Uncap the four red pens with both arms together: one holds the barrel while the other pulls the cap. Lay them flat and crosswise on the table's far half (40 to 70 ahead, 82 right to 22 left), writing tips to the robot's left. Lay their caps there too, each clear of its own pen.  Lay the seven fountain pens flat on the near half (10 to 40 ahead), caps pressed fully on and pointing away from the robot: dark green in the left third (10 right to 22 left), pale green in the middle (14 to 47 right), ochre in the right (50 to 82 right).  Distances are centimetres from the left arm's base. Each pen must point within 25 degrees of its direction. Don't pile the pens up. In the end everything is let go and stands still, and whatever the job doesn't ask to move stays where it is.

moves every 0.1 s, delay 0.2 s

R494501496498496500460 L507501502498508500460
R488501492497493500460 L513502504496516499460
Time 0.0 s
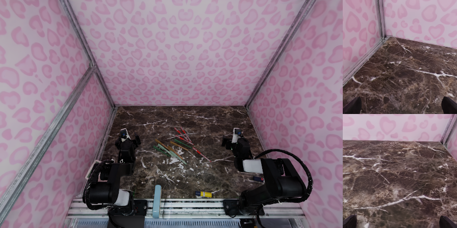C550 R602708372514539591599494487095 L430699373473524593596497529096

R482501489496489501460 L518503506494522499460
R479500488496487501472 L522501507494526499472
R476501487495486500482 L527500509494528500481
R475504486494485500495 L529500510494530500495
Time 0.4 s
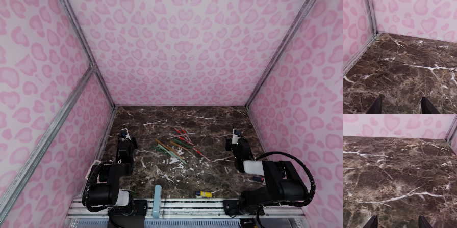C550 R599708369509542590600494493033 L433701374487530594599497515034

R474505485494485500500 L530500509494530501500
R474506484494485500500 L530501508494531501500
R474507484493485500500 L530503507493531502500
R474506484494485499500 L529506506492531502500
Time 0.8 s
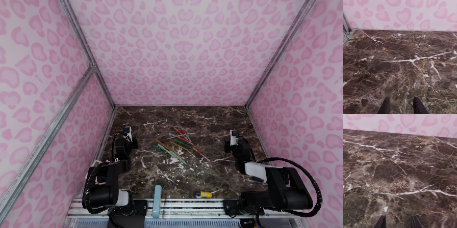C550 R593708366497547588600495506029 L440702376512536593599497489029

R474506484494485499500 L529508504492531503500
R474506484494485499500 L529509503492530503500
R475506484494485499500 L528510502492530503500
R475506484494485499500 L528509501493530504500
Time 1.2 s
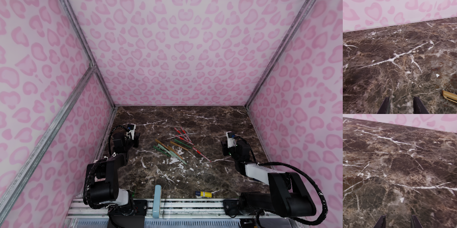C550 R587710363487551585598495517029 L447703379532542585594498465029

R475505484494485499500 L526509500493530504500
R475504484495484499500 L526509498493530504500
R475503485495484499500 L526510498493530504500
R475502486496485498500 L527510496493530504500
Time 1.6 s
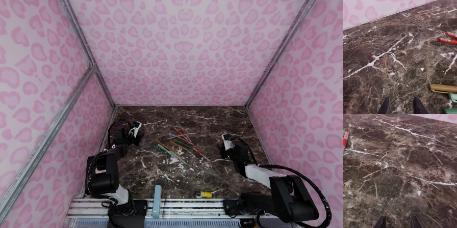C550 R579713358476557578595496532029 L454705382553550568579499439029

R474500487496485498500 L528510495493531504500
R475498488497485498500 L530510493493531504500
R476497490497485499500 L530510492494531504500
R476497490498485499500 L529510490494531504500
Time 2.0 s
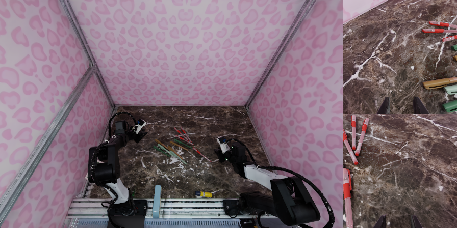C550 R573716353467563570589497545029 L460707385565557550561501420029

R475498490498485499500 L528509489493530504500
R475499489497485498500 L527508489493530505500
R476500490497485498500 L525507488494529504500
R479501492497487498500 L522507486494526503500
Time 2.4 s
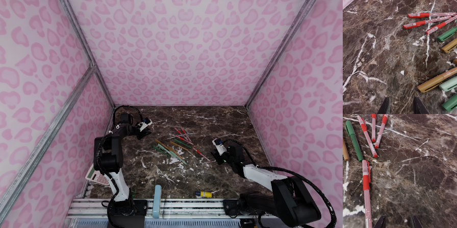C550 R566717349459566563583498556029 L467709387571564530536503407029

R482502493497489499500 L518507484493522502500
R485503493498490499500 L514506484493518502500
R487501495499492500500 L512504486494515502500
R487500497499492500500 L510504488495513502500
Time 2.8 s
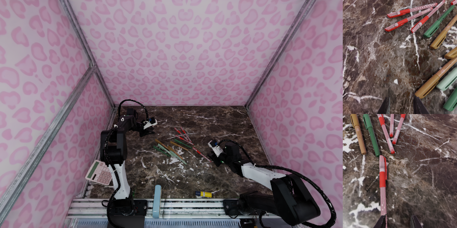C550 R562718347455569557577498563029 L472711387573567514516504401029

R487501497499492500500 L509504489495512502500
R487501497499492500500 L509505490494511502500
R489499498500493500500 L508505490494509501500
R491497500500495501500 L506504489494506501500
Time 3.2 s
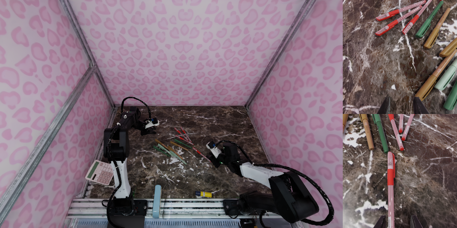C550 R559721345453571552573498568029 L475711387572570505503505400029

R492495502501496501500 L503503489494504500500
R493495502500497501500 L502503490495502500500
R493495502501497501500 L502502492495502499500
R494495502501497501500 L502503493495501499500
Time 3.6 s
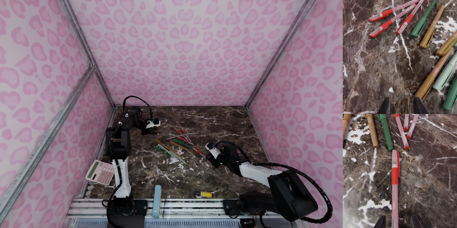C550 R559721344452571551572498570029 L476711386571571501498504400029

R495496501 L502502494496501499500
R497498501 L502501496497501499500
R498499500 L502499498
L502499499
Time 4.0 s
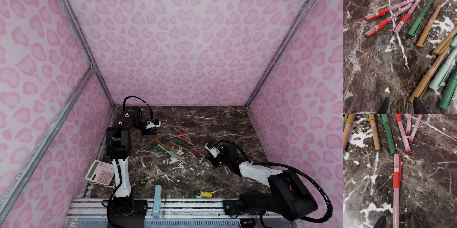C550 R557720345451570551570498571029 L476712384571571498497500400029

hold
hold
hold
R500506500
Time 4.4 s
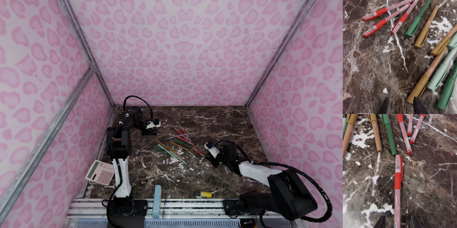C550 R557720345450571550570498571029 L476712384571571497497499400029

R500511500
R499515500500499500500
R500514499
R500513498
R500511498
R500511498
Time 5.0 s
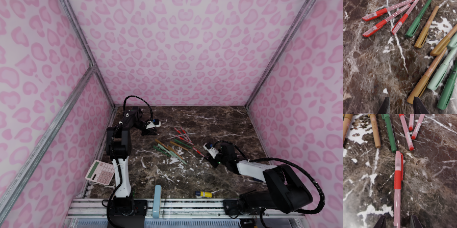C550 R557724345450572549569499572029 L476712384571570497497499400029

R500511498
R501510497
R501507498
R501504498
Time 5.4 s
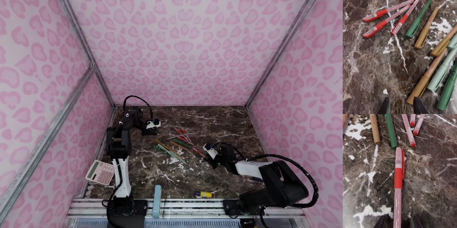C550 R556727345450571549569499572029 L477712384571570497497499400029

R501503497
R502503496
R502504495
R502504496
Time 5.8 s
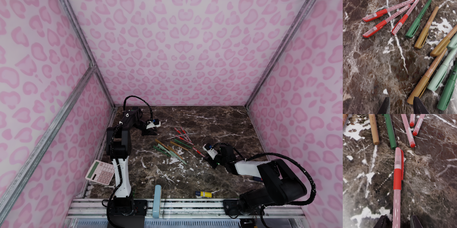C550 R556727346450571550569498572029 L477712384571570497497499400029

R501501499
hold
hold
hold
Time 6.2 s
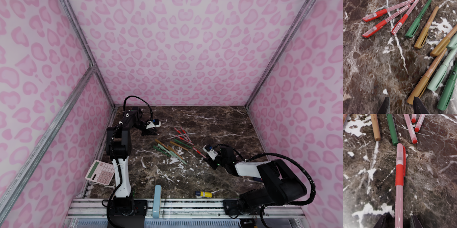C550 R557728345450571550569498572029 L477712384571570497497499400029

hold
R501501500499500500471 L504500501500499500521
R501501500499500500471 L509500501500500500521
R501501500499500500489 L513500501500500501512
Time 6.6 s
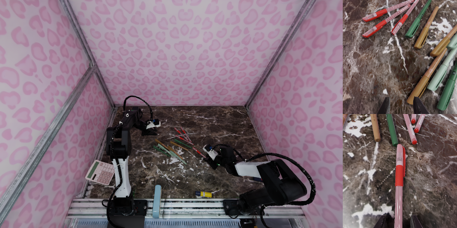C550 R557728345450571550569498572011 L477712384571570497497500400038

R500501500499499500493 L515499502
R500497499499499500493 L514500503
R500493499499499500493 L512501503
R500479500 L511501504
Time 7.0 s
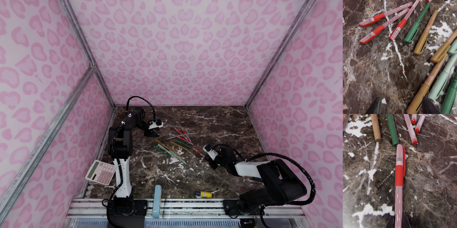C550 R556728345449570549569498573008 L482713383571570496495499400049

R500465500 L511501504
R496463509501496500493 L512500504
R493470515501493500493 L512500504
R488485522498486499493 L512501504
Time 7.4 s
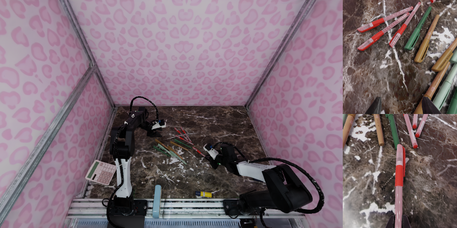C550 R556719346448569550568498573008 L486714383571570496495499400049

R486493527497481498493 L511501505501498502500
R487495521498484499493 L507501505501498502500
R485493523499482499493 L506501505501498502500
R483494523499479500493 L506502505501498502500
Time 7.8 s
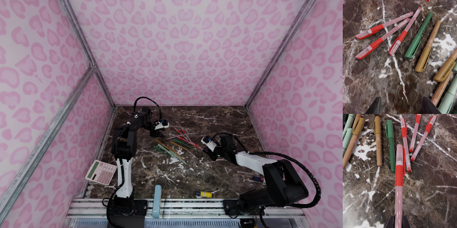C550 R552716356443571542558498582008 L491714383571570495495499400049

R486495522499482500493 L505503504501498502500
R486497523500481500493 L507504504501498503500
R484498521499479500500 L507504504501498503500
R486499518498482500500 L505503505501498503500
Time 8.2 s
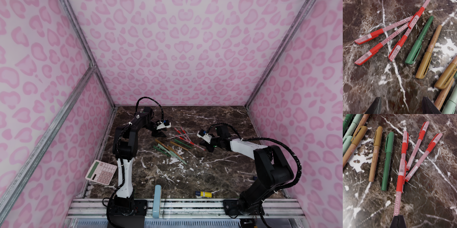C550 R548715364437571532543497590000 L494714383572570495495498400049

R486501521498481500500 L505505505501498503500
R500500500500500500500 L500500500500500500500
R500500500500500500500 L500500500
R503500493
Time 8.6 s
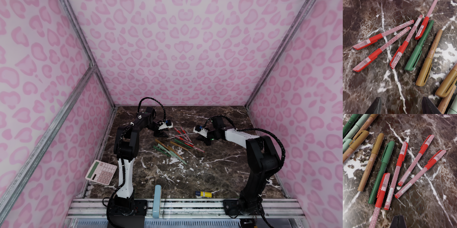C550 R543715374433571523528496596000 L497714383572569495494499400049

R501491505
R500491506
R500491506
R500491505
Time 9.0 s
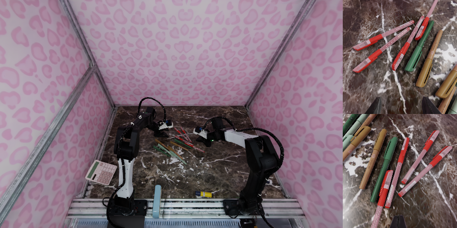C550 R544717371433571522529498596000 L497714383572569495494499400049

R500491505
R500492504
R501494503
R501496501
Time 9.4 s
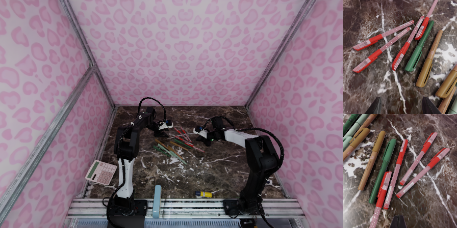C550 R544716372433571523529497596000 L497714383572569495494499400049

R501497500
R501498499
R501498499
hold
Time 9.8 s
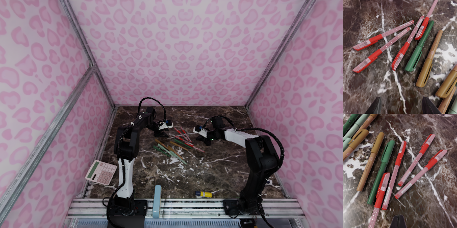C550 R544716372433571523530496595000 L497714383572569495494499400049

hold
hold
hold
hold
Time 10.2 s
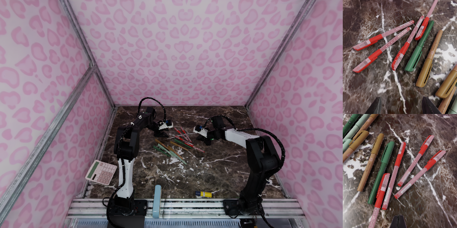C550 R544715372434571524530496595000 L497714383572569495494499400049

R503503489499505500529
R505505480499509501529
R506506476498511501519
R504506483500511501500
R501507491501509501500
R500509492501507501500
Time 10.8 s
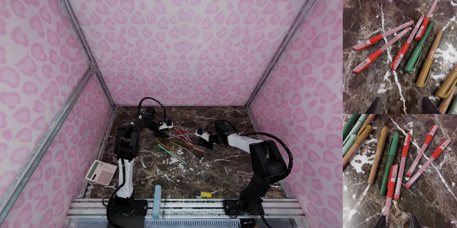C550 R547716365436572528539499592028 L497714383572569495494499400049

R500508494501506501500
R499506495501505501500
R498505495502504501500
R498505494502504501500
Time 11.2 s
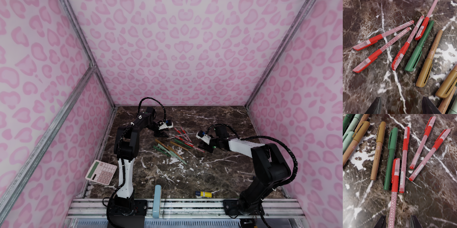C550 R548718362438572532546500589028 L497714383572569495494499400049

R499506493502504501500
R499505496
R498503499
R497501501
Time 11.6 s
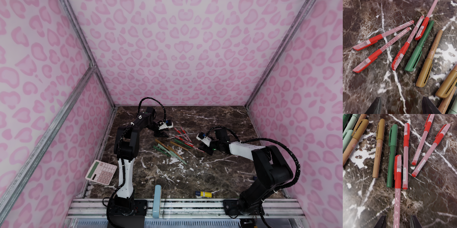C550 R548720360439571534549500587028 L497714383572569495494499400049

R497502500
R497503498
R498503498
R499502499
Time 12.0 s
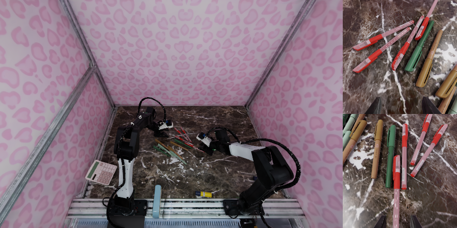C550 R548720360439571536550499587028 L497714383572569495494499400049

hold
hold
hold
hold
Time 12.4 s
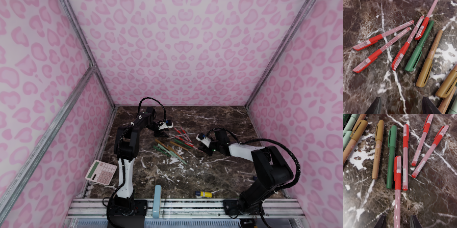C550 R547720360439570536550498587028 L497714383572569495494499400049

hold
R500507499
R500513499
R499516499
R499518500
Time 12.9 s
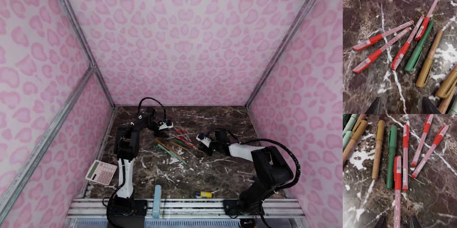C550 R547720360439570537550498587028 L497714383572569495494499400049

R499517500
R499514501499501499500
R499514501
R499514501
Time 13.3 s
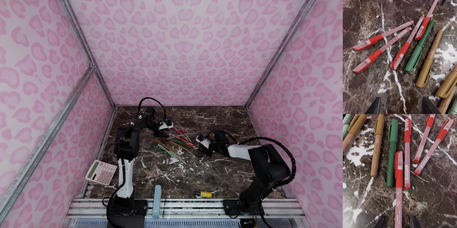C550 R547724360439570537550498587028 L497714383572569495494499400049

R500513500
R501511500
R501508500
R500507500
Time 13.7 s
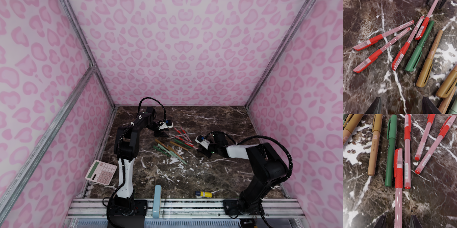C550 R547726360439570537550497587028 L497714383572569495494499400049

R501507499
R501507499
R501507499
R501504499
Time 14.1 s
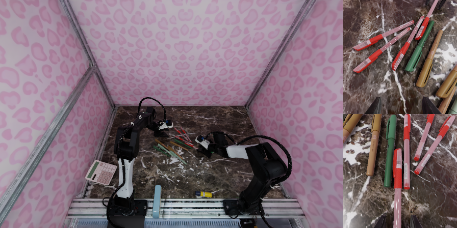C550 R547727360439570537550498587028 L497714383572569495494499400049

hold
hold
hold
R500499501500500500472 L501501500
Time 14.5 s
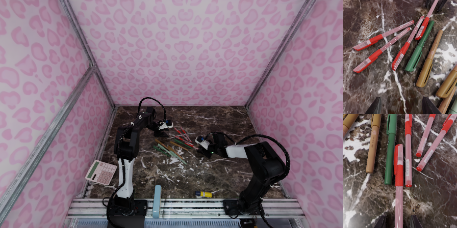C550 R547728360440571536550498587028 L497714383572569495494499400049

R500499501500500500472 L501501501
R500499500500500500489 L502502501
R500499501500500500493 L502502502500499501500
R500495501500500500493 L502503501
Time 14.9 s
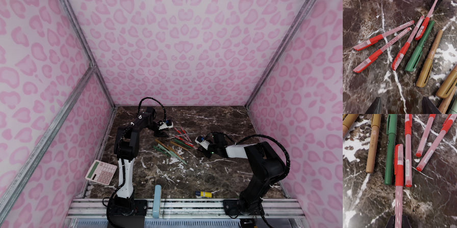C550 R547728360440571536550498587008 L497714383572569495494499400049

R500491501500500500493 L503503501
R500477501 L504504501
R500464500 L504504501500499501500
R497459508501496500493 L504504502
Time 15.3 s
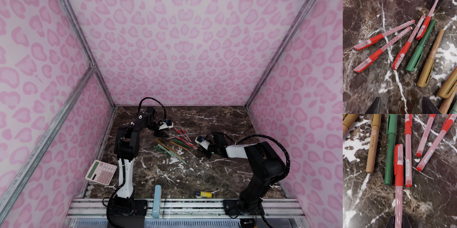C550 R547728359440572535550499587008 L497715383571570496495499400049

R494461516502492501493 L504504502
R489473525500484500493 L504504502500498501500
R486484527498477500493 L504504501
R490496516497481499493 L503503501
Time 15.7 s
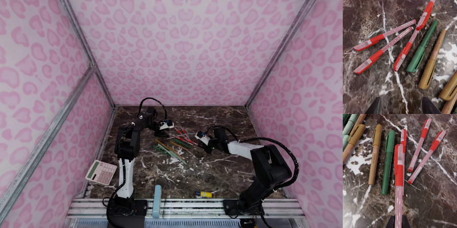C550 R545715365438570535546496589008 L498715384571570496495500400049

R490501513496478499493 L503504500
R488502513496475500493 L503505499499499502500
R489499514497479501493 L502505499
R490504514498478501493 L503505499
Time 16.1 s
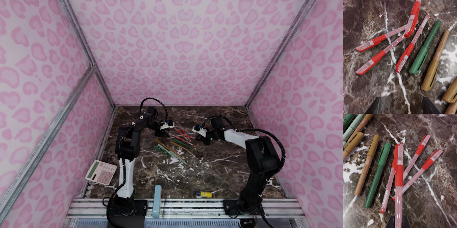C550 R541715376434572522528496596008 L498715385571571498496501400049

R490510511496476501493 L503505500
R490508510497480502493 L502504500
R495506499496486502493 L514504500
R500501484495492502493 L525504501
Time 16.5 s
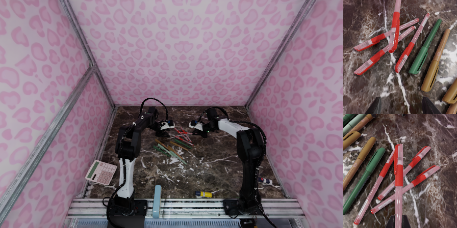C550 R538718387432572511509494599008 L499717384570572497496500400049

R500495488496495503493 L533505501
R499493494498496503493 L533504502
R499493495498497503493 L521502504
R499494497498498503493 L516501506501497500500
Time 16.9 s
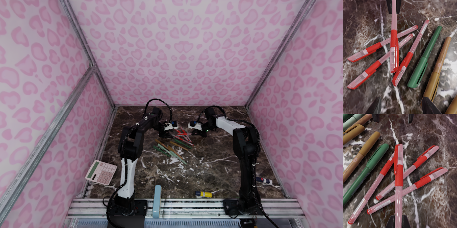C550 R538719384432573504504497600008 L507718383569572495494499400049

R499498498 L515501506501497500500
L515501506
L514501504
R500502500 L512501503
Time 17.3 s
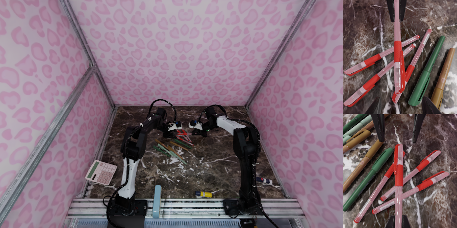C550 R538717383430571502502498600008 L512718383569572496495500400049

L510501504
L510501505
L511501504
L512501503
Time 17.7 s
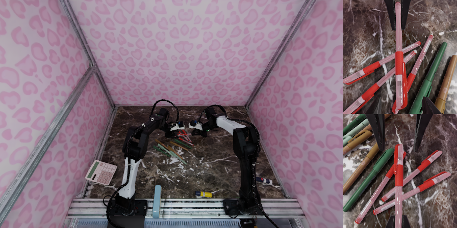C550 R538717383430571502502499600008 L515719383569572496495499400049

L509500503
L506500503
L503500503
L502500503
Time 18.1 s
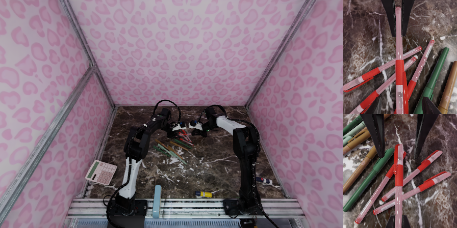C550 R538717383430571502502499600008 L517719383569572496495499400049

L502500503
L502500503
L502500502
hold
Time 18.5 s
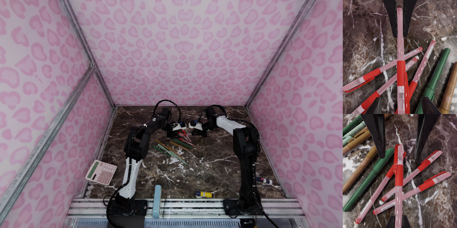C550 R538717383430571502502499600008 L518719384569572497496500400049

hold
hold
hold
hold
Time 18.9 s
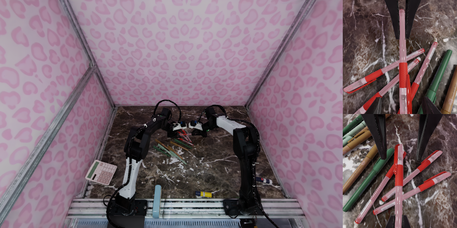C550 R538717383430571502502499600008 L518719384569572498496500400049

L499500498499500500460
L499500497499500500460
L499500497499500500470
L499500497500500500488
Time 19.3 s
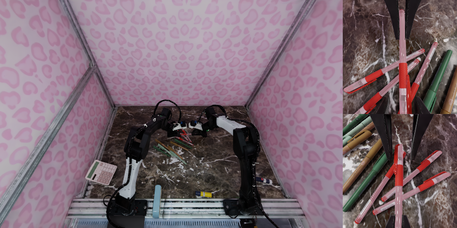C550 R538717383430571503502498600008 L518719384569572497496500400012

L499500497500500500489
L499500498500500500489
R505500499 L493500497500500500489
R511500499 L487500497
R523500499 L475500497
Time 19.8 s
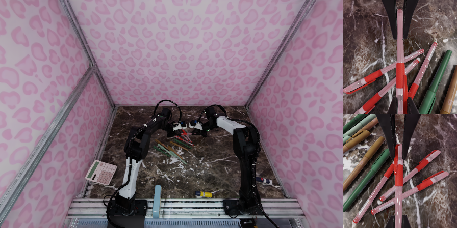C550 R538718383430571503502498600008 L518719384570572498496500400012

R533499500 L464498496
R546495501 L451493499
R548490501 L445486500
R543486496501498501493 L451478499
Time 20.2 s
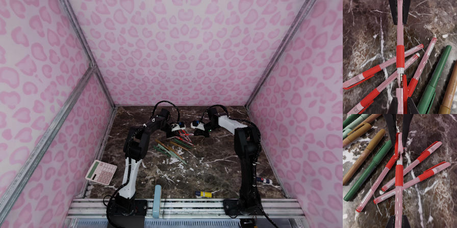C550 R547719384431572503504500600008 L511721384569572498498499400012

R524486494501496501493 L470476496501503499490
R524490493501496501493 L472477496502504498490
R527494492500496502493 L469479499503504497490
R537497493500497502493 L462481500503504496490
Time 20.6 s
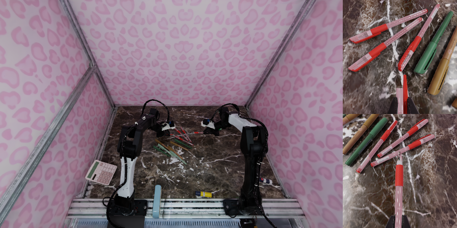C550 R559717385431572505505498600008 L498722386567574497500497400012

R531499495 L469481501502502496490
R526509494 L474491500502502496490
R518515492498498501493 L481500497501503496490
R514517492498497501493 L484505496500504496490
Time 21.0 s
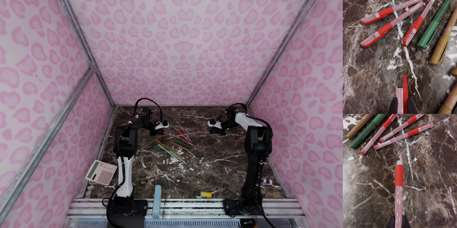C550 R572717385431572507505496600008 L486720388567574500500500400012

R514516493498498501493 L484509495498503496490
R515513494 L483510496498502496490
R511510494 L488505496498501496490
R505509494 L495502497499502496490
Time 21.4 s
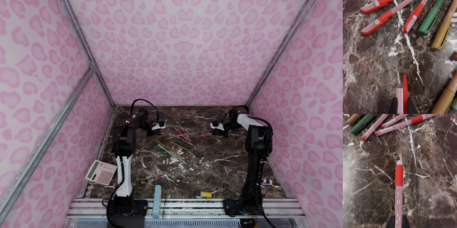C550 R576722384431572505503496600008 L481724388567574498497500400012

R500508494 L499502496499502496490
R499509495 L501504496498501496490
R498511495 L501505496498501496490
R498513495 L501506497499501496490
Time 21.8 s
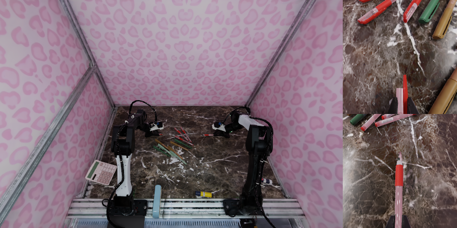C550 R578724384431572505502496600008 L479726388567574498497500400012

R498513494 L501506496499500496490
R498510493 L501504496499500496490
R498508492497500501493 L501502494498500496490
R498506492497500501493 L501500494497500496490
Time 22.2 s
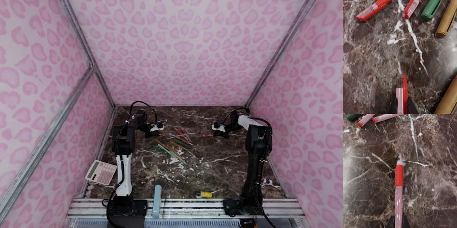C550 R578726384431572505502495600008 L479728389567574499496502400012

R498506492497500501493 L501500494497500496490
R498506491496500501493 L501500493497500496490
R498505491496500501493 L501500493497500496490
R498504493497500501493 L500500494497500497490
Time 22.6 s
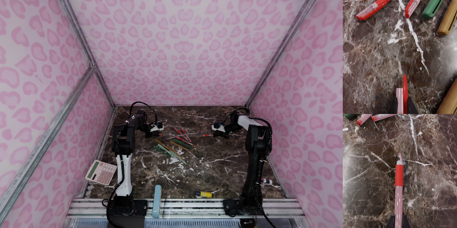C550 R578727384431572505502495600008 L480728389568574499496502400012

R498503495 L500500495498500498490
R499501497 L499500497
L500500497
hold
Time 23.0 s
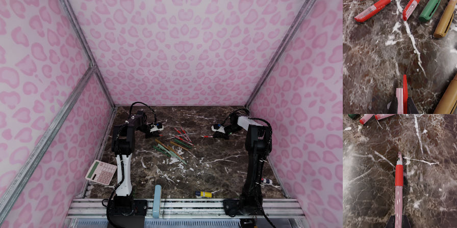C550 R578728383431572504502497600008 L480728388570572498497500400012

hold
hold
hold
hold
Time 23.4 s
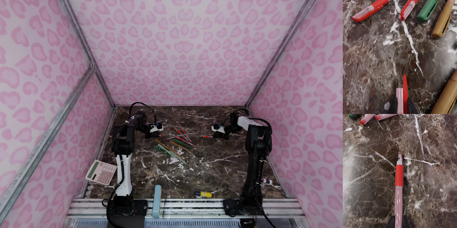C550 R578728382430571503502498600008 L480728387570572497496499400012

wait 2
R500500500500500500522 L500499501500500500517
R500500501500500500522 L500499501500500500517
R500500500500500500517 L500499501500500500515
hold
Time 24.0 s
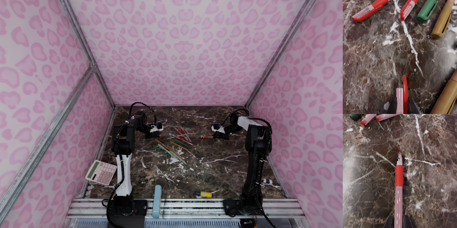C550 R577728382430571503502498600028 L480728387570572497496499400027

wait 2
R500495501 L500495502
R500491501 L500491502
R500475501 L500478502
R500459502 L500464503
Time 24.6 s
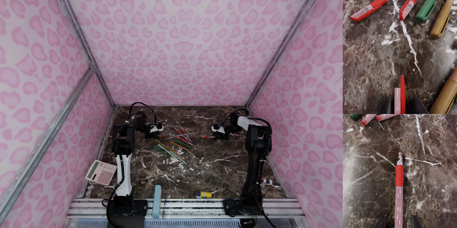C550 R577728382430571502502499600028 L480728387570572496496498400028

R492455504502503499500 L500466503
R485455503503507499500 L500471502
R472459503503513499500 L500477501503500500500
R460466504503517498500 L500480502503500500500
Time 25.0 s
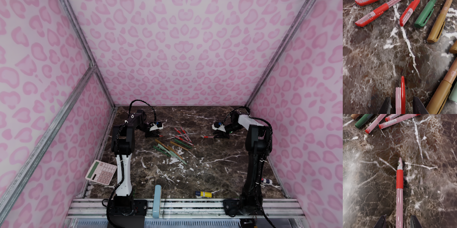C550 R577721382430571503505501600028 L480724387570572495496496400028

R463474508503517498500 L500481503504500500500
R463480514504520498500 L500480504505500500500
R466484518505523497500 L500480505505500500500
R473486518505521497500 L500480505505500500500
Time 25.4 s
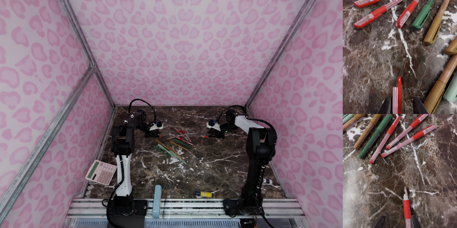C550 R563715379431572508516504599028 L480723386570572494496495400028

R469484521506522497500 L500480505505500500500
R465483524508524497500 L500479505505500500500
R470484521507522497500 L500481505505500500500
R467484521508523497500 L500487504503500500500
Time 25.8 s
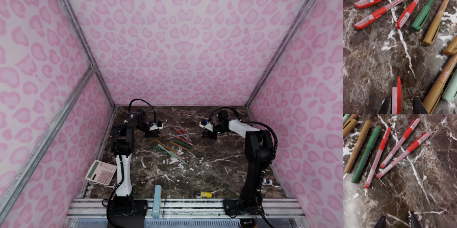C550 R553716380436575517533507594028 L480721386570572495496496400028

R467483524509525498500 L500494502
R473483523509524498500 L500497501
R468484523509524499500 L500497501
R470483524510525500500 L500498501
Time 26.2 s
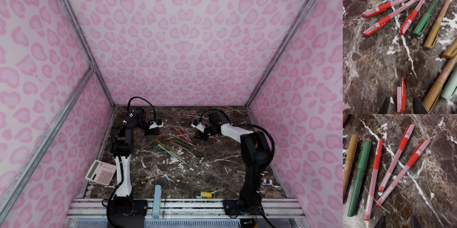C550 R540719380443578526548507587028 L480718387570572497496499400028

R471485523510524500500 L500498501
R476490521509522500500 L500498501
R482492521508519500500 L500498501
R487495522508517501500 L500498501
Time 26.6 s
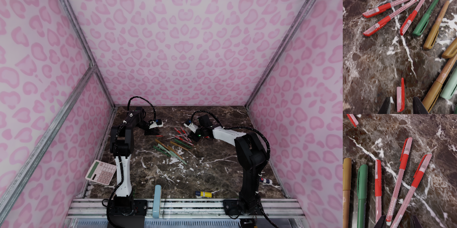C550 R530718382450579536562504579028 L480717387570572496496498400028

R489497521507515501500
R489494520508513501500
R489490520509511502500 L500498500
R488487521510509502500
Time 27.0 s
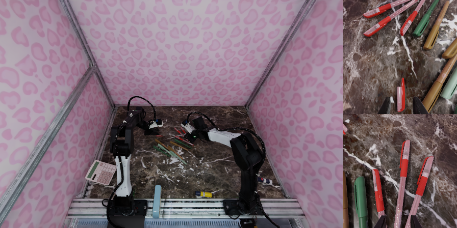C550 R527721382455580539569503572028 L480717388570572497496499400028

R488486521510509502500
R487487521509509502500
R489485520509508502500
R491484520510506503500
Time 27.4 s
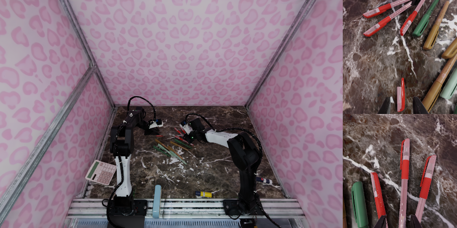C550 R525724383459581542574503568028 L480717387570572496496498400028

R494482520510505503500
R494482520510504503500
R495483518509504503500
R495483518509504503500
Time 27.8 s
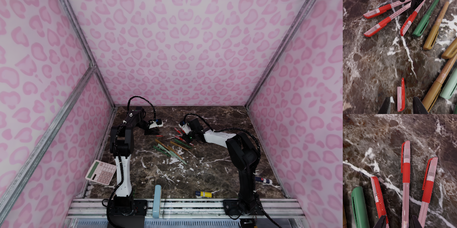C550 R524724383460581543575502566028 L480717388570572497496499400028

R495484517509503502500
R495487513507502502500
R496491508505501502500
R497495503
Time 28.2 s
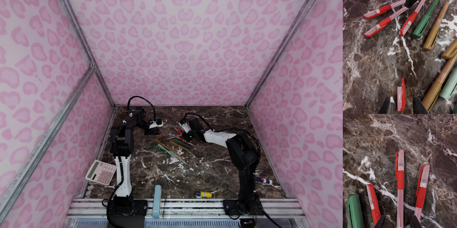C550 R524721387460578549577499564028 L480717388570572497496499400028

hold
hold
R501501498
R501501498
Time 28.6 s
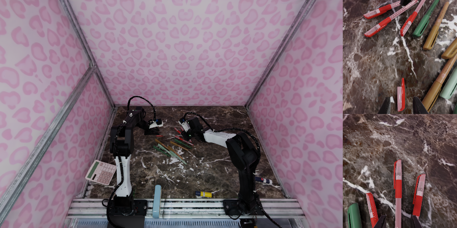C550 R523720388459576551577499564028 L480717388570572497496499400028

R501501498
R501501498
R501501498
R501501498
R502501498
R502501499
R501501498
R501501498
R501501498
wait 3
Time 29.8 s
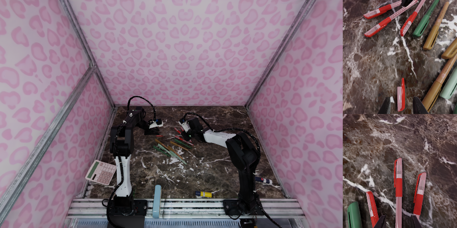C550 R523720388459576551577499564028 L480717388570572497496499400028

hold
R500505500500500500489
R500510499500500500489
R500513499500500500494
R499514500
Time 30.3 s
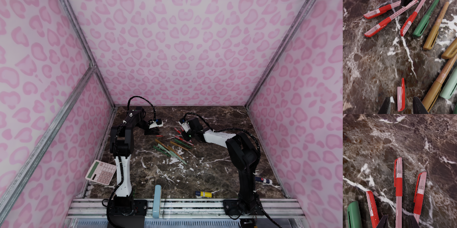C550 R523721387460576550577499564018 L480717388570572497496499400028

R498513501
R498514502
R498518501
R499521500
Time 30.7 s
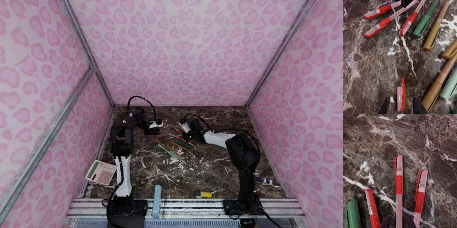C550 R523722387459575551577498564018 L480717388570572497496499400028

R499523499
R499520499
R499516500
R499512501
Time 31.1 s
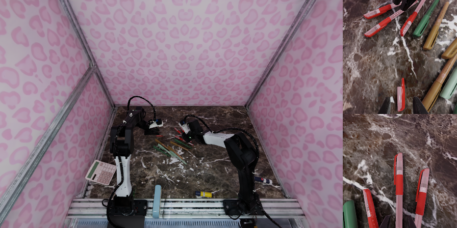C550 R523724387459576551577498564018 L480717388570572497496499400028

R499512500
R499512500
R499512500
R499511499
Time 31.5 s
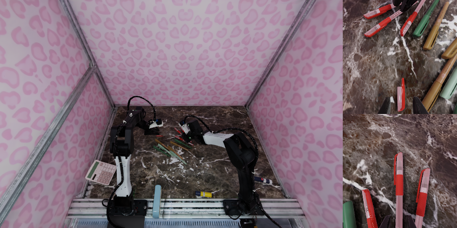C550 R523725387459575551577498564018 L480717388570572497496499400028

R499506500
hold
R499499501
R500499501
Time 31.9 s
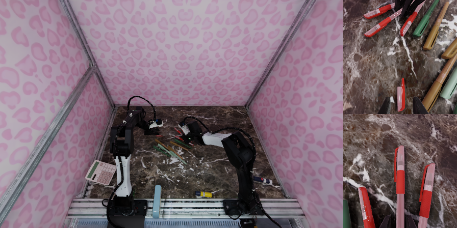C550 R523728387460577550577499564018 L480717388570572497496499400028

hold
hold
hold
R500500500499500500482 L502499500500500499522
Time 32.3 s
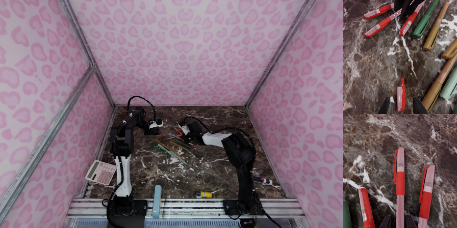C550 R523728387459576551577499564018 L480717388570572497496499400028

R500500500499500500482 L504499499500500498522
R500500500500500500493 L506499499500500497512
R501500500500500500493 L508498498501500496500
R501496500500500500493 L509499498501501495500
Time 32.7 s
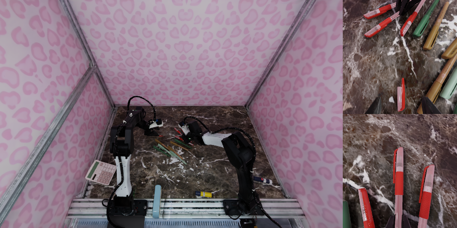C550 R523728387459576551577499564008 L480717388570571497496499400049

R501492500 L509499497500500495500
R501478500 L510500496499500494500
R500464500 L510501495499500494500
R501464500500496500493 L511501495499500494500
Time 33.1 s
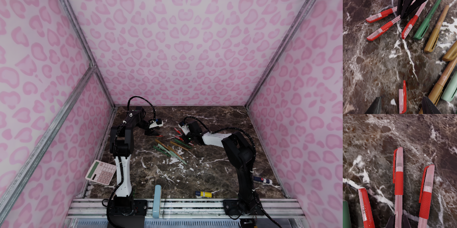C550 R523728387459576550577499564008 L481716388572569498496501400049

R501465501501492500493 L512500495499500494500
R501470501502485501493 L512499495500500494500
R501476498502479501493 L513499495500500494500
R503479498502475502493 L512499495500500495500
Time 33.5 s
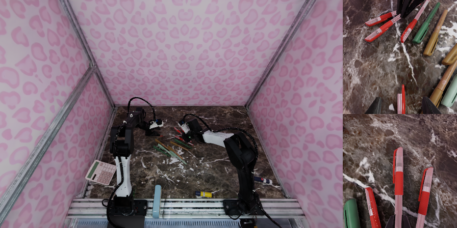C550 R522723386458578546574499568008 L482716387575567498497500400049

R502480497503473502493 L512500496499501495500
R499481496503471502493 L512500496499501494500
R498485493502470502493 L512501496499500494500
R498490491501469501493 L512502496499500494500
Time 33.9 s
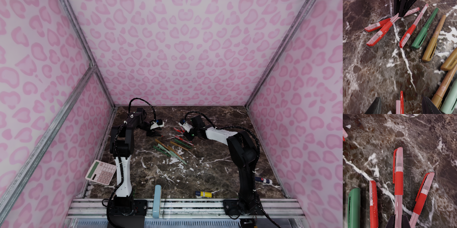C550 R524720387449578538558499581008 L484716387577564498496501400049

R500497489499469501493 L512503494498500494500
R502501486498469500493 L512502495499500494500
R503501485497469500493 L511502495499500494500
R504500484498469501493 L511502495499500494500
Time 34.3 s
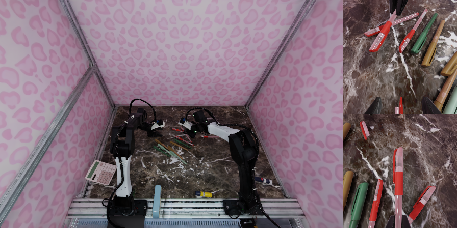C550 R524718388441577525535496594008 L486716386579561498497501400049

R504499483497469501493 L511501496500501494500
R504500483497477502493 L521502496500501495500
R503500483496485502493 L531503496499501496500
R502499483495491502493 L537505496499500497500
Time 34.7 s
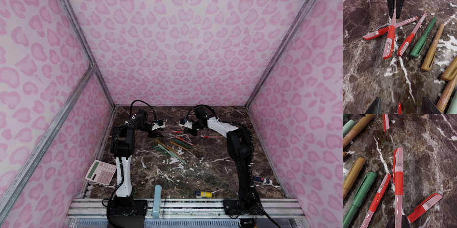C550 R525718388437577510510495599008 L488717386581558498497501400049

R500498487496494502493 L537503498
R500497491496496502493 L525502500
R500496493497497503493 L519500503
R499497495497498503493 L517501502
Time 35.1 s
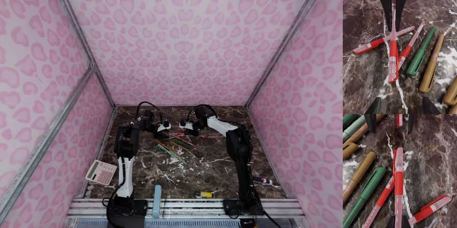C550 R525718385437578505504497600008 L500718383582557495494499400049

R500498497 L516502501
R501499499 L514503499
L514503498
L511504498
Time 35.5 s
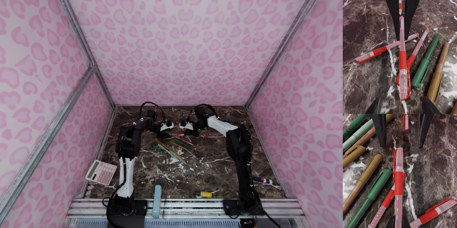C550 R525718383435576502502499600008 L503718385583556497496500400049

L511505498
L511506498
L511506498
L508507498
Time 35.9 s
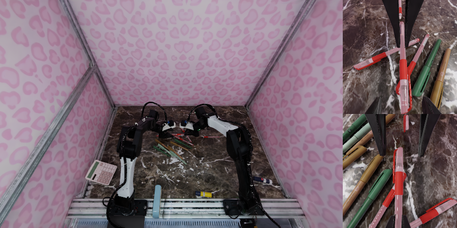C550 R525718383435576501502500600008 L506717385583556497496500400049

L505507498
L502507498
L502508498
L502508498
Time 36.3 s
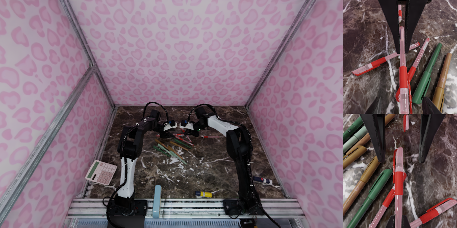C550 R525718383435576501502500600008 L508717385583555497496500400049

L501508498
L501507498
L501504499
L500502500
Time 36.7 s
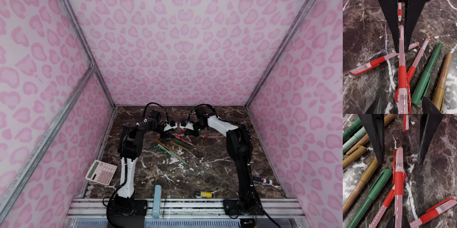C550 R525718383435576501502500600008 L508718384583556497496499400049

hold
hold
hold
hold
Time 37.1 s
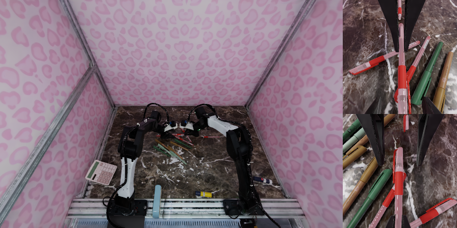C550 R525718383435576502502499600008 L508719384583556497497500400049

L500500499500500500460
L500499498500500500460
L500499499500500500469
L500498500500500500487
L500498500500500500488
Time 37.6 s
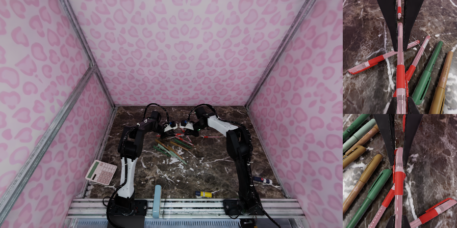C550 R525718383435576502502499600008 L508719384583556497497500400013

L500498500500501500488
R506499500 L494498499
R512499500 L488498499
R523499500 L477498499
R535500500 L467497499
R548497504 L461494503
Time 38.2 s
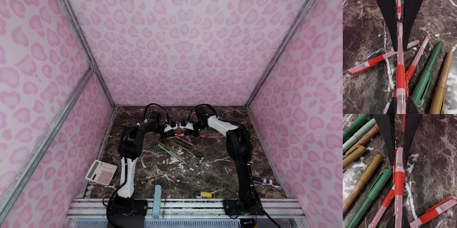C550 R525718383434576501502500600008 L508719384583556497496500400013

R555492508 L464489507
R549485506 L477483509501502498490
R542484503501497499493 L481488510501503497490
R538486502501496500493 L480497508498503497490
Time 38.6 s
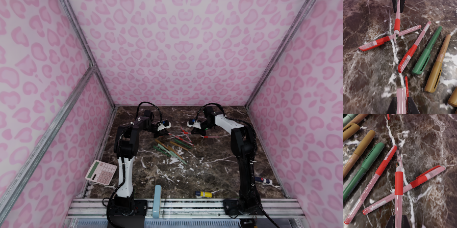C550 R543719387436576504507500600008 L495716387581558499499501400013

R539492501499496500493 L476504508496502497490
R526497495498496501493 L481510504495501497490
R528504496496497501493 L483515501494502496490
R530508495495496501493 L484516503495502496490
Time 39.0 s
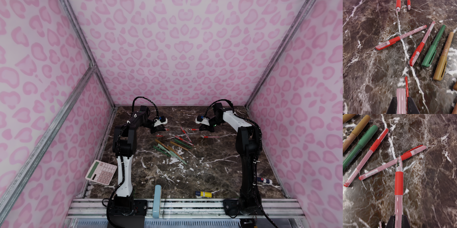C550 R555714392437577508506495600008 L489713392581559501497504400013

R534510498495496501493 L482516508496502496490
R524507495496497502493 L484514505496501496490
R524510493496498502493 L487517502496501496490
R518512493496497502493 L491519500496501496490
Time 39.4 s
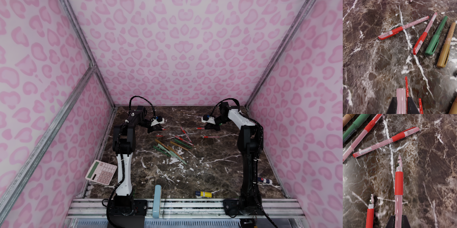C550 R566717394437577507505495600008 L484716395581559499496503400013

R516515495496497502493 L493521501497501496490
R514516495496497502493 L492521502497500496490
R512513493496498502493 L492518502497500496490
R509507493496499502493 L494514503497500496490
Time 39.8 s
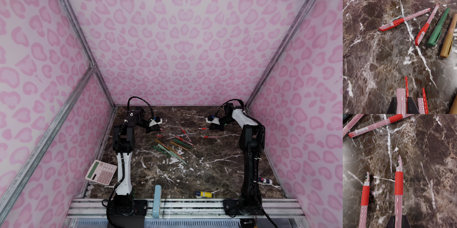C550 R573721395437578506503495600008 L482720395581559498496502400013

R504506493497499502493 L496514502497500496490
R499507493497498502493 L498515500497500496490
R497509492496499502493 L499517498497500496490
R497512492496499502493 L499519499497500496490
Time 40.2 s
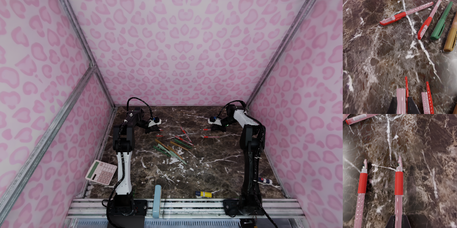C550 R576723395437578506503495600008 L481722396581559498495503400013

R497513492496499502493 L499521498497500496490
R497513492496499502493 L499522497496500496490
R497511491496499502493 L499519497496499496490
R497509490496499502493 L499517497496499496490
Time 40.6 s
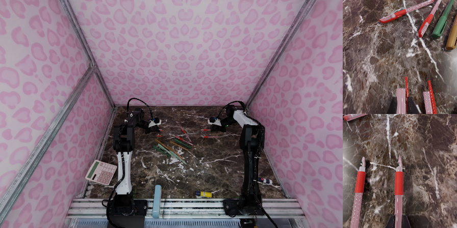C550 R576725396437578506503495600008 L481723397581559498495504400013

R497506490496499502493 L499515496496499496490
R497506489495500502493 L499513496496499496490
R497506489495500503493 L499513496495500496490
R497506489495500503493 L499512496495499496490
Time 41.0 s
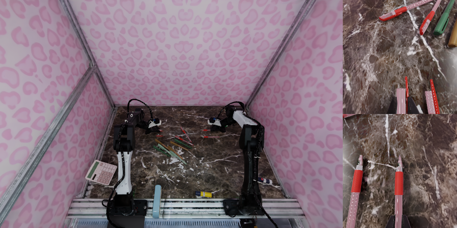C550 R576726396437578506502494600008 L481725397581559499495504400013

R497504491496500502493 L499510497496499496490
R498501494497500502493 L499504498497500497490
R499500496
R500500497
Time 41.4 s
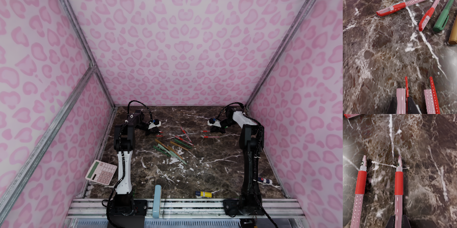C550 R575727394436577504502497600008 L480728396582557497496501400013

R500500498
L500498501
hold
hold
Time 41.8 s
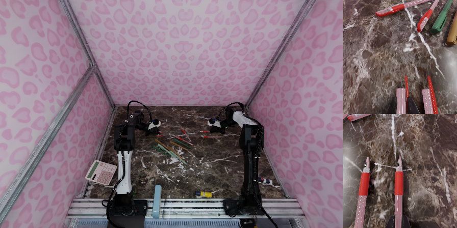C550 R575727393435576503502498600008 L480728395583555496496499400013

hold
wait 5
R500500500500500499518 L500500501501500501516
R501500500500500499518 L500501501501500501516
R500500500500500499514 L500501501501500501514
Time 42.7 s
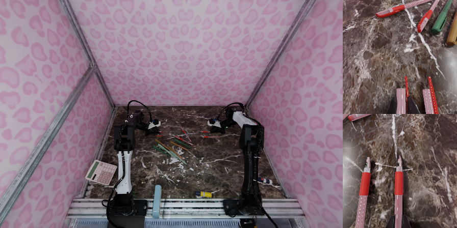C550 R575727393435576503502499600010 L480728396583555496495500400014

hold
hold
hold
R501496500 L500496499
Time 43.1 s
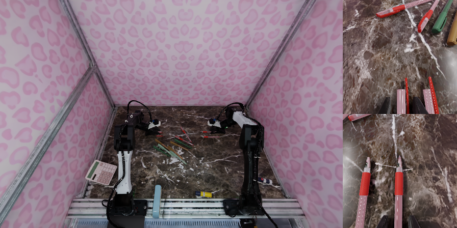C550 R575727393435576503502499600024 L480728396583555496495500400028

R501492500 L500492499
R501473500 L500479498
R501454502 L500465499
R495448502502504499500 L500465499
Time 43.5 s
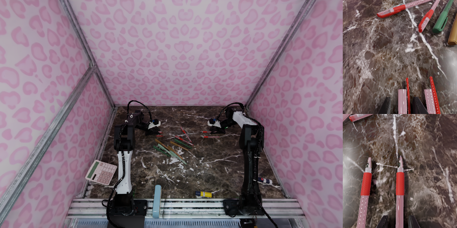C550 R575727392435576501502501600024 L480728396583555496495500400028

R488450499502509499500 L500467501
R478457492501516500500 L500472500
R468459494502522499500 L500478500
R462464500505526499500 L500479500
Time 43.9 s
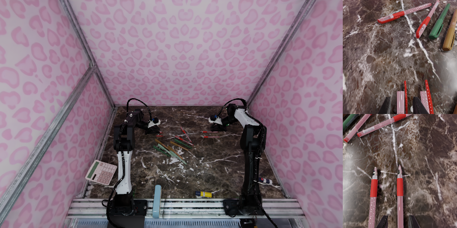C550 R574718392435576503507502600024 L480724396583555495495499400028

R461469508507529499500 L500479501
R464477512508532499500 L500478502
R466481516509533499500 L500478502
R466484517509534500500 L500477502
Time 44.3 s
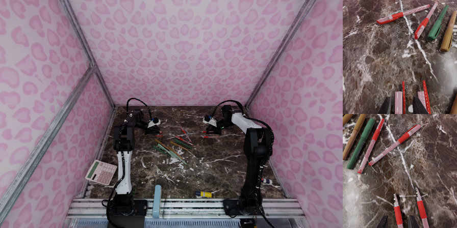C550 R560712384439578514531507595024 L480723395583555495495497400028

R465483518510535501500 L500477502
R466483518511535501500 L500476502
R466483518512536501500 L501476502503500500500
R468484519512535502500 L501476502503500500500
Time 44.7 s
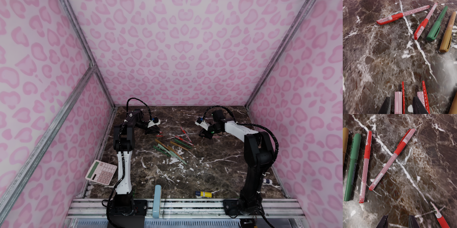C550 R548716381449581528556507583024 L480723395583555495495497400028

R472485520513533503500 L501477502503500500500
R480482521513529504500 L501477502503501500500
R485482522513525504500 L501478502503501500500
R489483521512520504500 L501478502503500500500
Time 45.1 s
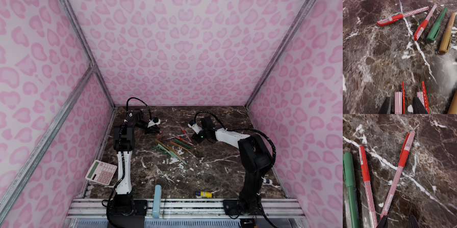C550 R538720380461583540575503566024 L480722395583555494495497400028

R489485518511517504500 L501483500
R490489515510514503500 L501488499
R491492513509512503500 L500496498
R491494513508510503500 L500503498
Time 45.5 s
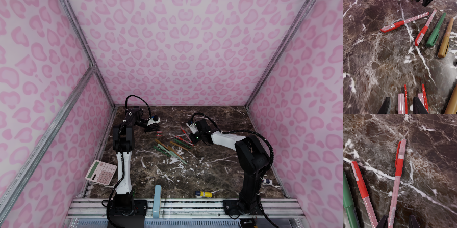C550 R535720381467581549584501554024 L480716396583555497495501400028

R492496512507509503500 L500505498
R491496511507509502500 L500505498
R491494511507508502500 L500505498
R493491511508506503500 L500505498
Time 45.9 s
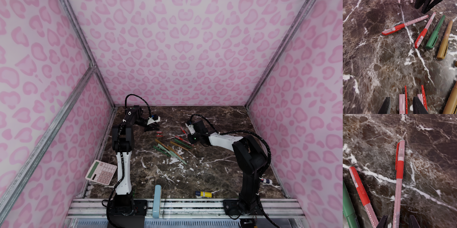C550 R534722381471581551587501549024 L480715396583555497495501400028

R495489512508505503500 L500504499
R496487513508504503500 L500502500
R496487513508503503500
R495487512508503503500
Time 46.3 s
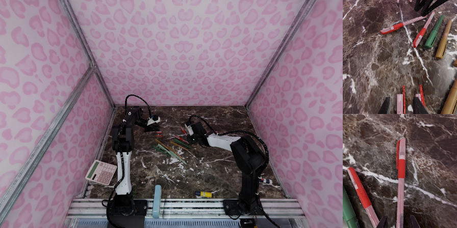C550 R533723381473581552589500546024 L480716395583555496495500400028

R495488511507502502500
R496491507505502502500
R497494504503501501500
R499495503
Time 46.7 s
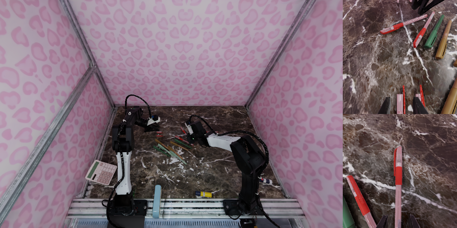C550 R532721384473578557590499544024 L480716395583555496495500400028

R500497501
R500498500
R500498500
hold
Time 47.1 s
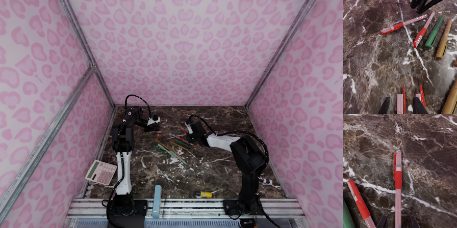C550 R532720384473577558590499543024 L480716395583555496495500400028

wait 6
R500505500
R500510499
R500514499
R500517498
R501519498
R501521498
R501523498499499499500
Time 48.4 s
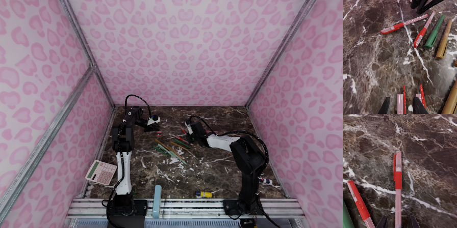C550 R532721384472576559590499543024 L480716395583555496495500400028

R501523498
R501521498
R501517498
R501514498
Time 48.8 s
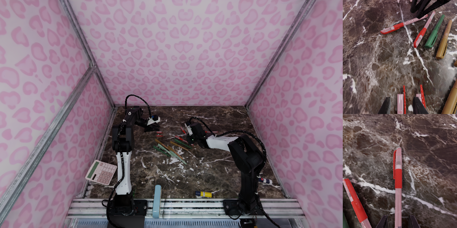C550 R532724384472576559590499543024 L480716395583555496495500400028

R501513498
R501513498
R501513498
R502512497
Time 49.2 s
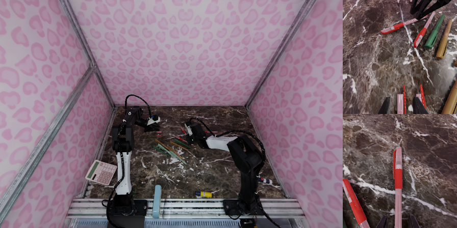C550 R532725384472575560590499543024 L480716395583555496495500400028

R501508498
R500503499
hold
hold
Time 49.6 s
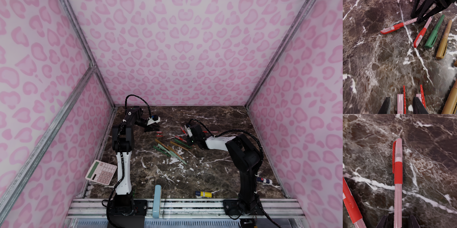C550 R532728383473577558590498544024 L480716395583555496495500400028

hold
hold
R500499500500500500476 L501498499500500501522
R500499501500500500476 L503496498500500501522
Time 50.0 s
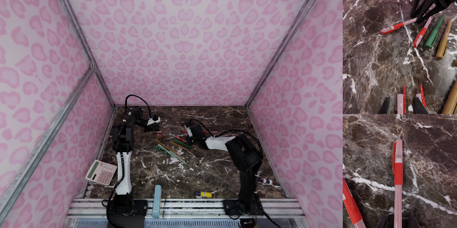C550 R532728384473576558590498544024 L480716395583555496495500400028

R500499500500500500491 L504494497500500502512
R500499500500500500493 L504492496
R500495501500500500493 L506490495502501503500
R500492500500500500493 L506487495503501504500
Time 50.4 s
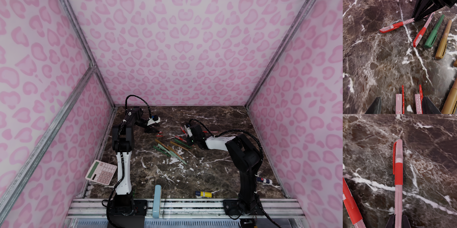C550 R532728384473576558590498544008 L481717395583555495496497400049

R500478500 L506484496504500504500
R501464501 L505480497506500505500
R500464501500495500493 L505479498507500505500
R498466502501490501493 L505480499507500505500
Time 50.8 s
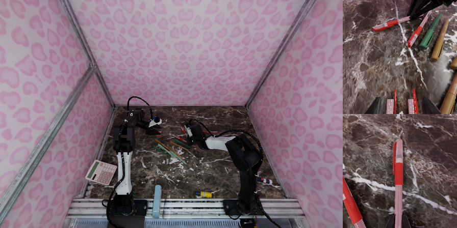C550 R533727383474578557590498544008 L483719391582556493496494400049

R496474503502483502493 L505483499506500505500
R497481502501478501493 L505485498506500505500
R496482502502474501493 L505486498506500505500
R493480502502471502493 L505485498506500505500
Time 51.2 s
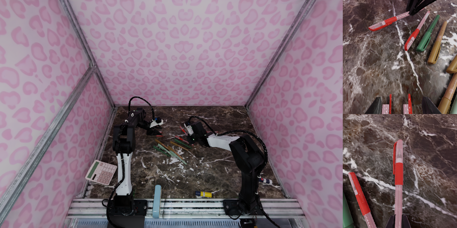C550 R533723383467578553584498555008 L485718390581559493495495400049

R491482500502469502493 L505484500506499505500
R491487498501468501493 L504484500506499505500
R491493496500468501493 L504485499506499504500
R492499492498468500493 L504486499506500504500
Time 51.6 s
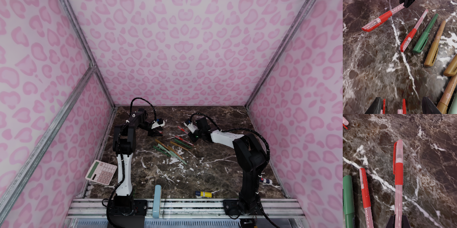C550 R532718385454576545567497574008 L487719387579561493496494400049

R493500490498468500493 L505487499506500504500
R494498490498468500493 L505487500507500505500
R495497490498468501493 L505487500507500505500
R496497489497468501493 L504487500507500505500
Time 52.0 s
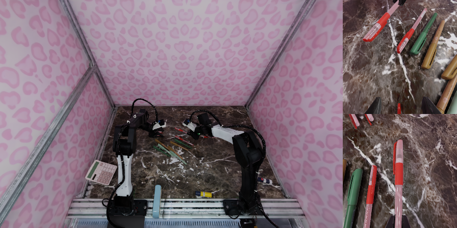C550 R530718386444577530543496590008 L488720385578563493496494400049

R497499486496468501493 L503488501507499504500
R497500484496468501493 L503489501507499504500
R498500482495476501493 L513489503507499503500
R500500481494484501493 L524488506507500503500
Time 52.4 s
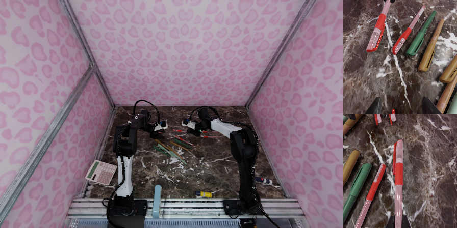C550 R529718388438577515516494599008 L490721383576565493496494400049

R501499481494491501493 L530487507507500502500
R500497486494495502493 L530486508507500502500
R499496491495498502493 L519486509506498501500
R499495493495499502493 L514487510506498501500
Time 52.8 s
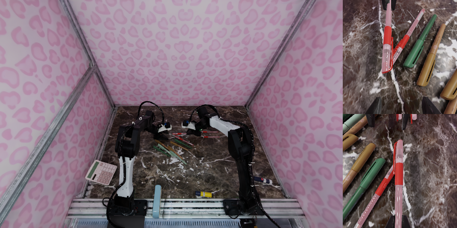C550 R529719385438578506503495600008 L499722382575565492494494400049

R499496495496499502493 L512487509506498501500
R500498497 L513488508506498501500
R500500498 L511489508506498502500
L511489506505499501500
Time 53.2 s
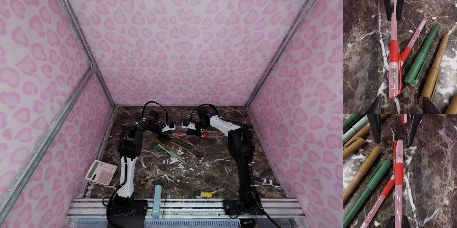C550 R529717384436577503502498600008 L503722383575565493495495400049

L509489507505499501500
L508489507505499501500
L509490507506499501500
L510490507506499501500
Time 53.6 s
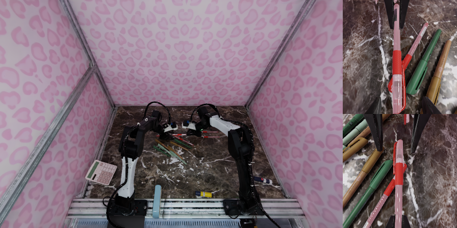C550 R529718383436577501502500600008 L506722382575565493496495400049

L507490508506499501500
L503491507505499502500
L500491507505499502500
L500491507505499501500
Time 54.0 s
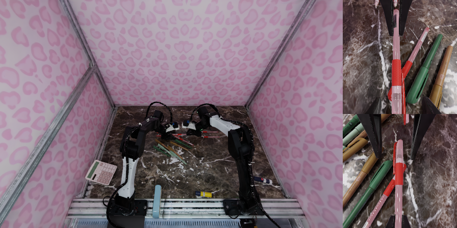C550 R529718383436577501502500600008 L509721382575565494496495400049

L500490507505500501500
L500490507505500501500
L500490507505500501500
L501490506505500500500
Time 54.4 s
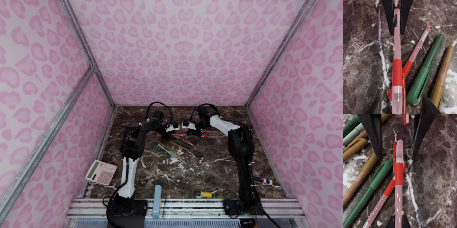C550 R529718383436577501502500600008 L509722383575566494496495400049

L501490506505500500500
L502489505504500500500
L502490503503500499500
L501494502
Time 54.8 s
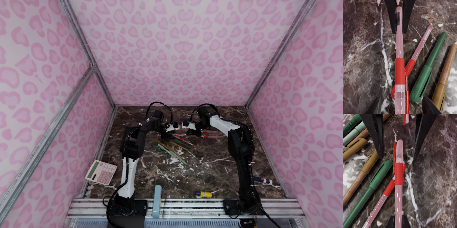C550 R529718383436577501502500600008 L508721384574567496497498400049

hold
hold
L500502498
L500502498
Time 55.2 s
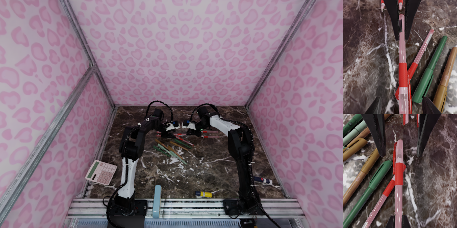C550 R529718383436577502502499600008 L509719385575567498497500400049

L500502498
L500502498
L500502498
L500502498
L500502498
L500502498
L500502498
L500502498
L500501498
L500501499
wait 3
L501500499500500500460
L501499498500500500460
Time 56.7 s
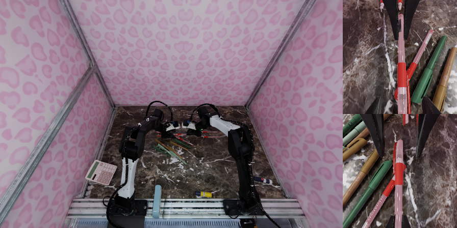C550 R529718383436577502502499600008 L509719384575566497497500400049

L501499498500500500470
L501499499500500501487
L500499499500500501488
L500498498500500501488
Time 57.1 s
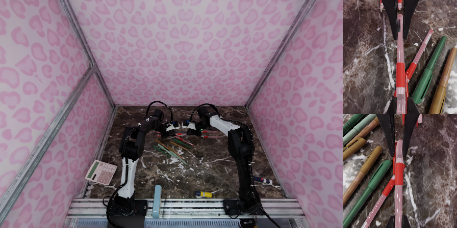C550 R529718383436577502502499600008 L509719384575566497497500400013

R506500499 L494498498
R512500499 L488498498
R523500499 L477499498
R535500500 L467499498
R547498506502500499493 L455495500
R555493513504501499493 L447491501
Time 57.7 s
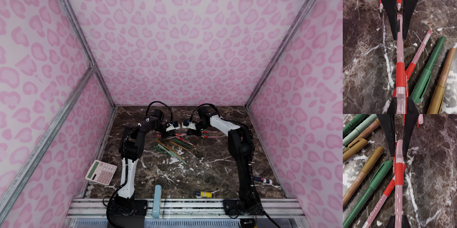C550 R530718383435576501501500600008 L508719384575566497497500400013

R548488514505499499493 L453485499
R528487506503497500493 L472484499502504499490
R523488507504496500493 L473485501503504499490
R526495506502496500493 L468488502502504499490
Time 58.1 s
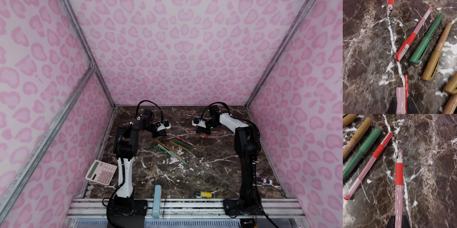C550 R549716390436577507506496600008 L491719385574567498499498400013

R535500509501497500493 L460491502501503499490
R531503507 L466494502
R532507505499498501493 L467503500
R529507504499497501493 L467511497497503499490
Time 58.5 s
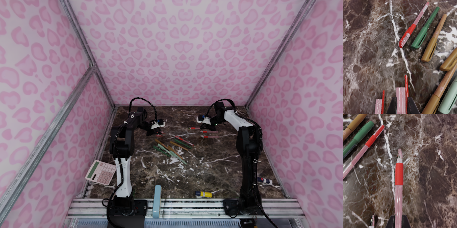C550 R558714395437577511505490599008 L480714387574567500499502400013

R531508508500497501493 L462515498497503499490
R522506504500497502493 L468515498497502499490
R523511503499498502493 L470520497497502499490
R520513501499498502493 L477522496497502499490
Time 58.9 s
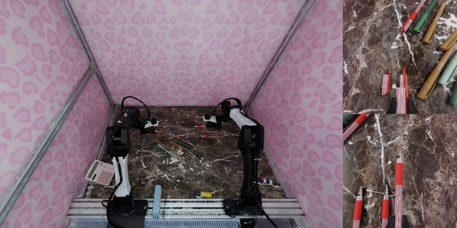C550 R569716400438577513504487599008 L470715388574568500498503400013

R518515503499498502493 L478524497497502499490
R514515501499497503493 L480524497496502499490
R512512500499498503493 L480521498497501499490
R509508498499498503493 L484517498497501499490
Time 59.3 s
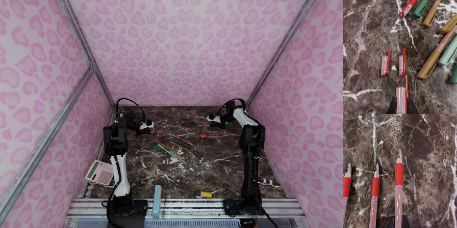C550 R576721402438577514503485599008 L464719388574567499497502400013

R504508496498498502493 L490517497497501499490
R499508496498498502493 L494518497497502499490
R497510494497499503493 L496519497496501499490
R497511494497499503493 L496520497496501500490
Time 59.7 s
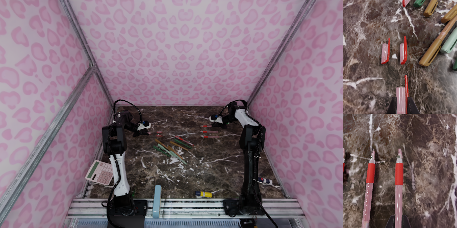C550 R579723403438577514502484599008 L461722389574567499496503400013

R497512494497499503493 L496520498497500500490
R497514493497499503493 L496519499
R497513493497500502493 L496518498
R497510492497500502493 L496518496496500500490
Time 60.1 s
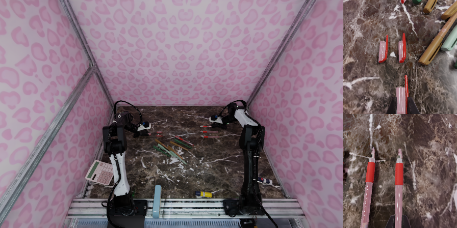C550 R579725403438577514502484599008 L461724389574567499496503400013

R497507492497500502493 L497517495495500499490
R497504493497500502493 L497517494495500499490
R497503493497500502493 L497517494495500499490
R497503493497500502493 L497515494496500499490
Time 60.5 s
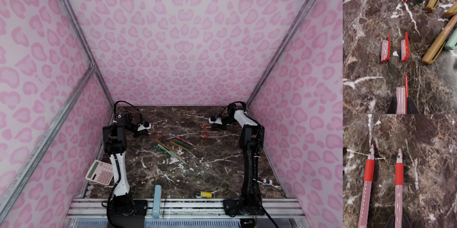C550 R579726403438577514502484599008 L461724389574567499496504400013

R497502494497500502493 L497513495496500500490
R498500496 L497507496
R498499497 L498502498
R499499498
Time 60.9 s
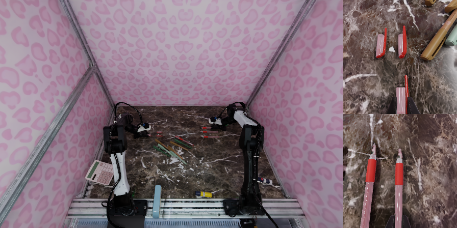C550 R579727402437576513502485599008 L460728388575567497496501400013

R500500498
hold
hold
hold
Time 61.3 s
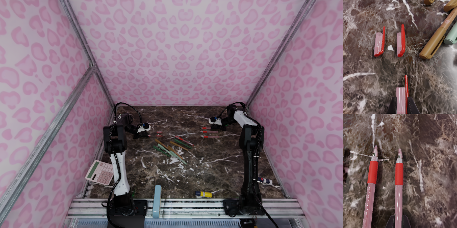C550 R578727401436576512502486599008 L460728388575566497496500400013

hold
hold
R500499501500500500522 L499500501501500500516
R500499501500500500522 L500500501501500500516
R500499501500500500517 L500500501501500500514
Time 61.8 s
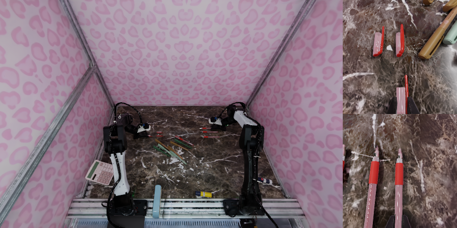C550 R578727401436576512502487599010 L460728388575567497496499400014

R500499502
R500499502
hold
R500498500 L500496501
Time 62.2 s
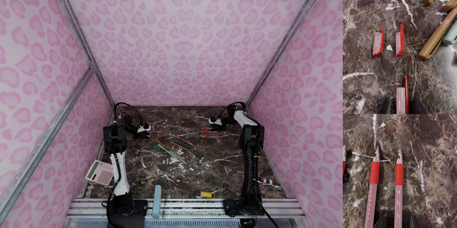C550 R578727401436576512502486599028 L460728388575567497496499400028

R500494499 L500492501
R500476499 L500478501
R500459498 L500464501
R493454493500502500500 L500465500
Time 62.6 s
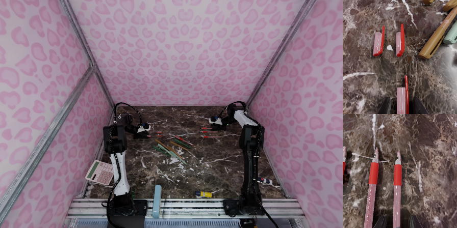C550 R578725401436576512502487599028 L460728388575567496496499400028

R486456487499504501500 L500470499
R476463479497507502500 L501476497
R466465478499510502500 L501479499
R459469480501511502500 L500479500
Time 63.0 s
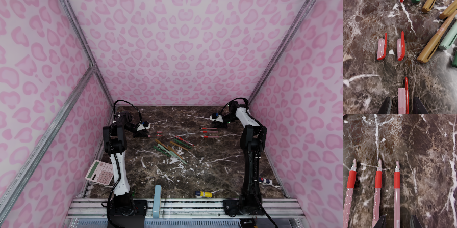C550 R577716399436576511506490599028 L460724388575566495496498400028

R458475483503512502500 L500479501
R461480488504514502500 L500479501
R464485490504515502500 L500478502503500500500
R465490491504516502500 L500478502503500501500
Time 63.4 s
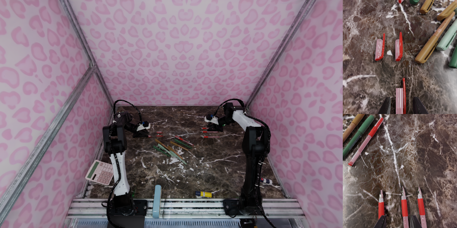C550 R562711388435575512515497599028 L460723387575566495496497400028

R464492492505517502500 L500478502503500501500
R464494492505517502500 L500481501503500500500
R465495494506517502500 L501487500
R466496497507517502500 L501494499
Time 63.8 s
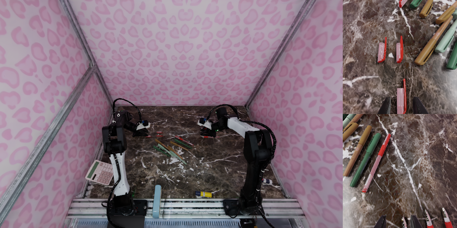C550 R550713380435574516527502596028 L460719388574567496496499400028

R469497499508517502500 L501496499
R478493504509514502500 L501496500
R483493508509513502500 L501496500
R487493510510511502500 L501496500
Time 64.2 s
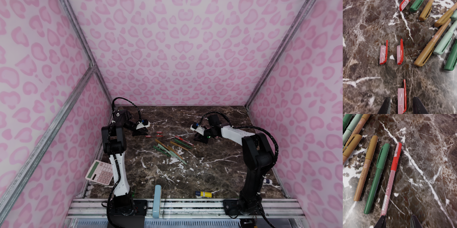C550 R538717373437575521537505593028 L460718388575567496496499400028

R489494508510510502500 L501496500
R488494506509508502500 L501496500
R490491507509507502500 L501496500
R492488509510507502500 L501496501
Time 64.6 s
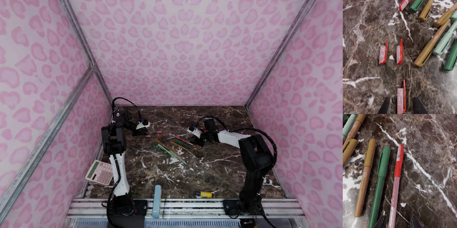C550 R535721372438574526544505589028 L460718388575567496496499400028

R493489508509506501500 L501497500
R493490507509505501500
R493490507509505501500
R494491506509505501500
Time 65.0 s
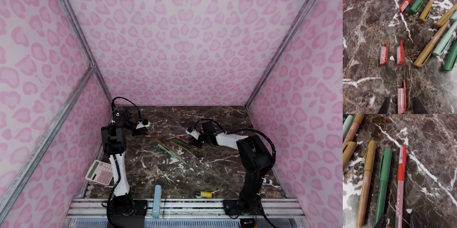C550 R532722372439574529548505588028 L460717388574567497496499400028

R496490507508504501500
R498488508508503501500
R499486510509503501500
R499487509508502501500
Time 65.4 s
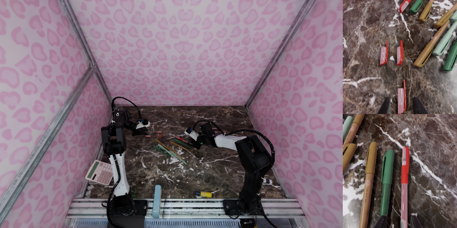C550 R531723371439573530549505587028 L460717388574567497496500400028

R500487509508502500500
R500488508508502500500
R500488507507502500500
R499489505506501501500
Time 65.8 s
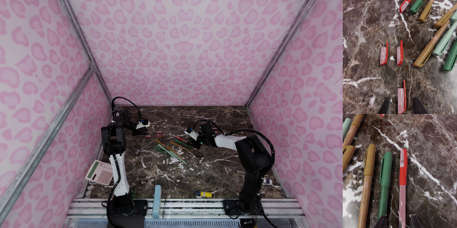C550 R531723372440573533550503586028 L460717388574567497496500400028

R499493504504500501500
R499498501
hold
R500503499
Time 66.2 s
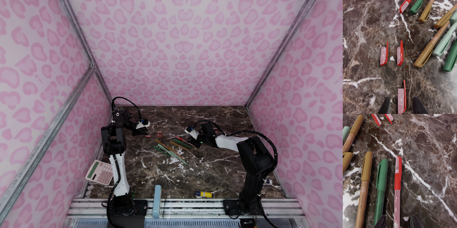C550 R531719374439570537551498586028 L460717388575566497496500400028

R500503499
R500502499
R500502499
R500502499
R500502499
R500502499
R500502499
R500502499
R500502499
R500502499
R500502499
R500502499
R500502499
R500508499499500500492
R499513499499500500492
R499517499499499500495
R499518499
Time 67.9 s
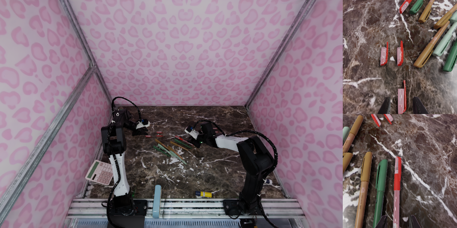C550 R531720374440570537551498586021 L460717388575566497496500400028

R499515499
R498511500
R498510501
R497510502
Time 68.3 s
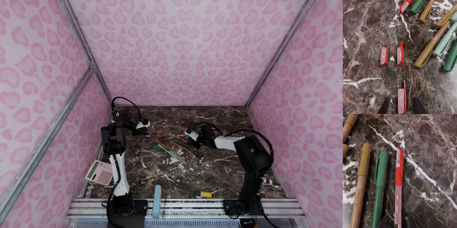C550 R531725373440572536551500586021 L460717388575566497496500400028

R498510501
R498507501
R498504500
R498503500
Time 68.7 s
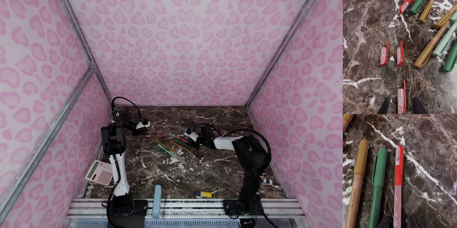C550 R531727373440571536551499586021 L460717388575566497496500400028

R498503500
R498503500
R498503500
R499502499
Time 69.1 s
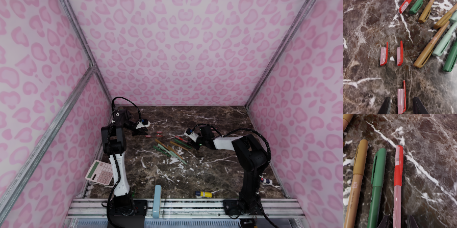C550 R531727373440571537551499586021 L460717388575566497496499400028

hold
hold
hold
hold
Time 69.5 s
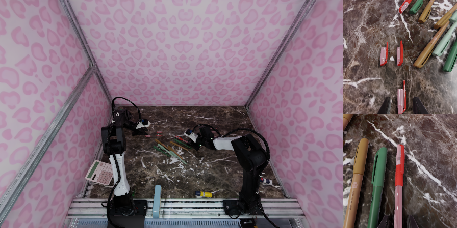C550 R530728373439571536551499586021 L460717388575566497496499400028

R500500500500499500479 L507496500500500501522
R500500500500499500479 L513493499500500501522
R500500500500500499493 L519492500501500502512
R500500501500500499493 L524493501
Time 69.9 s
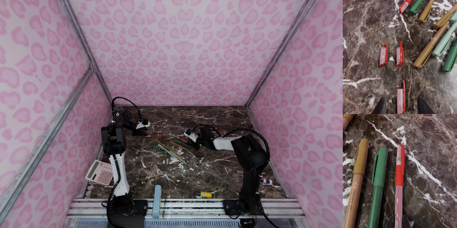C550 R530728373439570536550499587008 L461716387575566496496499400049

R501496501500500499493 L525497502501500503500
R501492501 L523501503501499503500
R501478501 L521503504501498503500
R501464501 L520504505501498503500
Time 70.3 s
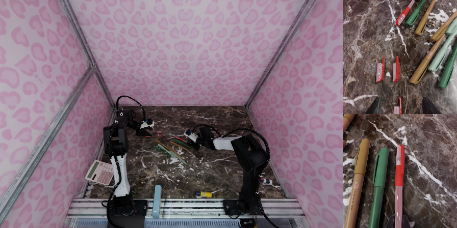C550 R530728373439570536550499587008 L469713385574567495494499400050

R500463504500497500493 L520504506501498504500
R499463509502493501493 L521504506502498504500
R497471515502485501493 L521505505502498505500
R498480516501479500493 L520506506502498505500
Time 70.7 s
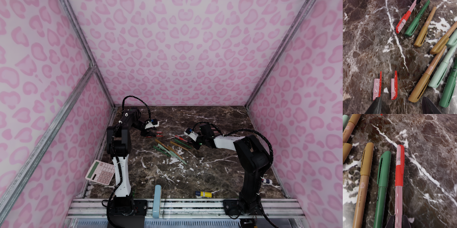C550 R529722373438571533547499588008 L477713384574567495494498400050

R500489518500475500493 L519507507502498505500
R502500512498473499493 L519509507502498505500
R502507505496471498493 L518512506502497505500
R501507503496470498493 L518513507503497505500
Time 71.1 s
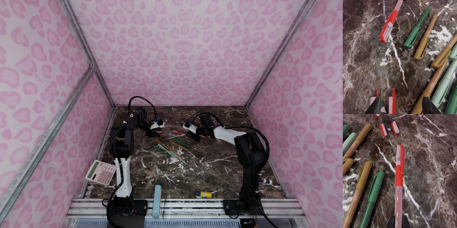C550 R528716383432570523528495596008 L485714383573569494494498400050

R501504496496478499493 L522511509503497504500
R504502489495486500493 L527509511504498504500
R505500483494493500493 L529507512504498503500
R504497489496496501493 L528508511503498503500
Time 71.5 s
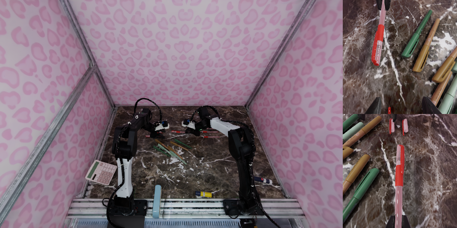C550 R527719386430571507505495600008 L493716382571570494494497400050

R503496495497498501493 L517508511503497503500
R503496497 L513509512503497503500
R502496499 L511509511503497503500
R502497500 L512510510502497503500
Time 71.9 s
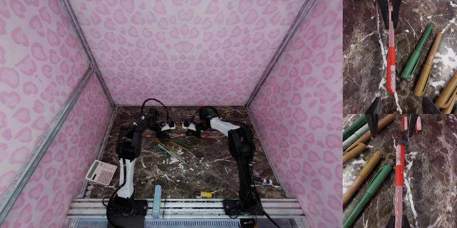C550 R528719383430571502502498600008 L501716382571570494494498400050

L510510510502498503500
L510510509502498503500
L508511510502498503500
L508511511503498503500
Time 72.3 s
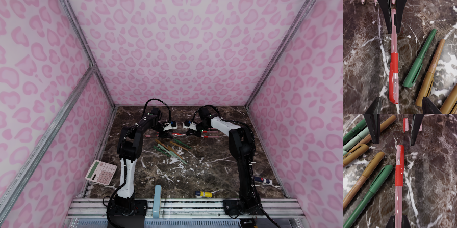C550 R528718383429571502502499600008 L505716382571570494494497400050

L509511511503498503500
L509511511503498503500
L506512511502498503500
L503512512502498503500
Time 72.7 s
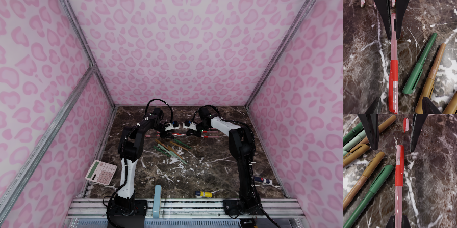C550 R528718383429571502502499600008 L507716381571570494495497400050

L501512512503498503500
L500512512503498503500
L500511512503499502500
L500511511503499502500
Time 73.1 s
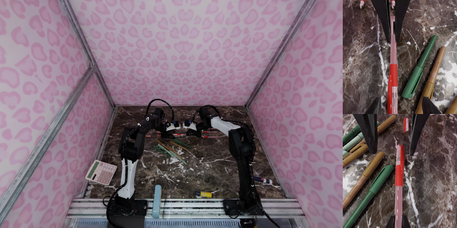C550 R528718383429571502502499600008 L508716381571570495495497400050

L500511510502499502500
L500509507
L500505504
L501501502
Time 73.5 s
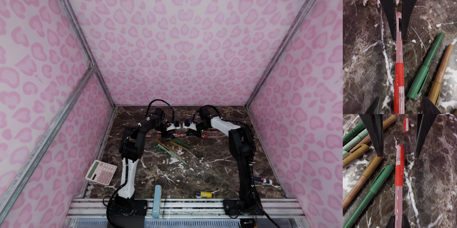C550 R528718383429571502502499600008 L508719384570572497496499400050

hold
hold
hold
hold
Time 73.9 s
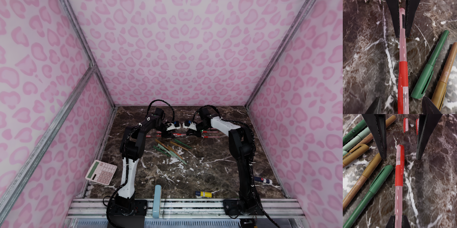C550 R528718383429571502502499600008 L508719384569572497496500400050

hold
L500500498500500500460
L501501496500500500460
L501501496500500500469
L500501496500500500489
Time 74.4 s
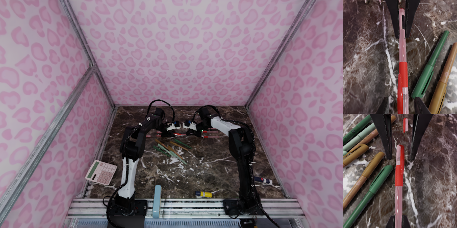C550 R528718383429571502502499600008 L508719384569572498496500400012

L500501496499500500490
L499501495499500500490
R506500500 L493501495499500500490
R512500500 L487501495
R522499500 L476501495
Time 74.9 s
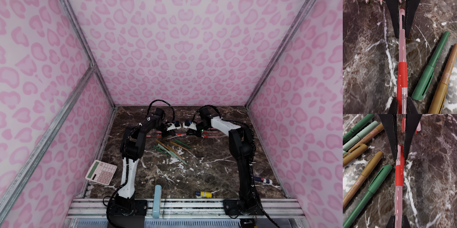C550 R528718383429571502502499600008 L509719385570572498497500400011

R533498500 L466501494
R544495508502500500493 L455495499
R547490516505500501493 L449488501
R537486516506498502493 L460482500500502501490
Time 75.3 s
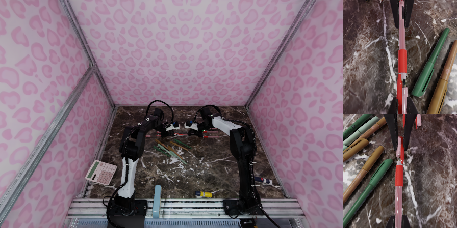C550 R536719385430571503504500600008 L502721385570572498498499400011

R530487516507497502493 L466479503502504500490
R529494515505496501493 L466481505502504500490
R529502512503496501493 L465487504500503500490
R532506513502497501493 L461495503498502500490
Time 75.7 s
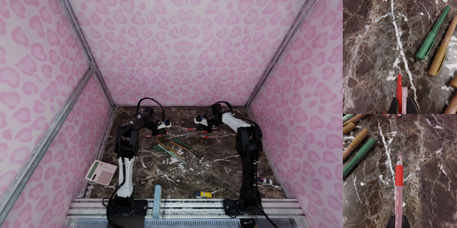C550 R549713393429570511505489599008 L490717389568573500498502400011

R536506513503498501493 L461503501496502500490
R533505513503497501493 L463506499496503499490
R532506514504497501493 L463507500496503499490
R531508514503497501493 L463507500497503499490
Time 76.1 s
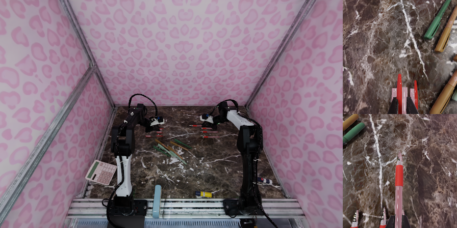C550 R561714400429569515505484599008 L478716393568574501498503400011

R529510511502497501493 L466507500497502499490
R527514509502497502493 L469511497496502499490
R522516506501497502493 L474514496496502499490
R517517503500497502493 L479515496496502499490
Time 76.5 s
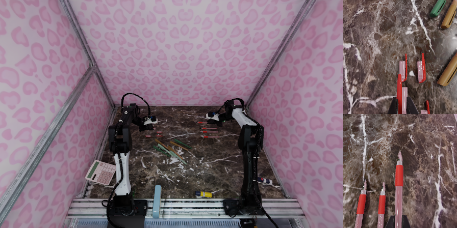C550 R572716407430568520504476597008 L467718397567574501498503400011

R513515502 L483514495497502500490
R510512500499498502493 L485511495497502500490
R506508497 L488507495
R502508494 L491507495
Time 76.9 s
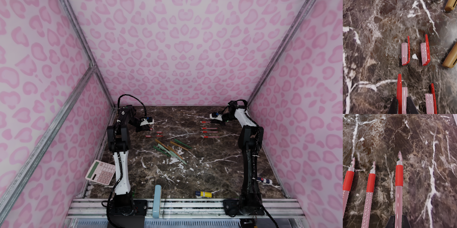C550 R578721411429567521503472596008 L462723398567574499496502400011

R500509494 L494509494
R498512494497499501493 L495511493497500499490
R498515494497499501493 L495513493497500499490
R498518493496500501493 L495515493497500499490
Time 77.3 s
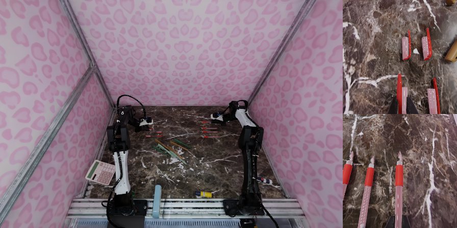C550 R579721411429567521502472596008 L461724398567574499496502400011

R498519493496500501493 L496515493497500499490
R498517492496500501493 L495513493496500499490
R499513493496500501493 L495510493496499499490
R499511493496500501493 L495508493497499499490
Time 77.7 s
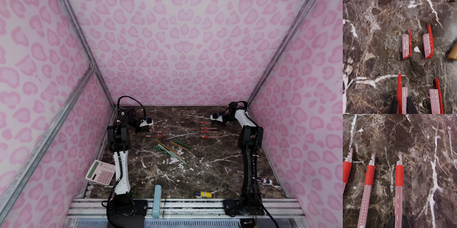C550 R579724411429567521502472596008 L461726398567574499495503400011

R499509493496500501493 L495505494
R498509493496500501493 L496504493497500499490
R498509493496500501493 L496502494497500499490
R499508494496500501493 L496502494
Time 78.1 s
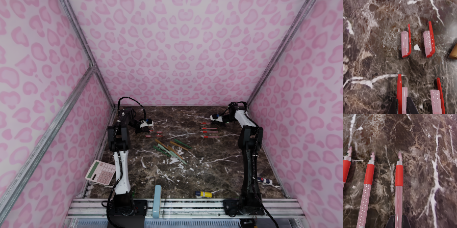C550 R579725411429567521502472596008 L461728398567574499496502400011

R499505496 L498502494
R499503497 L500502496
L501502497
R499498499 L502502498
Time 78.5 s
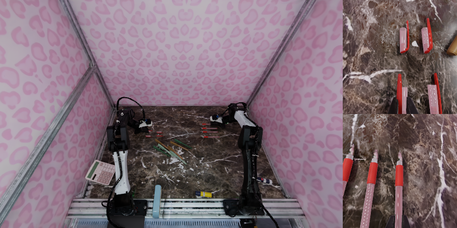C550 R579727410429567520502474597008 L460728397567574498496501400011

R500498499
L501498501
L501498501
L501498501
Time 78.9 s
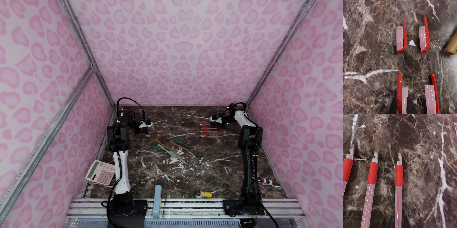C550 R578727410428567519502474597008 L460728396568574497496499400011

L501498501
L501498501
L501498501
L501498501
L501498501
L501499501
L501499501
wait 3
R500499501501500500522 L500499501501499500518
R500499501501500500522 L500499501501499500518
R500498501501500500517 L500499501500500500515
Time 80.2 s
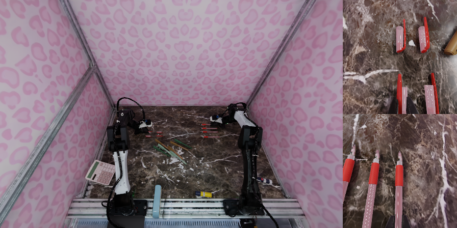C550 R578727409428567519502475597011 L460728396567574497496499400013

L500497500
L500497500
L500498500
R500495500 L500494500
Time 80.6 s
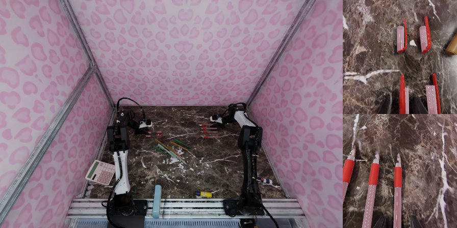C550 R578727409428566519502475597028 L460729396568573497496500400028

R501491500 L499490500
R501473499 L499472500
R500454497 L499455500
R495448495501501498500 L502451497501496501500
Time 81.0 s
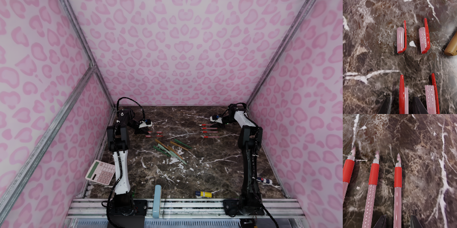C550 R578727409427566518502476597028 L460727396568573496496499400028

R490447494502503496500 L504455491500492502500
R481456487500507493500 L508465483499486503500
R471470481498509491500 L509473486500482504500
R472482485498508491500 L508483492501483505500
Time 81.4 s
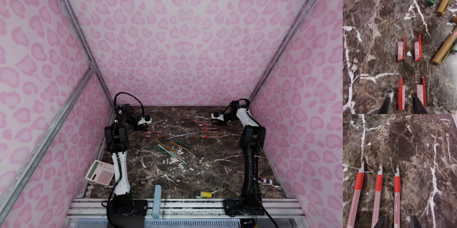C550 R578715406428567519504477597028 L460716395568574499500499400028

R471487490500510490500 L506489499502482506500
R474490492500512489500 L504494500502481507500
R477492491499512489500 L502497498502482506500
R473489492500513489500 L503496498503481507500
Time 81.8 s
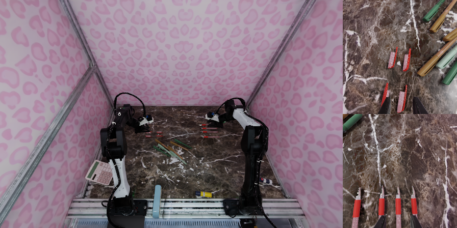C550 R566711396436575518509485598028 L464710388565575508518495402028

R471489491501513489500 L503495499503479507500
R474492490500513489500 L502496500503480507500
R473493490500513489500 L503496500503480507500
R473495490499514489500 L502498500503479507500
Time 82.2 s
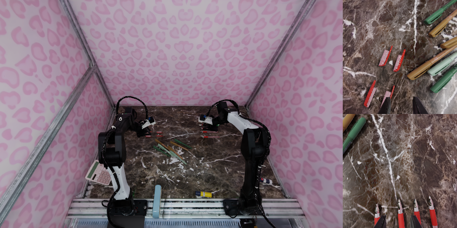C550 R555710389446582518516489598028 L467709382560578516534493406028

R476496490499513490500 L501499499503480506500
R474497489499513491500 L501499500503479506500
R473498488499514491500 L501498501504478506500
R475498489499513491500 L501499501504479506500
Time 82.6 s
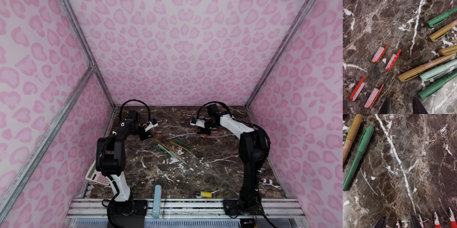C550 R545711383456588517523493597028 L469710378553581523549493413028

R473498488499513491500 L501499500503478506500
R472499486498513491500 L500499500503477506500
R476499487498513492500 L499499501503478506500
R474502487498513492500 L500500500503478506500
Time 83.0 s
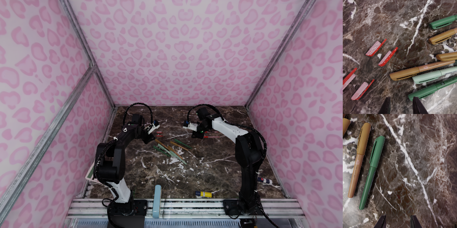C550 R536713377464592516530495595028 L472711374547584529561493421028

R474504489498513492500 L499500501504478506500
R474506491498512492500 L499501500504478505500
R482507497499509494500 L496498504505483504500
R487512499498508494500 L495497506505484504500
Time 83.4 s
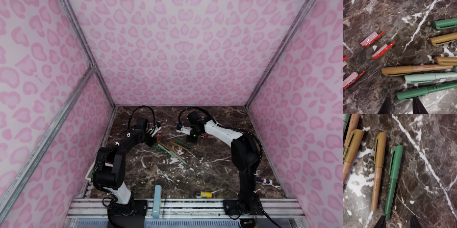C550 R526713369472595514539498592028 L475713369537587533575493434028

R490513500498507495500 L495496507506486504500
R488512501499506495500 L496497505505487504500
R487511500500505496500 L497497505505489503500
R487509500501504496500 L496496507506490503500
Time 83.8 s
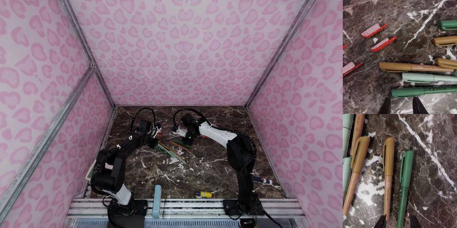C550 R523717367477597511545500589028 L475714367531588536582494443028

R489508502501503497500 L495496506506491503500
R490508504501503497500 L496496506506492503500
R490508504501503497500 L496496507506492503500
R490508503501503497500 L497496507506492503500
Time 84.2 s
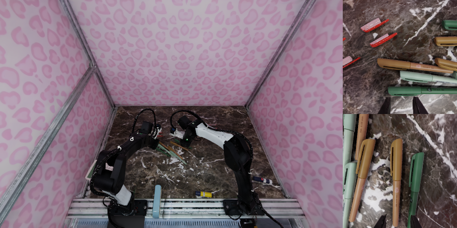C550 R520719364480597510547501588028 L475714366528589536585494448028

R491507504501502497500 L496496507506493503500
R493505505502501498500 L496495508506494502500
R495504507503501499500 L495494509507495502500
R496503507503501499500 L495494509507496502500
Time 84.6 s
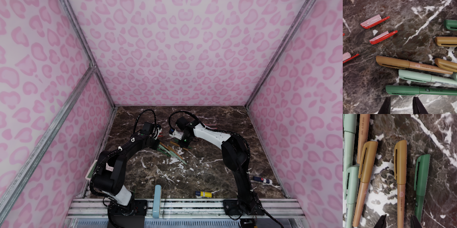C550 R518720363481598508549502587028 L476715365526589537587494452028

R496503507503500499500 L495494509507497503500
R496503507503500499500 L496493509507497503500
R496503507503500499500 L497494508506498502500
R496502506 L498496506504499501500
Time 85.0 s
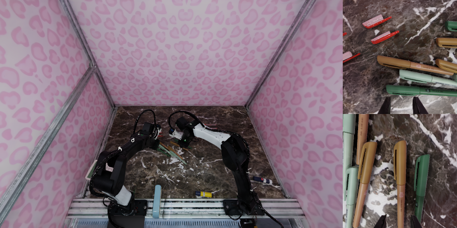C550 R519720364482598509550501587028 L475714366525589539588496453028

R496500505 L498499504
R497499503 L499500501
R499499502 L499501500
hold
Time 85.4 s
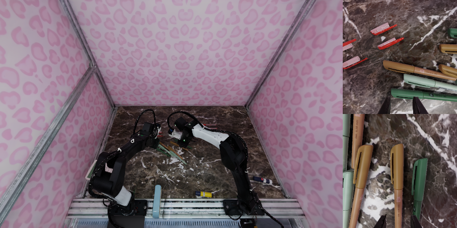C550 R518721365483598511549499587028 L475713367524587543589499454028

hold
hold
R500507499499500500492
R500512498499499500492
R500516497499499500495
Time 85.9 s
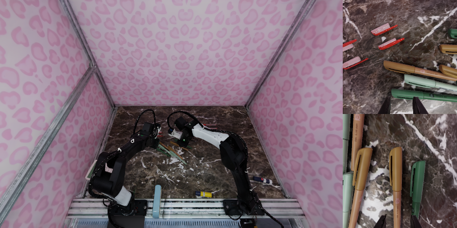C550 R517721366482598512550499587025 L475713368524587543589499454028

R501518496
R502516495
R502515495
R502515495
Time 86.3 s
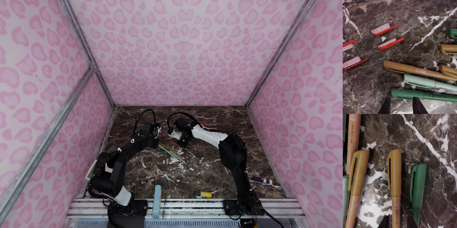C550 R517724366482598512550498587021 L475713368524587543589499454028

R502516495
R502517495
R503514494
R503510494
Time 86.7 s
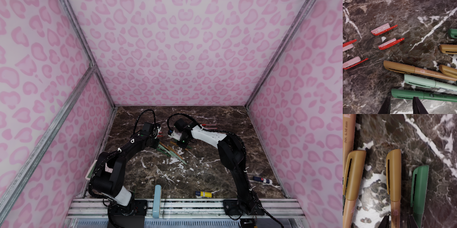C550 R517726366482597513550498587021 L475713368524587543589499454028

R503507494
R502506495
R503506494
R503506494
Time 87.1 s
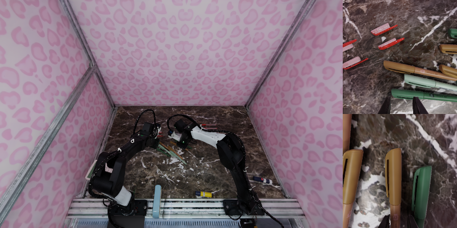C550 R517727366482597513549498587021 L475713368524587543589499454028

R503506495
R501503496
R500501498
hold
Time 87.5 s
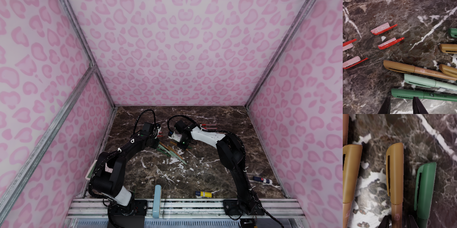C550 R517729365483598511549499587021 L475713367524587543589499454028

hold
hold
R500501499500500500479 L498500500
R500500499500500500479 L496500500
R500500500500500500491 L495500500
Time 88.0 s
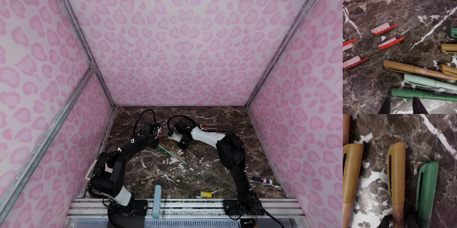C550 R517729365482598511549499587015 L475713367524587543589499454028

R500500500500500500491 L493500500
R500496500500500500491 L492500500
R500492500 L493500500
R500477500 L494499499
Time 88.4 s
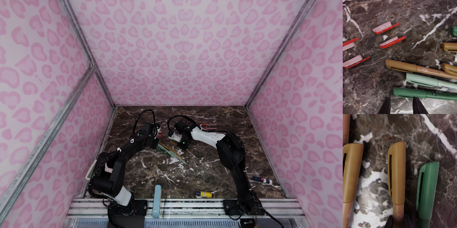C550 R517729365482598511549499587010 L473713367523587543589500454028

R500462500 L495498499
R499459501 L496498499
R508458499502504501491 L496496500
R520460494502509501491 L496496500
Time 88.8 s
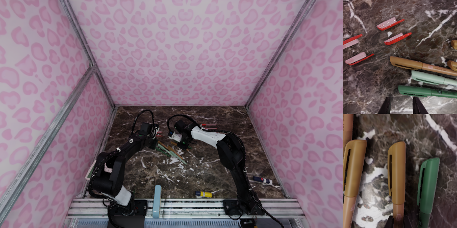C550 R517725364483598509549500587010 L471714367522588542589500454028

R534463489502515501491 L496495500
R542465489503519501491 L497495500
R543470493504521501491 L497495500
R543475497505522501491 L497495500
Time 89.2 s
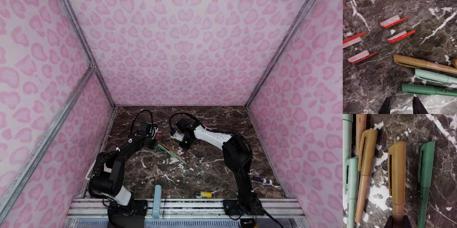C550 R524719358485599508555502583010 L470715367522588542589500454028

R542479498505522502491 L497494500
R541481497505522502491 L497494500
R541483497506522502491 L498493500
R541484498506522501491 L497493500
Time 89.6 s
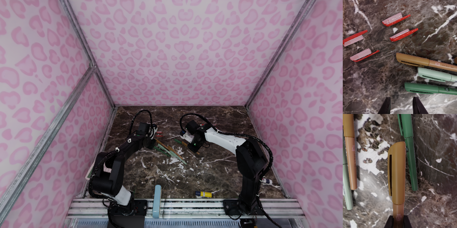C550 R538717353487599510570502571010 L468715367522588542589500454028

R540485498506521501491 L497493500
R541487498506522501491 L497493500
R543489496506522501491 L497494500
R542490496506522501491 L498494500
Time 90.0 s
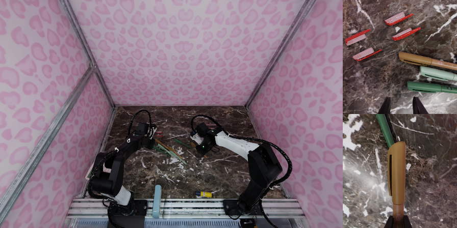C550 R550716348490599512582501557010 L467715367522588542589500454028

R542492496506522500491 L497494500
R542494497506522500491 L497493500
R542495496505521500491 L497493500
R543497496505521500491 L498493500
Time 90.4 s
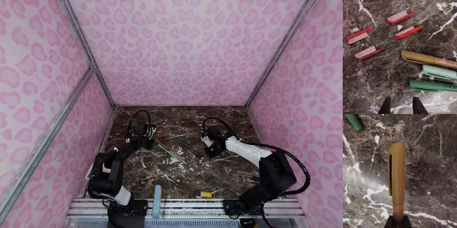C550 R564717343493599514592501539010 L466715367522588542589500454028

R542499496506521500491 L498493500
R542501495506520499491 L498493500
R539505496506519499491 L497493500
R534506499506517499491 L498493500
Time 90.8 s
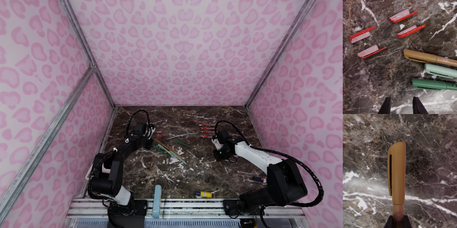C550 R577719338496599515598501520010 L465715367522588542589500454028

R529506501506514499491 L498493500
R524503503506512499491 L499494500
R520501505506510499491 L499494500
R516498507506508499491 L500494500
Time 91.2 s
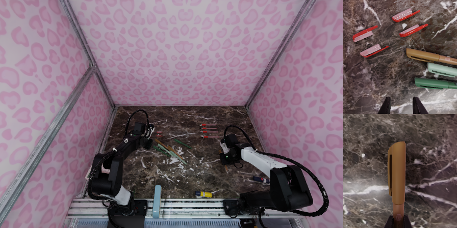C550 R586724334498599515600501506010 L464715368522588542589500454028

R511499508506506499491 L500493500
R507500508506504499491 L499494500
R505501508505503498491 L499494500
R505502508505503498491 L499494500
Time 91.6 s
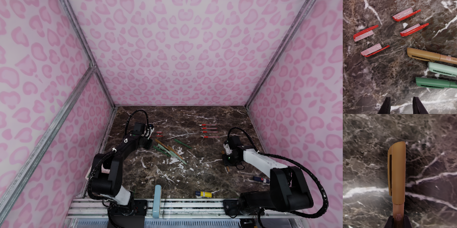C550 R588727334499599516600501502010 L463715367522588542589500454028

R505503508504503498491 L500496500
R506504506503504498491 L499496500
R506502506503504498491 L499496500
R506499506503503498491 L500496500
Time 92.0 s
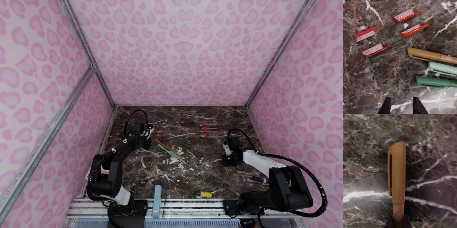C550 R588729334499598518600501501010 L463714368522588542589499454028

R506498504502503498491 L501496500
R506498503502503498491 L501496500
R506498503502503498491 L501497500
R506498503502503498491
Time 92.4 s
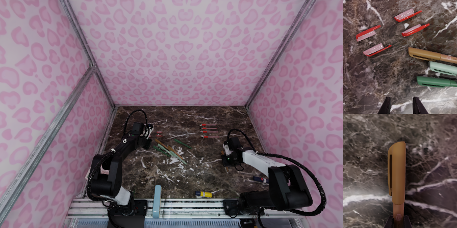C550 R588729335499598519600501501010 L463714368523588542589499454028

R506498503502503498491
R505498503501502498491
R504498502
R501498501
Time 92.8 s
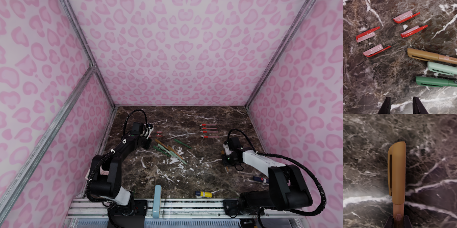C550 R589729335500598520600500499010 L463713367524587543589499454028

R500498501
R499498501
R499498501
R499498501
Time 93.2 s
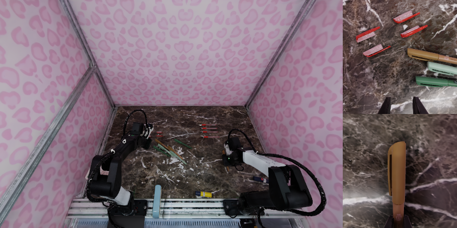C550 R590729335501598520600499499010 L463713367524587543589499454028

R499498501
R499498501
R499498501
R499498501
R499498501
R499498501
R499498502
R499499502
R499499502
hold
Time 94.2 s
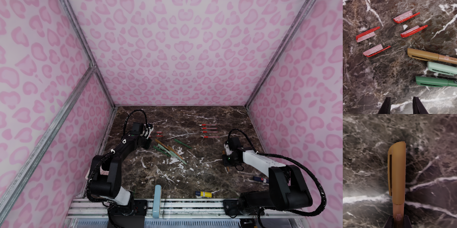C550 R590729335501598519600499499010 L463713367524587543589499454028

hold
R500500501501500500519 L510500501497493501509
R500500501501500500519 L520500502495485502509
R500496501501500500515 L529500503492478503505
R500493501 L532500506491474503500
R500479500 L527502506490470503500
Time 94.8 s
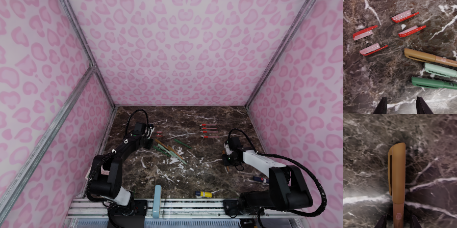C550 R590728335501598520600499499028 L469713367520589541591498460036

R500468499 L524504504490468503500
R500473497 L523505502489467503500
R501487493497500500500 L524505501489467503500
R501502488494500500500 L524506500489467503500
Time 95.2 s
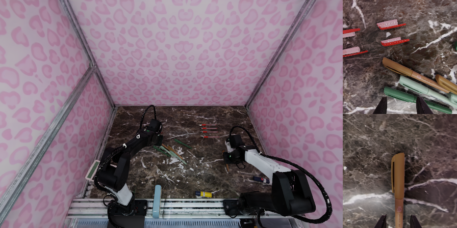C550 R590719339501597526600499499028 L481713369511592537598495483036

R501505488493500499500 L524506497488468503500
R501504491495500499500 L524508496488468503500
R501503494496500500500 L524508495488468503500
R501502496 L524509494488469502500
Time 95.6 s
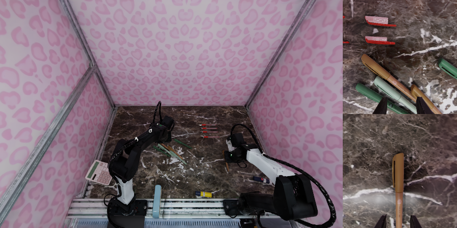C550 R590718336501597522600499499028 L492713370503595530599493511036

R500501498 L524509493488469502500
L524510492488470502500
R500500499 L525511491488470501500
R499500499 L526513489487470500500
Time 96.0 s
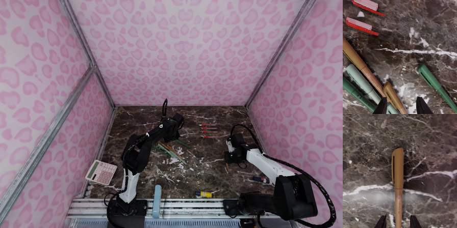C550 R590718336501598521600499499028 L502714372499598522592493538036

R499500499 L527513488487471499500
R500500499 L527515488487471498500
R500499499 L528516487487471498500
L526520487487472498500
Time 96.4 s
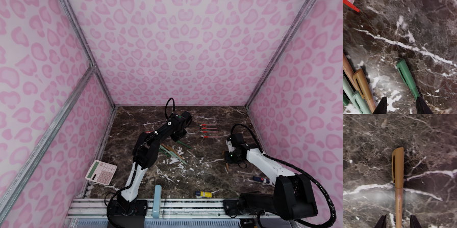C550 R590718335501598520600499499028 L513715373500599514578491561036

L523521487488475499500
L517521485489479500500
R500499500 L508522485491486502500
R500499500499499500500 L502523486493491503500
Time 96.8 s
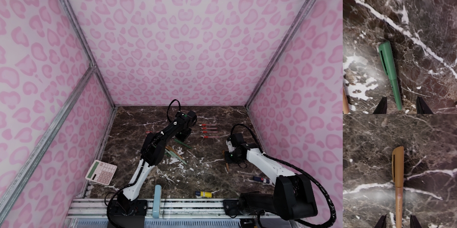C550 R590718335501598520600499499028 L523719373504600507561491579036

L498523489494495504500
L497525490495497505500
R500501498 L497524491496499505500
L497522491496499505500
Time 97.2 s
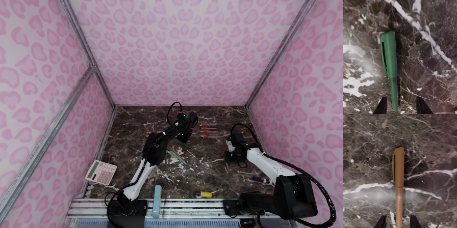C550 R590717335501598520600499499028 L524721372505600505555493583036

R500500499 L497523490496500505500
L497522491496500505500
L497523490496500505500
L497519491496500505500
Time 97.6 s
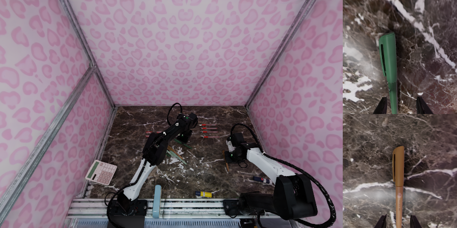C550 R590718335501598519600499499028 L524724372505600505555493583036

L497518491496500505500
L497516491496500505500
L496516490496500505500
L496516490495500505500
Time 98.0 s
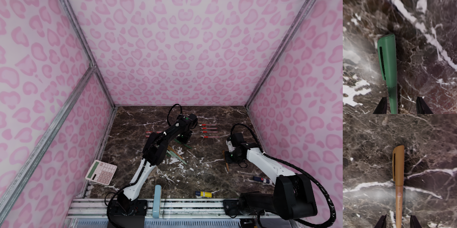C550 R590718335501598519600499499028 L524725372505600505555493583036

L496516489495500505500
L496513491496500505500
L497507493497500504500
L497502496
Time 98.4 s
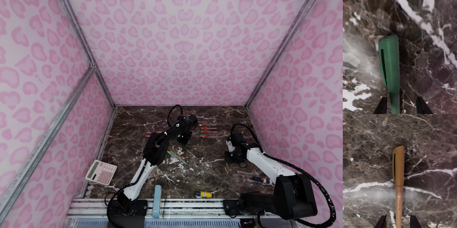C550 R590717335501598519600499499028 L524729370503600503555496583036

L497498500
L499497502
L500497503
L500497503
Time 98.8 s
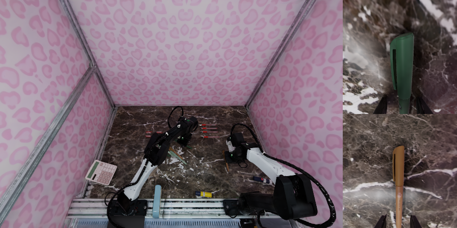C550 R590717335501598519600499499028 L523730368501600500555499583036

L500498503
hold
hold
hold
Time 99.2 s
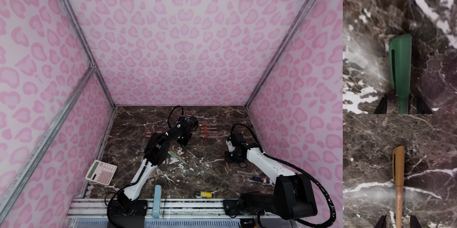C550 R590717335501598519600499499028 L523729369501600501555499584036

hold
hold
R488498499500496500508 L500501500500500500464
R476496499500491500508 L500501500500500500464
R466496499501488500505 L500501500500500500485
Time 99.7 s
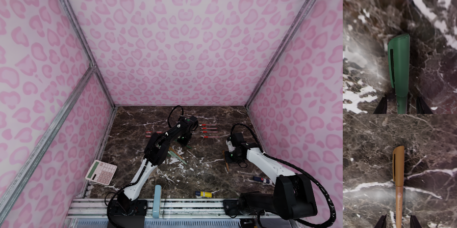C550 R590717335501598519600499500031 L523729369501600501555498584016

R463496499501488499500 L500501500500500500491
R464498499500489499500 L500497500500500500491
R464498500500489499500 L500493500500500500491
R468499500500490499500 L500478500
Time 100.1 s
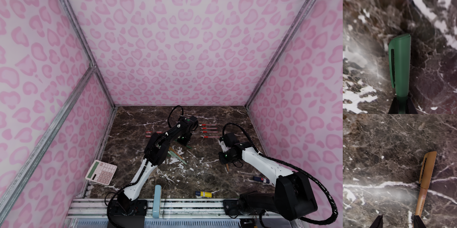C550 R577716335497598519599500517035 L523729369501600501555498584010

R471500500501491499500 L500464500
R478500500501494499500 L499462499
R475500501501493499500 L488468492498504501491
R470500502502491499500 L477478484496507503491
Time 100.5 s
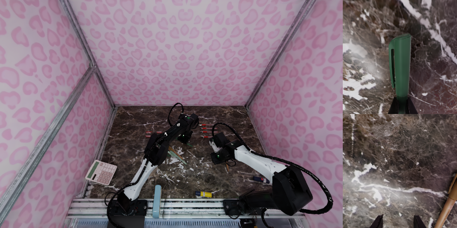C550 R566716335494598518596500529035 L525719371503600505555494583010

R469500503502491499500 L465482478496512503491
R472500503502492500500 L460471481500515500491
R476500504503493500500 L459463487503517497491
R483500504503496500500 L474467497506514495491
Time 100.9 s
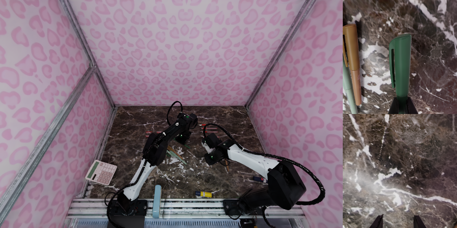C550 R557716335492598516592500540035 L515719364496600496562506579010

R482501503502495500500 L475477496505515495491
R480501503502494500500 L471487491504517496491
R475501503502492500500 L462490486502519497491
R481501503502494500500 L474486494504514496491
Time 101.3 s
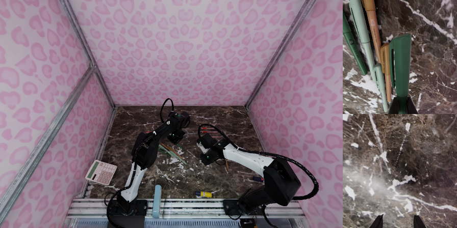C550 R551716336491598516589500546035 L505713361498600497572503570010

R481501503503494500500 L476484496505515495491
R480501502502493500500 L474488493505517495491
R475502502502491500500 L464492485503519497491
R481501503502493500500 L472491492504515496491
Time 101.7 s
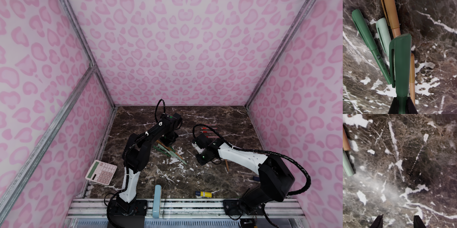C550 R545717336490598516586500552035 L495712357498600497581503559010

R481502502502493500500 L474491494505515496491
R480503501502492500500 L473494492505517496491
R475504501502491500500 L465498486504519497491
R481503501502493500500 L473495492504515497491
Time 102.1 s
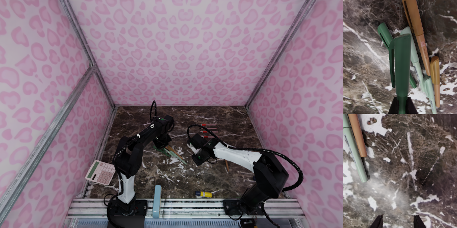C550 R538717336489598516582500558035 L484712353499600497588503548010

R481503502502493501500 L474496493505516497491
R479504502502492501500 L472499493505518497491
R474505502502491501500 L463503487504519497491
R479505501502492501500 L472500492504515497491
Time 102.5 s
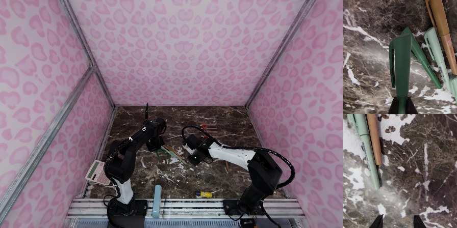C550 R533718337488598515577500564035 L474714349499600497594502535010

R480506500502492501500 L474502493505516497491
R479508501501492501500 L474505493505518497491
R475510501501491501500 L467509487504520498491
R479509500501492501500 L474505493505516498491
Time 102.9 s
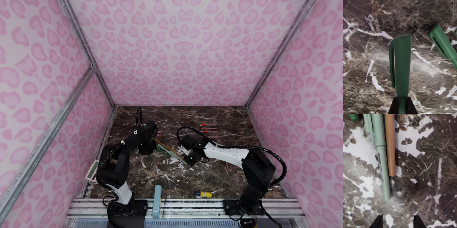C550 R527720337487598515572499569035 L463716345500600496597501522010

R487511499501495501500 L478508496506516498491
R493511500501497501500 L481511498506515498491
R495513500 L480513496505514498491
R497515499 L482511497505512498491
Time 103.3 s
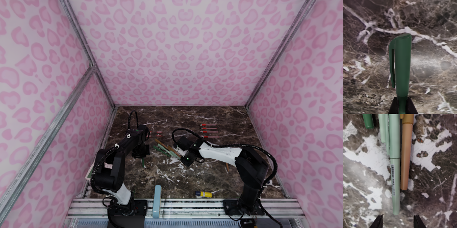C550 R522722337486598514568499573035 L454720342500600496600501510010

R499515498 L486507501506511498491
R500515496 L490504503507509498491
R502514495 L495504504507507498491
R502513495 L498504504506505499491
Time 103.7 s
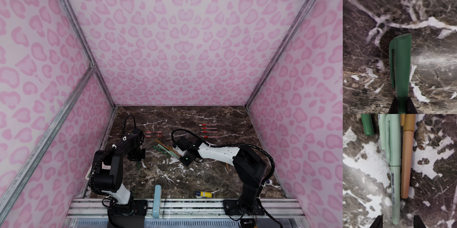C550 R521724338485598515568499573035 L448725340500600495600500501010

R502513495 L500505505506503499491
R502514495 L500505505505502499491
R502514495 L500507504504501499491
R503514495 L500508503503501499491
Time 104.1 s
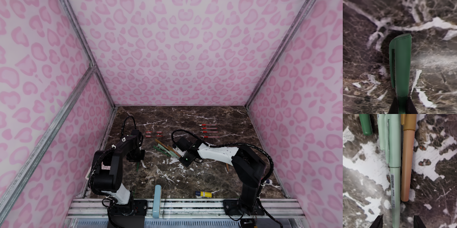C550 R521725338484598516568499573035 L447727340500600497600499498010

R503512495 L500507502
R503510495 L500505500
R503509495 L500502501
R503509494
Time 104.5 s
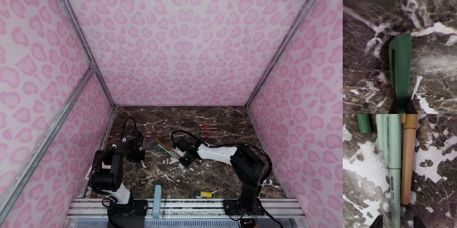C550 R521727338484598516568499573035 L448729341501600498600499497010

R502508495
R501505497
R499502498
hold
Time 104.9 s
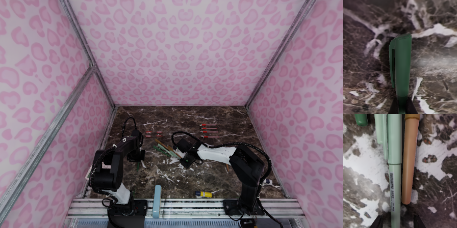C550 R522729337486598515567499574035 L447729341501600499600499497010

hold
hold
hold
hold
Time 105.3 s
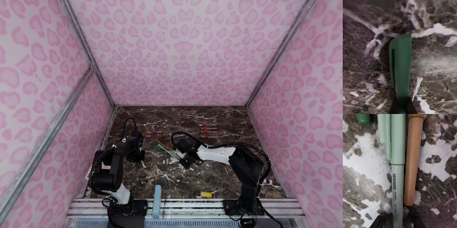C550 R521729337485598515567499574035 L447729341501600500600499496010

hold
R500499500500500500464 L501500499500500500519
R500499500500500500464 L500500499500500500519
R500499500500500500485 L500500499500499500516
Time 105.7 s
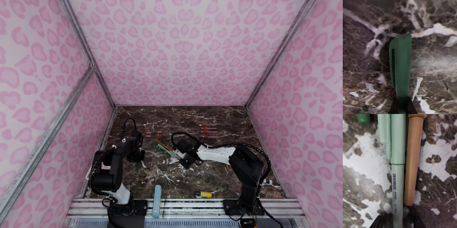C550 R522729337485598515567499574025 L447729341501600500600499496011

R500499500500500500492 L501498502
R500499500500500500492 L501497503
R500499500500500500492 L501497503
L501493503
L501490503
R500495500 L501476503
R500491500 L501463504
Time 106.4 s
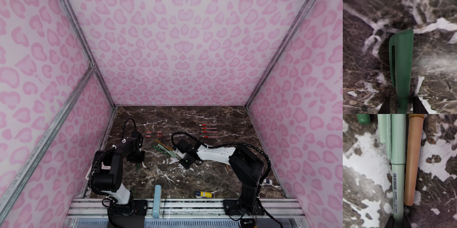C550 R522729337485598515567499574009 L447729340501600499600499497028

R500477501 L501467503
R500463501 L500479500
R500464500501504501492 L500493494
R499468500502508502492 L500497494497500500500
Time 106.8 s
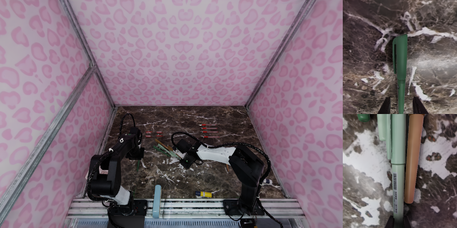C550 R522728336487598513567499574009 L448720342501600503600499497028

R502479497502515502492 L500497498
R504487495501521501492 L500496500
R505489496501526501492 L500496501
R507491496502528501492 L500495502
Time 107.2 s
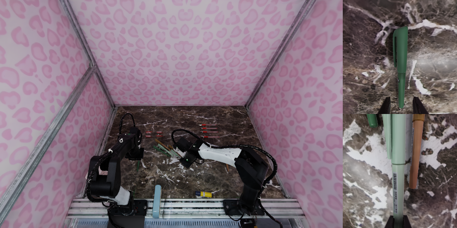C550 R522722335487598514573500568009 L447720340501600500600499497028

R509493495502529500492 L500495502
R510495495502530500492 L501494503
R510496495502530500492 L501494503
R510496496503530500492 L500493504
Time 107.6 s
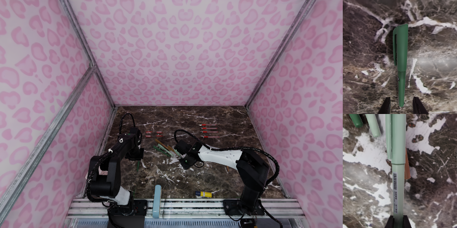C550 R523722332491598516587500549009 L447720340501600499600499497028

R510497496503530500492 L500493504
R509498497503531500492 L501493504
R510501497503531501492 L501494503
R510503498504529500492 L501494503
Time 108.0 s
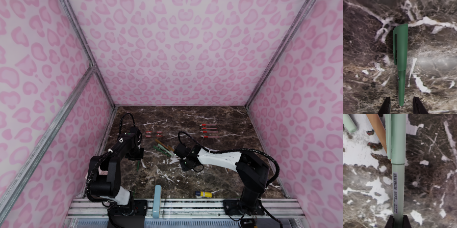C550 R525723329496599517597500525009 L447720340501600499600499497028

R509503499504523500492 L500494503
R505502503504515500492 L500493503
R503503506504510501492 L501494503
R503505507504506500492 L500496502
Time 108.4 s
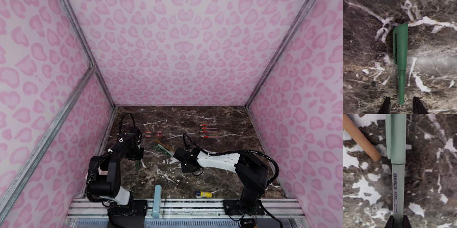C550 R527725326500599517600499503009 L447719340501600499600499497028

R503508506504504499492
R503509506504503499492
R503510506503503499492 L500499501500501500500
R503508506503503498492
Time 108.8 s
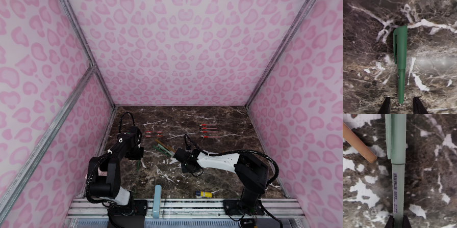C550 R527727327499598518600501500009 L447718340501600500600499497028

R503505506503502498492
R503503506503502498492
R503502506503502498492
R504502505503502498492
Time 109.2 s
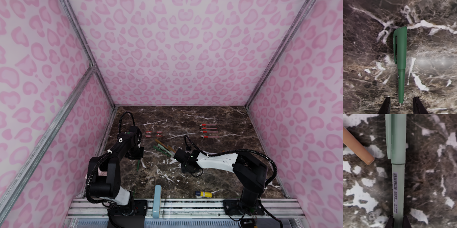C550 R527728327499598518600501500009 L447718341501600500600499497028

R504502505503502498492
R504502505502502498492
R503502503
R502501502
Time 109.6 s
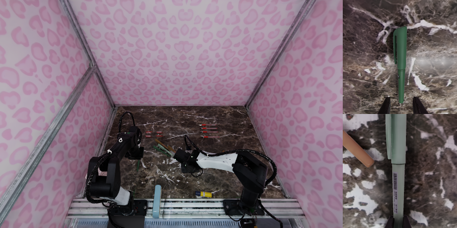C550 R527728327500598520600500499009 L447718341501600500600499496028

R501500501
R500499501
hold
hold
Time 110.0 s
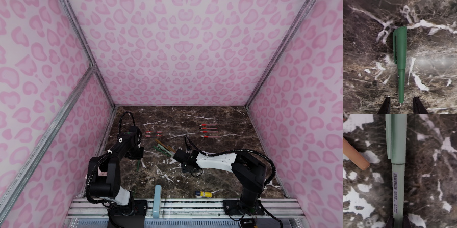C550 R527729328502598520600499498009 L447718341501600500600499496028

R500499500500500501516
R500499500500500501516
R500499500500500501513
hold
hold
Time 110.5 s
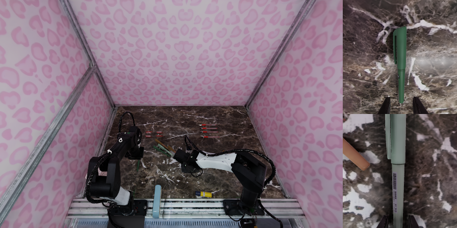C550 R527729328502598520600499498023 L447718341501600500600499496028

hold
R500495499
R499490499
R499476500
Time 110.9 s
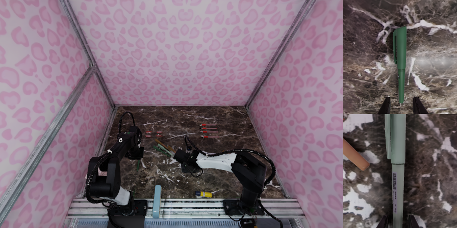C550 R528729328502598520600499498023 L447718341501600500600499496028

R499463500
R494460505501496501500
R491465509501493502500
R490476514500486500500
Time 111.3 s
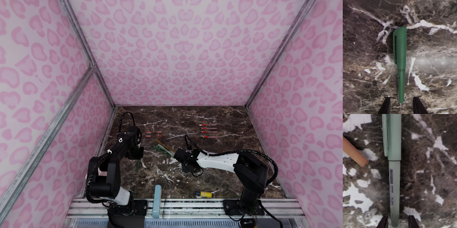C550 R527723328501598520600499498023 L447718341501600500600499496028

R489483517500480499500
R484487521500476499500
R481493521499474499500
R481499520498472498500
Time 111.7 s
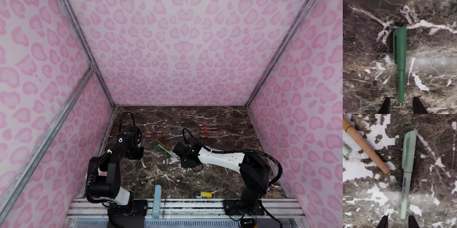C550 R524716334497597523599500512023 L447718341501600500600499496028

R481500520498472498500
R480500521499471499500
R478500521499471500500
R479503520499472500500
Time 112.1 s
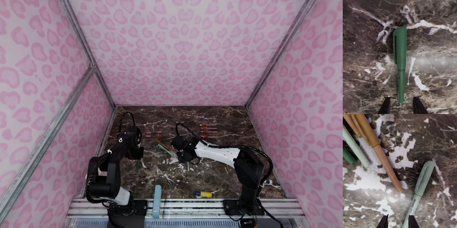C550 R519716341494598521594498535023 L447718341501600500600499496028

R481504517499475500500
R484505513498478500500
R486505510498482500500
R488505508498485501500
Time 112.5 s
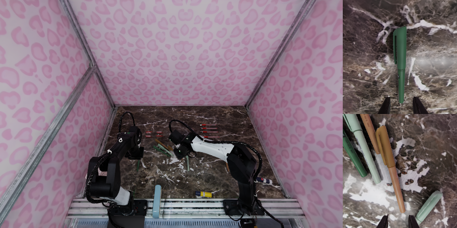C550 R514717348490598519584498555023 L447718341501600500600499496028

R489505506499487501500
R490506506499489501500
R489505507499490502500
R488505508499490502500
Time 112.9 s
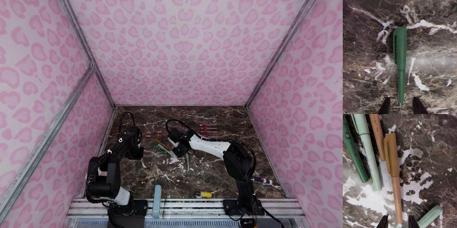C550 R513719350489598518577497564023 L447718341501600500600499496028

R488504508499491503500
R489502506499493503500
R490500504499495503500
R491499503500497503500
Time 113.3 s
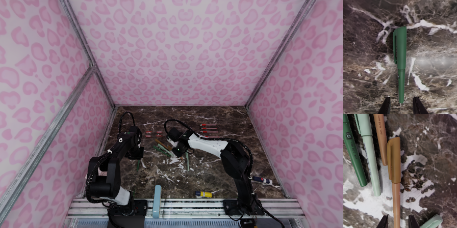C550 R512721351489598516572497569023 L447718341501600500600499496028

R491499503500498503500
R492500503499498502500
R492500503499498502500
R493500502
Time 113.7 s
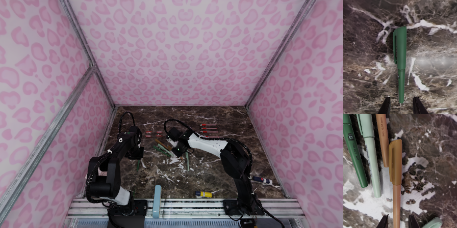C550 R511721352488598516571497570024 L447718341501600500600499496028

R497500500
hold
hold
hold
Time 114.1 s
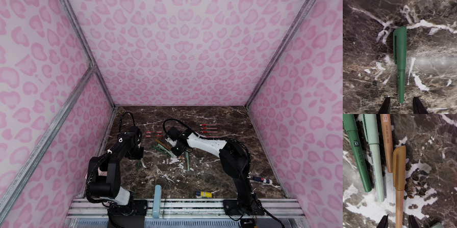C550 R509721352486598516570499571024 L447718341501600500600499496028

hold
hold
hold
hold
hold
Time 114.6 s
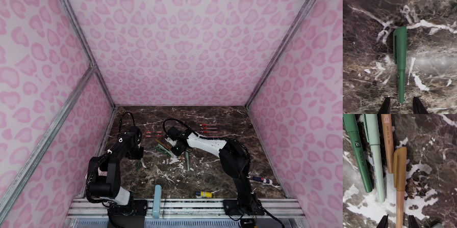C550 R509721352486598515570499571024 L447718341501600500600499496028

R501507500
R501512500
R501516501
R502518500500501500500
R502518499
R502516499
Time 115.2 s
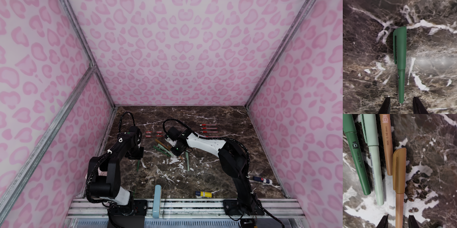C550 R509723353486598515570499571024 L447718341501600500600499496028

R501515499
R502515499
R502513498
R502511498
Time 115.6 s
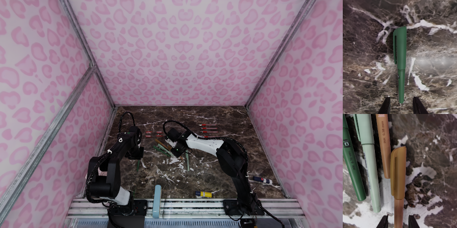C550 R509726353486598515570499571024 L447718341501600500600499496028

R502508498
R502507498
R503507498
R503507497
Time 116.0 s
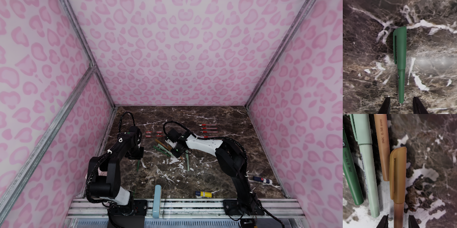C550 R509727353485598516570499571024 L447718341501600500600499496028

R503505498
R501502499
hold
hold
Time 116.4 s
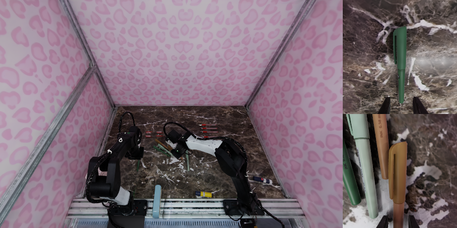C550 R510729352486598515570499571024 L447718341501600500600499496028

hold
R501500500500501500476 L507498503501495500491
R501500500500501500476 L513496505502490500491
R501500500500501500491 L518496508503486500494
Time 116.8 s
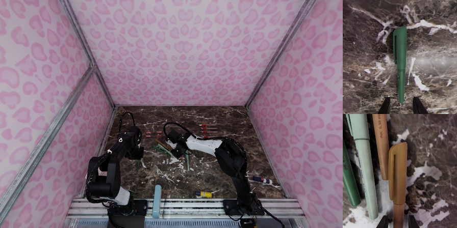C550 R510729352486598515570499571010 L447718341501600500600499497025

R501500500500501500491 L521496508503484500500
R501496500500501500490 L521498508503482500500
R500492500 L521498509503481500500
R500477500 L520499509503481501500
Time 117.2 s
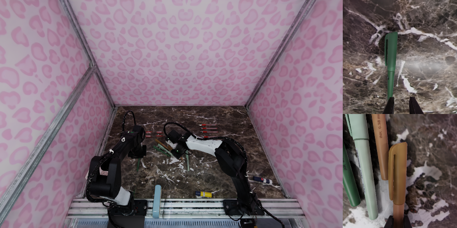C550 R510729352486598515571499571010 L453716343502600502600498509020

R500462499 L519499510504482501500
R500460500 L513500507503485502500
R507458500502503502490 L513500507503485502500
R518460497502506502490 L515500509503484503500
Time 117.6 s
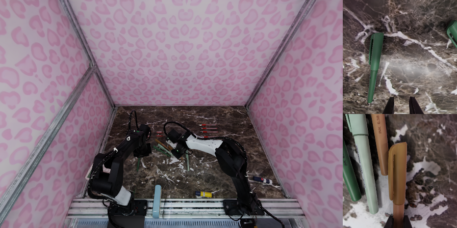C550 R510726352488598513571499570010 L460716344501600505597498524020

R531463495502510502491 L516500509504484503500
R540468493502513501491 L515500509504485503500
R544474492502515501491 L511500507504485503500
R530479496502511501491 L507500506503489502500
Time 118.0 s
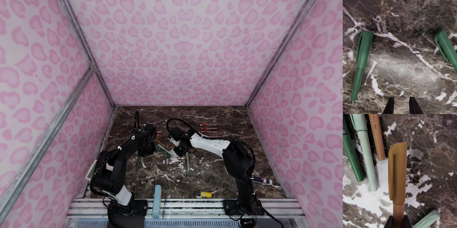C550 R518719350488598514577500564010 L465716347500600507593498536020

R529482497503511501491 L507501505503490502500
R531484497503512502491 L508501506503490503500
R541486493503514501491 L511501507503489503500
R530483499504512502491 L509501506503491503500
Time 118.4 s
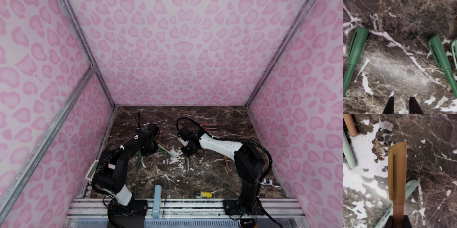C550 R529717347491599514584500554010 L468716348498600508589498545020

R528484501505512502491 L508501505503490503500
R530487500505512502491 L508501505503490503500
R540491495504514501491 L510501506503489503500
R530489499504511501491 L507501505502491503500
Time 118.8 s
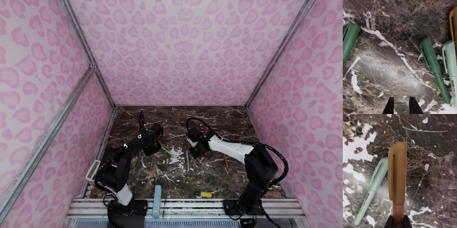C550 R541716344493599515590500543010 L472716349497599510585497552020

R529489501505511502491 L507501505502490503500
R530492500505512502491 L508502505502490504500
R539496495504513501491 L510502504502489504500
R530493499504510501491 L507502502501492504500
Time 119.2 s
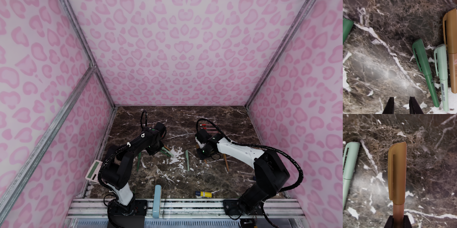C550 R552717341495599516595499531010 L475716351495599512580497560020

R528494501505510501491 L505502501501491504500
R530498500505511501491 L505503501501490504500
R538502496504513501491 L508503502502489505500
R529499499504510501491 L506503501501491504500
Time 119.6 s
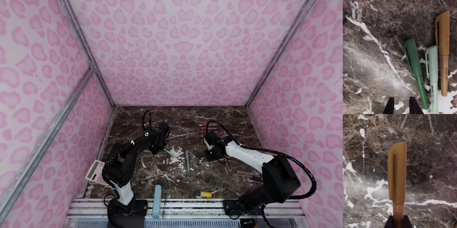C550 R563718339497599517598499518010 L479717353493599513575497566020

R523501502505508501491 L505503501501491504500
R519504503505507501491 L503503500501491505500
R521507501505507500491 L504504500501492505500
R520504502505507500491 L504504499500493505500
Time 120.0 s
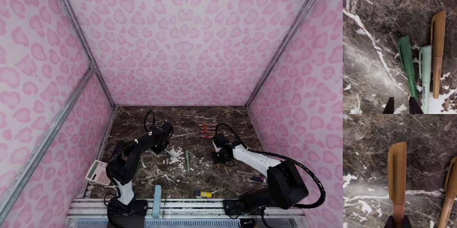C550 R573722336500599517600499506010 L482718354492599513569496572020

R514501505505505501491 L502503499500494504500
R510498507506503501491 L500502498500495504500
R505499507505501500491 L500503498500495504500
R501500506505500500491 L502505498500494505500
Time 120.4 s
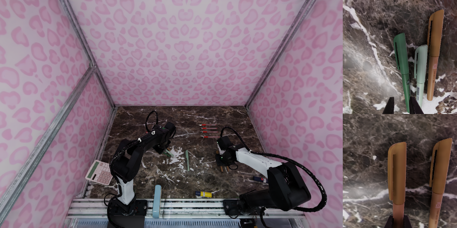C550 R580726334501599516600499498010 L484718355490599513565496576020

R499501507505499500491 L503506499500494505500
R500502506504499500491 L503507499500494505500
R500504506503499500491 L502506498500494505500
R500504505 L501505498500494505500
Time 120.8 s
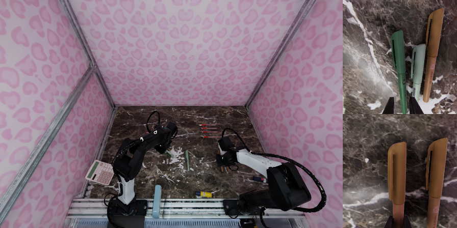C550 R580728335501598518600500497010 L486720356488598513561497579020

R500503505 L500504497500496504500
R500500504 L498502497500497504500
R500498503 L496502496500499504500
R501498502 L496501496500499504500
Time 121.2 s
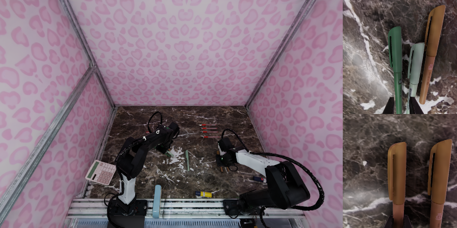C550 R580729335501598519600500497010 L487721356487598513558497582020

R501498502 L496502496500500504500
R500498502 L496502496500500504500
R500498502 L497502496499500504500
R500498502 L497502496499500503500
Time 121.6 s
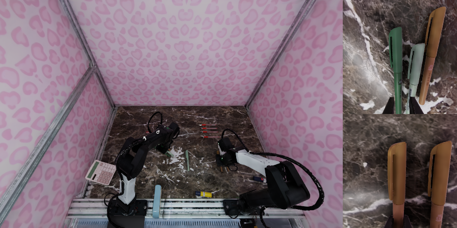C550 R580729335501598520600500497010 L487721356486598514557497582020

R500498502 L497502497
R500498502 L498501499
R500498502
R500498502
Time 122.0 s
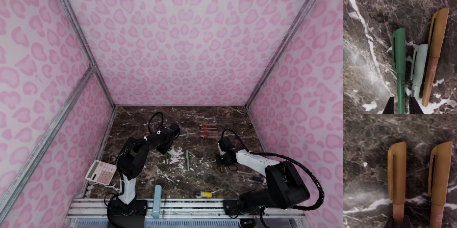C550 R580729335501598520600500498010 L487721356484598513557498582020

R500498502
R500499501
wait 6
R500499501501500500519 L500504499
R500499501501500500519 L500507498
R500495500500500500515 L501510498
R500492499 L502511500
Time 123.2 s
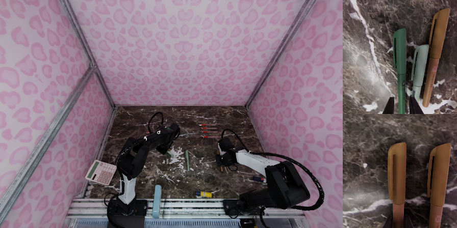C550 R580729336501598521600500498027 L486722355483598513557499582020

R500485499 L503510502
R500480500 L504507502
R500478500 L504505502
R501482498 L504504503502499498500
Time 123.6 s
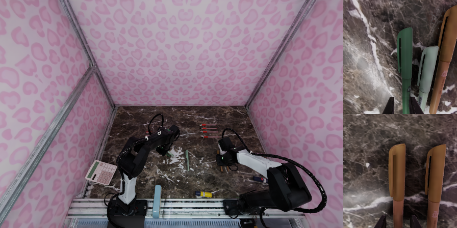C550 R580725336501598522600500498028 L486725354482598512557501582020

R501487495 L504504502
R501491495497500499500 L504503502
R501492495 L504505501
R501492496 L504507501
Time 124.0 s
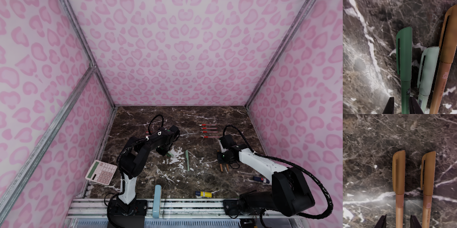C550 R580721337501598522600500498028 L486726355483598512557500582020

R500491497 L503510501
R500490498498500500500 L503511501
R500492499 L504507502
R500495499 L504504501
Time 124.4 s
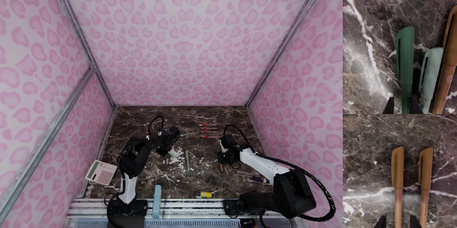C550 R580719336501598521600500498028 L486728354483598512557500582020

R499497498 L504501502
R499498498 L504500502
R499498499 L504500501
R499498499 L503500501
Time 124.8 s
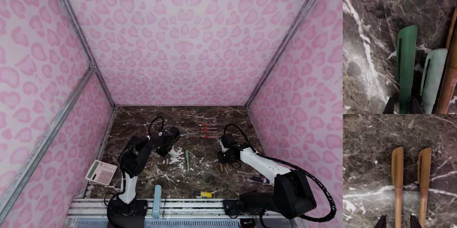C550 R580718336501598521600499498028 L486729355483598512557500582020

R499498500 L503500501
R499498500 L502500500
hold
hold
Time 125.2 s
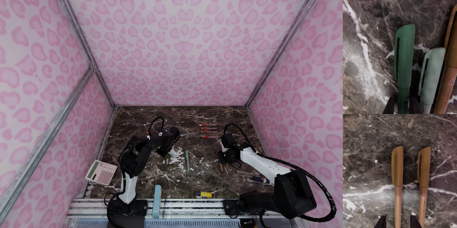C550 R580717336501598520600499498028 L486729355483598513557499582020

hold
hold
hold
R485498503500495500508 L501499500499500500481
R470496505500491500508 L501499500499500500481
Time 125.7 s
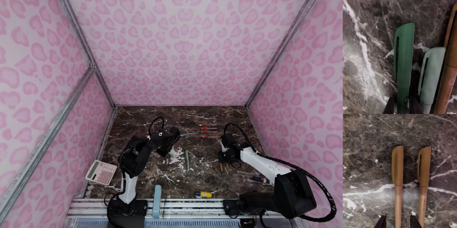C550 R580717335501598520600499498028 L487729355483598513557498582020

R473496505500492500505 L501499500500500500491
R470500505499491500500 L500499500500500500491
R469502504499491499500 L500499500500500500491
R475502503499493499500
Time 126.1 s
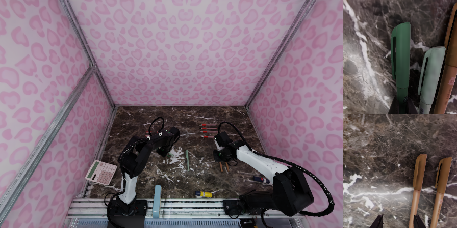C550 R572715338498598521600500508035 L487729355484598513557498582010

R471502504499492499500 L500495500
R469502505500491499500 L500491500
R475503505500494499500 L500492501
R470503504500492499500 L501477502
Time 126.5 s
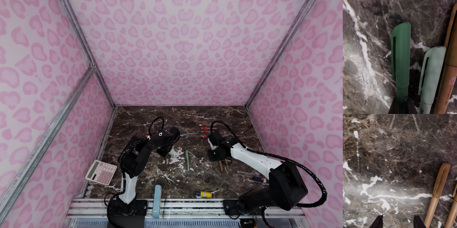C550 R562714340496598520598500519035 L486729354483598512557499582010

R468503506500491499500 L502463503
R473503507500493499500 L502465503
R470504506500491498500 L497468500502504499491
R469505505500490498500 L490475494501509500491
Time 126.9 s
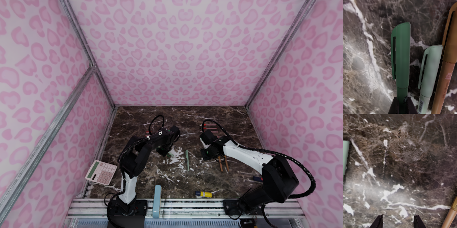C550 R551714342493598520596501529035 L487724355483598512557500582010

R474505504500491498500 L490483494500508500491
R471506504500490498500 L485486491500514500491
R469506505500489498500 L480488489500519501491
R474506504500491498500 L482491491500516500491
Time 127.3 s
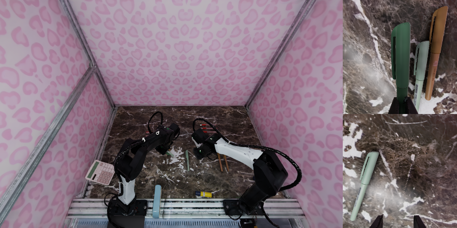C550 R542714344492598520593500537035 L486718353485598514562499578010

R470507503499489498500 L481489495502518499491
R468508503499488498500 L481491496503521499491
R474508504499490498500 L484494496502517499491
R470509502499489498500 L484494497503519499491
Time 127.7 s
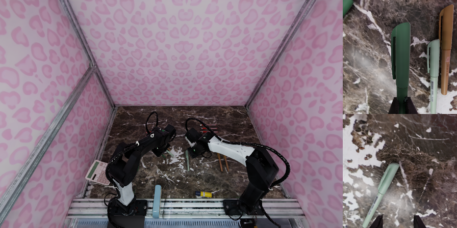C550 R532714347490597520589500546035 L479716349486598514575501567010

R469510502499488498500 L484496497503522498491
R474509502499490498500 L485497497502518499491
R470511501499488498500 L484497497503520499491
R469513501498487498500 L484498498504522498491
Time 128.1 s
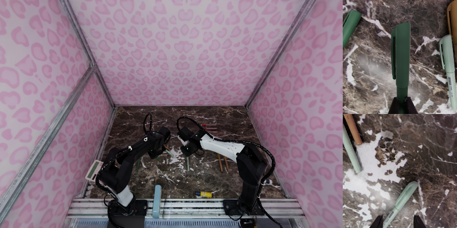C550 R522714350487597520583500555035 L473716345488598515585502553010

R474512501499490498500 L486499497503518499491
R471514500499488498500 L485499497503520499491
R469516499498487497500 L485501498504523498491
R473513501499489498500 L487502498503518498491
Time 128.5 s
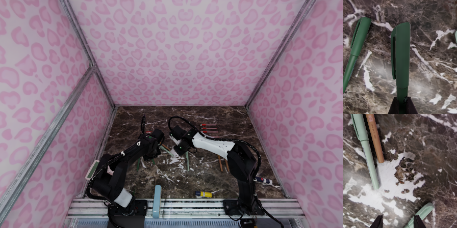C550 R513715351486597519577499563035 L468716343492598516593502538010

R471519500498488498500 L485504497504520498491
R474522498498488497500 L487505499505521498491
R476520500498490498500 L488506499504518499491
R486524496498493497500 L489508501505518499491
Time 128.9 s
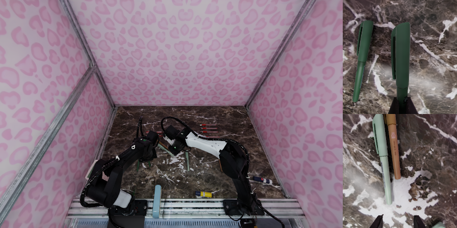C550 R503717354484597518570499571035 L463719339495599516598501521010

R497525493497496497500 L492510504505518498491
R500525495498497497500 L491513503505516498491
R500526496498498498500 L493510504506515498491
R500526495498498498500 L497505508507511498491
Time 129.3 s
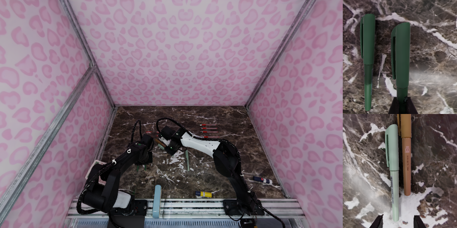C550 R499720354483597517567499574035 L458723336498599515600501507010

R501526495498499498500 L499503510507508498491
R501524495498499498500 L501503512507505498491
R501523495498499498500 L501505511506503498491
R502523495498499498500 L500507509505501498491
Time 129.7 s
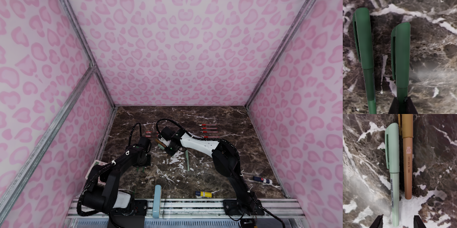C550 R499722354483597517566499575035 L457726336500599517600500498010

R502524494498499497500 L500508508504501499491
R502524494498499497500 L500509507503501499491
R502522495498499497500 L500507507503501499491
R502520495498499497500 L500504507504501499491
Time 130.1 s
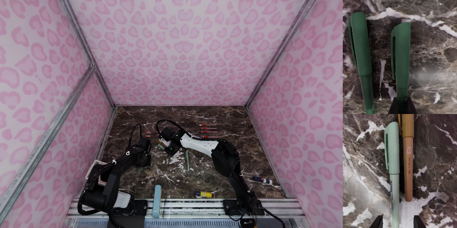C550 R499724354483597517566499575035 L457728336500598518600500497010

R502519494498499497500 L500502507504500499491
R502519494498499497500 L500501506504500499491
R502519494498499497500 L500500506503500499491
R502517495498499498500 L500500506503500499491
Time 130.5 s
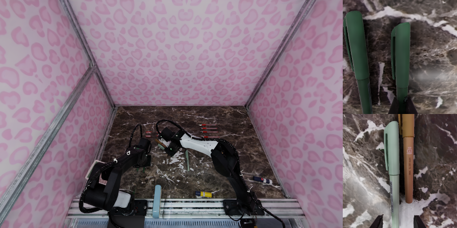C550 R499724354483597517566499575035 L457729337500598518600500497010

R502511496 L500500505503500499491
R500503499 L499500504
R498498501 L499500502
R498497501 L500499502
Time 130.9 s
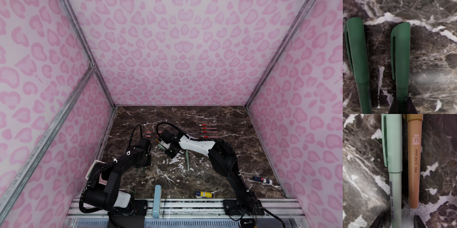C550 R500729353486598514566499575035 L457729338501598520600499497010

R498497501
R498497501
R498497501
R498498501
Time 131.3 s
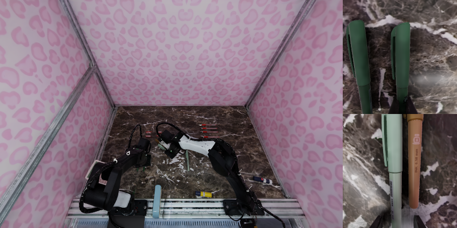C550 R500729353486598514566499575035 L457729338501598521600499497010

R498497501500500501464 L500499500500500500519
R498498501500500501464 L500499500500500500519
R499498500500500500485 L500499500500500500516
R500498500500500500491
R500498501500500500491
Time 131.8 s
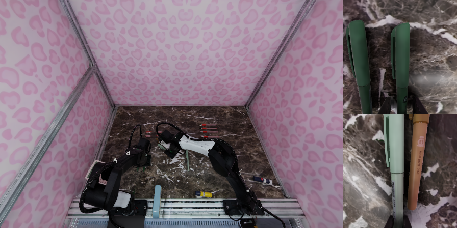C550 R500729353485598514566499575010 L457729338501598521600499497028

R500498500500500500491
R500498500 L500495500
R500498500 L500491500
R500494500 L500478500
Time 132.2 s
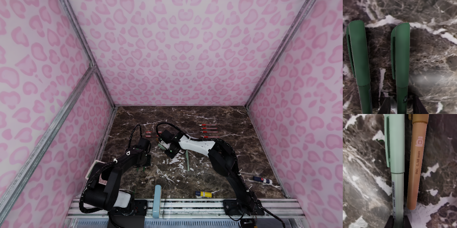C550 R500729353485598514566499575010 L457729338501598521600499497028

R500490500 L501465502
R500475501 L501469503
R499462501 L500481500
R499463501 L499496494497500501500
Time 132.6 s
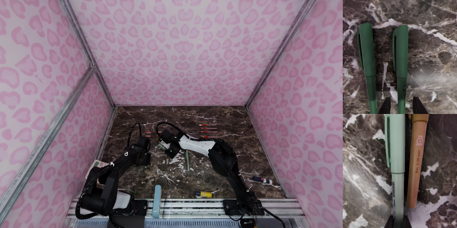C550 R500728353486598514566499575009 L458721340502597524600499497028

R504467496501504501491 L499500494496500501500
R510472490500508500491 L500499498
R515471484500515500491 L500498500
R518471480500521501491 L501497502
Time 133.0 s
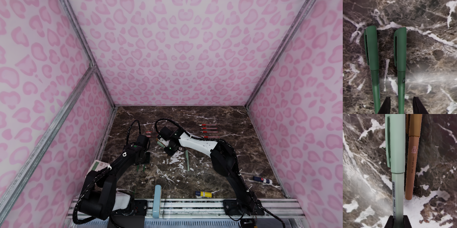C550 R499721353486598514567499574009 L457720338501598521600499497028

R521477478501526500491 L501497502
R523482478501529500491 L500498501
R523488480501530500491 L500499500
R523492481502531500491 L500498500
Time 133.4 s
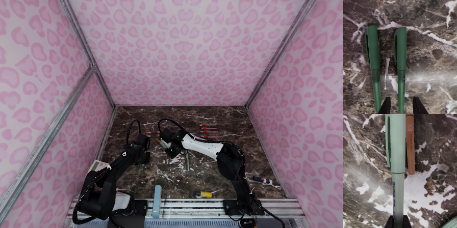C550 R503716345488598515579500561009 L457719338501598521600499497028

R522494483503531501491 L500498501
R521496484504532502491 L500497501
R520499485504532502491 L500498501
R519502486504532502491 L500497500
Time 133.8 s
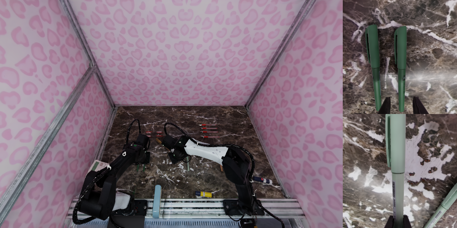C550 R510718337495599515592499538009 L457719338501598520600500497028

R516508489505529502491 L500497500
R514511492505525502491 L500497501
R511510496505521503491 L500497502
R508506499505517503491 L500497502
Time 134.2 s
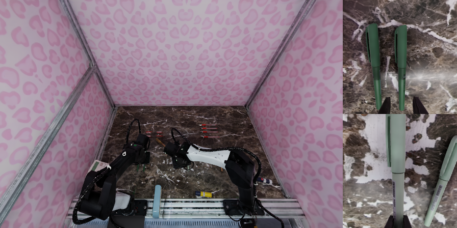C550 R515723330501599515599497514009 L457719338501598519600500497028

R506501502506513503491 L500497501
R503499504506509503491 L500497501
R503499504505506502491 L500497501
R503499505505504502491 L500497502
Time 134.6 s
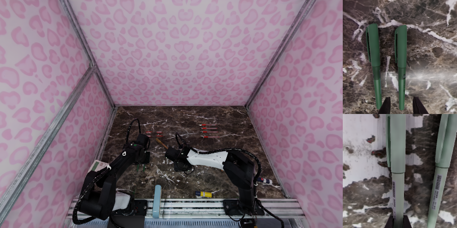C550 R517727328502599516600498502009 L457718338501598519600500497028

R504501505505503501491 L500498501
R505503504504503500491
R505503504504503500491
R505502504504502499491
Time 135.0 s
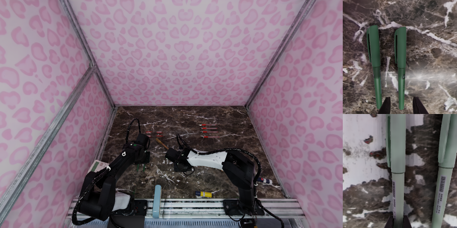C550 R516728329500599517600500500009 L457718338501598520600499497028

R506501503503502499491
R507500502503502498491
R507500502503502498491
R507500502502502498491
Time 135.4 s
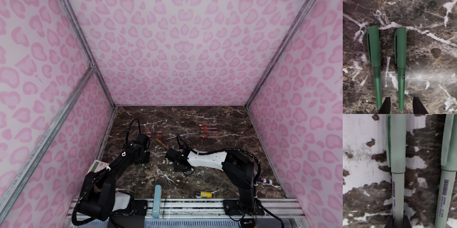C550 R516729329499598518600501500009 L457718338501598521600499497028

R507500502502502498491
R507500502502502498491
R506499501
R504499500
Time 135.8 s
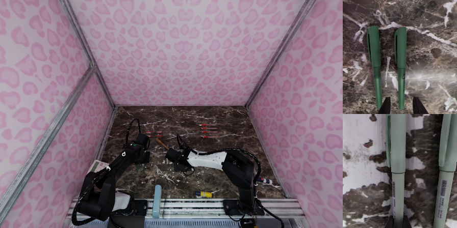C550 R517729330500598520600500499009 L457718338501598521600499497028

R503499499
R501498499
R501498499
R501498499
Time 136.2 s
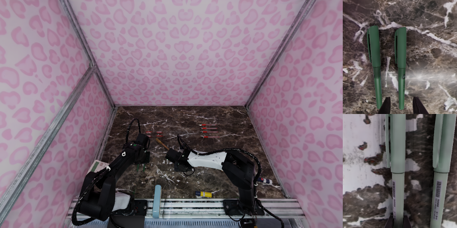C550 R517729330501598521600499498009 L457718338501598521600499497028

hold
hold
hold
R498499501
R498499501
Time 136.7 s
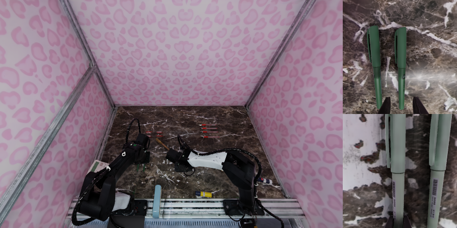C550 R518729329502598520600498498009 L457718338501598521600499497028

R498499501
R498499501
R498499501
R498499501
R498500501
R498500501
R498499501
R498499501500500501527
R498499501500500501527
R498499501500500501521
R499500500
hold
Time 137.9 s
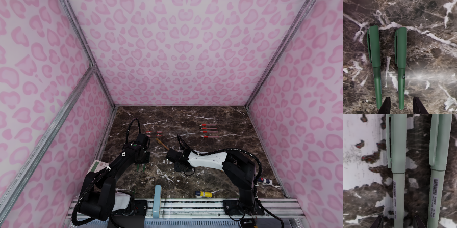C550 R518729329502598520600499498035 L457718338501598521600499497028

hold
R500496500
R501492500
R501478500
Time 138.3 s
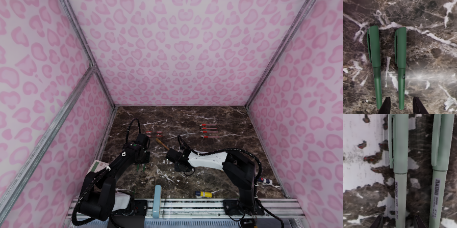C550 R517729329501598520600499498035 L457718338501598521600499497028

R501466500
R495466506501496499500
R492474511502492499500
R488486519502485497500
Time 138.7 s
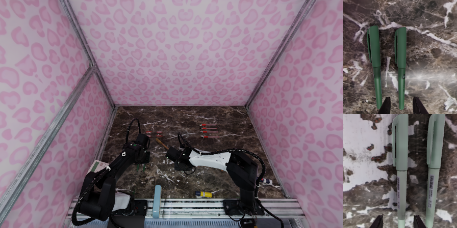C550 R516721330499598522600502498035 L457718338501598521600499497028

R484493526503479495500
R488500522502482495500
R485508524502480494500
R484512524502477494500
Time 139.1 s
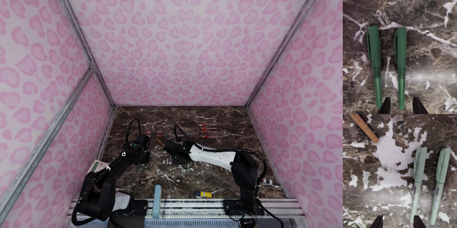C550 R509712338492596526599505512035 L457718338501598521600499497028

R484511521502481495500
R481511525502480497500
R477511527503477498500
R480512523502481498500
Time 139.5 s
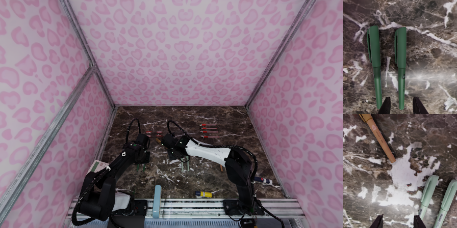C550 R505712345490596528595501530035 L457718338501598521600499497028

R478514525502479498500
R475516527503477499500
R478515522502481499500
R478518524502480499500
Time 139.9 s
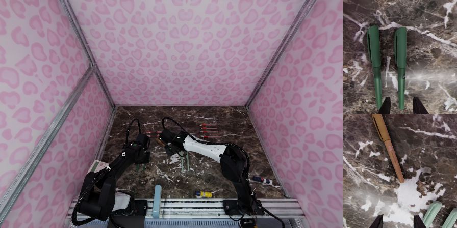C550 R498712354484594529588500547035 L457718338501598521600499497028

R475520526502477500500
R478518522501481500500
R480524521501481500500
R482527518501482499500
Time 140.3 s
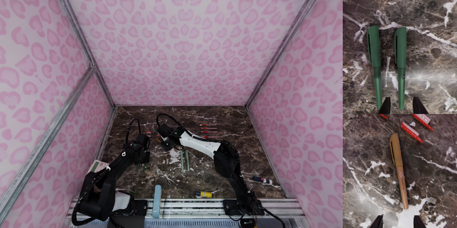C550 R492713363477593529578500563035 L457718338501598521600499497028

R480528518501482500500
R483527514500485500500
R489528507499489500500
R493527503499493500500
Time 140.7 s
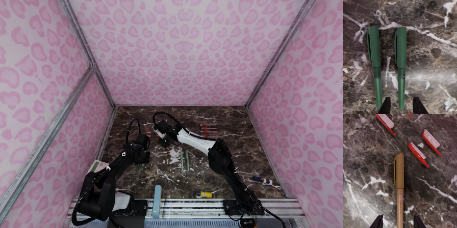C550 R488717368473592527568498573035 L457718338501598521600499497028

R494527500499496500500
R496530500
R498533498498498498500
R499531498497498498500
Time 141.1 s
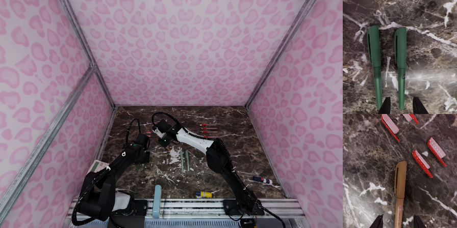C550 R486718370470591528565498576035 L457718338501598521600499497028

R498531498497499498500
R499533498497499498500
R499533498497499498500
R500532497497499498500
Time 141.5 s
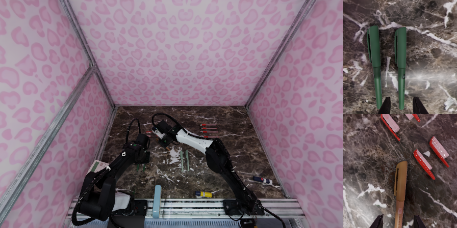C550 R486720370470591528564498576035 L457718338501598521600499497028

R500529497497499498500
R500527497497499498500
R499525498497499498500
R499525498497499498500
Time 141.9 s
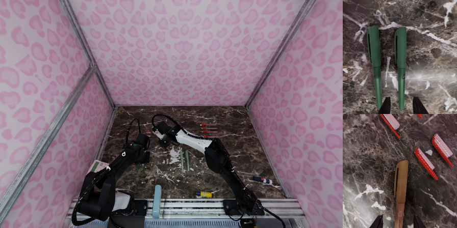C550 R486722370470592527564498576035 L457718338501598521600499497028

R500522497497499498500
R500513498
R499502500
R499497501
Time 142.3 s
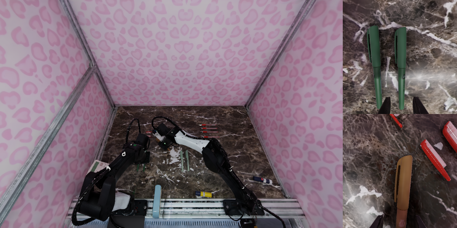C550 R486729369472593524564499577035 L457718338501598521600499497028

R500498501
R501498500
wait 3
R500498500
R500498500
R500498501
R500498501
R500498500
R500498500
R500498500
R500498501
R500498500
R500498500
hold
R500498501501500500464
R500498500501500500464
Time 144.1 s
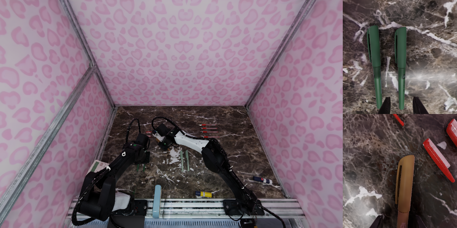C550 R486729369472593524564499577035 L457718338501598521600499497028

R500498500501500500485
R500498500501500500490
R500498500500500501490
R500498500500500501490
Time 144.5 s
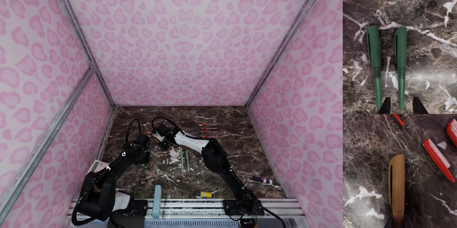C550 R486729369472593524564499577010 L457718338501598521600499497028

hold
hold
R500495501
R500491501
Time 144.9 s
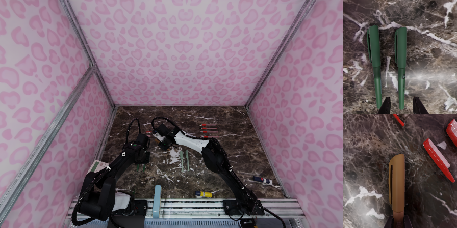C550 R486729369471593524564499577010 L457718338501598521600499497028

R500472500
R500453500
R510449499501503501490
R519451497502505501490
R535465492501508500490
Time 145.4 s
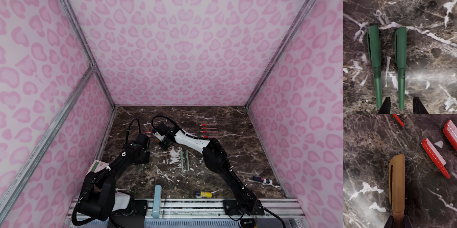C550 R486722369472593524564499577010 L457718338501598520600499497028

R542479491499510499490
R544489493499512499490
R528493499501510501490
R525492500502510502490
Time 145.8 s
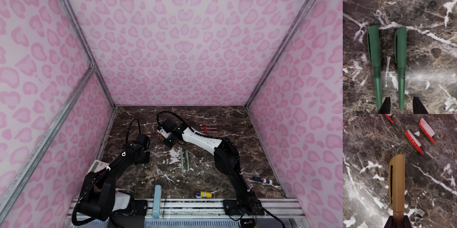C550 R499713364475594525569499573010 L457718338501598520600499497028

R527491499503510503490
R536491496502512502490
R525489500503509502490
R525489503504510503490
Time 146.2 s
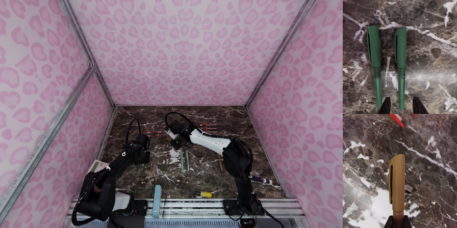C550 R510713360478594526575499566010 L457718338501598520600499497028

R527493501503510503490
R538497495502511501490
R527495499502509501490
R526494501503510502490
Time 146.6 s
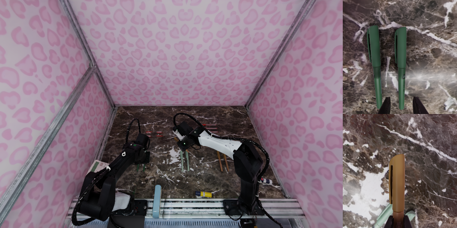C550 R521711358480594528580499559010 L457718338501598520600499497028

R528496500503510502490
R538499495502511501490
R528497499502509501490
R527496501502510501490
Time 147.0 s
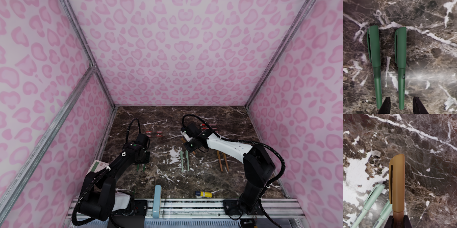C550 R532711355482594531585499552010 L457718338501598520600499497028

R529499500502510501490
R538503494501511501490
R529501497501509500490
R528499499502509501490
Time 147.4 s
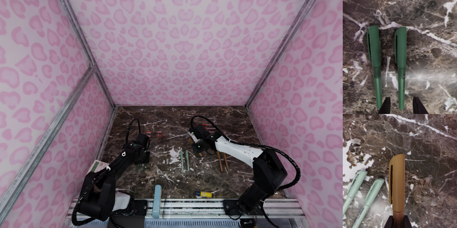C550 R543711352485593532590499544010 L457718338501598520600499497028

R529500499502509501490
R538505494501510500490
R529503497501508500490
R527502498501508501490
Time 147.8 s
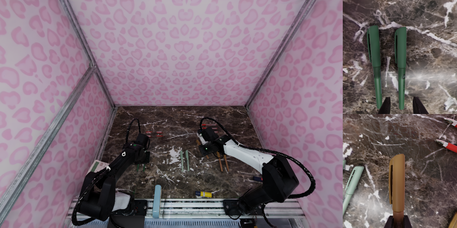C550 R555711350488593534594499535010 L457718338501598520600499497028

R530503498502508501490
R537506494501509500490
R528504497501507500490
R525504497501506500490
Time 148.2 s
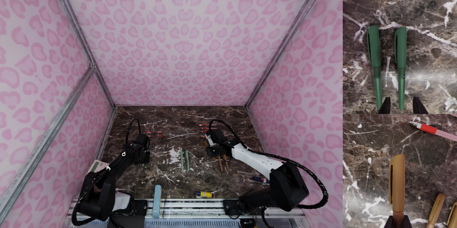C550 R566712347492593536597499525010 L457718338501598520600499497028

R528506497501506501490
R536509493500507501490
R527506496500505500490
R524506497501504500490
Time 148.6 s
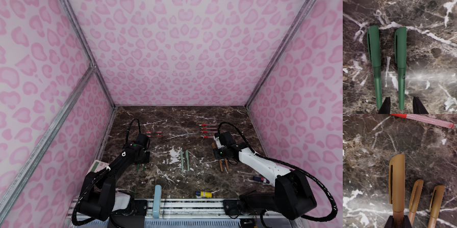C550 R578714344496593537599498515010 L457718338501598520600499497028

R525509497501504501490
R535513494500507501490
R526509497500505501490
R520510499501503501490
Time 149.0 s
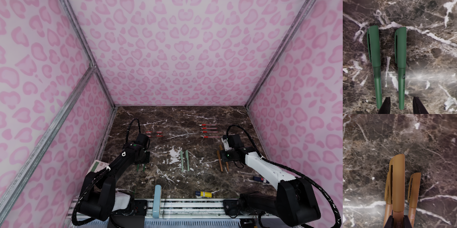C550 R588717341499593537600498506010 L457718338501598520600499497028

R517511500502502501490
R519513498501502501490
R518511500501502500490
R513508503502501501490
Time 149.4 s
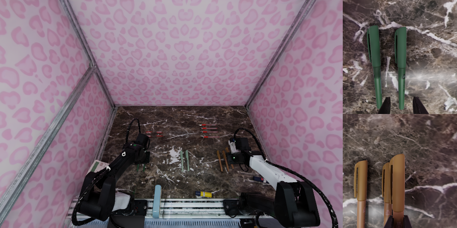C550 R596722338502593536600498499010 L457718338501598520600499497028

R508506504
R504508503
R500509504
R498511504
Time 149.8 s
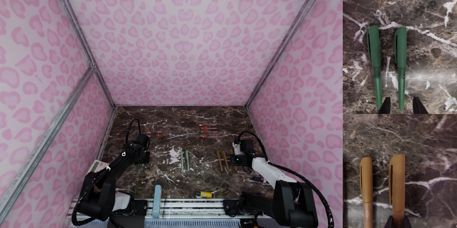C550 R601724338503593537600498497010 L457718338501598520600499497028

R498512503
R498513503
R498512503
R498509504
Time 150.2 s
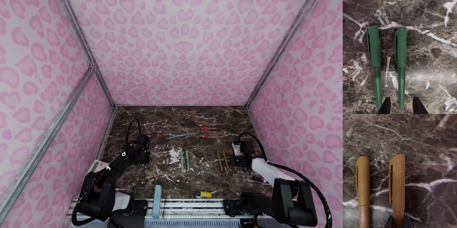C550 R601726337503593538600498498010 L457718338501598520600499497028

R498505504
R498503504
R498503502
R498504502
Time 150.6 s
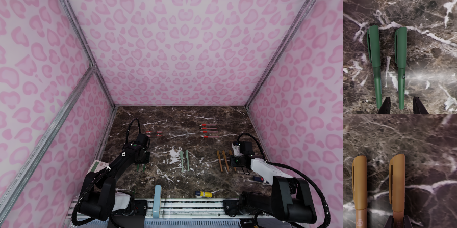C550 R601727338503592538600498498010 L457718338501598520600499497028

R498504501
R498503501
R499501501
hold
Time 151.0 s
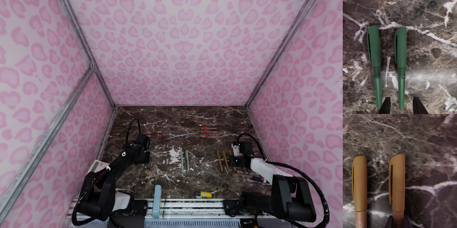C550 R600728338502593537600499498010 L457718338501598520600499497028

hold
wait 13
R500499501500501500518
R500500501500501500518
R500500500500501500515
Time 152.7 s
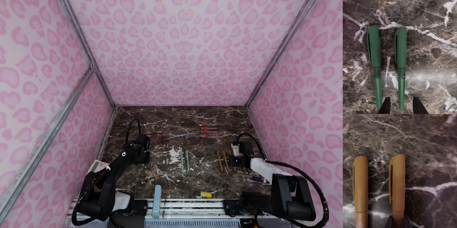C550 R600728338501593537600499498012 L457718338501598520600499497028

hold
hold
hold
R500496499
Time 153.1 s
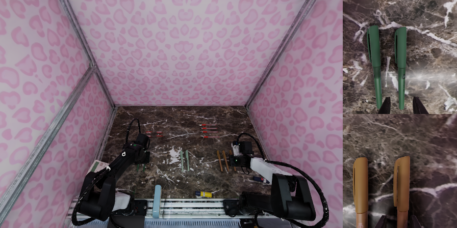C550 R600728338501593537600499498027 L457718338501598520600499497028

R501492500
R501479499
R500465500
R500462498498500499500
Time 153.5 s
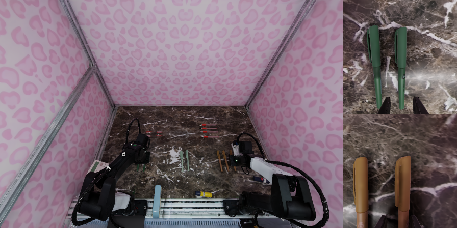C550 R600727339501593537600500498027 L457718338501598520600499497028

R500466493493500499500
R499469486487499500500
R498466482483499500500
R498477483485499500500
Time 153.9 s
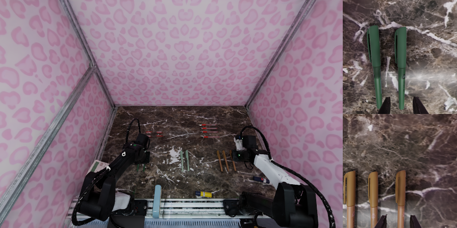C550 R601713342502592539600499497027 L457718338501598520600499497028

R498492482487499500500
R498507479489499500500
R498508482491499500500
R498505488495499499500
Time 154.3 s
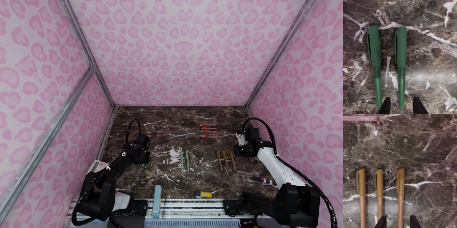C550 R601706341501595531600500498027 L457718338501598520600499497028

R499504491496499499500
R499503494
R500503496
R500502497
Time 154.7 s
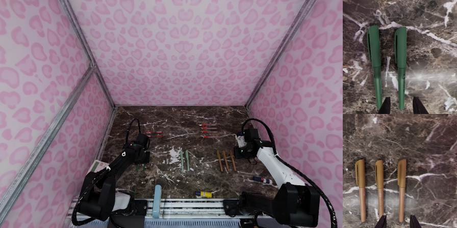C550 R600707338501596527600500498027 L457718338501598520600499497028

R500502499
R499502499
hold
hold
hold
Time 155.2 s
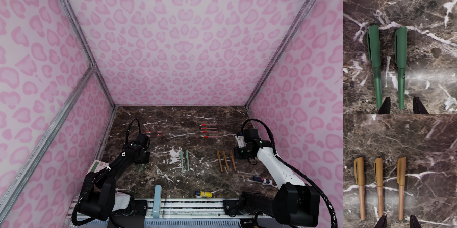C550 R600707338501596526600499498027 L457718338501598520600499497028

hold
hold
hold
hold
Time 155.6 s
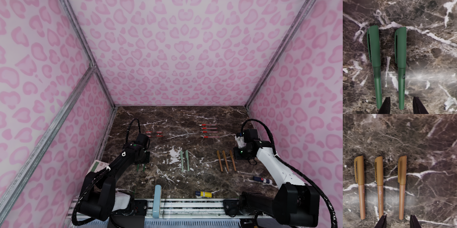C550 R600707338501597526600499499027 L457718338501598520600499497028

hold
hold
hold
hold
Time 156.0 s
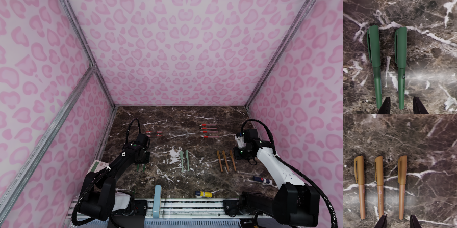C550 R600707338501597526600499499027 L457718338501598520600499497028

hold
hold
hold
hold
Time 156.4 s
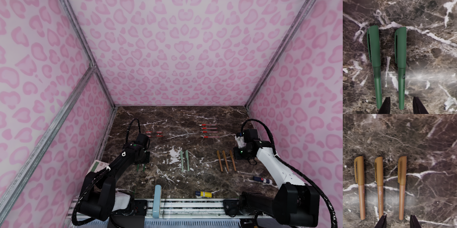C550 R600707338501597526600499499027 L457718338501598520600499497028

hold
hold
hold
hold
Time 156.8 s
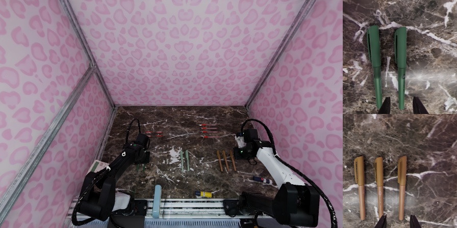C550 R600707338501596526600499499027 L457718338501598520600499497028

done
